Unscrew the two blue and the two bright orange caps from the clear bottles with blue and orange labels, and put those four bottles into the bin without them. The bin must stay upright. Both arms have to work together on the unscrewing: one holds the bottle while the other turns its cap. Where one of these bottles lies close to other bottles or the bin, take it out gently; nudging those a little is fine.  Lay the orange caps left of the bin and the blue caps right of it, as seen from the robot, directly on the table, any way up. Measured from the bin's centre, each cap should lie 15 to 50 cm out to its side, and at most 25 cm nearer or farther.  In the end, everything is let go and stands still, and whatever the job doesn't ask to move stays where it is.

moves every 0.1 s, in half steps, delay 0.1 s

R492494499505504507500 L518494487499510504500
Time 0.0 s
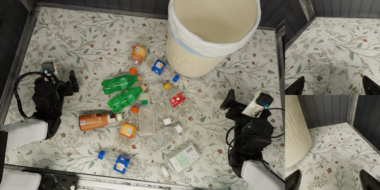C575 R595670297531529591594507466092 L424682325487543589599507511092

R486488498510510517500 L539486474495518509500
R477480495518516526500 L559476460494530513500
R475472491524520531500 L575464455494538517500
R484468490524520529500 L559474462496534515500
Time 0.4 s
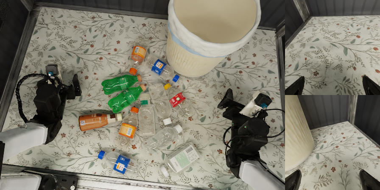C575 R592670297531529591593513465092 L427682322491545589599510505092

R489464491526524531500 L559486458492534517500
R489458491531526532500 L562492449488538518500
R489462493526522529500 L557490456490534516500
R490460489528522530470 L558484454492536517500
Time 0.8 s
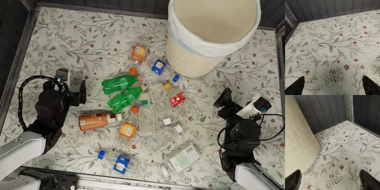C575 R587668296534525590586530459092 L439676314505546589597517485092

R490458489531524532470 L562488449491538519500
R488464489526522529485 L554494454490532517500
R488466487528522530500 L554490450490536517491
R490464487531526534500 L555490446490538517491
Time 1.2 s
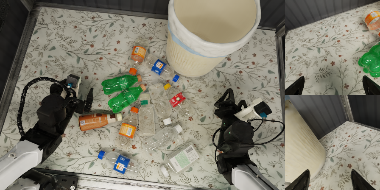C575 R584664295538521590577546456063 L447673307517549585592524469091

R492468489526522529500 L548486455492532515495
R490464487530522530500 L554478452494536515500
R490458487533526534500 L558476450492538517500
R490462489528520528500 L549474461496532513500
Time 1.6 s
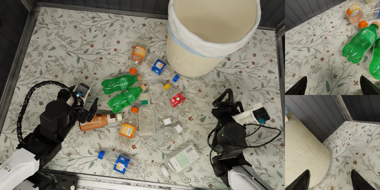C575 R581663294542519589568558455063 L453673300525554580585528455084

R495460491528520528500 L551470457494534515500
R497460492528522526500 L551476449492538517500
R497466494523516521500 L559476433491546521500
R500470498518512514500 L559476427491548521500
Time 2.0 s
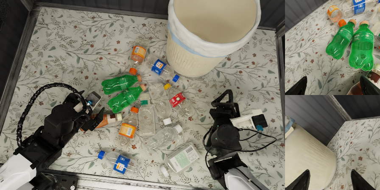C575 R578660293547515587556571458063 L461671292534560572573532439084

R506474501513510508500 L552484424489548524500
R505474503511508505500 L548490423487546526500
R501474504511506505500 L544494421487546526500
R501474504508504503500 L542494422487546526500
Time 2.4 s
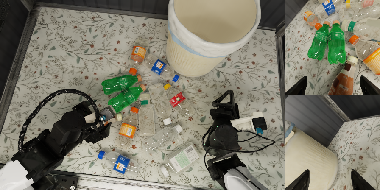C575 R578659292550514586551575458063 L471669278543569558549535420084

R499478504508502503500 L537496420487546526500
R500486502 L536500420487546526500
R500494502 L533502419488546528500
L531504419486544528500
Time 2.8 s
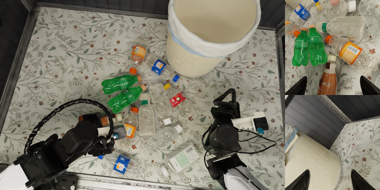C575 R578657293551512585549577460063 L477670266546578543524535410084

L529502419486544528500
L525502420485544526500
L523504418487544526500
L520504423487540526500
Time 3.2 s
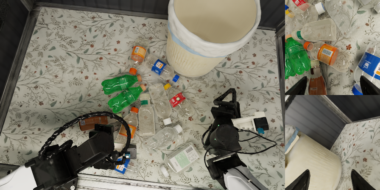C575 R578656293551511585549578460063 L481671255543586529501531405084

L512502440491532519500
L508500453490526517500
L506498459492522515500
L510498458492522513500
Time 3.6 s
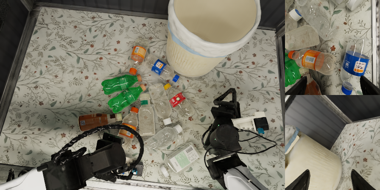C575 R578656293551511585549578461063 L484672245536592517480525405084

L509496462493520511500
L504496469493516509500
L504494473495514509500
L505494475495512507500
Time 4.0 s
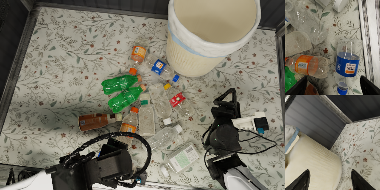C575 R578656293551511585549578461063 L485673240532594512470522407084

L504494473495512507500
L504494473495512507500
L503494479495510507500
L502492486495508505500
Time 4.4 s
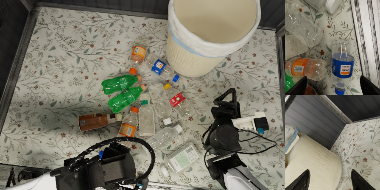C575 R578656293551511585549578461063 L485673237530595510466520408084

L501492490496506503500
L501492492496504503500
L501492492
L501492492
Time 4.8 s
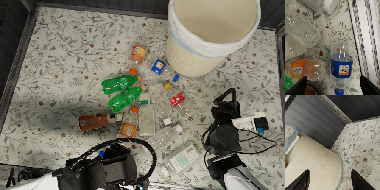C575 R578656293551511585549578461063 L486674237529595509464520409084

L501492494
L499496494
L497500496
hold
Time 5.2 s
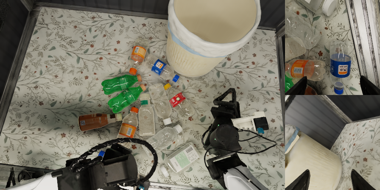C575 R578656293551511586549578461063 L486672236529595507463518409084

hold
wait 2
L498528498497502508500
L495556497497502519500
L493580495494502529500
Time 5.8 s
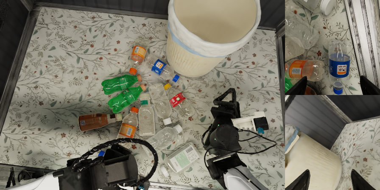C575 R578656293551511586549578461063 L485674235526596506462516409084

L493590495492502533500
L496578499494502529500
L498560500495500523500
L504536501498500512500
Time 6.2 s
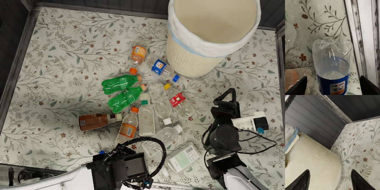C575 R578656293551511586549578461063 L483687235508600502459505409084

L506526503499500508500
L502520502499500506500
L500518500499500506500
L498512500
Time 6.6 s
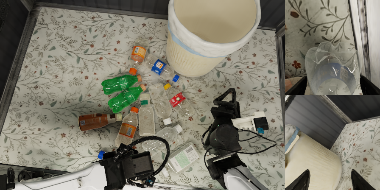C575 R578656293551511586549578461063 L484692235501600500458501409084

L498506500
L498502500500500502460
L498502500500500502460
L496502501500500502460
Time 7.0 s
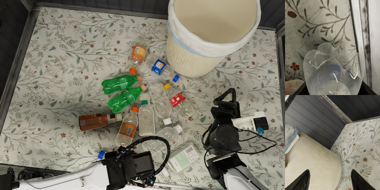C575 R578656293551511586549577461063 L484693235501600500458501409061

L494504501498500502460
L494504501498500502460
L494502501498500502460
L496484501501500494490
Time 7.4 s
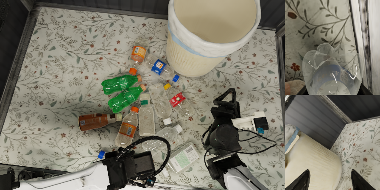C575 R578656293551511586549577461063 L484693235501600500458500409057

L498464500504500485490
L500434502503492475490
L503414504502484469490
L498434500501486478490
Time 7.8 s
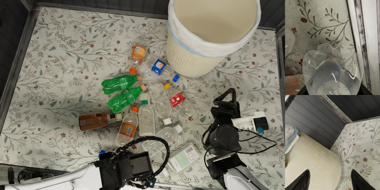C575 R578656293551511586549577461063 L486687235509600502459505409057

L501454504492472489490
L509466509486460498490
L523462519480450499490
L532460526477446497490
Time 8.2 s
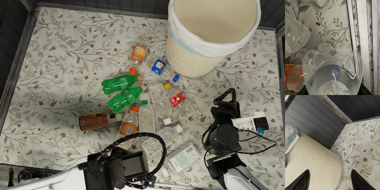C575 R578656293551511586549577461063 L487679235516599501470505405057

L530466530476444499490
L526472531476444501490
L529474534474444502490
L529474536474444500490
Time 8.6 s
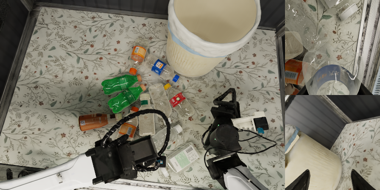C575 R578656293551511586549577461063 L494674240518598495495496400057

L530476542473444498490
L528478545475444497490
L529482551475444497490
L530484554475444497490
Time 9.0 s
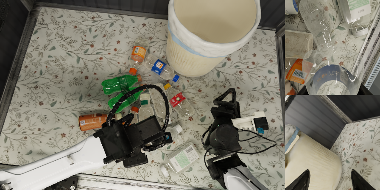C575 R578656293551511586549577461063 L501671248521597489522485404057

L528484559475444495490
L529484563475444493490
R473498494500492500500 L527486565475446493490
R444498488500482500500 L528486569475446491490
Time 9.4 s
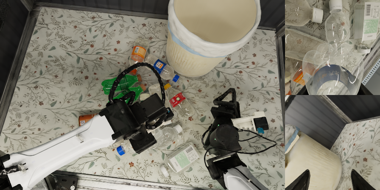C575 R578656293550511586550577461063 L506669259526596486546475415057

R419498481500474500500 L525488563477450493490
R416500473500474498500 L520488556477454493490
R425508468498476498500 L519486548479460493490
R429514465497478496500 L516486546481462493490
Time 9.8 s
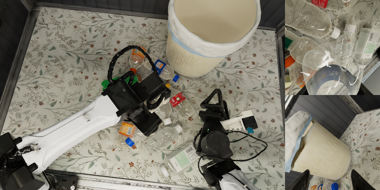C575 R566654292538509592554579470063 L510668269532593484562467429057

R429512465497478496500 L517486548481462493490
R431508467497478496500 L517486548481462493490
R431504467500476498500 L515486552481462493490
R431502467500476498500 L515486552481462493490
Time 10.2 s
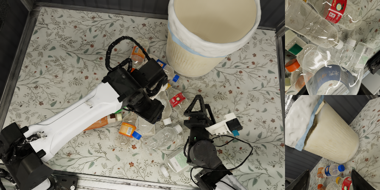C575 R549655288521509597559578480063 L513667278538591483574459446057

R431504467498476498500 L515486552481464493490
R429506467497476496500 L515486552481462493490
R427504470497476496500 L515486552481462493490
R427504472497476496500 L513486551481462493490
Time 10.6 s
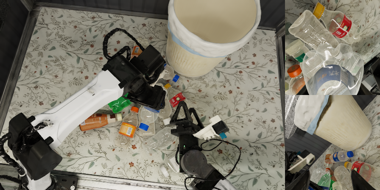C575 R536654284505509599561578490063 L516665287544589484580454463057

R429506480497478496500 L514484559481460491490
R433508485497480496500 L514484561479458491490
R448508489497484496500 L511486551481464493490
R461502493498488500500 L510486543483466492490
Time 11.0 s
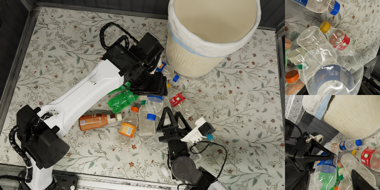C575 R524656280493511599564577496063 L519664297549586486584449482057

R471498494500490502500 L509488535483470492490
R475500495500492500500 L509486535485474492490
R479502495498492500500 L507488535487476492490
R481500497500494502500 L504490530489480493490
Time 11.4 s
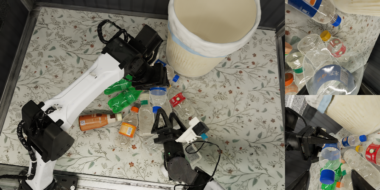C575 R521656280489511599564577499063 L521663303553584488584446496057

R485498496 L503492524489482495490
R489500495 L505490524491484495490
R492498497 L505490524491484493490
R494496497 L501490524491484493490
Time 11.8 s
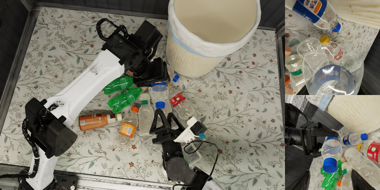C575 R519656280487512599564577499063 L522662306555583489584445504057

R494496497 L499492520493488495490
R494496497 L500492516495490495490
R496496499 L501492510497494496490
L501494508497496496490
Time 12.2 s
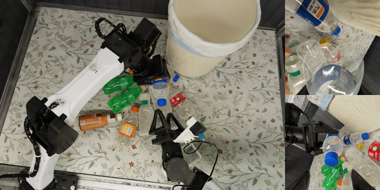C575 R519656279487511598564577500063 L522662308556582490583445509057

L501494508
L501494506
L499494506
L499496506
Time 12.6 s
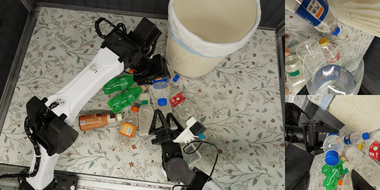C575 R518656279486511598564577500063 L522662309556582490582444511057

L501496504
hold
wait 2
R497500523498506498500
R494500545497510496500
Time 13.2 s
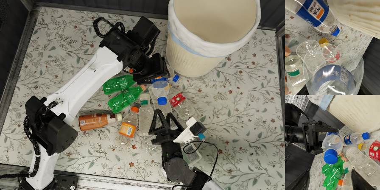C575 R518656279486511598563577500063 L522661309557581490582444512057

R496508557495514493500
R505522554493514491500
R509526537492512489500
R510524527493508491500
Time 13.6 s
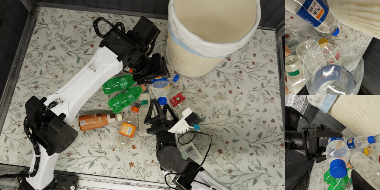C575 R516654287491510599562578498063 L522661309557581490582444512057

R508520517495506493500
R510518511495506493500
R509518507495504493500
R511516505495504495500
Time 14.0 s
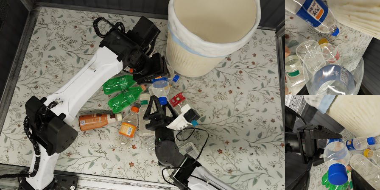C575 R516655289493511599563577495063 L522661309557581490582444512057

R511516505495504493460
R511518505495504493460
R508512503497502496460
R500502500500500500472 L498504498
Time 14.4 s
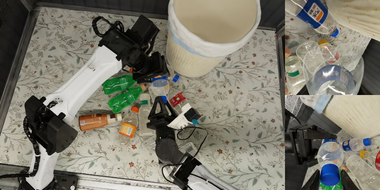C575 R517657290496514599565575492029 L521661310558581491581443512057

R500502500500500500473 L498504498
R500502500500500500473 L498504498
R500502500502492453490 L498504498
R500502500505486406490 L498504498
R500502500506480368490 L498504498
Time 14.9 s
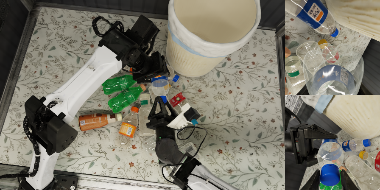C575 R517657290496514599571570494029 L521661310558581491581443512057

R500502500507476348490 L498504498
R500500498508476337490 L500504498
R498500498507474333490 L500504498
R500500498509474331490 L500504498
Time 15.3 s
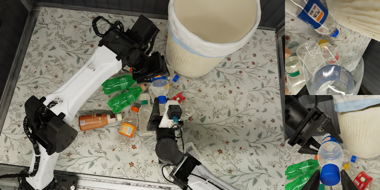C575 R518657290494514599600508505029 L521661310558581491581443512057

R500500500509474331490 L499504496
R500498500509474331490
R498498498509474331490 L501502494
R499496490507480378490 L501502490
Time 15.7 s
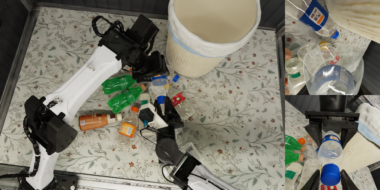C575 R519657291494515599573433515029 L521661311558581493582443511057

R498496484504484425490 L502502486494502499490
R501494476503488463490 L502502486494502499490
R502492469502490484490 L502498488
R502490471503492494490 L503494492
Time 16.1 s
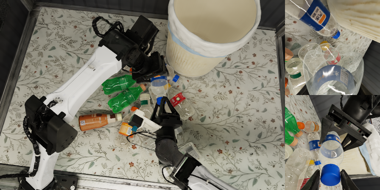C575 R519657289493517598539410518029 L521662310557582491582444512057

R500490474502492500490 L500494502
R500490474502492502490 L497494508
R500490472502492502490 L497494510
R500490472502492502490 L497494510
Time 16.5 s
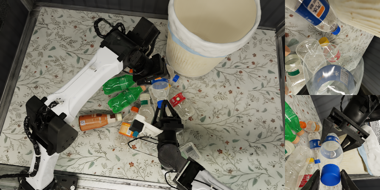C575 R519656287491516598537409519029 L522662308557581489582444512057

R498492474503492504490 L497494510
R499494480503494504490 L497496510
R502496486 L497496510
R503494490 L499496508
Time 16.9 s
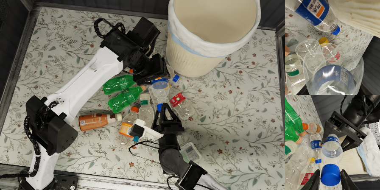C575 R518656284487516598537409519029 L522662309558581489582444512057

R503494490 L499496504
R503494490 L499496504
R503494490 L498496502
R501492492 L498496502
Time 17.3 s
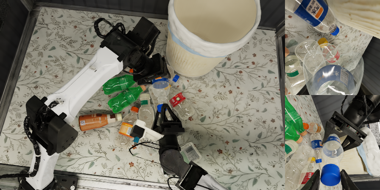C575 R519656284487516598536409520029 L522662309558581489581443512057

R499492496 L498496502
R500496498 L498496502
L498496502
L498496502
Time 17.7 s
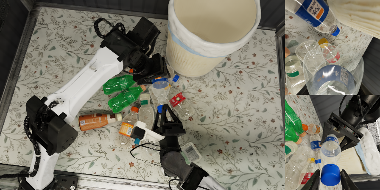C575 R519655283486514598538409519029 L522662309558581490582443512057

L500496500
L500496500
L500496500
L500496500
L500496500
L500496500
L500496500
L500496500
hold
L500496500
L500496500
L500496500
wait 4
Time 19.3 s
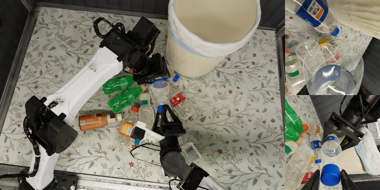C575 R519655283486514598538409519029 L522662309558581490582443512057

hold
R521508491494502499490
R542514482488504498490
R566526483479506497490
R580542491471508494490
R582558497466510490490
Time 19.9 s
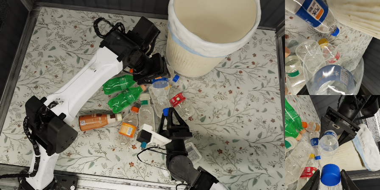C575 R523653280486516598540411520029 L522662309558581490582443512057

R579570503458510490490
R578576509452508488490
R568568511456506490490
R563558516455506492490
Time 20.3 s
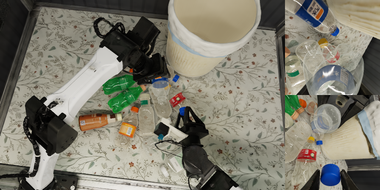C575 R539660282495532594541415532029 L522662309558581490582443512057

R560544522455506496490
R543530520464504499490
R549534520460504499490
R553544519453504498490
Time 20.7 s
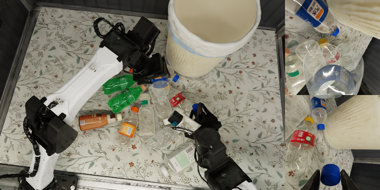C575 R550665285501548587543421543029 L522662309558581490582443512057

R547538516460504499490
R553536515458504500490
R555540515454502500490
R548534514460500499490
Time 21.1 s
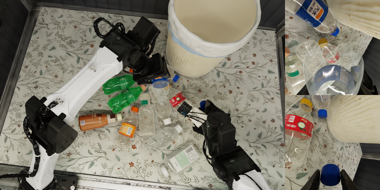C575 R559669289505563577548430554029 L522662309558581490582443512056

R554534513458500500490
R556538509454500502490
R547534508460498501490
R555536507458500504490
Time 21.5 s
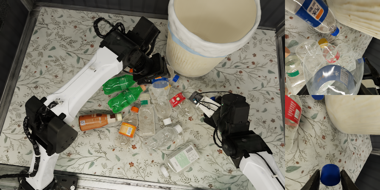C575 R568672292507575566551440562029 L522662309558581490582443512056

R559540502452500505490
R549534503458498506490
R559536502456500506490
R560540494451500509490
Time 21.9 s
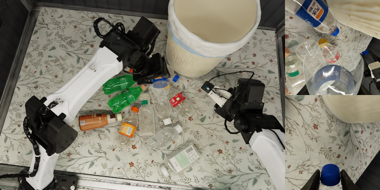C575 R578675297509584553556452567029 L522662309558581490582443512056

R552538495455500508490
R559540492453500509490
R560544484449500511490
R555540486453500512490
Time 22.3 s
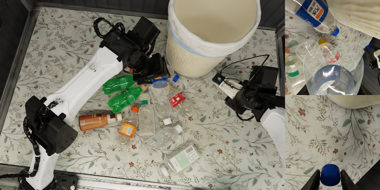C575 R590679301508593537560466572029 L522662309558581490582443512056

R560546482451500513490
R557552474448500515490
R539544474456498514490
R521554465459498514490
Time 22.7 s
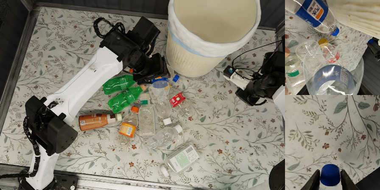C575 R601683305506597522564479574029 L522662309558581490582443511056

R502558455462496515490
R495558462466494515490
R493556467469494512490
R491544467473494512490
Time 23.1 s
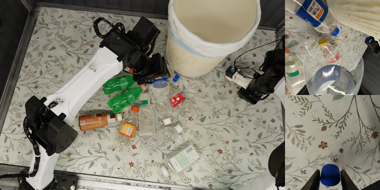C575 R604690304503599512565489575029 L522662309558581490582443511056

R494534469477496509490
R494526471479496509490
R494522471481496509490
R494520471481496509517
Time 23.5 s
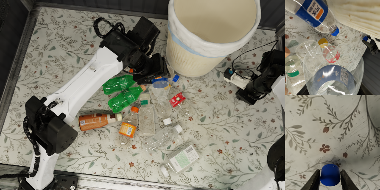C575 R604693304502600509565492576029 L522662309558581490582443511056

R494518471481496509517
R494518471481496509515
R494520469481496509500
R494518469483496508500
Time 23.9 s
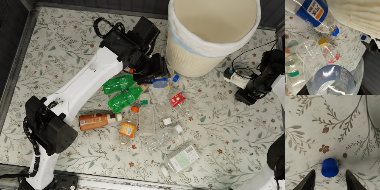C575 R604693304502600508564492576045 L522662309558581490582443511056

R494512473487498506500
R496480482498500502500
R495454493508500499500
R471428494524504499500
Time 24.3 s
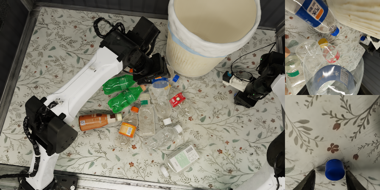C575 R603695300499600501564500577045 L522662309558581490582443511056

R447404493540508499500
R428404492549512501500
R416416505553514505500
R427444514547514506500
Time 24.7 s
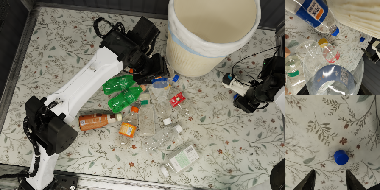C575 R596684296499599514565490575045 L522662309558581490582443511056

R427460514544518508500
R425462512546520510500
R429460512546518510500
R427452514550518511500
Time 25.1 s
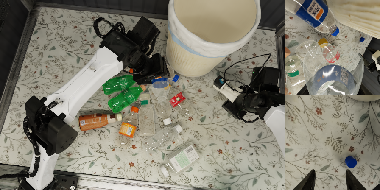C575 R583681293496596529569482570045 L522662309558581490582443511056

R426450518552518513500
R432456517548518514500
R427454514551518515516
R428452516553520517516
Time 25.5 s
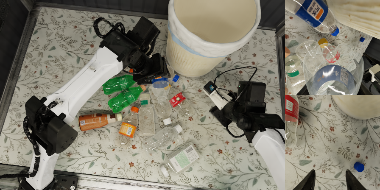C575 R571677290493589545573475563048 L522662309558581490582443511056

R437454515551520515508
R438450517553520517500
R436448517555522519500
R444450516551520517500
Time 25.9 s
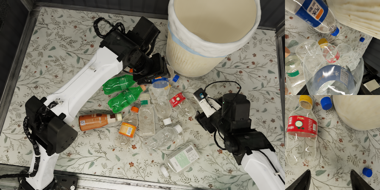C575 R559676287489581558577470556060 L522662309558581490582443511056

R441442514554522523500
R439438514558524526500
R450440515554522525500
R445436514554522529500
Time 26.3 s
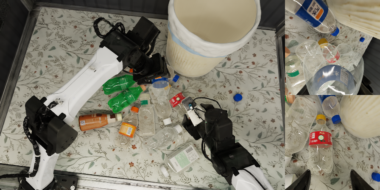C575 R547675284485570569580468550060 L522662309558581490582443511056

R443428512559524534500
R451430511553522531500
R448422507556522537500
R447412509558526542500
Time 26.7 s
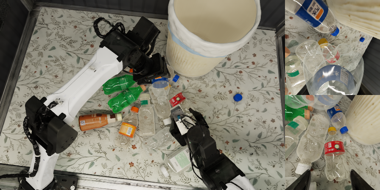C575 R537674281482558579584467544060 L522662309558581490582443511056

R459422508552522537500
R460420505548522542500
R463416507548524544500
R454412502549524548500
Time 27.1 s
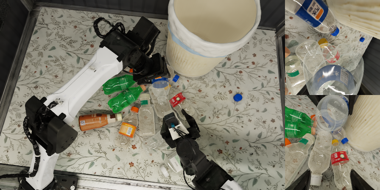C575 R528669279480543588588469536060 L522662309558581490582443511056

R454410502547524550500
R470410518545528548500
R478412531541530547500
R490418532534528540500
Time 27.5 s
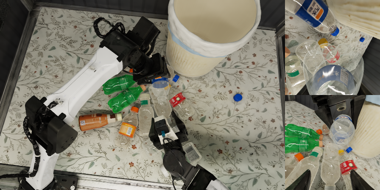C575 R519666279480529594592473528060 L522662309558581490582443511056

R495418537529524536500
R499426536525522533500
R502440532520518530500
R506450529518516526500
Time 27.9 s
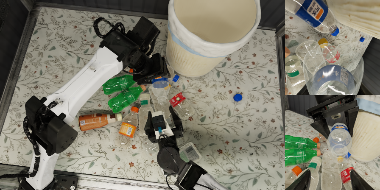C575 R517662283485522596595476520060 L522662309558581490582443511056

R510450527515516524500
R506450525515516524500
R504450526515514522500
R507458523515514520500
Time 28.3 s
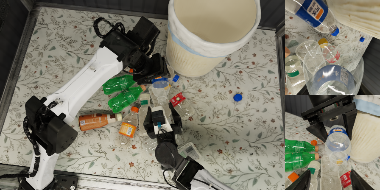C575 R517662287488521597596477517060 L522662309558581490582443511056

R509462523515514520500
R509462521515514520500
R506456517515512520500
R506450513517512522500
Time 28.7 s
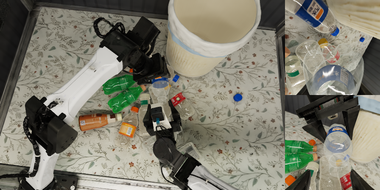C575 R517663289490522597596476515060 L522662309558581490582443511056

R505450509517510522500
R507452507517510522500
R507452507517510522500
R507452507517510522500
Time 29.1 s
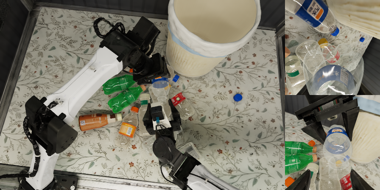C575 R517663289491522597596476515060 L522662309558581490582443511056

R505456507515508520500
R503464506512506516500
R501470504510504513500
R498478502507502509500
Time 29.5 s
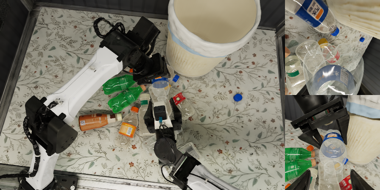C575 R518660290493517598598481510060 L522662309558581490582443511056

R498484500505500505500
R498492500
R498496500
hold
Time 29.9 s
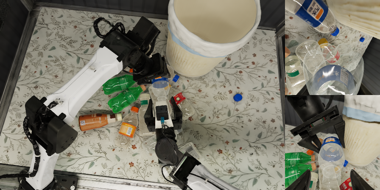C575 R518657290494514599598485508060 L522662309558581490582443511056

hold
R498498498
R500500498498498498492
R500502498498498498493
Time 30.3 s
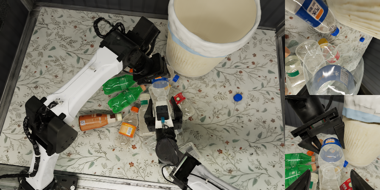C575 R518657290494513599599485508060 L522662309558581490582443511056

R500506500
R498510498
R498510498
R496508499
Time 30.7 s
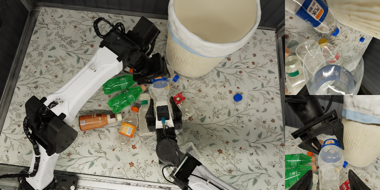C575 R518656290494513599599485508053 L522662309558581490582443511056

R498506500498498498460
R498504500500500500460
R498502500500500500467
R498502500500500500479
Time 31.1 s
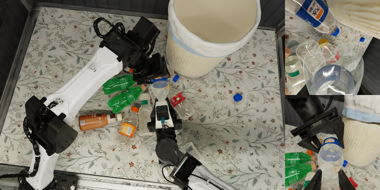C575 R518657290494514599598484508023 L522662309558581490582443511056

R500502502500500500479
R500502502500500500479
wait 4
L500500500500498500524
L500500500500498500524
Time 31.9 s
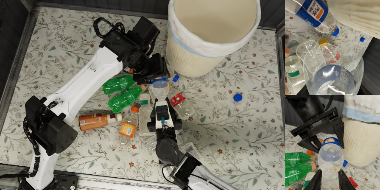C575 R518657290494514599598484508023 L522662309558581490582443511057

L500500500500500500521
hold
R500494500
R500494500
R502496500 L482476502502496500500
R502496500 L464452505506494497500
R502496500 L444438516507488495500
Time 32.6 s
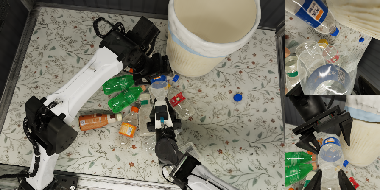C575 R518657290493515599598484509023 L522661309558581491581443512079

L429432526507484495500
R502496500 L428442532505484495500
R501486506500500502490 L429472540502482500500
R500476512500498502490 L427500540496482503500
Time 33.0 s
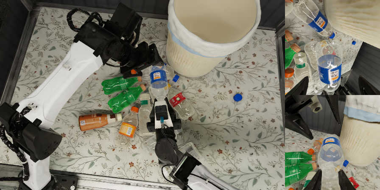C575 R518657290493515599598484509023 L511648315562578501578439515079

R498468518501496504490 L425514545495482505500
R500476512 L448514529495488505500
R498474512498492500490 L448508531496488503500
R494470515498490498490 L444508534498486502500
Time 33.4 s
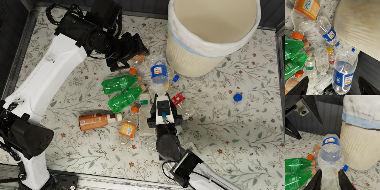C575 R518653293493513599599487509023 L502648322561579506576439523079

R493460521498490500490 L433506543498482502500
R492470513498490498490 L444506534498486502500
R492468515498488498490 L443504538498486500500
R493464519495486497490 L443506538500486500500
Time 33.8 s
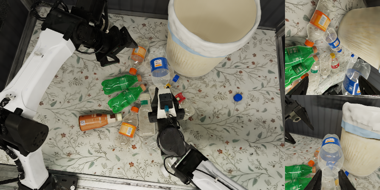C575 R518646297491511599599490510023 L492649329560579511574440530079

R494468517497488496490 L456506530500488500500
R492458517498488498490 L459506528500490500500
R490458517496486499490 L469506522500492500500
R491452523496484499490 L482506515
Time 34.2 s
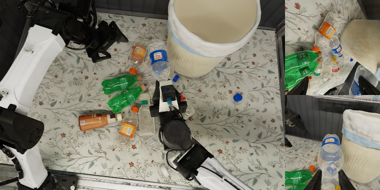C575 R517640301487511599599491514023 L484649333559579515572440535079

R495442525496484499490 L487506512
R493444523496484499490 L495506509
R491446521496482499490 L497506506
R493450521494482499490 L497506506
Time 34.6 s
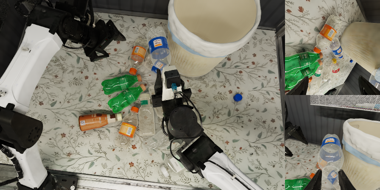C575 R517631306484510598598493517023 L483649334559579516571440536079

R495450521494482497490 L497506506
R497444521492482499490 L499506506
R497442523492482499490 L499504506
R504442526488484500490 L501506504
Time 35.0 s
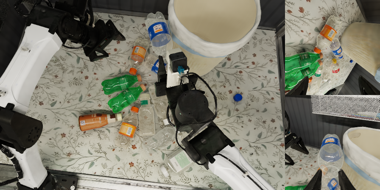C575 R518622311479511597597494522023 L482649335559579516571440536079

R508444529486484498490 L501504504
R508462527483486496490 L501504504
R513478533477488495490 L501504504
R517490536471490494490 L502506502
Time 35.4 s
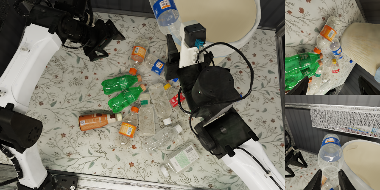C575 R522604317475509596597497526023 L482649335559579517571439536079

R521496533471492494490 L502506502
R531496532469494494490 L502506500
R537500531465494495490 L502506500
R525512523469494494490
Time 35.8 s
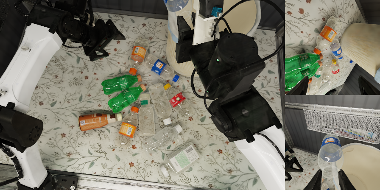C575 R527597323475516595597498526023 L482649335559579517571440536079

R529524520467496494490
R533532520463498493490
R538530527461498495490
R546530526461502495490
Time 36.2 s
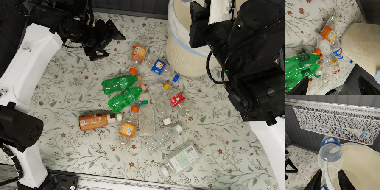C575 R535592330477527593597499524023 L482649335559579516571440536079

R543544516461502495490
R534554512461500495490
R530562510461500495490
R530564512463500495490
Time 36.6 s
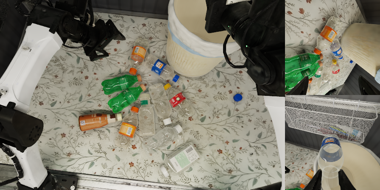C575 R543592335482538591598500520023 L482649335559579516571440536079

R530568512463500497490
R530572510465500497490
R529576508465502497490
R525578507467502496490
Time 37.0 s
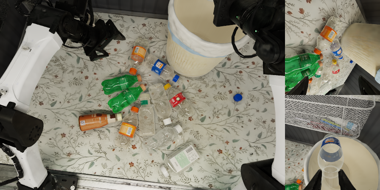C575 R549597339485549586599501516023 L482649335559579516571440536079

R521580507469500496490
R519582507471500498490
R516580510473500498490
R512578513475500497490
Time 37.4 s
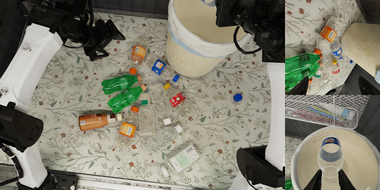C575 R554605341489558581599501513023 L482649335559579516571440536079

R508578517478498499490
R508582517478498499490
R506586517478500499490
R505592520477498497490
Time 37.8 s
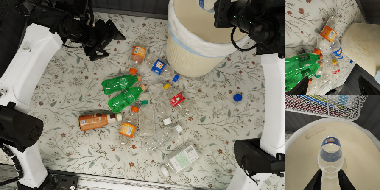C575 R556614345491563577599501511023 L482649335559579516571440536079

R499600522477498497490
R499606524475498497490
R502610526475498497490
R502608526477500497490
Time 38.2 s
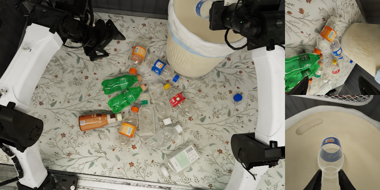C575 R556622347492568573599501510023 L482649335559579516571440536079

R502600518479500497490
R502584514482500498490
R499570510484498498490
R501572508484498498490
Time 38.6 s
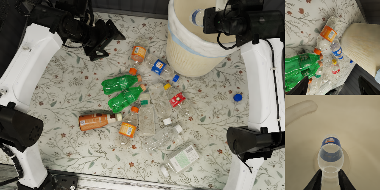C575 R556636351492575566600501510023 L482649335559579516571440536079

R502568502484498498490
R501558496484498498490
R501556496486498498490
R501556496486498498490
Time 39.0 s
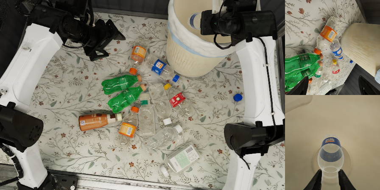C575 R556642353493577564600501510023 L482649335559579516571440536079

R501556496486500498490
R501552496486500498490
R502556498486500498490
R501560496484498498490
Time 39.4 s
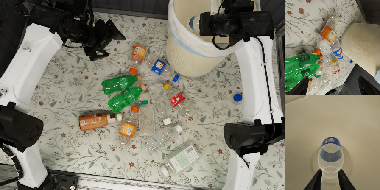C575 R556645353493578562600501510023 L482649335559579516571440536079

R501548496486498498490
R501538494488498500490
R501530492490498499490
R502526488490498499490
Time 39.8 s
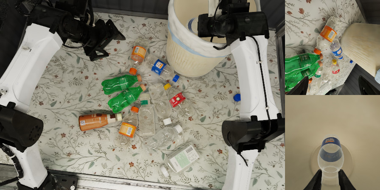C575 R556648354493579560600501510023 L482649335559579516571440536079

R502526488490498499490
R502526488490498499490
R502524488490500499490
R501518490492500499490
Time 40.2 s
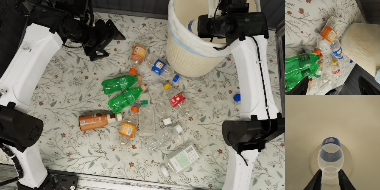C575 R557650354494580559600501509023 L482649335559579516571440536079

R499514492494500499490
R499510494
R499508496
R498508498
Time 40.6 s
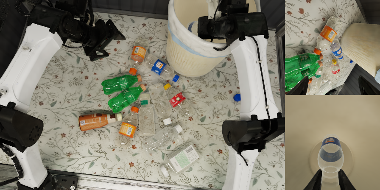C575 R557651353494582558600501509023 L482649335559579516571440536079

R498506498
R498504500
hold
hold
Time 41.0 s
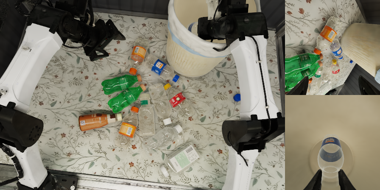C575 R557651352494582557600501509023 L482649335559579516571440536079

hold
hold
hold
hold
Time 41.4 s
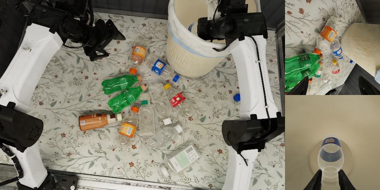C575 R557652352494582556600501509023 L482649335559579516571440536079

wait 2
R500496502502500500524 L504504497506508503500
R500496502502500500524 L508506497511516507500
R500496502502498500520 L512510496519528509500
L518510498526536513500
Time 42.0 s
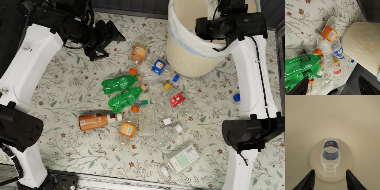C575 R557652352494582556600501509046 L482650335559579516573440532079

R499474504508500503500 L522516497530542516500
R495452509515500506500 L522520499533544518500
R490424514524502513500 L519524503533540518500
R484396516531504520500 L513526506531536518500
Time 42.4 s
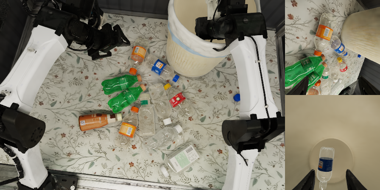C575 R557651353494582558600501509046 L486650333559580515580440508079

R480384515534506524500 L509528507525530517500
R479364497532506528500 L509526507522528515494
R479354479530508530500 L509526507522528515494
R479348463529508532500 L511528507522528515500
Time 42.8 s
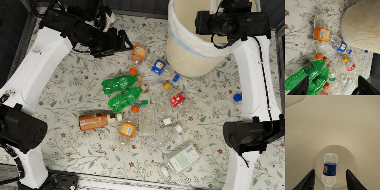C575 R555644355489576564599508507046 L488652332557581515582444488075

R483376468524506525500 L507524507518520514500
R486388459518506526500 L507526507518520514500
R489402447512506529500 L507526507518522514500
R489410431507506533500 L509528507520526515500
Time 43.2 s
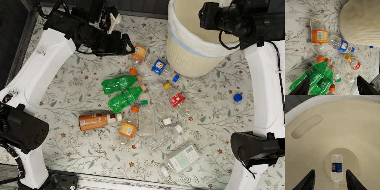C575 R553630350484569570598519504046 L490654331556581515582449474074

R492416445510506527500 L507524507516520512500
R494408440512506529500 L509524507516520512500
R495412432512506531500 L509524507518522514500
R495420418507506533500 L511526505520526515500
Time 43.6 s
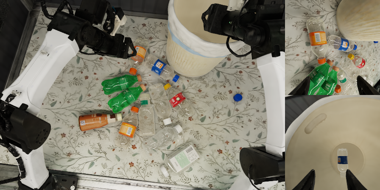C575 R553623341479568570596530499046 L491655331555582515580454461074

R496424438510506527500 L509524505516520514500
R495424436512506529517 L509526505518520514500
R494438426509506533517 L507526507518522514500
R496448414505506538509 L509526507520526513500
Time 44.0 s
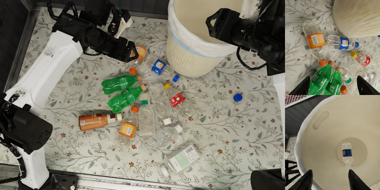C575 R553617332475566571592539496054 L493656330554583515576459450074

R496454410506508542500 L513522508524530515500
R494464412506508546500 L515524508526532517500
R490476427505506540500 L513524508524528515500
R490494439503504540500 L511526509524528515500
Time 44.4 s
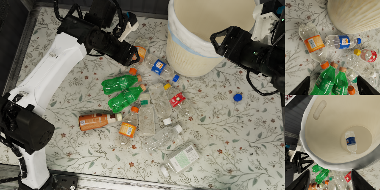C575 R554617316468564570582555487063 L495658329552584515569469434074

R488510445504504542500 L511528509524530515500
R489518447501504540500 L509526509522528515500
R489518447503504540500 L513524508524528515500
R487512449508502541500 L513526506525528517500
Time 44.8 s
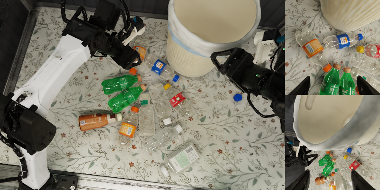C575 R554625306461562568571568479063 L497660329551584516559479422074

R487516451507502539500 L513524506522528515500
R487518451505502540500 L513522508522528515500
R485520452505502540500 L512522511524530515500
R487522451505502540500 L512522513524528515500
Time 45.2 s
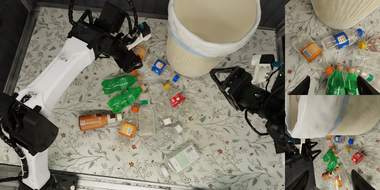C575 R554633299455558568559577474063 L499662328550585516549488414074

R487524449505502540500 L516522510526532517500
R487526449505500540500 L517524508529536518500
R487510463508498531500 L513524508522528515500
R486500474510498527500 L513524508524530515500
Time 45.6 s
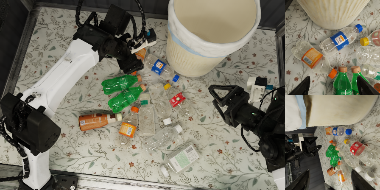C575 R554643290448552568543584468063 L500664328548586518535500406074

R487492480511496523500 L514526510526532517500
R488488484510496517500 L517530508531538520500
R490484489510496511500 L521530507533542520500
R489478495511494507500 L523530507533542520500
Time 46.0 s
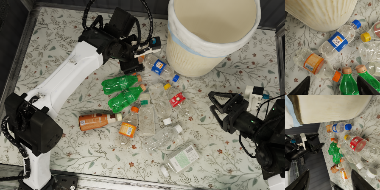C575 R554646286444547569532588466063 L503666327546586520516514402074

R491480495509494505500 L522528511533542520500
R491484493508494503500 L520528511533542522500
R491486493506496503500 L520528511533542522500
R493488495506496503500 L521526509533544522500
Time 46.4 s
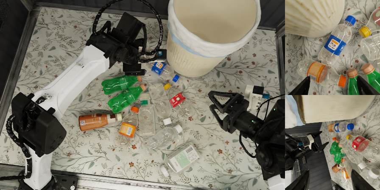C575 R553645286443545569531589468063 L506669327545587522492528404074

R495492497 L519524509533542520500
L514522510525530517500
L512520511522526515500
L512520513522526515500
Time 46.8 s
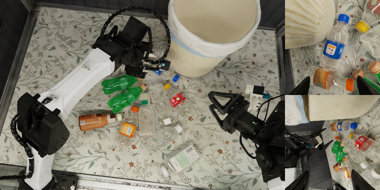C575 R552643285441542569531591471063 L508671327543587524471538412074

L514520510522526513500
L517520510524528515500
L517520508524528515500
L513520508518520512500
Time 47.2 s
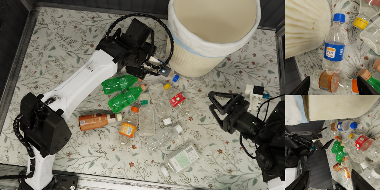C575 R552643285441542569531591471063 L509672327543587525459544420074

L507520507512512511500
L501518510507504507500
L499516510505500505500
L501512508505498503500
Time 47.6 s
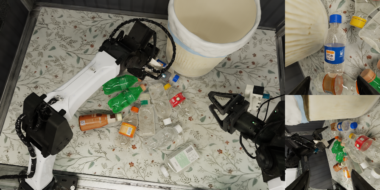C575 R552643285441542569531591471063 L511674327543587527449547428074

L499512508503496504500
L499512506
L501510504
hold
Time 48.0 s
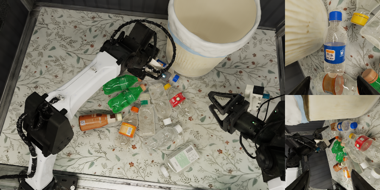C575 R552643285441542569531591471063 L511675328541587528449547428074

L502496502
L502492502
L502492502
L502492500
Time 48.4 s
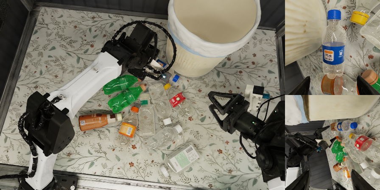C575 R552643285441542569531591471063 L511676328540587528449547428074

L502492500
L502492502
L502492502
L502494502
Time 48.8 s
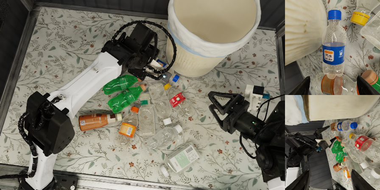C575 R552643285441542569531591471063 L511676328540587528449546427074

L502492502
L502494502
L502494500
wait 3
L511520505498502502500
L525542509
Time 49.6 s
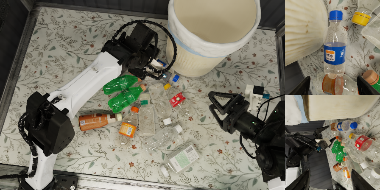C575 R552643285441542569531591471063 L511675328541587528450547428074

L534566512497504505500
L532588512493504507500
L524582513493502507500
L518566514497500505500
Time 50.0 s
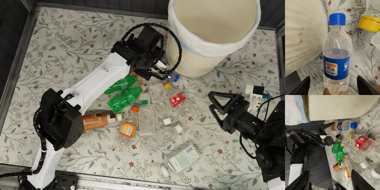C575 R552643285441542569531591471063 L516682330541587527448546428074

L512544511
L511532509
L509526509500500502500
L507526509
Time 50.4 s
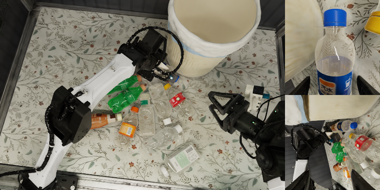C575 R552643285441542569531591471063 L519690332539588525447544428074

L503524506
L498522502
L496520499
L496518499
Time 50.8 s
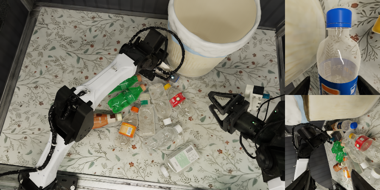C575 R552643285441542569531591471063 L520690333540588526447545428074

L496518499
L496518499
L496518499
L498514498
L498508498498500500460
L500502500498502500460
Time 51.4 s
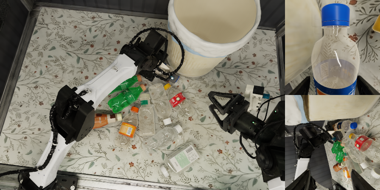C575 R552644285441542569531591471063 L519692332539589525447544428066

L500500500500502500460
L500500500500502500460
L498500498498502500460
L498500498498500500460
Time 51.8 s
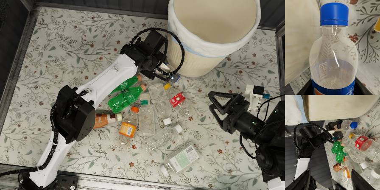C575 R552644285441542569531591471063 L520693333539589525447544428056

R489508508496496501500 L495484497500500498490
R478516515492492501500 L491468493
R480514515492492501500 L486442486501500494490
R486498512498494500500 L481416478503500492490
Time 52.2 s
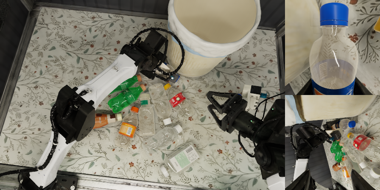C575 R551647286440545567530590467063 L519693332538589525447544428056

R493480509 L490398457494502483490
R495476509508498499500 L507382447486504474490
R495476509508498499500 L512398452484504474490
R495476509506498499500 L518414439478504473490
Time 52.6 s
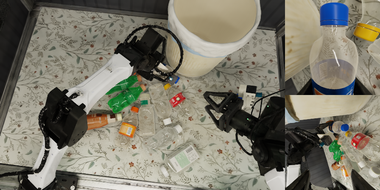C575 R551648286439546565531589466063 L518684327543588522448544427056

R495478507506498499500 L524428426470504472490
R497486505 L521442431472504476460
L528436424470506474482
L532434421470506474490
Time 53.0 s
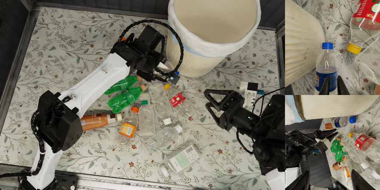C575 R550645287439544566531590469063 L521678320552585511451540422005

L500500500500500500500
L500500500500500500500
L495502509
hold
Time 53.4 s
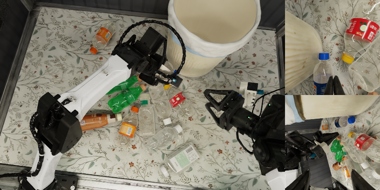C575 R550645287439544566531590469063 L524676316555584506451537421000

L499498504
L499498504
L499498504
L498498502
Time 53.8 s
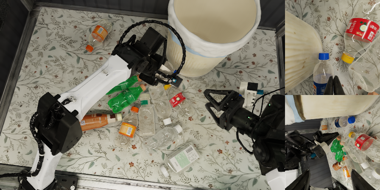C575 R550645287439544566531590469063 L524676316555584506451537421000

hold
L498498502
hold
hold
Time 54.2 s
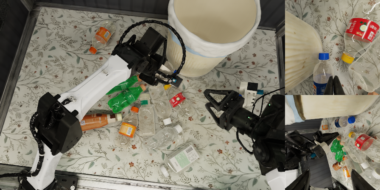C575 R550645287439544566531590469063 L524676316555584506451537421000

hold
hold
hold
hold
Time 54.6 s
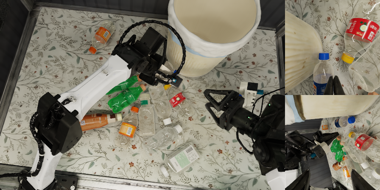C575 R550645287439544566531590469063 L524676316555584506451537421000

hold
R515486492492506503500 L486498514507496505500
R530472484484510504500 L471496526511492509500
R533466479482512504500 L459494542518488514540
R529472478485510506500 L452492547520488515540
R517488474485506506500 L456486546522488515540
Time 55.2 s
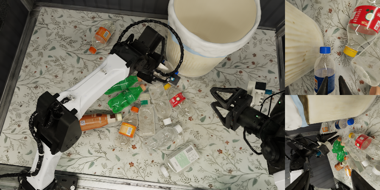C575 R554641287442546567529589464063 L520677320551585511452539421026

R509500477487504506500 L470484530518492512535
R504500483491500505500 L475480524517494510527
R500498488495500505500 L479478521515494508510
R501494492 L479476521515494506500
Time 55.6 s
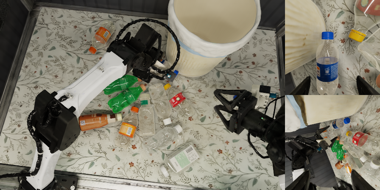C575 R555641285443549565527587458063 L516678325545587519453541422072

R499494494 L479472523515494504500
R499494494 L481472521515494504500
R499492494 L482470519513494504500
R499494496 L484468516513496504500
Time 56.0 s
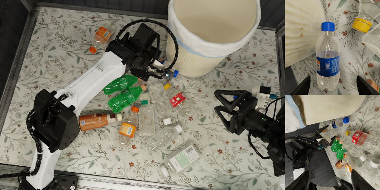C575 R555641284443550565526586457063 L513680328541588524453543423073

R498494498 L484468516512496502500
L486466514512496502500
L489466512510496501500
L493466505508498499500
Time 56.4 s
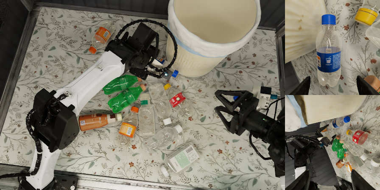C575 R555640284442549565525587457063 L511680330538588527453544423073

L496466503508498497500
L496466503508498497500
L496466503508498497500
L499466504506500497500
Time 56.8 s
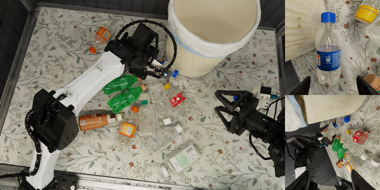C575 R555640284442549565525587457063 L511680330538589527453544423073

L501478504
L500492502
hold
hold
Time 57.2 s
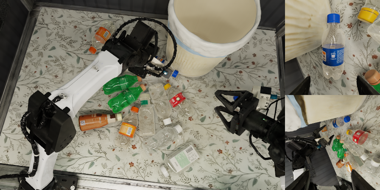C575 R555640284442549565525587457063 L510676330539587530454547425073

L512522511
L523542519498498502500
L527564522497498505500
L527592519491500507500
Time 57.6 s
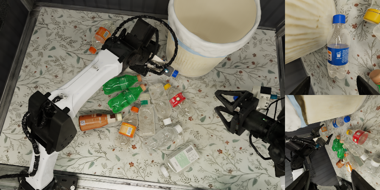C575 R555640284442549565525587457063 L512674333540585533455550426073

L521602507487500510500
L519588503489500508500
L518570500491500505500
L516558500492500503500
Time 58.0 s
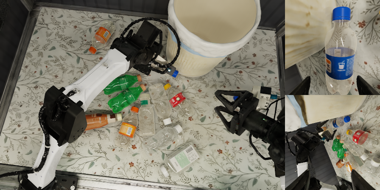C575 R555640284442549565525587457063 L515683336538587531454547425073

L512552496492500503500
L511556494493500505500
L511558494493500505500
L513560494493500505500
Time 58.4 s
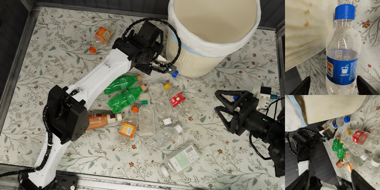C575 R555640284442549565525587457063 L516684338538587531454548425073

L513562492491500505500
L513560492493500505500
L511554490492500503500
L508550487492500503500
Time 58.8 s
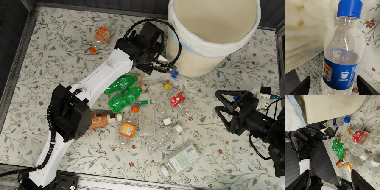C575 R555640284442549565525587457063 L516687339538587531454547425073

L510548486492500503500
L508548487492500503500
L508548487492500503500
L508548487492500503500
L508546487492500503500
L506536487492500503500
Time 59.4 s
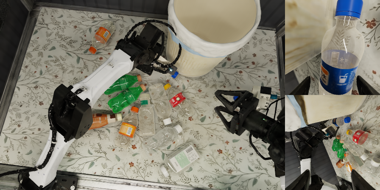C575 R555640284442549565525587457063 L517688339538587531454547425073

L503520492
L501504496
L498494500
L498494500
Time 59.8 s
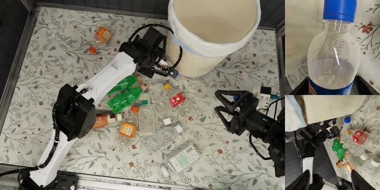C575 R555640284442549565525587457063 L518694337537589528453544423073

L498494500
L498494500
L498494500
L498494500
L498494500
L500494500
L502494500
L502494502
L502496502
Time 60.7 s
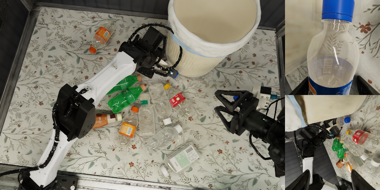C575 R555640284442549565525587457063 L517693336536589528453543423073

hold
hold
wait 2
L502498502502502500460
L502498502502502500460
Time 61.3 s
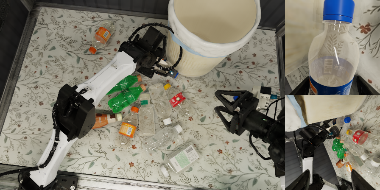C575 R555640284442549565525587457063 L517693336536589528453543423066

L502498502502502500460
L500498502502500500460
R493506505496496501500 L498484500502500500460
R485514510490492503500 L495468497504500497490
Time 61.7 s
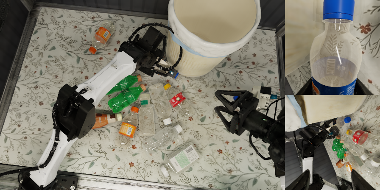C575 R555640284442549565525587457063 L518693336536589528453543423058

R487514510490494503500 L491446491
R488516502492494501500 L488424484505500493490
R491510495494496501500 L493406463496504488490
R491506493496496501500 L500400441487506482490
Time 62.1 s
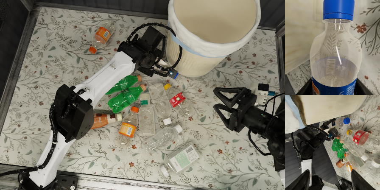C575 R555640286441550563525586456063 L516690335537589527453543423058

R493506493496496501500 L506422453490504483490
R493508493496496501500 L512442438479504483490
R493506495 L520456427473504481490
R495506497 L522464424472506484490
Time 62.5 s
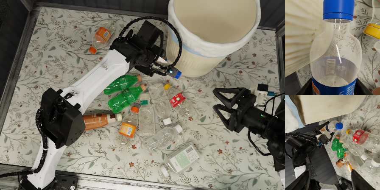C575 R554641286441551563525586455063 L518679330544586524455545423058

R496504499 L531452415469506480490
L538440412468508476490
L534440421472506476490
L533440417470506476490
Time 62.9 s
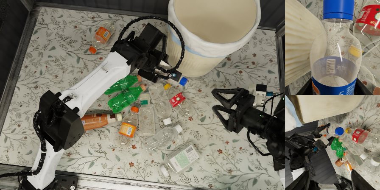C575 R554641285440551561526585455063 L522677321552585511456538419058

L533446417470506476490
L534448421471506478490
L533450429475506479490
L528452440479506481490
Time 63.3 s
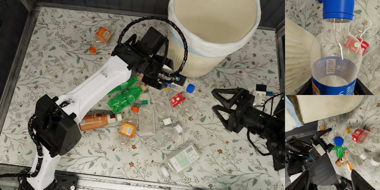C575 R554641285440551561526585454063 L528671309561579497457531415058

L521456449481504482490
L516458457484504484490
L515460464488502486490
L512462470492502489490
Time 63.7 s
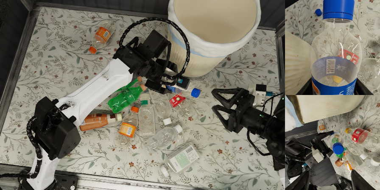C575 R554641285440551561526585454063 L531669304566575490457526413058

L510464470493504491490
L510462470492504489490
L510462470492504489490
L510462468492504489490
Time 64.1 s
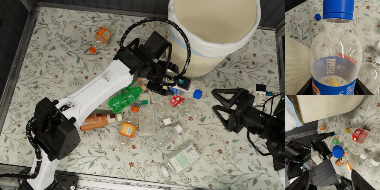C575 R554641285440551561526585455063 L532668302567573487458524413058

L508464473495504491490
L507468475495502493490
L503470481497502494490
L502472484497502494490
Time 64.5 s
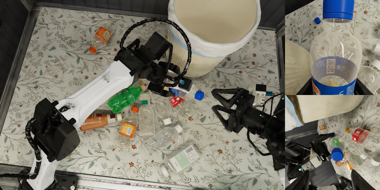C575 R554641285440551561526585455063 L533667300569571485458523412058

L502472484499502494490
L502472484
L502474486
L503482492
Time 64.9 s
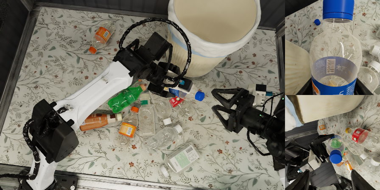C575 R554641285440551561526585455063 L533664299570570485458523412058

L501494496
L498506500
L498508500
L498506500
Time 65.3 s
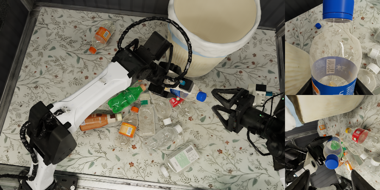C575 R554641285440551561526585455063 L534662298571569484457524413058

L498506502
L498504502
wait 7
R481512507496494499500
R459524514494486499500
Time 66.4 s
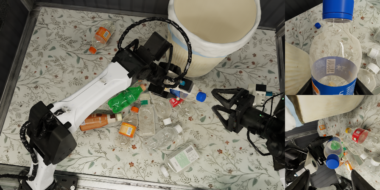C575 R554641285440551561526585455063 L534663298571569484457524413058

R454532520490484499500
R465528525490488497500
R483514523494494497500
R491506519
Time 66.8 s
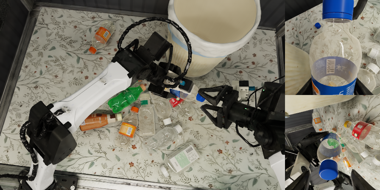C575 R546647287433554551530582452063 L534663298571569484457524413058

R498504512499500496500
R501502508
R505502507
R507500505
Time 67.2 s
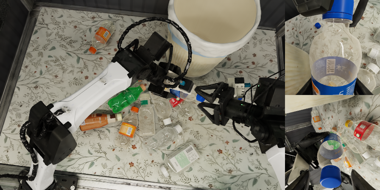C575 R544648289432554549531582452063 L534663298571569484457524413058

R507500505499504496460
R507500505499504496460
R505502503499504496460
R505500503500502498472
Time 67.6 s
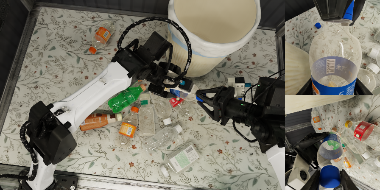C575 R544647289432555549531582451029 L534662298571569484458524413058

R505500503500502498473
R504500501500502498473
R504500501533476475490
R504500501564450453490
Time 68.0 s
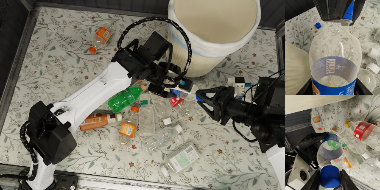C575 R544647289433555549532582452029 L534662298571569484458524413058

R504502501592428435490
R502500502607416425490
R502498502614408420490 L500504498
R500498502616406417490 L500504498
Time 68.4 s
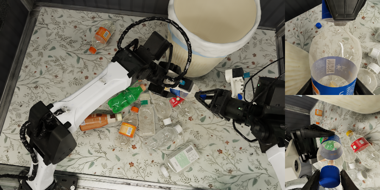C575 R545648289433555549563578498029 L534662298571569485458524413058

R500496502618404417490 L500504498
R498496500618402417490 L499502496
R498496500618400417490
R496494501618400419490 L502502498
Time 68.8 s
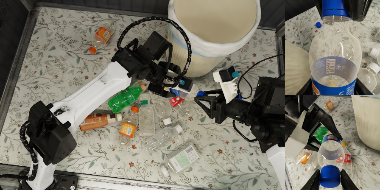C575 R546649290433556549573540555029 L533662298571569485458524412058

R501490496587428442490 L503500495
R505488489558456466490 L507500493
R510482484534480483490 L507500495
R513476480523492493490 L507500495
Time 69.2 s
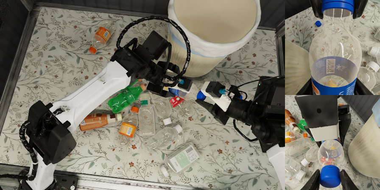C575 R547648291434557549549484586029 L533663299570570485458523412058

R519472473520500497490 L505502495
R522472469516504502490 L501504494
R515480474512502502490 L499506494
R503498479 L496504503
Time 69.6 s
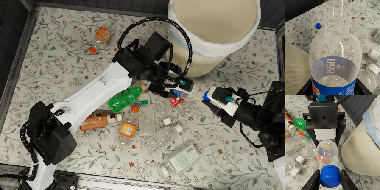C575 R550643289436554555549474583029 L534662298571569485458524413058

R494514483497496506490 L491504509
R494518483495496507490 L493504511
R492518483495496507490 L495502507
R492516483495496507490 L495502507
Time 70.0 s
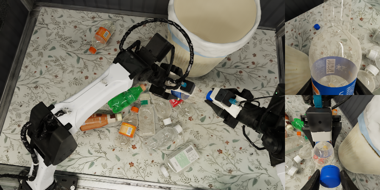C575 R552641289438552558550469581029 L535662296570569484457524413058

R492510485495496507490 L495502507
R494500489499496506490 L497502506
R495496493 L497502505
R497498492
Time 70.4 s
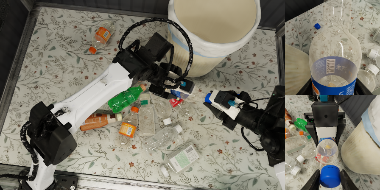C575 R551643287436552556550472582029 L534662297571569484457524413058

R497500496
hold
hold
hold
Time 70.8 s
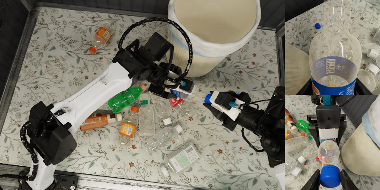C575 R551643287435551556549472583029 L534662297571569484457524413058

hold
R524510497491506493490
R548518495486512488490
R571530500479518483490
R582536511475520477490
R579540513474518475490
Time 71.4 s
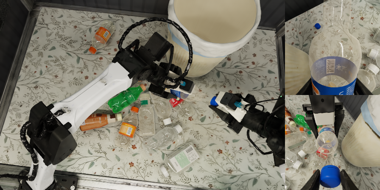C575 R557646286439557556553476581029 L534662297571569484457524413058

R579548513472516474490
R579552513472516472490
R577550516472516472490
R579552517470516472490
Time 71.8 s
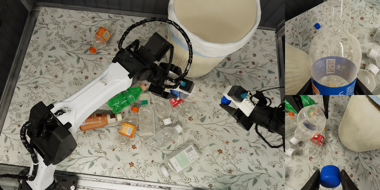C575 R568652288450569552558482580029 L534662297570569484457523413058

R583554517470516470490
R583552517470514472490
R585556515470514470490
R585556515470514470490
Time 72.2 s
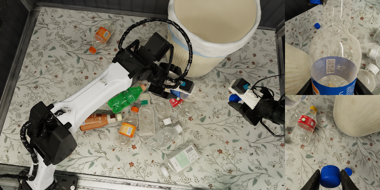C575 R579660291461580545561486578029 L534663297570569484457523413058

R583554513470514470490
R586556512468514470490
R588556512468514470490
R588556510468514470490
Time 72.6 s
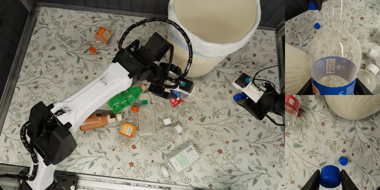C575 R590668294472589536565490575029 L534663297570569484457523413058

R588558506468514470490
R590556506466514470490
R590556506466514470490
R589560504466514470490
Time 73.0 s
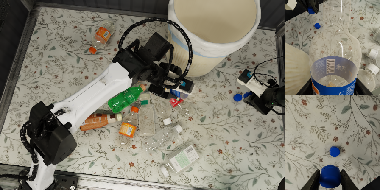C575 R602677297485595525568492572029 L534663297570569484457523413058

R587562500466514472490
R572554494468514476490
R555554492471512482490
R539554487472508488490
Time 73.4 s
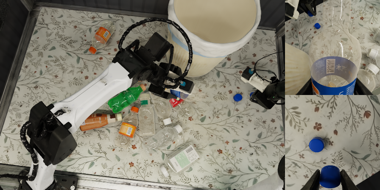C575 R613685300495599514571493570029 L534663297570569484457523413058

R526550486475506491490
R520548485477504495490
R514536484481504497490
R512528486483502496490
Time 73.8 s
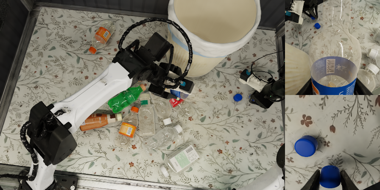C575 R615692299497600507572498569029 L534663297570569484457523413058

R513518488487502496490
R513514488487502494490
R511512488489502493517
R511510488489502493517
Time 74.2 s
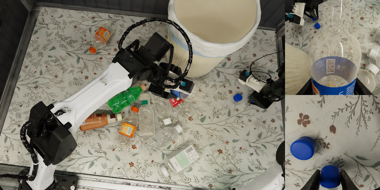C575 R616694299496600506573499569029 L534663297570569484457523413057

R511510488489502495515
R511510488489502495500
R509510489489502495500
R505508489492502497500
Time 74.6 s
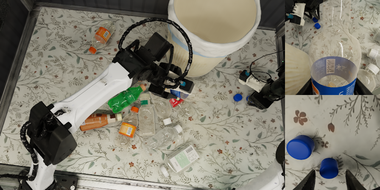C575 R617694299498600504573499569044 L534663297571569484457524413057

R501480492499502496500
R497454496508500497500
R471422496521502505500
R445388493532504512500
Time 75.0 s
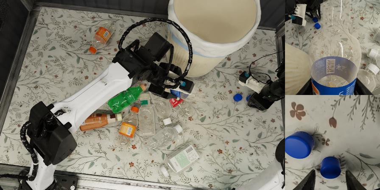C575 R617695297499600501573500568044 L534663297571569484457524413057

R414374490540508525500
R396378490543508534500
R379398486542508543516
R369414484539506547516
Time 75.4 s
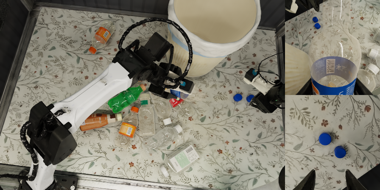C575 R608678294492598517577495564048 L534663297571569484457524413057

R367416486541506549509
R368410492543506551500
R372406491545504550500
R372404493545504550500
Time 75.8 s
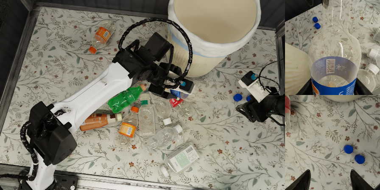C575 R590667288474591532580502560061 L534663297570569484457524413057

R374404493546502552500
R374402493546500552500
R374402495546498554500
R374402497544498555500
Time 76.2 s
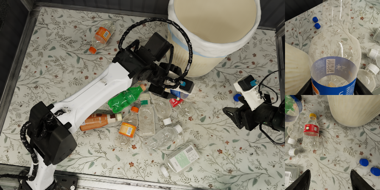C575 R573656285458577547581509558061 L534663297570569484457524413057

R384418506535494550500
R399436516528490543500
R418452523521488535500
R437472525514488526500
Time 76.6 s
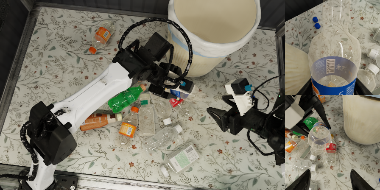C575 R557648284444562555578518560061 L534663297570569484457524413057

R449482525511486519500
R459492524508486515500
R467490521510488511500
R470480518512488511500
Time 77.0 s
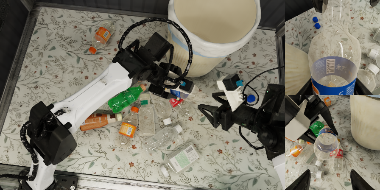C575 R551650286438560551575526561061 L534663297570569484457524413057

R470476516513488508500
R470476518513488508500
R474472518515488508500
R476470519517488508500
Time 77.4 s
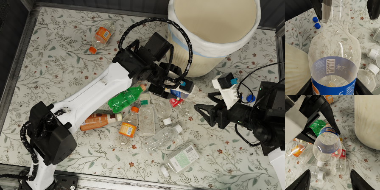C575 R549652287436561548573528562061 L534663297570569484457524413057

R477470521517488508500
R476470519517488508500
R478468515517490508500
R480464513519490507500
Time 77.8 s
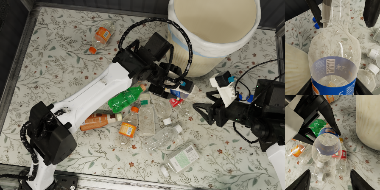C575 R548653288436561546573530562061 L534663297570569484457524413057

R482462513519490507500
R482462513519490507492
R482464513519490507492
R485468510517492506495
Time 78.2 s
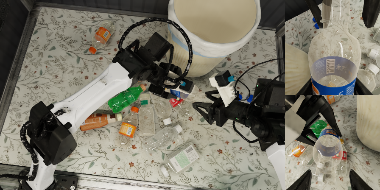C575 R547652288434560546571530563055 L534663297570569484457524413057

R489476508513494504500
R495484505508498501500
R498488502
R500494500504500499460
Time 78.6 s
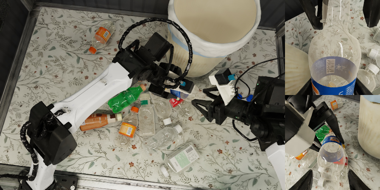C575 R546649290432556547569528567053 L534663297570569484457524413057

R502496498502500500460
R502498498500500498468
R499498496500500500471
R499498496500500500471
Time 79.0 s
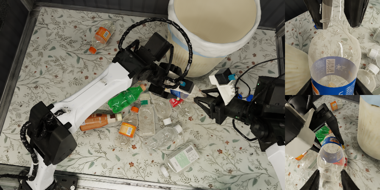C575 R546649290432555548569527567031 L534662297571569484457524413057

R499498496500500500471
hold
hold
hold
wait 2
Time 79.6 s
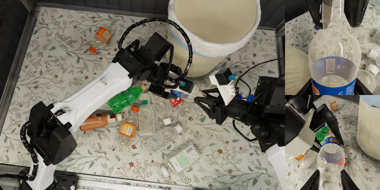C575 R546648290432555548569526567030 L534662297571568483457524413057

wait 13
L498502502500498502523
L500502502500498502523
L478480505500496500520
R503508504 L460454503501496494500
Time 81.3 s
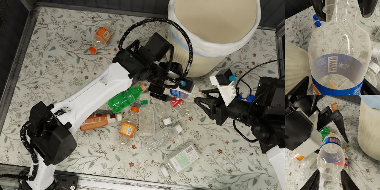C575 R545647289431554548568527568030 L533663298569571486458524412078

R505514505 L464452501501498492500
R505514505 L453426509504496487500
R505514505 L452406515508494483500
R505514505 L440402516508492483500
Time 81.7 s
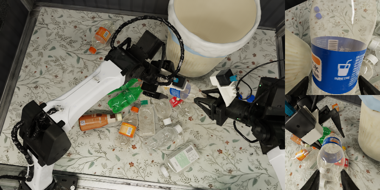C575 R545647289431554548568527568030 L526663301568573489463521410079

R494498517499506496490 L436416531506490485500
R484480528503512494490 L439436541504490487500
R475464540509516493490 L440454545503490490500
R487460540511516492490 L461462524503496490500
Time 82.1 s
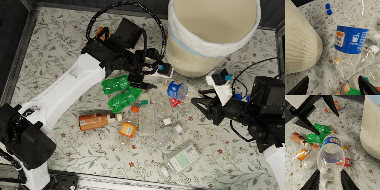C575 R542648289431556547568528567030 L515657309570571498473524407079

R487442552515522494490 L463462523505496489500
R482432561517526494490 L461462528504496487500
R469420569521528493490 L453460539506492487500
R480432561520526495490 L462456533506494487500
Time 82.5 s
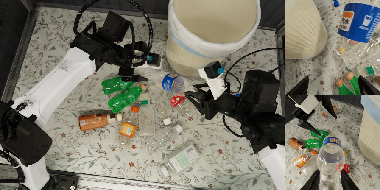C575 R537642294436556552573523565030 L507658316569572503480523405079

R485432565520530495490 L470458528506496487500
R485428567520532497490 L477458523508498487500
R476412574524532497490 L474458528508496487500
R484420563524528499490 L481458523508498487500
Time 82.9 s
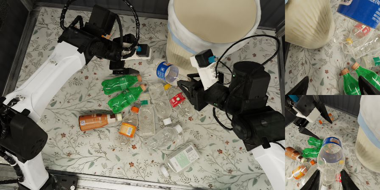C575 R532637299441556558578519560030 L500658322569572508487523403079

R491416564524528501490 L487458520508500487500
R493412564525528503490 L494458515510502486500
R485398569527526504490 L498458514510502486500
R491412556523522505490 L502458512510504486500
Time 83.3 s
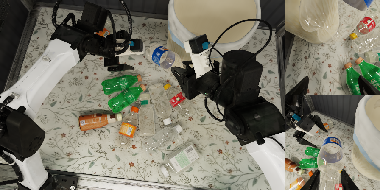C575 R526627307448552567583514554030 L495658326568572511492523403079

R499406553523522507490 L505460507509504489500
R505402552523520507490 L510460503509506489500
R504388556523520509490 L514460500509508489500
R506408542519516507490 L514460500509508489500
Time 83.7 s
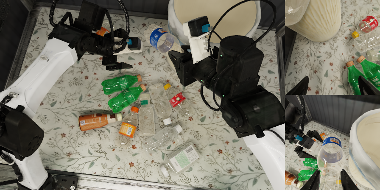C575 R524619313451547573586511550030 L494658327568572513494523403079

R522416541515518504490 L514460500509508489500
R538422543510522501490 L512462498509508489500
R550414554512526500490 L512470496507508489500
R546432540510522501490 L509476495505506491500
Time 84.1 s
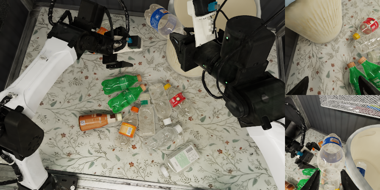C575 R524606320454542578588510546030 L495656328570571513493525403079

R564448540504526497490 L506478497505504493500
R575458544499528494490 L504482499503502495500
R571460545499526494490 L502486500
R578476542495528491490 L500488500
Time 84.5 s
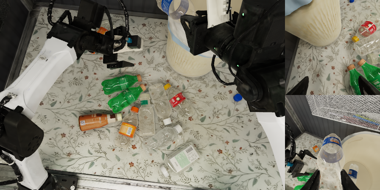C575 R531599326462542582592509539030 L496654327572568512492526404079

R582492539488528487490 L498494500
R586506541486528486490
R589522542482526486490
R582542535480524487490 L498504500
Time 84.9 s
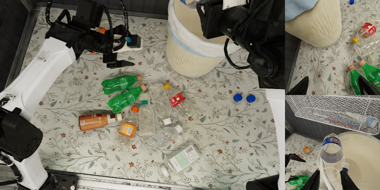C575 R541598333472549583596507528030 L496652327573567513492527404079

R573548534480522487490 L498504500
R565556529480520487490 L498504500
R559554532484518488490 L498504500
R553558531484516490490 L498504500
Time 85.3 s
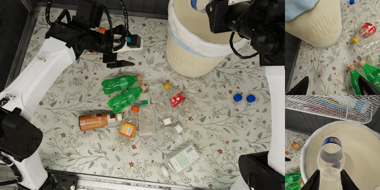C575 R549608339481561577598505520030 L496652327573567513492527404079

R549558534486514490490
R541558537491512491490
R535562538491512491490
R531564538491510491490
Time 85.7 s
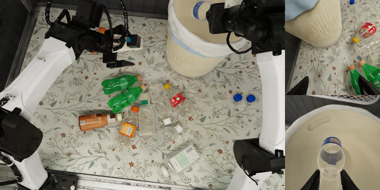C575 R553621343486570570599505515030 L496652328573567513492527404079

R528572543491510493490
R528572541491510493490
R527560535495510493490
R526536529499508494490
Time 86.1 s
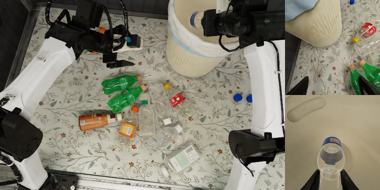C575 R554635347488577563599504514030 L496652328573567513492527404079

R524528525501508494490
R524526525501508494490
R524526525501508494490
R522524525503508494490
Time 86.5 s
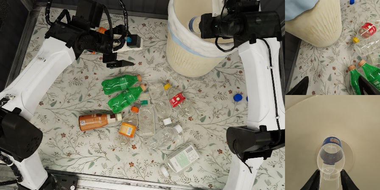C575 R555641348489580560599504513030 L496652328573567513492527404079

R521514523503508495490
R523508521505508495490
R521508521505508495490
R521508519505508495490
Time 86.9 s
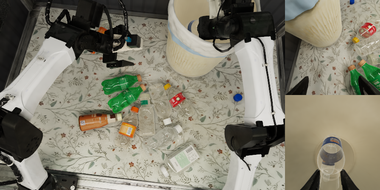C575 R555645349490581558599504513029 L496652328573567513492527404079

R523512521503508495490
R521514519503508494490
R523510519503508495490
R522498515505508495490
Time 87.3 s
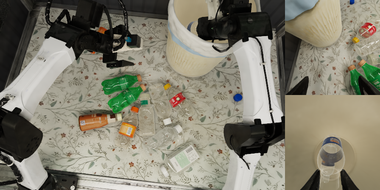C575 R555647350490582557599503513029 L496652328573567513492527404079

R522490515507506495490
R522490515507506495490
R520488515507506495490
R518488514508506497490
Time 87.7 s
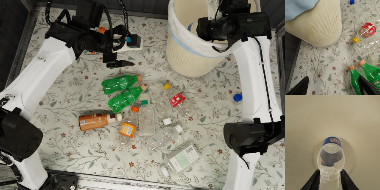C575 R555649350491582556599503512029 L496652328573567513492527404079

R514490512506504497490
R507494507
R501496504
hold
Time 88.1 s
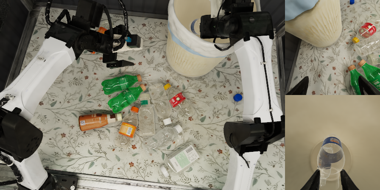C575 R558647352494581559600501510029 L496652328573567513492527404079

hold
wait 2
R498512500 L489508512496490503500
R500524500496500501490 L479514523492482503500
R500526500 L463522539487468506500
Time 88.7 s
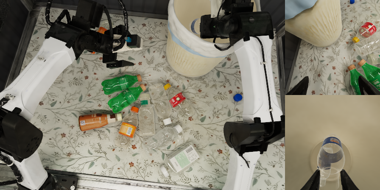C575 R558647352494580559600501510029 L496653328572568513492527404079

R500514500496500501490 L453526553483458506500
R498506500 L450532559481452507505
R498504500 L450538563481450507505
R497504496498500500518 L452544565481448507500
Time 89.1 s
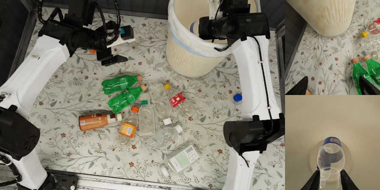C575 R558651352494582557600501510029 L488655334566572522511519402082

R499502496498500500518 L451548567481448507500
R499502496498500500515 L451546567482446504500
R499500496 L449538570484446504500
R498480498504500501500 L449532572488446504500
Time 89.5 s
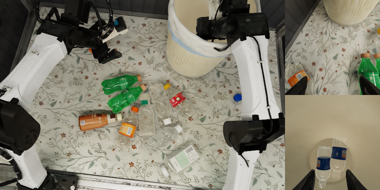C575 R558651352494582557600501510046 L480661341557577529534510407083

R496460501511500505500 L449532572488446504500
R489432510520502511500 L449534570490446503500
R482404519531504518500 L450536565490446503500
R484406516529502518500 L465528551494458501500
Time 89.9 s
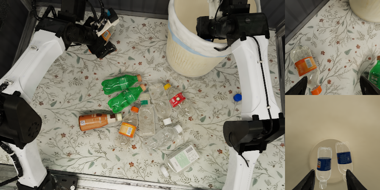C575 R558650353494581559600502509046 L472666349546581536557504418083

R475384506533502520500 L467524551494460501500
R467368492534500524500 L463524554496458501500
R466372488531500522500 L467522551498464500500
R457370478529500522500 L462528548496462503500
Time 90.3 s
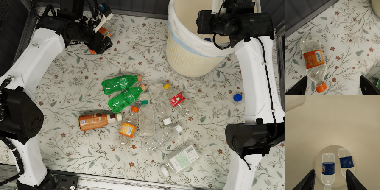C575 R556642355490574566599508506046 L467669354537583541572502430083

R445382469525500521500 L460530548496460503500
R443406465519498518500 L468524545498464502500
R438408458519498518517 L469524539498468500500
R439408452519498518517 L473520536498472500500
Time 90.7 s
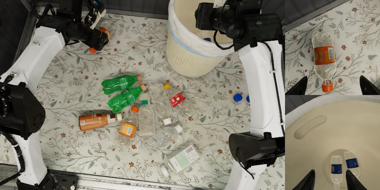C575 R550630352486568572599515506050 L461673359529585544582501443083

R450414456516500516509 L478516533500478500500
R447408453518500516500 L487514526500484502500
R443412449518502516500 L492512517500490502500
R451428450516502514500 L498510516
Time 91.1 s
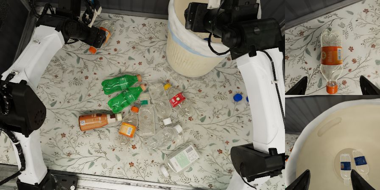C575 R541623345481565574598520507062 L458674361525586545587501451083

R444430447518502514500 L500510514
R444432445518504514500 L500510514
R451438452518504514500 L500512514
R447442451518504516500 L501510510
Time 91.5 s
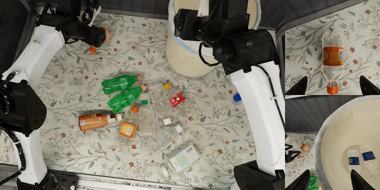C575 R532620337478562575597525508062 L458674362524585546588501452083

R451450452516504516500 L501508506
R453456454516504514500
R470456470516504512500 L502498502
R476460475516504512500 L502498502
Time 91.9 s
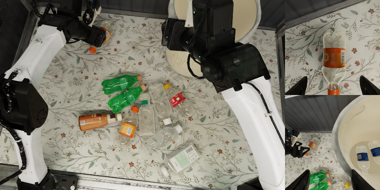C575 R523619330475560576595529509062 L458676363523586546588501453083

R483464478514506512500 L502498502
R480468474512504511500
R476464475514502510500
R481462478514502510500
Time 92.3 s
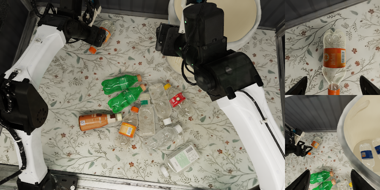C575 R520620328474559577595531508062 L458675363523586546588501453083

R487462480514502510500
R487462482513502508500
R489466479513502508500
R487466480513502508500
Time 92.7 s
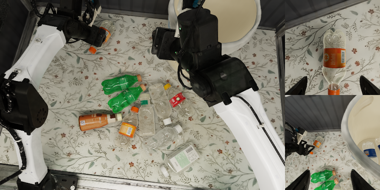C575 R517620326474558577594533508062 L458675363523586546588501453083

R492466483511502509500
R494460489511502509500
R499458490513502506500
R499460490513502506500
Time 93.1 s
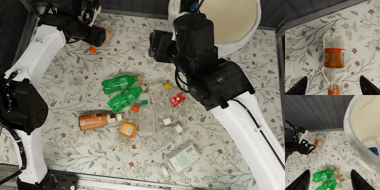C575 R516621324473558577594534507062 L458675363523586546588501453083

R499460490513500504500
R499462490511500505500
R499464490511500505500
R501476494506500503500
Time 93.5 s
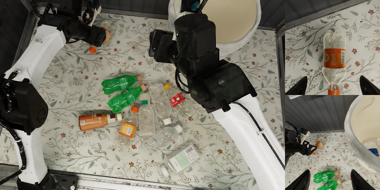C575 R516618324473555579593535508062 L458675363523586546588501453083

R500492498
R500506502
R498510502
R498510502
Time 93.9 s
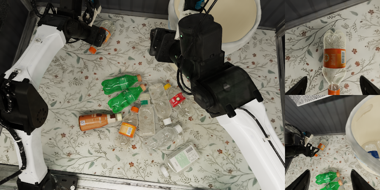C575 R516615323472552581593536509062 L458675363523586546588501453083

R498510502
R498510502
R498510502
R498510502
R500510502
R500508502
R498508502
R500508502
R500506502
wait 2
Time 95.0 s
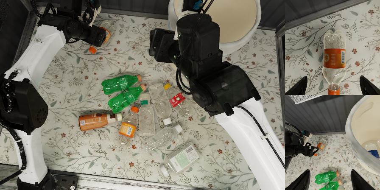C575 R516616323472553580593536509062 L458675363523586546588501453083

hold
R500496500
R500496500
R500496500 L507522509500504500500
R500496500 L512544516498506500500
R500496500 L520564526496508501500
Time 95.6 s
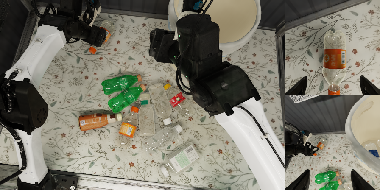C575 R516617323472553580593535508062 L458676364523585546588501453083

R500496500 L520572528496508501500
R500496500 L519560524498506500500
R500496500 L519542520
R500496500 L519522518
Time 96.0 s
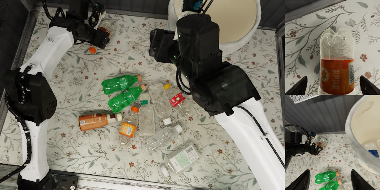C575 R516617323472553580593535508062 L459688368523587544588501452083

R500496500 L518514516
R500496500 L517510510
L515512506
L512510502
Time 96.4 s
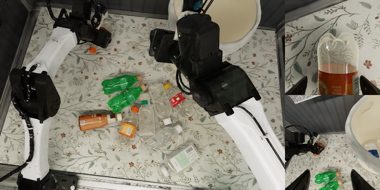C575 R516616323472553580593535509062 L461691370524586544588501452083

L510506501
L508502499
L508500499
L508500499
L508500499
L508502499
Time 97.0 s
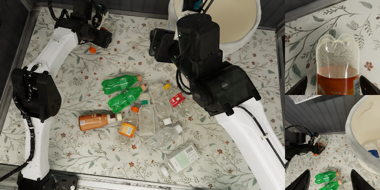C575 R516616323472553580593536509062 L461692371524586545587501451083

L508502497
L504502497498504500460
L502500498498502500460
L498500498498502500460
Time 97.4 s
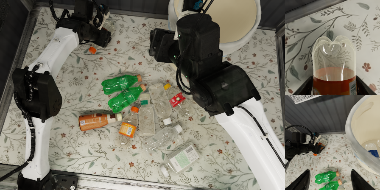C575 R516616323472553580593536509062 L463692371525586545587501450062

L495502495496500501460
L495502495496500501460
L495502497498500500460
R480514487501500506500 L495484495
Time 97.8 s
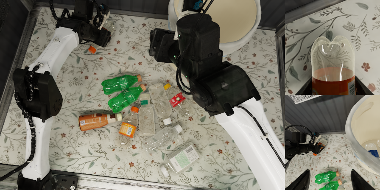C575 R516616323472553580593536509062 L463692371525586544586501450059

R458530471499502510500 L493468493502498500490
R460532471499502508500 L495466493
R455532464501502510500 L494448483504494497490
R457524464506506513500 L490428473504492497490
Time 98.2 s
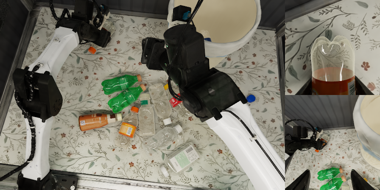C575 R510622320470555578592538509062 L463692370525587543586500449059

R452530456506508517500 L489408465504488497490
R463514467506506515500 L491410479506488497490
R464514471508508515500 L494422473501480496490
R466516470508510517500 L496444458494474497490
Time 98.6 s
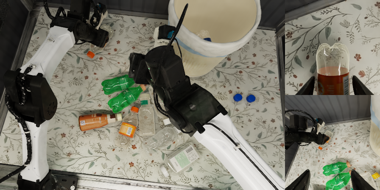C575 R501629313466554577590543509062 L462683367525586545588499452041

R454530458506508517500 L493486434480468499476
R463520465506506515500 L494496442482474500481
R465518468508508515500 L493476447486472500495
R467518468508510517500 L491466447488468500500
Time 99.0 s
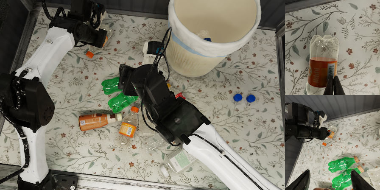C575 R494636307464552577587548509062 L463682360523589540592494461000

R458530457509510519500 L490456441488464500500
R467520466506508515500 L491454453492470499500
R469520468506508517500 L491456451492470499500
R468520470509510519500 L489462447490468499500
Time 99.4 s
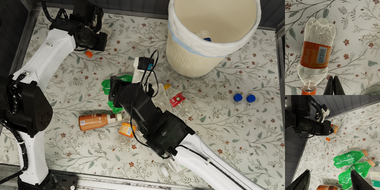C575 R486641301461549578584553509062 L464680354519591536596491473000

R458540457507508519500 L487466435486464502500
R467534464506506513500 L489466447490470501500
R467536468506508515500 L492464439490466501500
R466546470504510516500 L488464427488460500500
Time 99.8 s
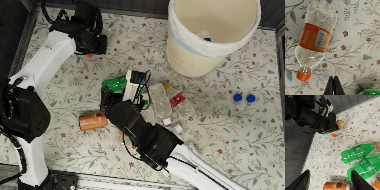C575 R479645294457544579579560510062 L465678347516593532598488485000

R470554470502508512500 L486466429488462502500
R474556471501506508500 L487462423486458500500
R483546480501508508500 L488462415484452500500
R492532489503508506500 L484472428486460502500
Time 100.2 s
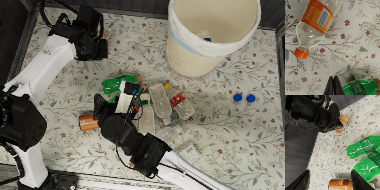C575 R473649289454540579575565510062 L465675338513595527599486502000

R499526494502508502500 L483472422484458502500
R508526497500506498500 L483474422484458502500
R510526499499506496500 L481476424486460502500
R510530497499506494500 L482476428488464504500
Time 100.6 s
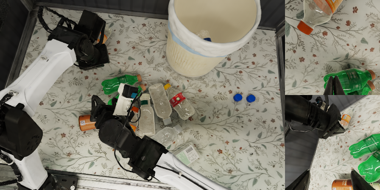C575 R471649289454537581573568510062 L466673330510597522597485518000

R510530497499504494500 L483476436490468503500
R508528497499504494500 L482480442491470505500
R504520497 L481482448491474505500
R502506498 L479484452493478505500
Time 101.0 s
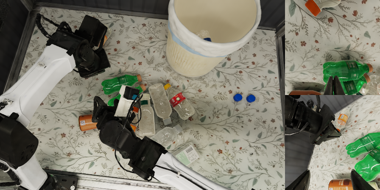C575 R472652288456538581574567508062 L466671323509598518594485531000

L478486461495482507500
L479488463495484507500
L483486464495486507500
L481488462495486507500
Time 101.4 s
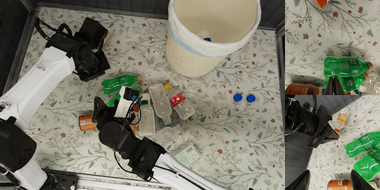C575 R472653288457539582575566508062 L466670319508598516591486539000

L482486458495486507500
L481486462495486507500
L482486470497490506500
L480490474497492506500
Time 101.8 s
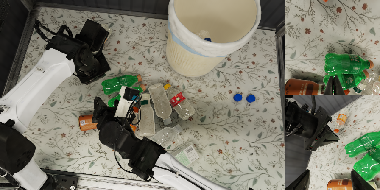C575 R472653288457539582575566508062 L466669317508599514589487543000

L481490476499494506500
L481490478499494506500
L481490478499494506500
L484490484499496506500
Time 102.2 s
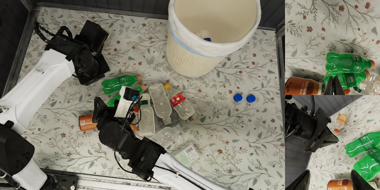C575 R472653288457539582575566508062 L466669315507599513588488545000

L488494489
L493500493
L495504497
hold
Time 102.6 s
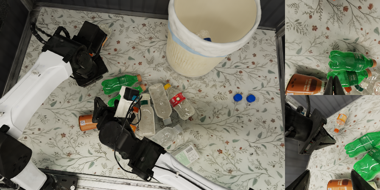C575 R472653288457539582575566508062 L464668314505599513588490546000

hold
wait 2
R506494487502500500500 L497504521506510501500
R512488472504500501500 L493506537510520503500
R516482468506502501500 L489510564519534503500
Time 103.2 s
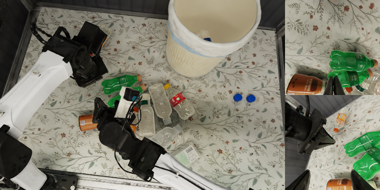C575 R473654287457539581575565508062 L464668314504599514589490545000

R514470472509504505500 L485514585523544505500
R511468488509504507500 L482518601527548506540
R508478499507504505500 L484522607529552506540
R505484505505504503500 L489518613531556506540
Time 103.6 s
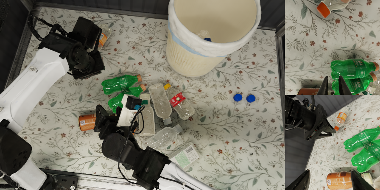C575 R474653282456538582575565510062 L462669320505598520595489530014

R503488506 L491510614535556505540
R503488506 L494508618535558505537
R503488506 L496508616535558505518
R503490506 L498508615535558503500
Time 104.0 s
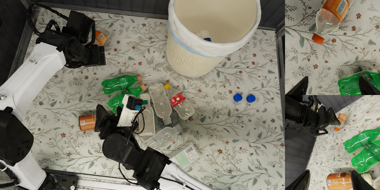C575 R475652282457537582575566510062 L458672334508595531600492501081

R501490504 L501506607535554501500
R501492504 L504502588530544500500
R500494502 L507498580528538500500
R500494502 L508496576526534498500
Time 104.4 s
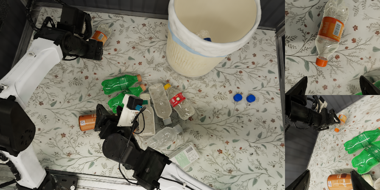C575 R475652282457536583574566510062 L455675344512592538598496479083

R500496502 L508498574524532497500
L505498568522528497500
L504498560520522497500
L507496553520520495500
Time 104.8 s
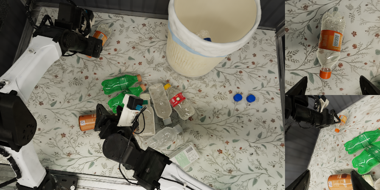C575 R475651283457536583574566510062 L454675349516589542594499467083

L507496553520518495500
L505496554520518495500
L503498554518518496500
L505498550516514496500
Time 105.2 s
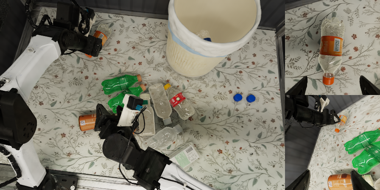C575 R475651283457536583574566510062 L454675352518588544592501461083

L508494543515512494500
L509494537513508494500
L509494535511506492500
L509494533511506492500
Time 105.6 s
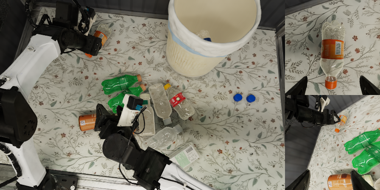C575 R475651283457536583574566510062 L454676354519587545590503457083

L509494533511506492500
L506496527509504495500
L505496520508502497500
L504496512
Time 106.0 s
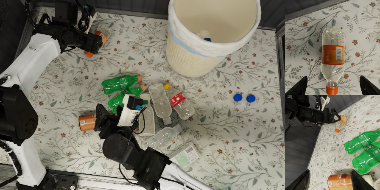C575 R475651283457536583574566510062 L455676357522585548590502456083

L503496506
hold
hold
hold
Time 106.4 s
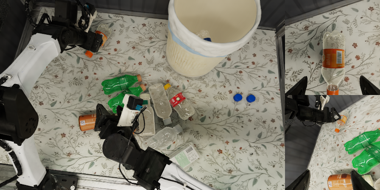C575 R475651283457536583574566510062 L455675358523584550589502455083

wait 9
L503524510496504501500
L509546519492508501500
L513560524492508501500
L513562518490508501500
L512548513492506501500
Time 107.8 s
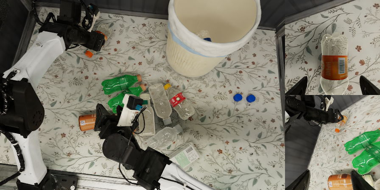C575 R475651283457536583574566510062 L456682362523585547588502453083

L512528513496506501500
L514518510
L513516506
L510514503
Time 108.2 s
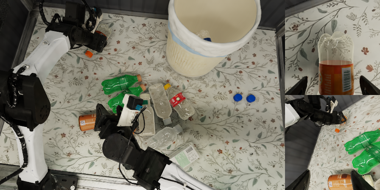C575 R475651283457536583574566510062 L457688365523586545588502452083

L510514501
L512512502
L513510504
L511510507
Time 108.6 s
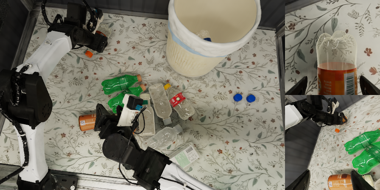C575 R475651283457536583574566510062 L457691365523587544588502452083

L511510507
L511506505
L510502503
L508498503
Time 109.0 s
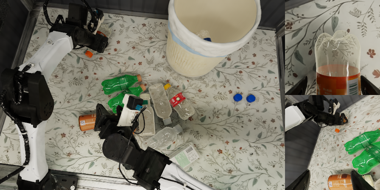C575 R475651283457536583574566510062 L457693366523587544588501452083

L510496503
L510496503
L510496503
L510498501
L508500501
L506500499
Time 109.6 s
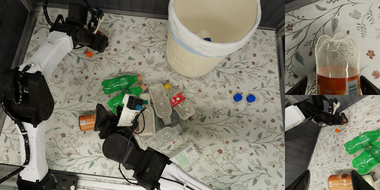C575 R475651283457536583574566510062 L458692366523587544588501452083

L504502499
hold
hold
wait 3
L500498500498500500460
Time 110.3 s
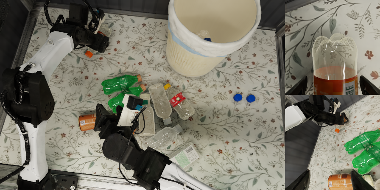C575 R475651283457536583574566510062 L458693366524586544587501451083

L500500500498500500460
L500500498498500500460
L499504492496500501460
L499504492496500501460
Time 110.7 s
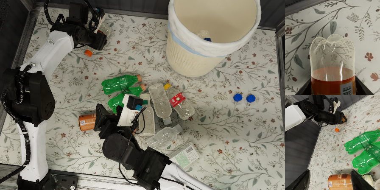C575 R475651283457536583574566510062 L459692367524586545587501451059

L499502492498500500460
L499502494
L499502496
L499502496
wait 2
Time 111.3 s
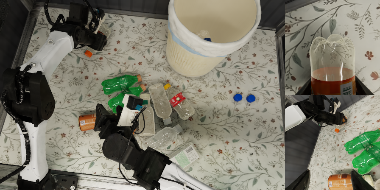C575 R475651283457536583574566510062 L458693367524587544587501451059

hold
hold
R494506513500502498500 L497480494
R489512526500504498500 L495464491502500500490
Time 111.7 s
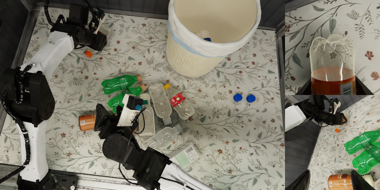C575 R475651283457535583574566510062 L458693367524586544587501451059

R489514522 L493438477504494497490
R496524515497502494500 L493412467503490495490
R501524504497502494500 L494404475505490495490
R500520502 L504408467501478494490
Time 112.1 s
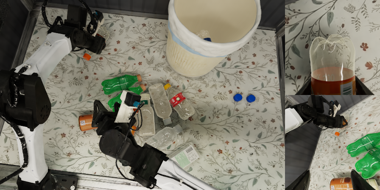C575 R473650285457535584573567510062 L458689362524587542588499452059

R500520502 L507428449491466493490
R500518502 L508450426481456493490
R502516502 L505456421477450493490
R502512502 L501454419479446493490
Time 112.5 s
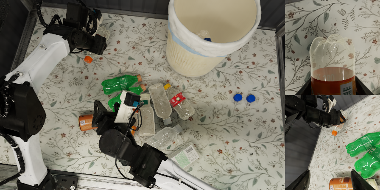C575 R473651285458535583574566509062 L461681353522589540593494463059

R502506502 L495452420479444493490
R502504502 L495452418479442493490
L495452418479442493490
L496458414479440493490
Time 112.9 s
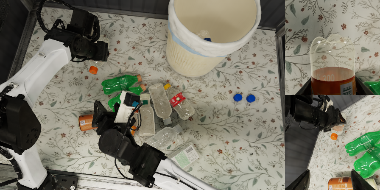C575 R473652285458536583575566509062 L464677342518592534598487483059

L496460410477440495490
L494462410477442495490
L493464418479446497490
L487470435484454498490
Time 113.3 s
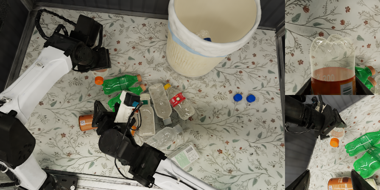C575 R473652285458536583575566509062 L467672327515595527598482511059

L486476445486460500490
L486480454488464502490
L486480457490468503490
L487478463492474503490
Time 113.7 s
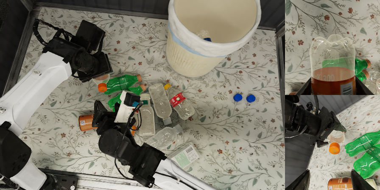C575 R473652285459536584575566509062 L467670320513597522594481529059

L486478470495478505490
L483482478497482505490
L483484480497484505490
L483484480497484505490
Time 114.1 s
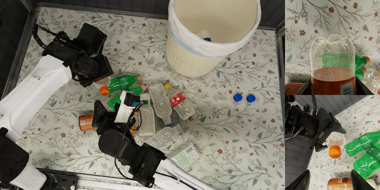C575 R473652285459536584575566509062 L468668316513597520591481536059

L485482478497484505490
L487482476497486505490
L487482480497488505490
L486484486499490506490
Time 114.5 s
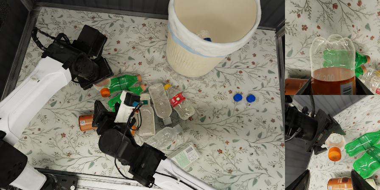C575 R473652285459536584575566509062 L468668314512598518589481541059

L485486492499492506490
L485486494501494506490
L483486494501494506490
L485486494501494506490
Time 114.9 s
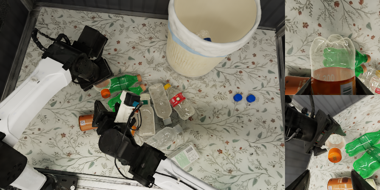C575 R473652285459536584575566509062 L468668313512598518589481543059

L485488496501496506490
L490492499
L494494501
L499496504
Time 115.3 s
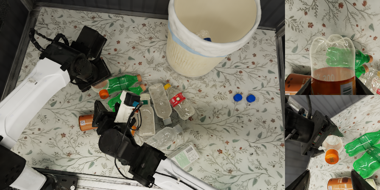C575 R473652285459536584575566509062 L466667312509598518588484544059

L501494504
L503494506
L503494506
L503496506
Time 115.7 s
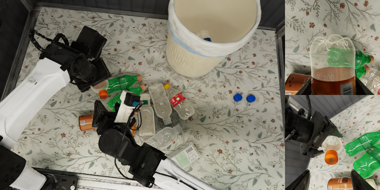C575 R473652285459536584575566509062 L466667311508598517588485544059

L503498504
hold
hold
R493508521498502500500
R486516544498504500500
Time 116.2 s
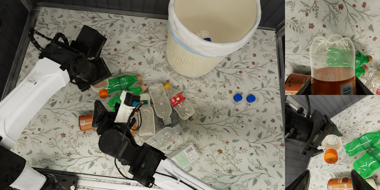C575 R473652286459536584575566508062 L466666312509598518588484544059

R481522551498506498500
R482524543
R483516525498500500500
R486506516
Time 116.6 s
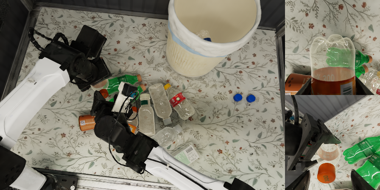C575 R472655294463537585576565504062 L466666312509598518588484544059

R487500508
R488500502
R492500499
R494502499
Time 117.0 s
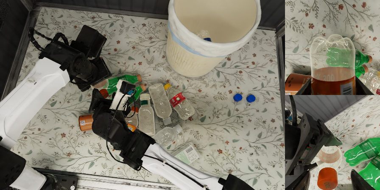C575 R470656296464537586576565504062 L466666312509598518588484544059

R494502499500498500460
R494502497500498500460
R494500497500498500460
R498506498498498498472
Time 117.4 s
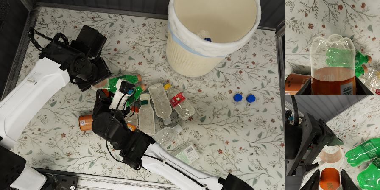C575 R470656296463537585575566504029 L466666312509598519588484544059

R500506498498498498472
R498506498498498498472
R497506496517480459490
R497506496533464419490
R498506498549450386490
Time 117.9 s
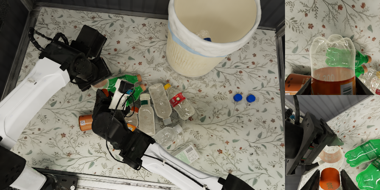C575 R470656296463537585580560509029 L466666312509598519588483544059

R500506498556442367490
R502506500559438359490
R502506500561436356490
R502506498563436354490
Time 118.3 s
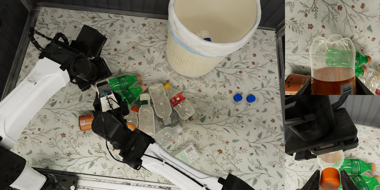C575 R470656296462537585592510537029 L466666312509598519588483544059

R502506498563436354490
R502506498563436354490
R504506499562436352490 L499502494
R507504491546454393490 L501504492
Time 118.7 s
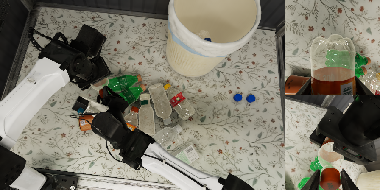C575 R470655297460538584551434555029 L466666314508597521588483545059

R510502484529470431490 L502504488
R513500478515484464490 L504504487
R519496473507490481490 L505504489
R519494473503494490490 L505502491
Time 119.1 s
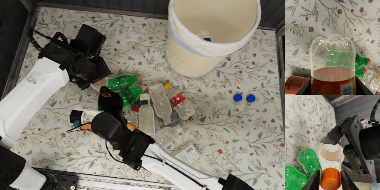C575 R470655296460539583516414548029 L465666313508598520588483545059

R521494475501496494490 L503502495
R521492475
R522490473 L497500505
R522488471 L495500507
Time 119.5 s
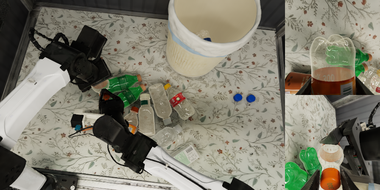C575 R470654294459539582513413548029 L467666311510598517588483544059

R521488473500498500490 L493500509
R519490477 L493500509
R516492482 L495500509
R512494484 L495500509
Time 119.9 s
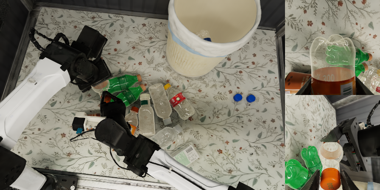C575 R472653292458539582512413548029 L467666311510598517588484544059

R512492486 L499500506
R512492486 L499500504
R510490486
R509486489
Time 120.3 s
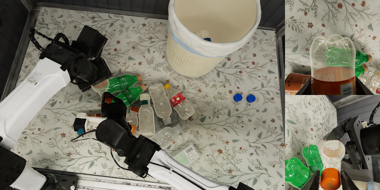C575 R472654292459540582511413548029 L467666312509598518588484544059

R503482494
R502484498
R500492500
hold
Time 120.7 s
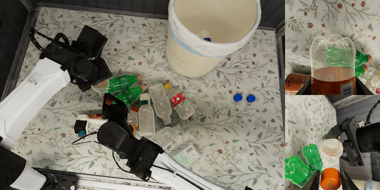C575 R473652290458540582511413548029 L467666312509598518588484544059

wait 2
R521500505493502495490
R542498508486502488490
R565500519475502481490
R577502530467502478490
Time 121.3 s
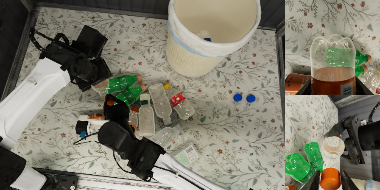C575 R476653290460544580508414551029 L467666312509598518588484544059

R574508540464500477490
R564516540463496477490
R559532536461492477490
R556540539461490477490
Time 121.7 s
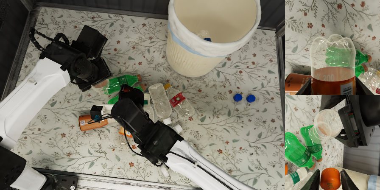C575 R489652297467558575503422562029 L467666312509598518588484544059

R554554543461490479490
R553570545459488479490
R536566525465488483490
R534564526468486486490
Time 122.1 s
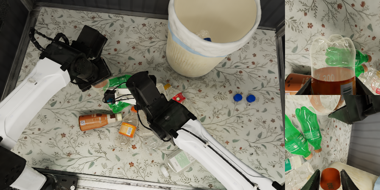C575 R498654306472569567498430571029 L467666312509598518588484544059

R535560532470486488490
R522548529477488491490
R528554541475492493490
R528560545473492494490
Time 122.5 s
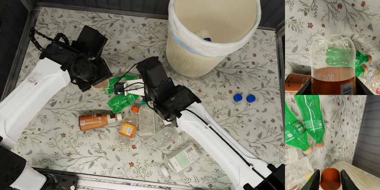C575 R504660312474577558493438578029 L467666312509598518588484544059

R517552536477492495490
R518562542477494495490
R514566546475496495490
R509564551475498497490
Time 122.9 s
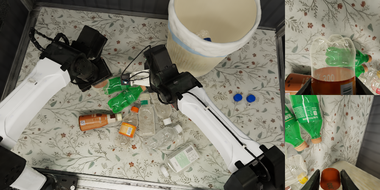C575 R508666320476582552492445583029 L467666312509598518588484544059

R503572552475500497490
R503576552475504497490
R498578557475506497490
R495586553476508499490
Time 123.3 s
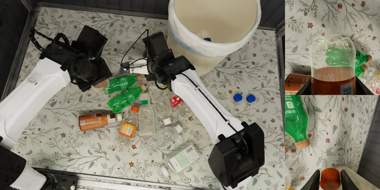C575 R508672332477585548493449586029 L467666312509598518588484544059

R496594547476510499490
R503582524478508499490
R507580507478504499490
R511576494477502497490
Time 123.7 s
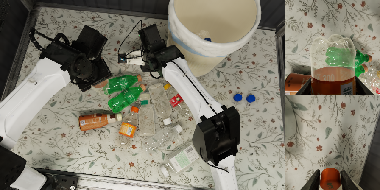C575 R506681341479587545496453588029 L467666312509598518588484544059

R507570495480502499490
R509570493480502499490
R511566488482502498490
R509558489482502498490
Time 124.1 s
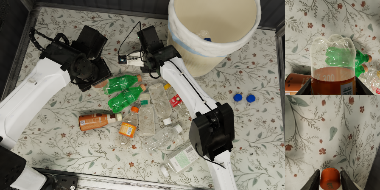C575 R506686341480588543496456590029 L467666312509598518588484544059

R509548491484502500490
R509542491486500500490
R511540488486500500490
R511540488486500500490
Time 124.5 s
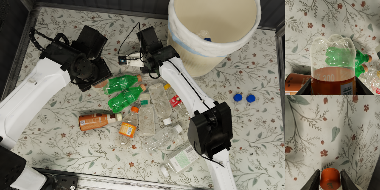C575 R505689341481589541496457590029 L467666312509598518588484544059

R511540488486500500490
R511540488486500500490
R509536491488500500517
R505524491492500499517
R499508496496500501515
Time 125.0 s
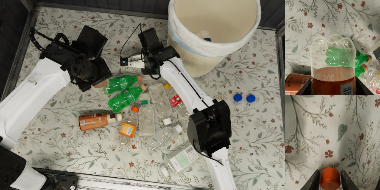C575 R507693340481591537497462592037 L467666312509598518588484544059

R498496498
hold
hold
R500482500502500500500
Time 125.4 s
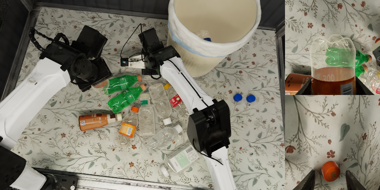C575 R507693340481591536497463593045 L467666312509598518588484544059

R500464500506500501500
R505428491515504506500
R512394482523510509500
R514366458533516520500
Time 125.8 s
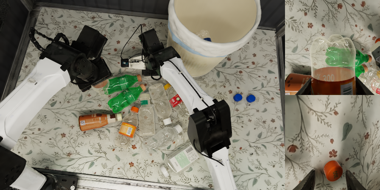C575 R508694338481592535497464593045 L467666312509598518588484544059

R510344452546520528500
R495358448551522533500
R476380455552520537500
R469410466545518534500
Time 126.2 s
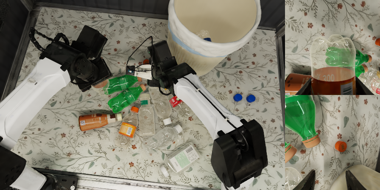C575 R512680324476586546509455589045 L467666312509598518588484544059

R465426462539518533516
R462426459537520535516
R460420455537520535508
R452412456535520538500
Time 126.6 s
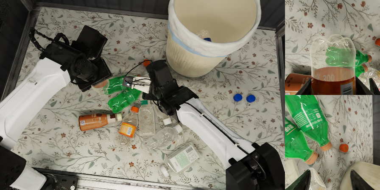C575 R507676314470577556520448583060 L467666312509598518588484544059

R446410461536522540500
R444414459534524540500
R462428475526520531500
R464428477524522531500
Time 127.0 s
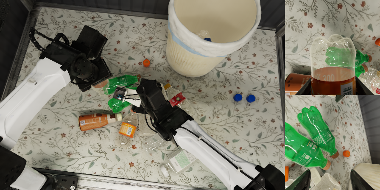C575 R498671303463567564532444577060 L467666312509598518588484544059

R462424473525524533500
R461426465523522533500
R450420456523520537500
R450416462524522541500
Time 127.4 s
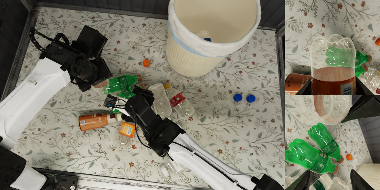C575 R490667296461561569542445572060 L467666312509598518588484544059

R459420469522524539500
R454416474520524542500
R455414478520524544500
R462418485520522542500
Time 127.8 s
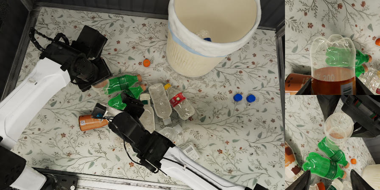C575 R481663289458553574552448567060 L467666312509598518588484544059

R463426509519522536500
R466438531517522532500
R471448538516520526500
R479462535513516520500
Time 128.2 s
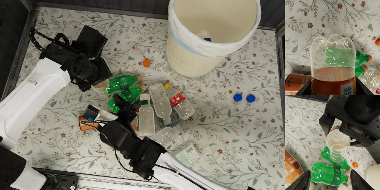C575 R475658288457546578561451563060 L467666312509598518588484544059

R486468532512514514500
R488466532512512514500
R492464527512512514500
R496464527512512513500
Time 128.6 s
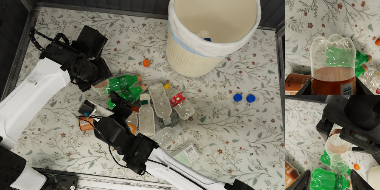C575 R472659291459545579564453560060 L467666312509598518588484544059

R496464527512510513500
R496464529512510513500
R498468529512510511500
R496470529512510511500
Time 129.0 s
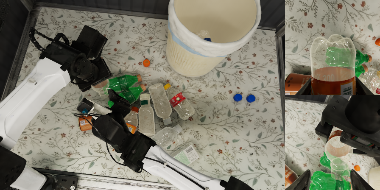C575 R470660293459544580565453560060 L467666312509598518588484544059

R497468525512510513500
R499466520512510513500
R502462518512508513500
R502460516512508513500
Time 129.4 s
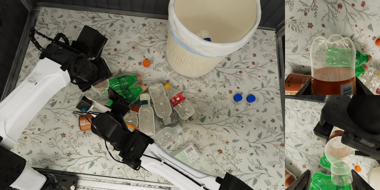C575 R470661294460545580565453559060 L467666312509598518588484544059

R502460516512508513492
R500460516512508513492
R500462514512508511500
R499468510509506509500
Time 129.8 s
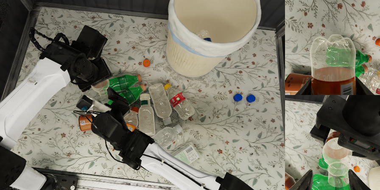C575 R470659295460542581567453557053 L467666312509598518588484544059

R501476506507504507500
R500486502
R500492500502500502460
R500496498500500500460
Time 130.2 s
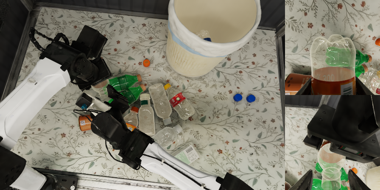C575 R470656296461538584570453554043 L467666312509598518588484544059

R502498498500498500468
R502498498500498500473
R502498498500498500473
R499498496500498500473
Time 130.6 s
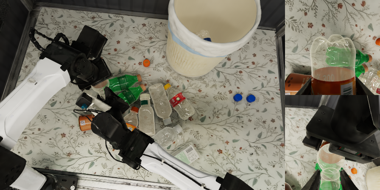C575 R470656297461538584570453554028 L466666312509598518589484544059

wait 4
L500500502500500500522
L500500502500500500521
L499472496507500495519
L497444492515500492500
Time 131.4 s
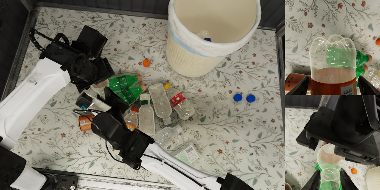C575 R470655296461537584570453554028 L466666312509598518588484544079

R502506500 L481418495521496489500
R502508500 L470402500526492486500
R500506500 L466416505523490489500
R518484514498504502490 L451454513511484494500
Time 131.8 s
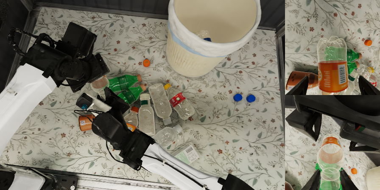C575 R470656296460538584570453554028 L463654312514595529586474544079

R538462525497506505490 L440486518504482497500
R537462523497506505490 L452502517500484500500
R544450526495508507490 L467504509498490500500
R544450524493506509490 L482500504500494500500
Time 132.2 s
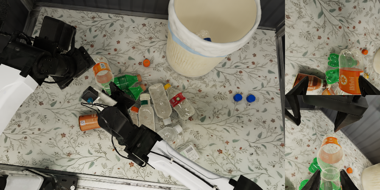C575 R474652299462537585572454552028 L455651315512594533581472551079

R548450528491506509490 L482500504
R533456522493506507490 L486500504
R536448525495506509490 L492500501
R536444525493506511490
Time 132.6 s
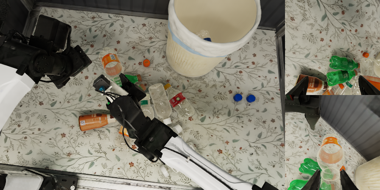C575 R483644304465537586576458549028 L451651316511594533579472554079

R544436528493506511490
R536444523495506511490
R537442523495506511490
R539444523493506511490 L504498499
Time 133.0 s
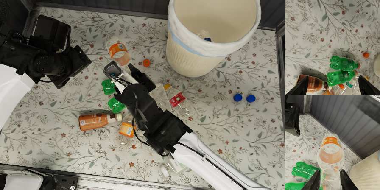C575 R490636309466536587580463547028 L451651316510594533579472554079

R544438526493506511490 L504498499
R535448521495504509490 L504496499
R537444519495504511490 L502496500
R539444519493504511490 L502496502
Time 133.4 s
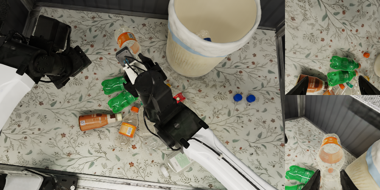C575 R498628313468535588584467544028 L451652316510594533580472554079

R546436524493506511490 L504496501
R535446517495506511490 L504496499
R539444517495506511490 L502496500
R541446517493504511490
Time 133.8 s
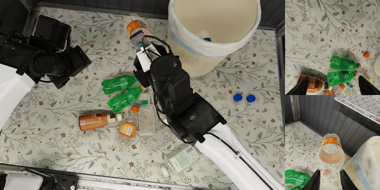C575 R505620317470535589587471541028 L451651316511594533580472553079

R548436524491506511490
R539450519493504509490
R539454517493506509490
R541466517489504508490
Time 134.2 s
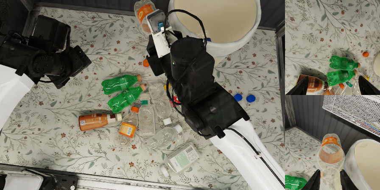C575 R512610321471533590590476537028 L451651316511594533580472553079

R547456522489506510490
R535466519491506509490
R538480525489506508490
R540496529483506506490
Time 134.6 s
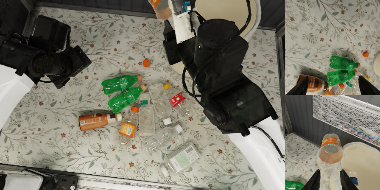C575 R521599323473531591592480533028 L451651316511594533580472553079

R541496533481506507490
R556498537479510507490
R561508536475512506490
R540522527476508503490
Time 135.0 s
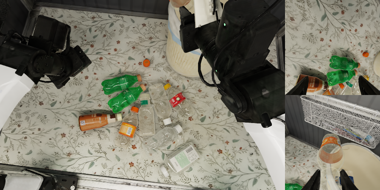C575 R528593327476532592594484530028 L451651316511594533580472553079

R542538529472508504490
R544548528468508504490
R549552536466510505490
R556562537464512505490
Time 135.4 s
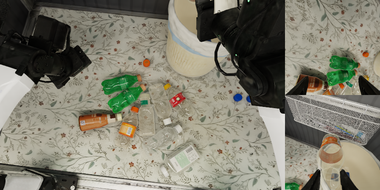C575 R538591331481538590596489525028 L451651316511594533580472553079

R549574532462510503490
R540584529462508503490
R536590525462506505490
R534594526464506505490
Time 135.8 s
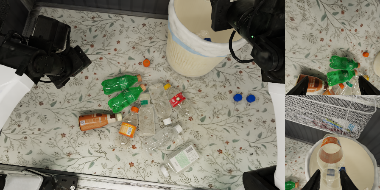C575 R548596336487548587598493519028 L451651316511594533580472553079

R530594526466506505490
R524592527468506504490
R518594528470506504490
R516596528472506504490
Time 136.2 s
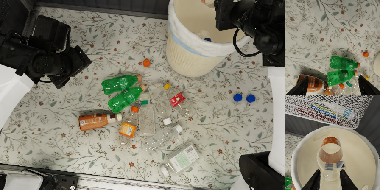C575 R553604340489557582599496516028 L451651316511594533580472553079

R514602530472506504490
R513604533472506504490
R509604533474504504490
R506598529476504501490
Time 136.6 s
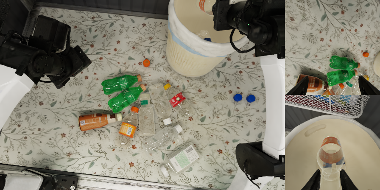C575 R556614344491564576599498513028 L451651316511594533580472553079

R503586522478502503490
R500566516484502502490
R500560512484502502490
R501556510486502502490
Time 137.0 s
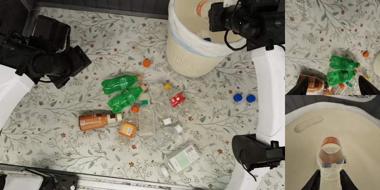C575 R557624347492569572599499512028 L451651316511594533580472553079

R500560512486502502490
R502564512484502502490
R500562512484502502490
R502564514484502502490
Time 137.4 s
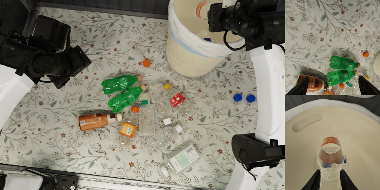C575 R557626348492570571599500512028 L451651316511594533580472553079

R500560514486502502490
R501554510486502502490
R501546508488502502490
R501544506490502501490
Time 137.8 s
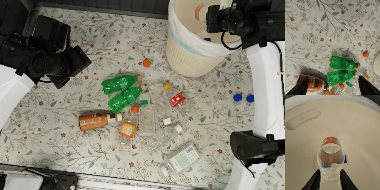C575 R557630349492572569599500512028 L451651316511594533580472553079

R501542504490502501490
R501540504490502501490
R501526504492502501490
R501522504494502501490
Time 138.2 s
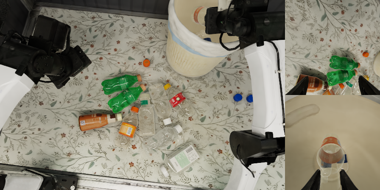C575 R557632349492573568599500512028 L451651316511594533580472553079

R501522504494502501490
R502528500492500501490
R500526500492500501490
R500520498494500499490
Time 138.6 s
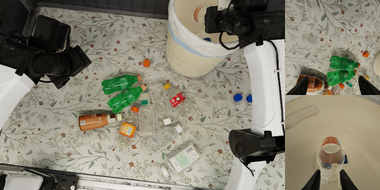C575 R557633350492573568599501511028 L451651316511594533580472553079

R499510496
hold
R498494498
R500494498
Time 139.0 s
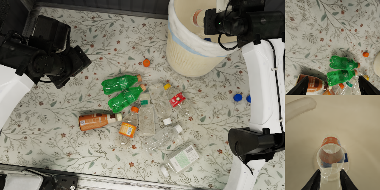C575 R557636350493575566599501510028 L451651316511594533580472553079

R500494498
R500494498
R500494498
R500494498
R502494498
R502494500
R502494500
R500492500
R500492500
R500492500
R502492500
R502492500
R500498502500500500490
R500504502
R501508504
R501518506496500501490
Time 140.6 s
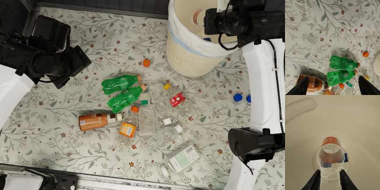C575 R557636350493575566599501510027 L451651316511594533580472553079

R499520508
R499518508
R499530510494500501490
R499536510494500501490
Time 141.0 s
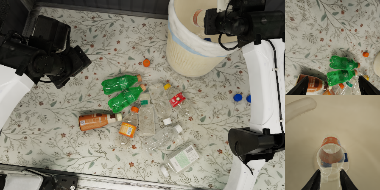C575 R557635350493575566599501510027 L451651316511594533580472553079

R498538512494500501490
R498546512492500499490
R498552512490500499490
R500554512490500499490
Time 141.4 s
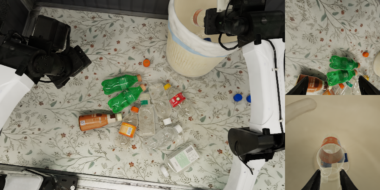C575 R557635350493575566599501510027 L451651316511594533580472553079

R500554512490500499490
R500552512490500499490
R499550510490500499490
R500554512490500499490
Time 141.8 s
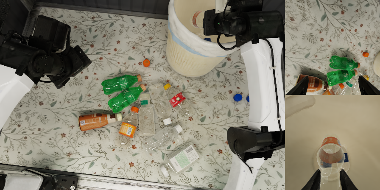C575 R557637350493576565599501510027 L451651316511594533580472553079

R499554510490502499490
R499548508490502499490
R499552508490502499490
R499558510488500500490
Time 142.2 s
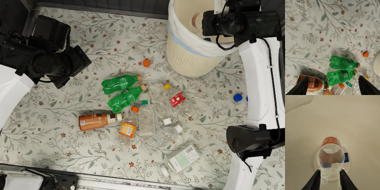C575 R557640351493577563599501510027 L451651316511594533580472553079

R501556508490500499490
R501558508488502500490
R499556508488502500490
R499550508490502499490
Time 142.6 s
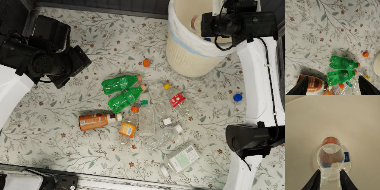C575 R557643351493578562599501510027 L451651316511594533580472553079

R499546506492502499490
R501540504492502501490
R503538504492502501490
R501528506
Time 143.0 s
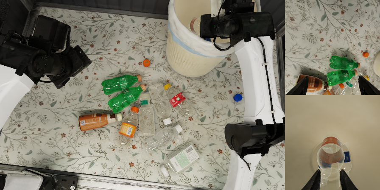C575 R557645351493580560599501510027 L451651316511594533580472553079

R499528506
R499526506
R501524506
R501516504
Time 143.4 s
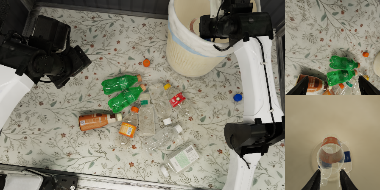C575 R557647352493580559599501510027 L451651316511594533580472553079

hold
R500490500
R500490500
R500490500
R500492500
R500492500
R500492500
R500492500
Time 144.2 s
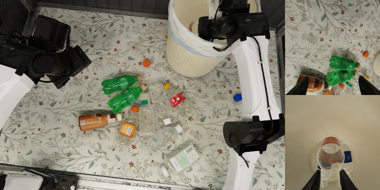C575 R557650352493581558600501510027 L451651316511594533580472553079

R500496498
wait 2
R500498498500500500520 L508494499504508499500
R500498498500500500520 L516486498508520501500
R500498498500500500517 L526476496514534500500
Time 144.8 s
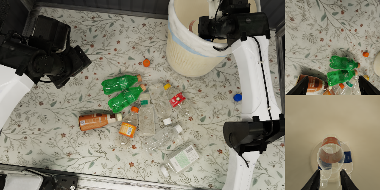C575 R557649352493581558600501510037 L452651316511594533581472552079

L532466496518544500500
R500472500506500501500 L539460493524552499500
R499446504515500504500 L541460490524554499500
R495416505523504507500 L539466491522552499500
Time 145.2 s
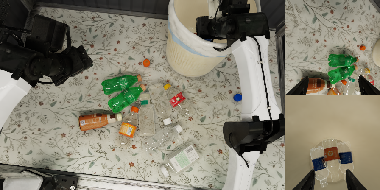C575 R557650352493581558600501510046 L454647315516592537588470537079

R491388505532506512500 L537478491520548499500
R488378504532508514500 L533484491516542500500
R484386486526508515500 L533484489516540500500
R476402471518508512500 L533482489518540500500
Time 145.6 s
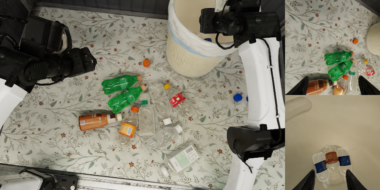C575 R557637353492573568600505506046 L459642314525588541594467512079

R467412454512508511500 L533480489518540500500
R469436462507504509500 L527484490514530498500
R467452450503504506500 L527486492514530498500
R470466442496506503500 L529484492516532498500
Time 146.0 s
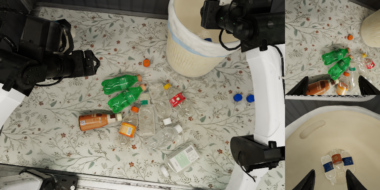C575 R553624349490567574599509504046 L462640313531585542595468496079

R464466432494508503500 L531480492518536498500
R471466448498506502500 L527482490516530496500
R471472439496506501500 L527482490516530496500
R473480433494508501500 L529482490518532496500
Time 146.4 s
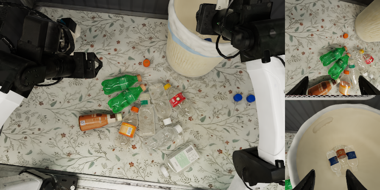C575 R547617339490567574599512503046 L465637312536583542593469481079

R463484422492508499500 L533480489518536496500
R470486440494506499500 L529484490516528496500
R470492440494506501500 L531482490516530496482
R471506435490508499500 L531478490520532495482
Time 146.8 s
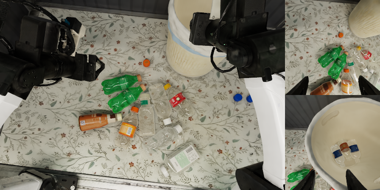C575 R541613329491568573599512501046 L467636311542581542590470467075

R463516424486508500500 L533476489522536495490
R468508442490506499500 L529478490518530496500
R472518443490508501500 L531480490518530496500
R474532443488510502500 L533480489518532496500
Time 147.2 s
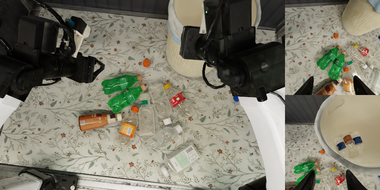C575 R535614319491571570599514499046 L470633310547578541585473454062

R465546434484508502500 L535476489522536495500
R469528454490506503500 L531476492517530494500
R470530458492508503500 L531474492519530493500
R472538457490510503500 L533470489521532493500
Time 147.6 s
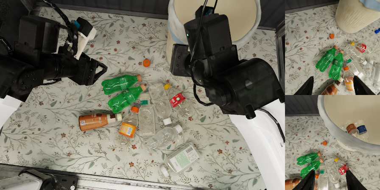C575 R529620310491576564599515496046 L472633309552576539579476443062

R462550447488508504500 L537466489525536493500
R469534462492506503500 L533468491521530493500
R471534464493508505539 L533466491523532493500
R469536464493508505539 L533462491523532491500
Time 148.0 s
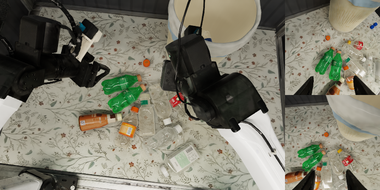C575 R524627302491580559598516494055 L475631307556574537571480432062

R461550451491508505520 L537458491525536491500
R469538464492506503500 L533460491523530491500
R469538466492508503500 L535462491523532491500
R467540466493510505500 L535464491523534491500
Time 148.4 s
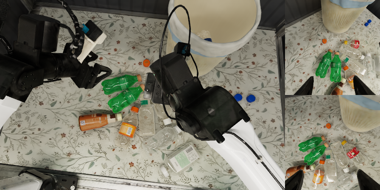C575 R518634295490583554598518492084 L477629306561572535562484424062

R459554453488508504500 L537462491525536491500
R469542462490506503500 L533466491521530491500
R469540466490508503500 L535472491521530491500
R465544464490508503500 L537474491521534491500
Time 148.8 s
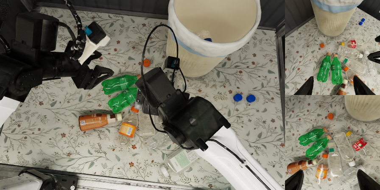C575 R512642288489586550597520488084 L479626305566568532551491415062

R455556454488508502500 L539470491523536491500
R465546462490506501500 L533474493521530491500
R465548466488508500500 L535478493519532491500
R463556467486510500500 L535480491519534491500
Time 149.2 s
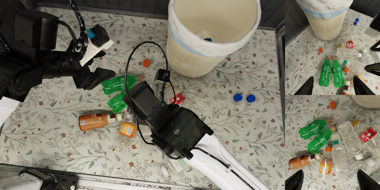C575 R506648281487588546596522485084 L482624303570565529540498408062

R452572456482508498500 L539478491521536491500
R463570463483506494500 L535482489517530492500
R463576463481506495500 L535482487517532492500
R460576459479506495500 L535480487519532491500
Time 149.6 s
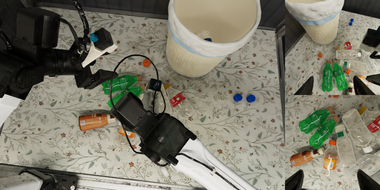C575 R500652276486589543595524481084 L484622303574562526530504405062

R453580452479506495500 L537480487521534491500
R462574457479504495500 L532484485515530492500
R469570462481506495500 L533484487515530492500
R475562467483506494500 L531484488515530492500
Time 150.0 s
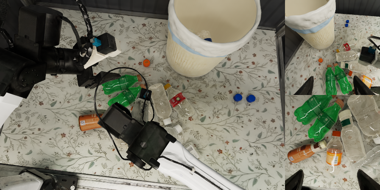C575 R493660270486592537594524477084 L487620301578559522517513402062

R475560467485504494500 L530486484513530492500
R479558467485502492500 L528488482511528492500
R486554470485502492500 L526490482509524493500
R491548477486502490500 L522494485507520493500
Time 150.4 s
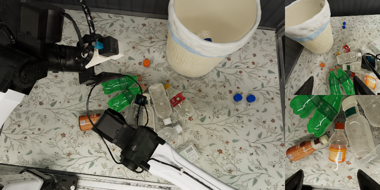C575 R488665267485593534593525474084 L489618301580557518508520402062

R495546478488500489500 L522494485505520493500
R495546478488500489500 L522492487505520493500
R495544476488500489500 L524492485505520493500
R495546476488500489500 L524492485507522491500
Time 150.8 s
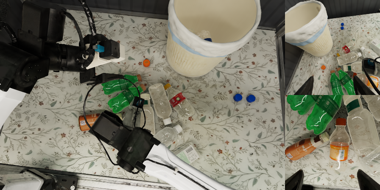C575 R487666265485593532593525472084 L490618300581556516502524403062

R497546476488500489500 L524494483507522491500
R499544480488498487500 L520494487503518492500
R503540481490498487500 L519494489501514494500
R506538485490498487500 L517496490499510494500
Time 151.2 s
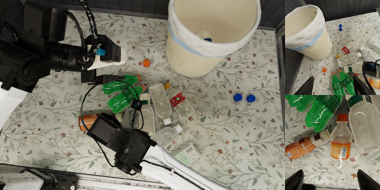C575 R485668264484594531592525471084 L491617300583555513497528404062

R506534485492498489500 L514498488497510494500
R506532485492498489500 L513498488497508494500
R506534485492498487500 L513498490497508494500
R508530487492498489500 L511500490497506494500
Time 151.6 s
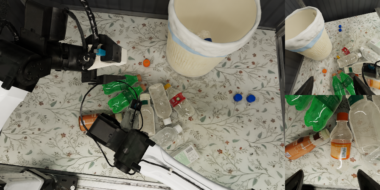C575 R485669264485594531592525471084 L492617299583555512495528404062

R509520491493498491500 L507500495497506496500
R509506495495498495500 L504502499
R506500497 L502504502
hold
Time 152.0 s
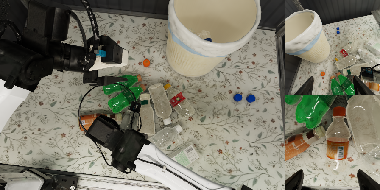C575 R486673262489596527594519471084 L493617298584553508493527404062

hold
R498498502
R499496504
R497496505
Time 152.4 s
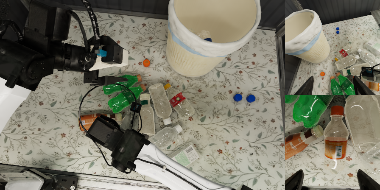C575 R486673262490596526594518471084 L493617298584553508492527404062

R497496505
R497496505
R498496502
R498496502
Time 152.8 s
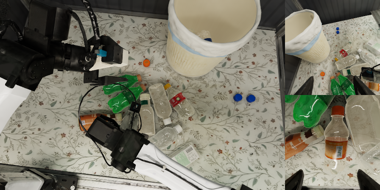C575 R486673262490596526594518472084 L493617298584553508492527404062

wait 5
R499524504497502494492
R495550507494502489492
R497570508492504485500
R503576508490504483500
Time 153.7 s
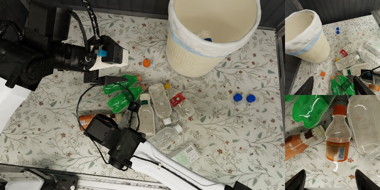C575 R485676262492597525595515471077 L493617298585553508492527404062

R505560507492504487500
R501532510497504494500
R501522508499504496500
R501522508499504496500
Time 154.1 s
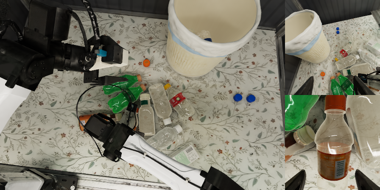C575 R486685263499598521595507470077 L493617298585553508492527404062

R501528508497504494500
R505528505497504494500
R505524505497504494500
R505520503
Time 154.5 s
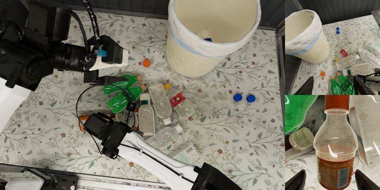C575 R485689264501598519595505470077 L493617298585553508492527404062

R505522505497502494500
R506522503497502494500
R506524503497504494500
R508518501
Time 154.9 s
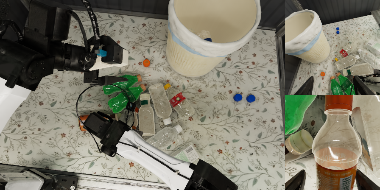C575 R485691264502598519595504469077 L493617298585553508492527404062

R506512501
R504508501
R504506501
R504508501
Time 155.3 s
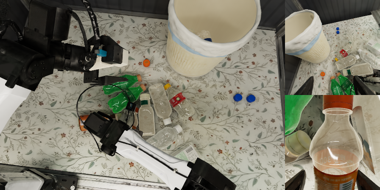C575 R485692264503598518595503469077 L493617298585553508492527404062

R506508499
R506508499
R504504499
R504502499
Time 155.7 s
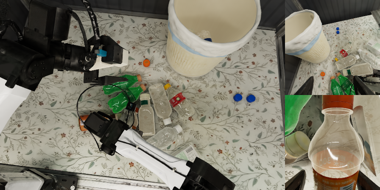C575 R485692265504598518595502469077 L493617298585553508492527404062

R504502499
hold
hold
hold
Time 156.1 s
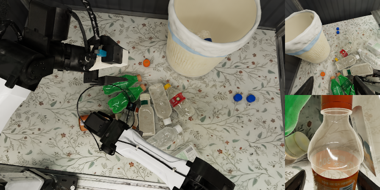C575 R485693265504598518595502468077 L493617298585553508492527404062

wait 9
R508500497500498498490
R512502496500498498490
R510500497500500500460
R504494501502500502460
R499490504503500504460
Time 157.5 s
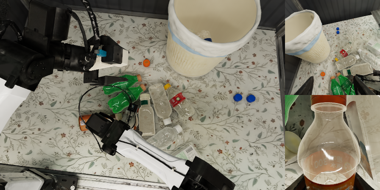C575 R487694264506598517595500468060 L493617298585553508492527404062

R499490504503498504460
R499490504503498504460
R499490504
R498490502
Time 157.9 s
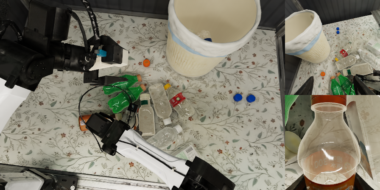C575 R487694264506598517595500468059 L493617298585553508493527404062

R499490504
R498492502
R498492502
R496492501
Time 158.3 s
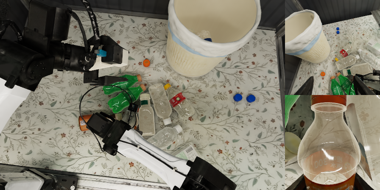C575 R487694264505598517595501468059 L493617298585553508493527404062

R496492501
R496492501
R496492501
R496492501
R496494501
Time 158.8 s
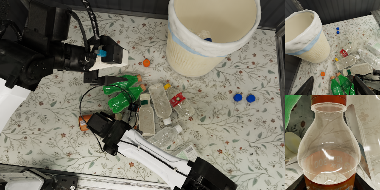C575 R487694264505598517595501468059 L493617298585553508493527404062

R498496500
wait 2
R498482500503500504490
R498466498505500505490
R498442498508498511490
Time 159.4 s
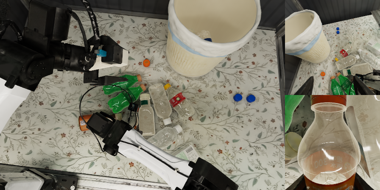C575 R487692264503598518595503468059 L493617298585553508493527404062

R501430496510496513490
R510428499512482513490
R516434502513470508490
R526450511514458502490
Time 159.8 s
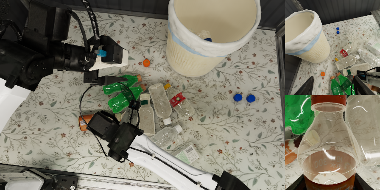C575 R487679264494597524595513472059 L493617298585553508493527404062

R529462520514452500490
R536472529516450500490
R535476534516448502490
R533476534519444503490
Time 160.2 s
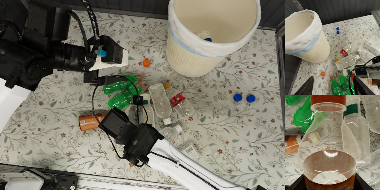C575 R494671267488595529599514493059 L493617298585553508493527404062

R527474535519442505490
R525474535519442507490
R523474535519440507490
R523476533519440509490
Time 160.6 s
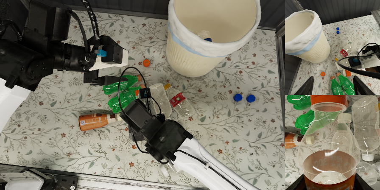C575 R504667272481592534597514518059 L493617298585553508493527404062

R521476533521440509490
R520476532521438509490
R518474532523438509490
R518472532526438511490
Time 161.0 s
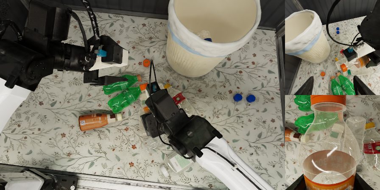C575 R513663278472589536590511541059 L493617298585553508493527404062

R518474530526438511490
R518472528528438512490 L518512496496504503500
R516472528530438512490 L537526493494508503500
R513474524530440512490 L559542488491514505500
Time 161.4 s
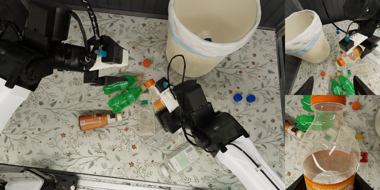C575 R522659282463585537578507562059 L494617297585553508492527404062

R509474523528442512490 L571558488487518508500
R498480518524450513490 L562558498487514508500
R500478518526450515490 L554550499489512508500
R502476518526452515490 L546536498493510505500
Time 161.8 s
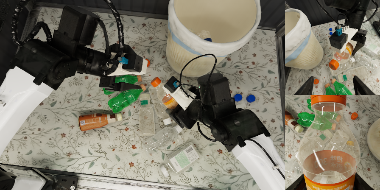C575 R528656286455581538565501576059 L502623294583555498483522404062

R500478516524458515490 L538526499494508503500
R498480514522460513490 L530524500494506503500
R494480513520462513490 L523522503494504503500
R493480511520464515490 L521518503496504503500
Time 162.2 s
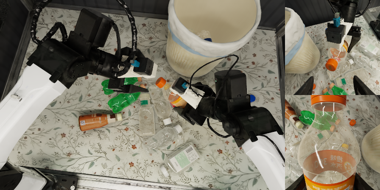C575 R533654288447576537551493586059 L507627293582557493478519404062

R494482513516470514490 L518518502496504503500
R489484510514474514490 L516518502
R487486510512476513490 L514516502
R489486512510476515490 L511514505
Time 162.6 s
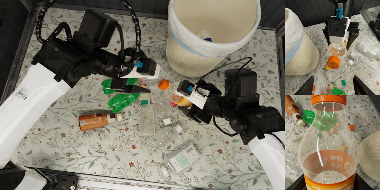C575 R535652289442573537542487590059 L509628293582557491477519404062

R492486513510478515490 L511514505
R490486514508480513490 L511514505
R483490510506482513490 L511514505
R481494509502486512490 L508512503
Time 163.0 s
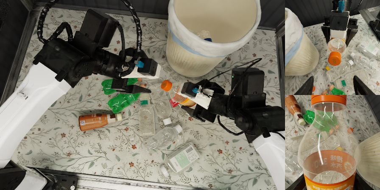C575 R537651290440571537536483592059 L509629293581557491477518405062

R481496509500488512490 L504506501
R481498509498492512490
R481496511498492512490
R483496510498492512490
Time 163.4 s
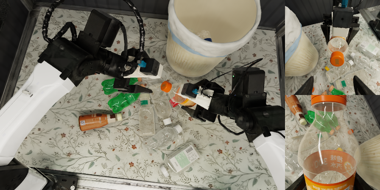C575 R537651290439570536534482592059 L510630293581558490476517404062

R485496508499494510490
R488496504501496508490
R492494503503498506490
R494496503
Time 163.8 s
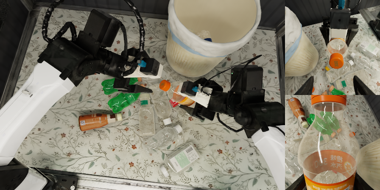C575 R535651291435568533532485594059 L510630294581558490476517404062

hold
hold
hold
hold
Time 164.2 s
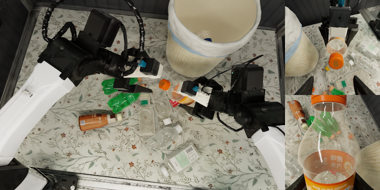C575 R534650291434567534532484593059 L510630294581558490476517404062

R502504498
R502504498
R502504498
R502504498
R502504498
R502504498
R502504498
R502504498
hold
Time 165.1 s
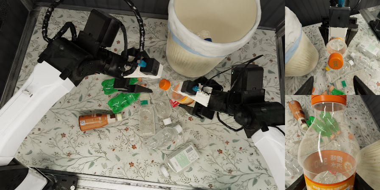C575 R534650291434567534532484593059 L510630294581558490476517404062

hold
hold
L506492497499500506500
L512484496500500512500
L515480494500498518500
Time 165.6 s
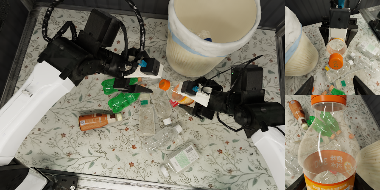C575 R534650291434567534532484593059 L511628293581558490476518405062

L509486489499498522500
L498504488497496519500
L491516493494496515500
L499532496492500513500
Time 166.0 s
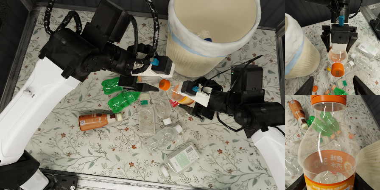C575 R534650291434567534532484593059 L514623292577563492474519405062

L512536496491502509500
L526540496493506509500
L529542494493506507500
L525532494497506505500
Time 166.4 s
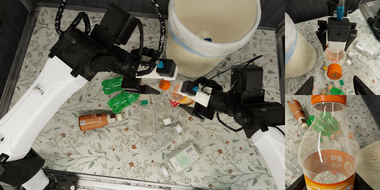C575 R535650291434567534532484593059 L516628291574566488472514405062

L518524498
L510512503500502502500
L507510505
L505510507
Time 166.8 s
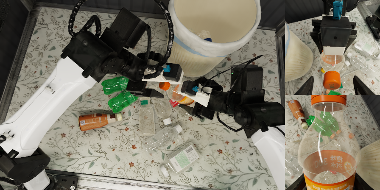C575 R535650291434567534532484593059 L518631290572567485470512405062

L503508504
L503506504500500500460
L503506504500500500460
L503506504500500500460
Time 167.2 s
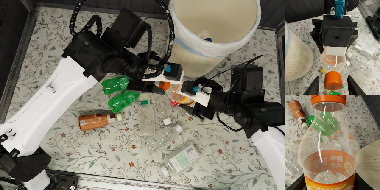C575 R535650291434567534532484593059 L519631290572568486470512405036

L503506504500500500472
L503506504500500500472
L502504502500500500472
L502504502465470507490
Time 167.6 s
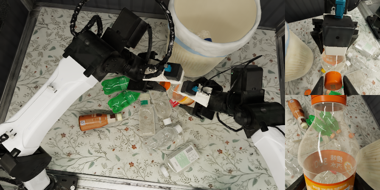C575 R535651291434567534532484593059 L519631290572568485470512405028

L502504502431438513490
L500502502402412520490
R498496502 L498502502384396522490
R498496502 L498502502376386525490
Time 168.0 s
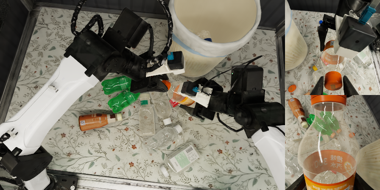C575 R535651291435568534532484593059 L519631290572567485488491401028

R499494504 L498502502370382526490
R499494504 L498502502368380526490
R499494506 L500500500368380526490
R499496506 L500502500368380526490
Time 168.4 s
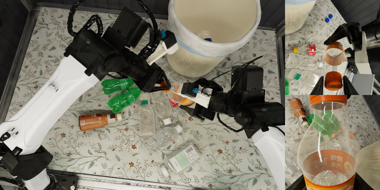C575 R535651290434567533530483594059 L521630292573567486545438436028

R499496506 L502500498370384524490
R497494505 L499496494407416517490
R493494505 L497490492441446508490
R493492505 L491482491470472502490
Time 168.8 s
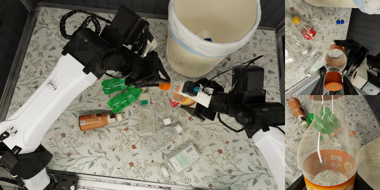C575 R536651291435568534533486593059 L520630295572568488569427504028

R493492505 L485476492486484498490
R493492505506494501490 L477468491494490497490
R492492503506494501490 L467460492499492494490
R494494501504494501490 L470462490501494494490
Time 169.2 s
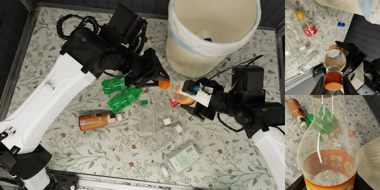C575 R536651291435568534534486593059 L519629296573568489569429517028

L478466487
L482468488
R506502499 L484472490
R506502499 L484474490
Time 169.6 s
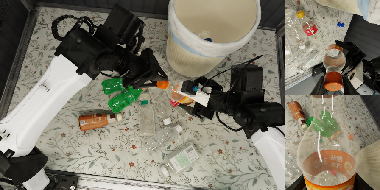C575 R534650291433566534532484593059 L518628295573567490568429518028

R506502499 L484474490
R504504497 L487474492
R504506497 L491480495
R503508495 L495492497
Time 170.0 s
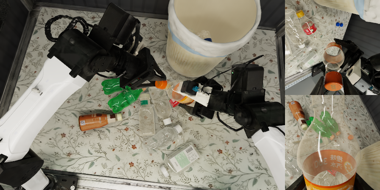C575 R534649291433566534531483593059 L516625294574566492567427518028

R502508498
R502506500 L500504498
R502506500 L500504498
R502506500 L500504498
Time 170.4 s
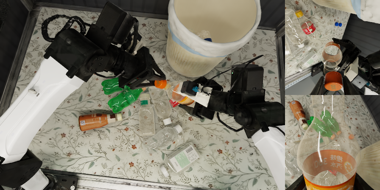C575 R534650291433566534531484594059 L516624294575566492566427517028

R502504500 L500504500
R500504500 L500506500
R500504500 L500504500
R500504500 L500504502
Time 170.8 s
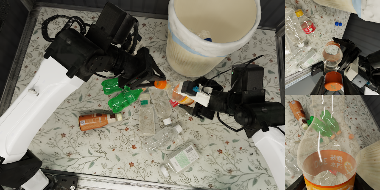C575 R534650291433567534531484594059 L516624294575566491566427518028

R500504500 L500504502
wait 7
R515494508494512503490 L493524519499494508490
R528484516491522505490 L485546538500488516490
R536470523489530508490 L477566556499482522490
R532454526489532508490 L473578566502478528490
R528448526489532508490 L469578567502476528490
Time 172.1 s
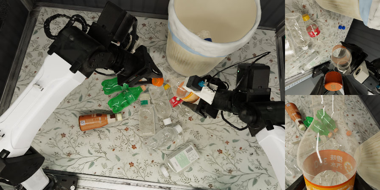C575 R538648293435566537541489591059 L514630299572569493569431522028

R522442525487534508490 L467576567504474530490
R517442524485536508490 L465578567504474530490
R513440524485538508490 L465580567504474530490
R509438525485538510490 L463584568504474530490
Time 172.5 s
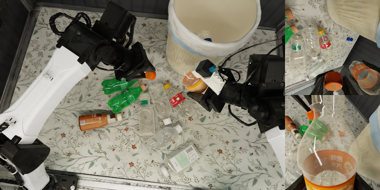C575 R541639297438565544554496584059 L510640307563578500574440530028

R507436525485538510490 L461584570506474529490
R503436524485538510490 L461582568506474529490
R499436524487538510490 L459582568506474529490
R500436526487538510490 L457582567506474529490
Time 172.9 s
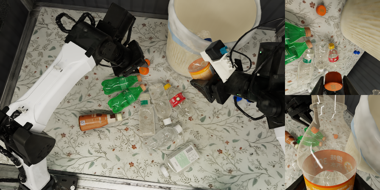C575 R542630301442565549567503574059 L505650315554584506577448537028

R502438530487538512490 L454580565508474529490
R503440538489538512490 L452580565508474529490
R504444542490538514490 L452582563508474529490
R504446544490538514490 L452584563508474529490
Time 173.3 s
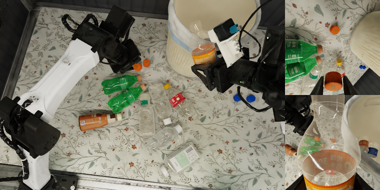C575 R541619306447564556579513560059 L499662325542590513579457545028

R505450548492536515490 L448584560508474531490
R505452552492536515490 L445584558506474531490
R507456552494536515490 L445582556506476531490
R507458564495540519490 L447584554506476529490
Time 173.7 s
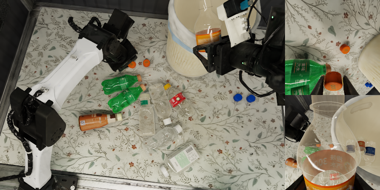C575 R542612314452563561586522545059 L493675332529594517578466552028

R510460573495542523490 L451578553508478529490
R508468559496534517490 L466550543511482521490
R511480565497534519490 L476538534508488517490
R513488569497536521490 L483532526506490513490
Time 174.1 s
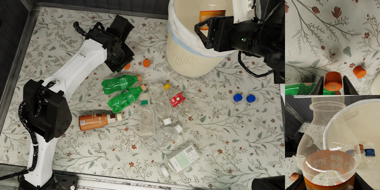C575 R542608324456561566590532530059 L487687337518597518577475559028

R513486563500532518490 L485530520504492514490
R515500569498532518490 L486532516504494512490
R518508574498532518490 L486526514504494512490
R519508578500532518490 L488520514503494510490
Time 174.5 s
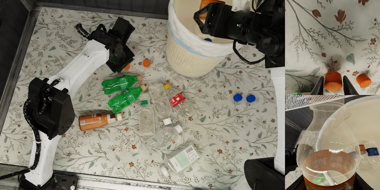C575 R543611334460561568589543513059 L487691338515597518577477560028

R516528572496530515490 L486522512501494510490
R517538564496526513490 L487520510501496510490
R516544560495524511490 L487516512503496510490
R514522546501518506490 L487512512503496510490
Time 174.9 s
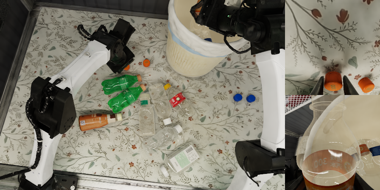C575 R543619342463564567587550500059 L487693338515597517577478560028

R514526544500516502490 L487512512503496510490
R514532541500512500490 L487512512503496510490
R515544538498512498490 L487512510503496510490
R519560536495510495490 L487512510503496510490
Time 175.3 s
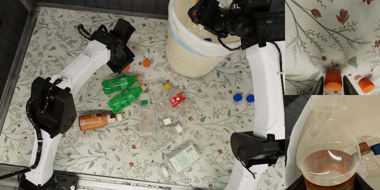C575 R544630347465568564585552490059 L487693339515597517577478560028

R521570537493508491490 L487512510503496510490
R521562533495508491490 L487512510505496509490
R522568531496506486490 L487512510505496507490
R524564525496504482490 L487510510505498507490
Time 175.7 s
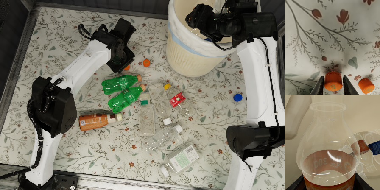C575 R545643351468574559585550483059 L487693339514598517576479561028

R521540521500502484490 L487510510505498507490
R519536522502500484490 L487510510505498507516
R519530518502498484490 L487510510505498507516
R516510514506498485490 L487510510505498505514
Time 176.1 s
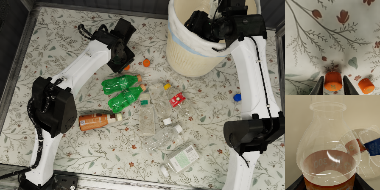C575 R547652352472579555587545480059 L486694339512598518576479561036

R514498512507500489490 L496504499
R512492513507500491490 L499482494
R510490511507500493490 L501468492501500496500
R510492511507500493490 L501456492503500495500
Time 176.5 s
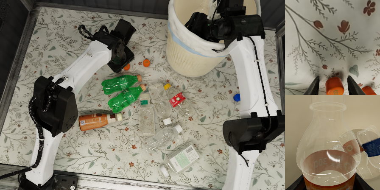C575 R548654352474580554588543480059 L485695341510597520576480561043

R510492511507500493490 L501448492505500493500
R507492509507500493490 L501440492505500493500
R505492509507500495490 L503434495507502493500
R503492508506500497490 L506432497509502491500
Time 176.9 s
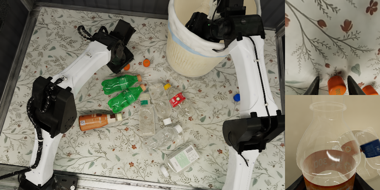C575 R548654352475580555589541480059 L484695340509598520576480561043

R501492504 L506432497507502491500
R500494500 L505434495507500491500
R498496500 L506434497507500491500
R498496500 L506436497507502491500
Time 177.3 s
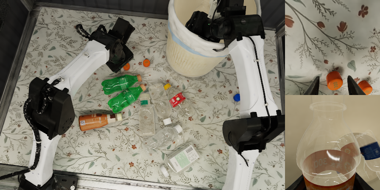C575 R549653354477579556590540481059 L484692340510597522576478561043

R498496500 L505442495505502493500
R500496500 L505446495505502493500
L505452493503500494500
R500496500 L505452493503500494500
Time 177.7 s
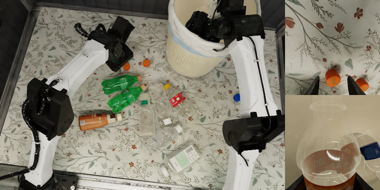C575 R549653354477579556590540481059 L484690341511597523576477561043

R498496500 L505452493503502494500
L505456495503502494500
L505470495503502494500
L505490495
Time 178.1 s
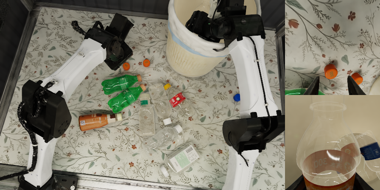C575 R549653354477579557590540482059 L484684341512596526576474560043

L505506495
R500504498 L504512497
R500504498 L502512500
R500504498 L502512500
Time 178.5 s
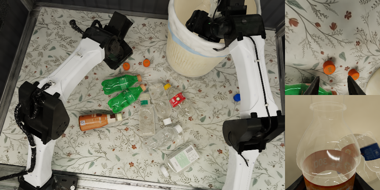C575 R549652354477579557590540482059 L485682340514596526575473560043

R500504498 L500510500
R500506498 L500508502
R500506498 L500506502
R500506498 L500506502
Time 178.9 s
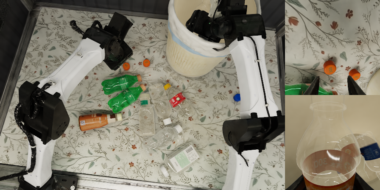C575 R549652354477579557590540482059 L485683340514596525575473560043

R500506498 L500506502
R500506498 L500506500
R500506498 L500506500
R500506498 L500506500
R500506498 L500506500
R500504498 L500506500
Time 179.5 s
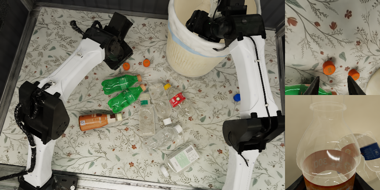C575 R549652354477579557590540482059 L485683340515595526575472560043

L500504500
L500504500
R498496500 L500506500
R500502500 L500504500
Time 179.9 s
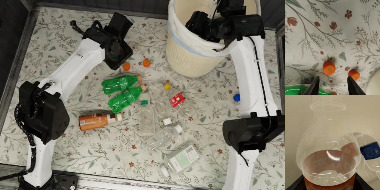C575 R549653353477579556590540481059 L485683340515596526575472560043

R502508502500500498490
R502504502
R503494506503498495490
R505500505501498494490
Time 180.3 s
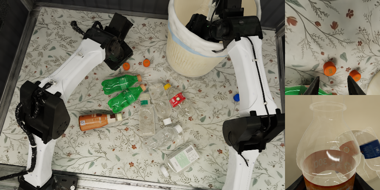C575 R549656353477581554590539480059 L485684340514596525575473560043

R505500503501498494490
R506508503499498492490
R508520501497498490490
R508522501497498490490
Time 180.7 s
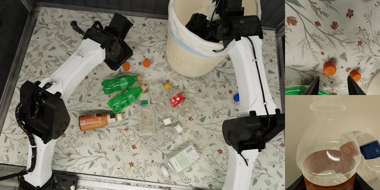C575 R549656353477581554590538481059 L485684340514596525575473560043

R510522503497498490490
R510524501496498488490
R510526501496500488490
R510526501494500489490
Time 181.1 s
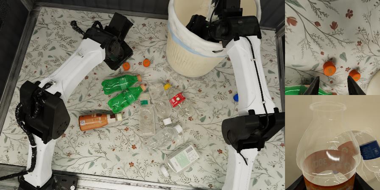C575 R550658353478582553591537481059 L485683340514596525575473560043

R510530499494498489490
R508530499494498489490
R508526497494498489490
R508528497494498489490
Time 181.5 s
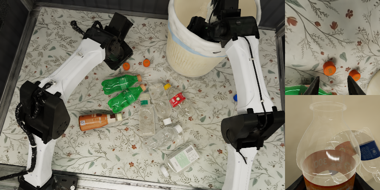C575 R551660353481583552592533481059 L485683340514596525575473560043

R507530495494498489490
R505534495492496489490
R505536495492496489490
R506526497494496489490
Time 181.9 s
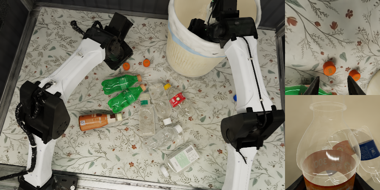C575 R551663353482585550593531481059 L485683340514596525575473560043

R506526497494496489490
R506526497494496489490
R504526497494498489490
R503524495494498489490
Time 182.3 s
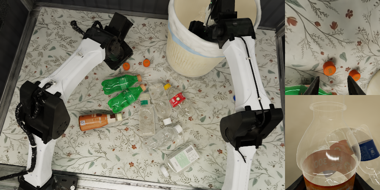C575 R552666352484586548594528481059 L485683340514596525575473560043

R503524495494496489490
R501522496494496489490
R499520496495496491490
R499518496497496492490
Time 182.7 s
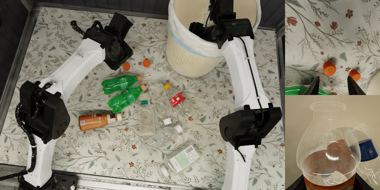C575 R553667352486587547595526481059 L485683340514596525575473560043

R498508498499498492490
R498504498499498494490
R496498501501498494490
R496498501
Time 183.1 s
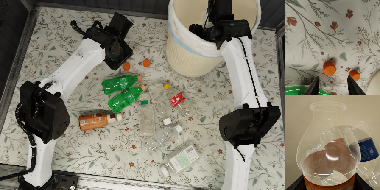C575 R553670351487588545595524481059 L485683340514596525575473560043

hold
hold
hold
R502498502
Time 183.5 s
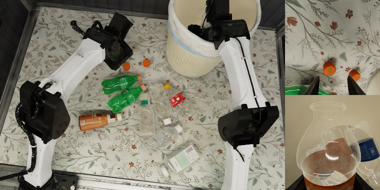C575 R552670351488588546596522482059 L485683340514596525575473560043

hold
hold
R502504498
R502506498
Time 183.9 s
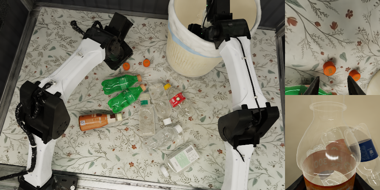C575 R553669352488588546596522482059 L485683340514596525575473560043

R502506500
R502506498
R502506498
R500504498
R502504500
R502504500
R500504500
R502504500
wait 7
R500498500500500500521 L500476500504500499500
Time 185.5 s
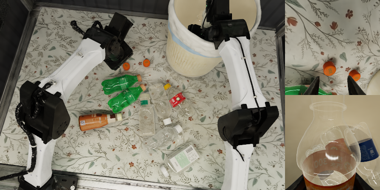C575 R553670352489588546596522482059 L485683340514596525575473560043

R500498500500500500521 L500450500508500497500
R498498500500500500518 L498428500513500494500
L498406502517500490500
R495476505505502507500 L500398502519500489500
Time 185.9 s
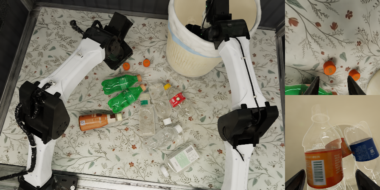C575 R553670351489589545596521482079 L485681340514595526575472560043

R491456509510504513500 L500408498517500490500
R487432510515506520500 L499438496511500494500
R479412511520506526500 L497464494506500497500
R479390509522508529500 L497476494
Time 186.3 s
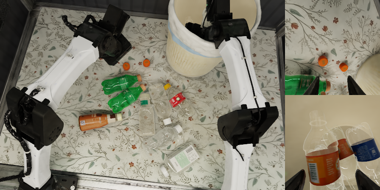C575 R551669352486588546595525482079 L485671341518593533574465558043

R481366511529508532500 L497478494
R480342505533508532500 L497478496
R484358504530506524500 L497478496
R482360498527504522500 L497478496
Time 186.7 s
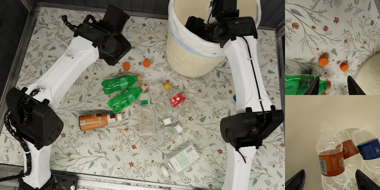C575 R550659353479583552591536480079 L485671341518593533574466558043

R484392498521502519500 L497480496
R483388490523500519500 L497488496
R483372482525498517500
R483354478528498516500 L500508498
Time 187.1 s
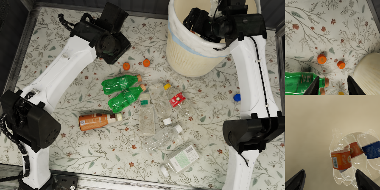C575 R548650353474578557588543481079 L485667341519592535574463557043

R485340476534496513500 L500510500
R486338472536494511500 L500506500
R488340469536494509500 L500506500
R489376477529494508500 L500506500
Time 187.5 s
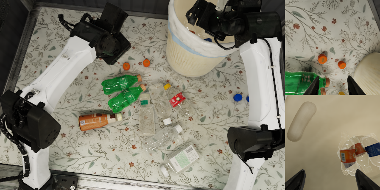C575 R547635350471571564586548486079 L485667340519592534574464557043

R488388469527490502500 L500506500
R488390459528486498500 L500506500
R489380449530484496500 L500506500
R491384453528486496500 L500506502
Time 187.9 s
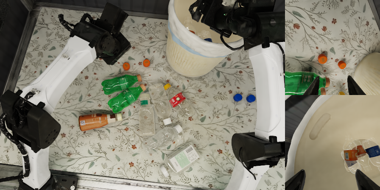C575 R547625347469567568587549492079 L485668340519592534574464557043

R491390453528486498500 L500504502
R491412453520488499500 L502504502
R493424452516490500500 L502504500
R494428456516492500500 L502504502
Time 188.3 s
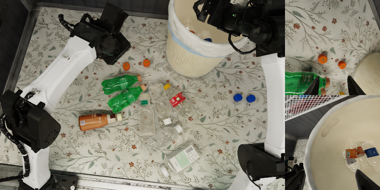C575 R547616342468563571588547499079 L485668340519592534574464557043

R494438456514492500500 L500504502
R495446462512494502500 L500504502
R493448467512494502500 L500504502
R494448471512494502500 L500504502
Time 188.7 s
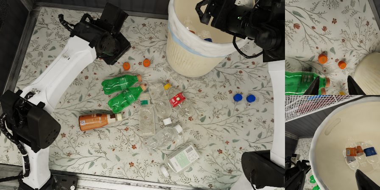C575 R547612338467561572589546501079 L485668340519592534574464557043

R496446470512496502500
R496446468513496504500
R497446466513496504500
R496448470513496504500
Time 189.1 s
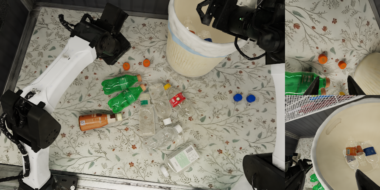C575 R547610336467561572589546502079 L485668340518592534574464557043

R495450476513496504500
R494456483510496503500
R494460483510496503500
R494458485510496503500
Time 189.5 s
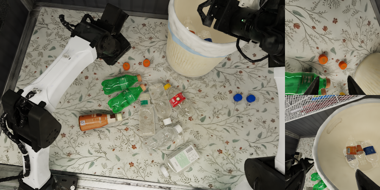C575 R547609335467561572589546502079 L485668340518592534574465557043

R496458486513496504500 L502496500
R496460486510496503500
R496464488510498503500
R497478494508498501500
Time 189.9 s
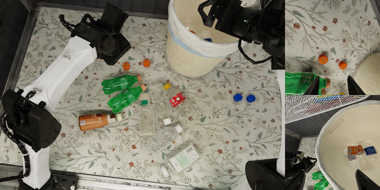C575 R546606333465559573588546504079 L485668340518592534574465557043

R498490502
R499504506
R499512508
R501514506
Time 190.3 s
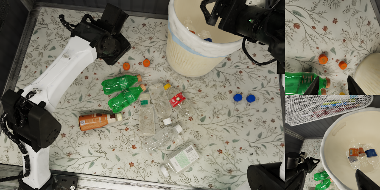C575 R546602332465555575588547507079 L485668340518592534574465557043

R501514506
R501512506
R501506504
R501506504
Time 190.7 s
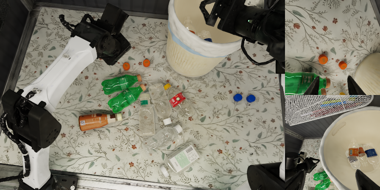C575 R546603332465556575588547507079 L485668340518592534574465557043

R501506504
R501506504
R501506504
R499506504
R499506504
R500504502
R500502502
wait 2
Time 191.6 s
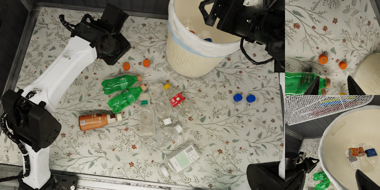C575 R546604333465556575588547506079 L485668340518592534574465557043

hold
hold
hold
hold
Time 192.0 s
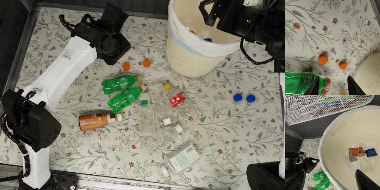C575 R546604333465556575588547506079 L485668340518592534574465557043

hold
hold
hold
hold
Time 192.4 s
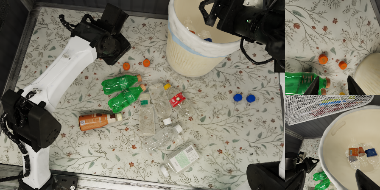C575 R546604333465556575588547506079 L485668340518592534574465557043

hold
hold
hold
hold
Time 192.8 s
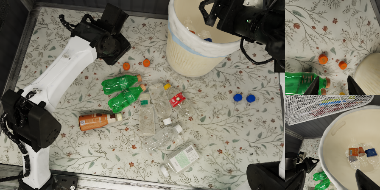C575 R546604333465556575588547506079 L485668340518592534574464557043

done
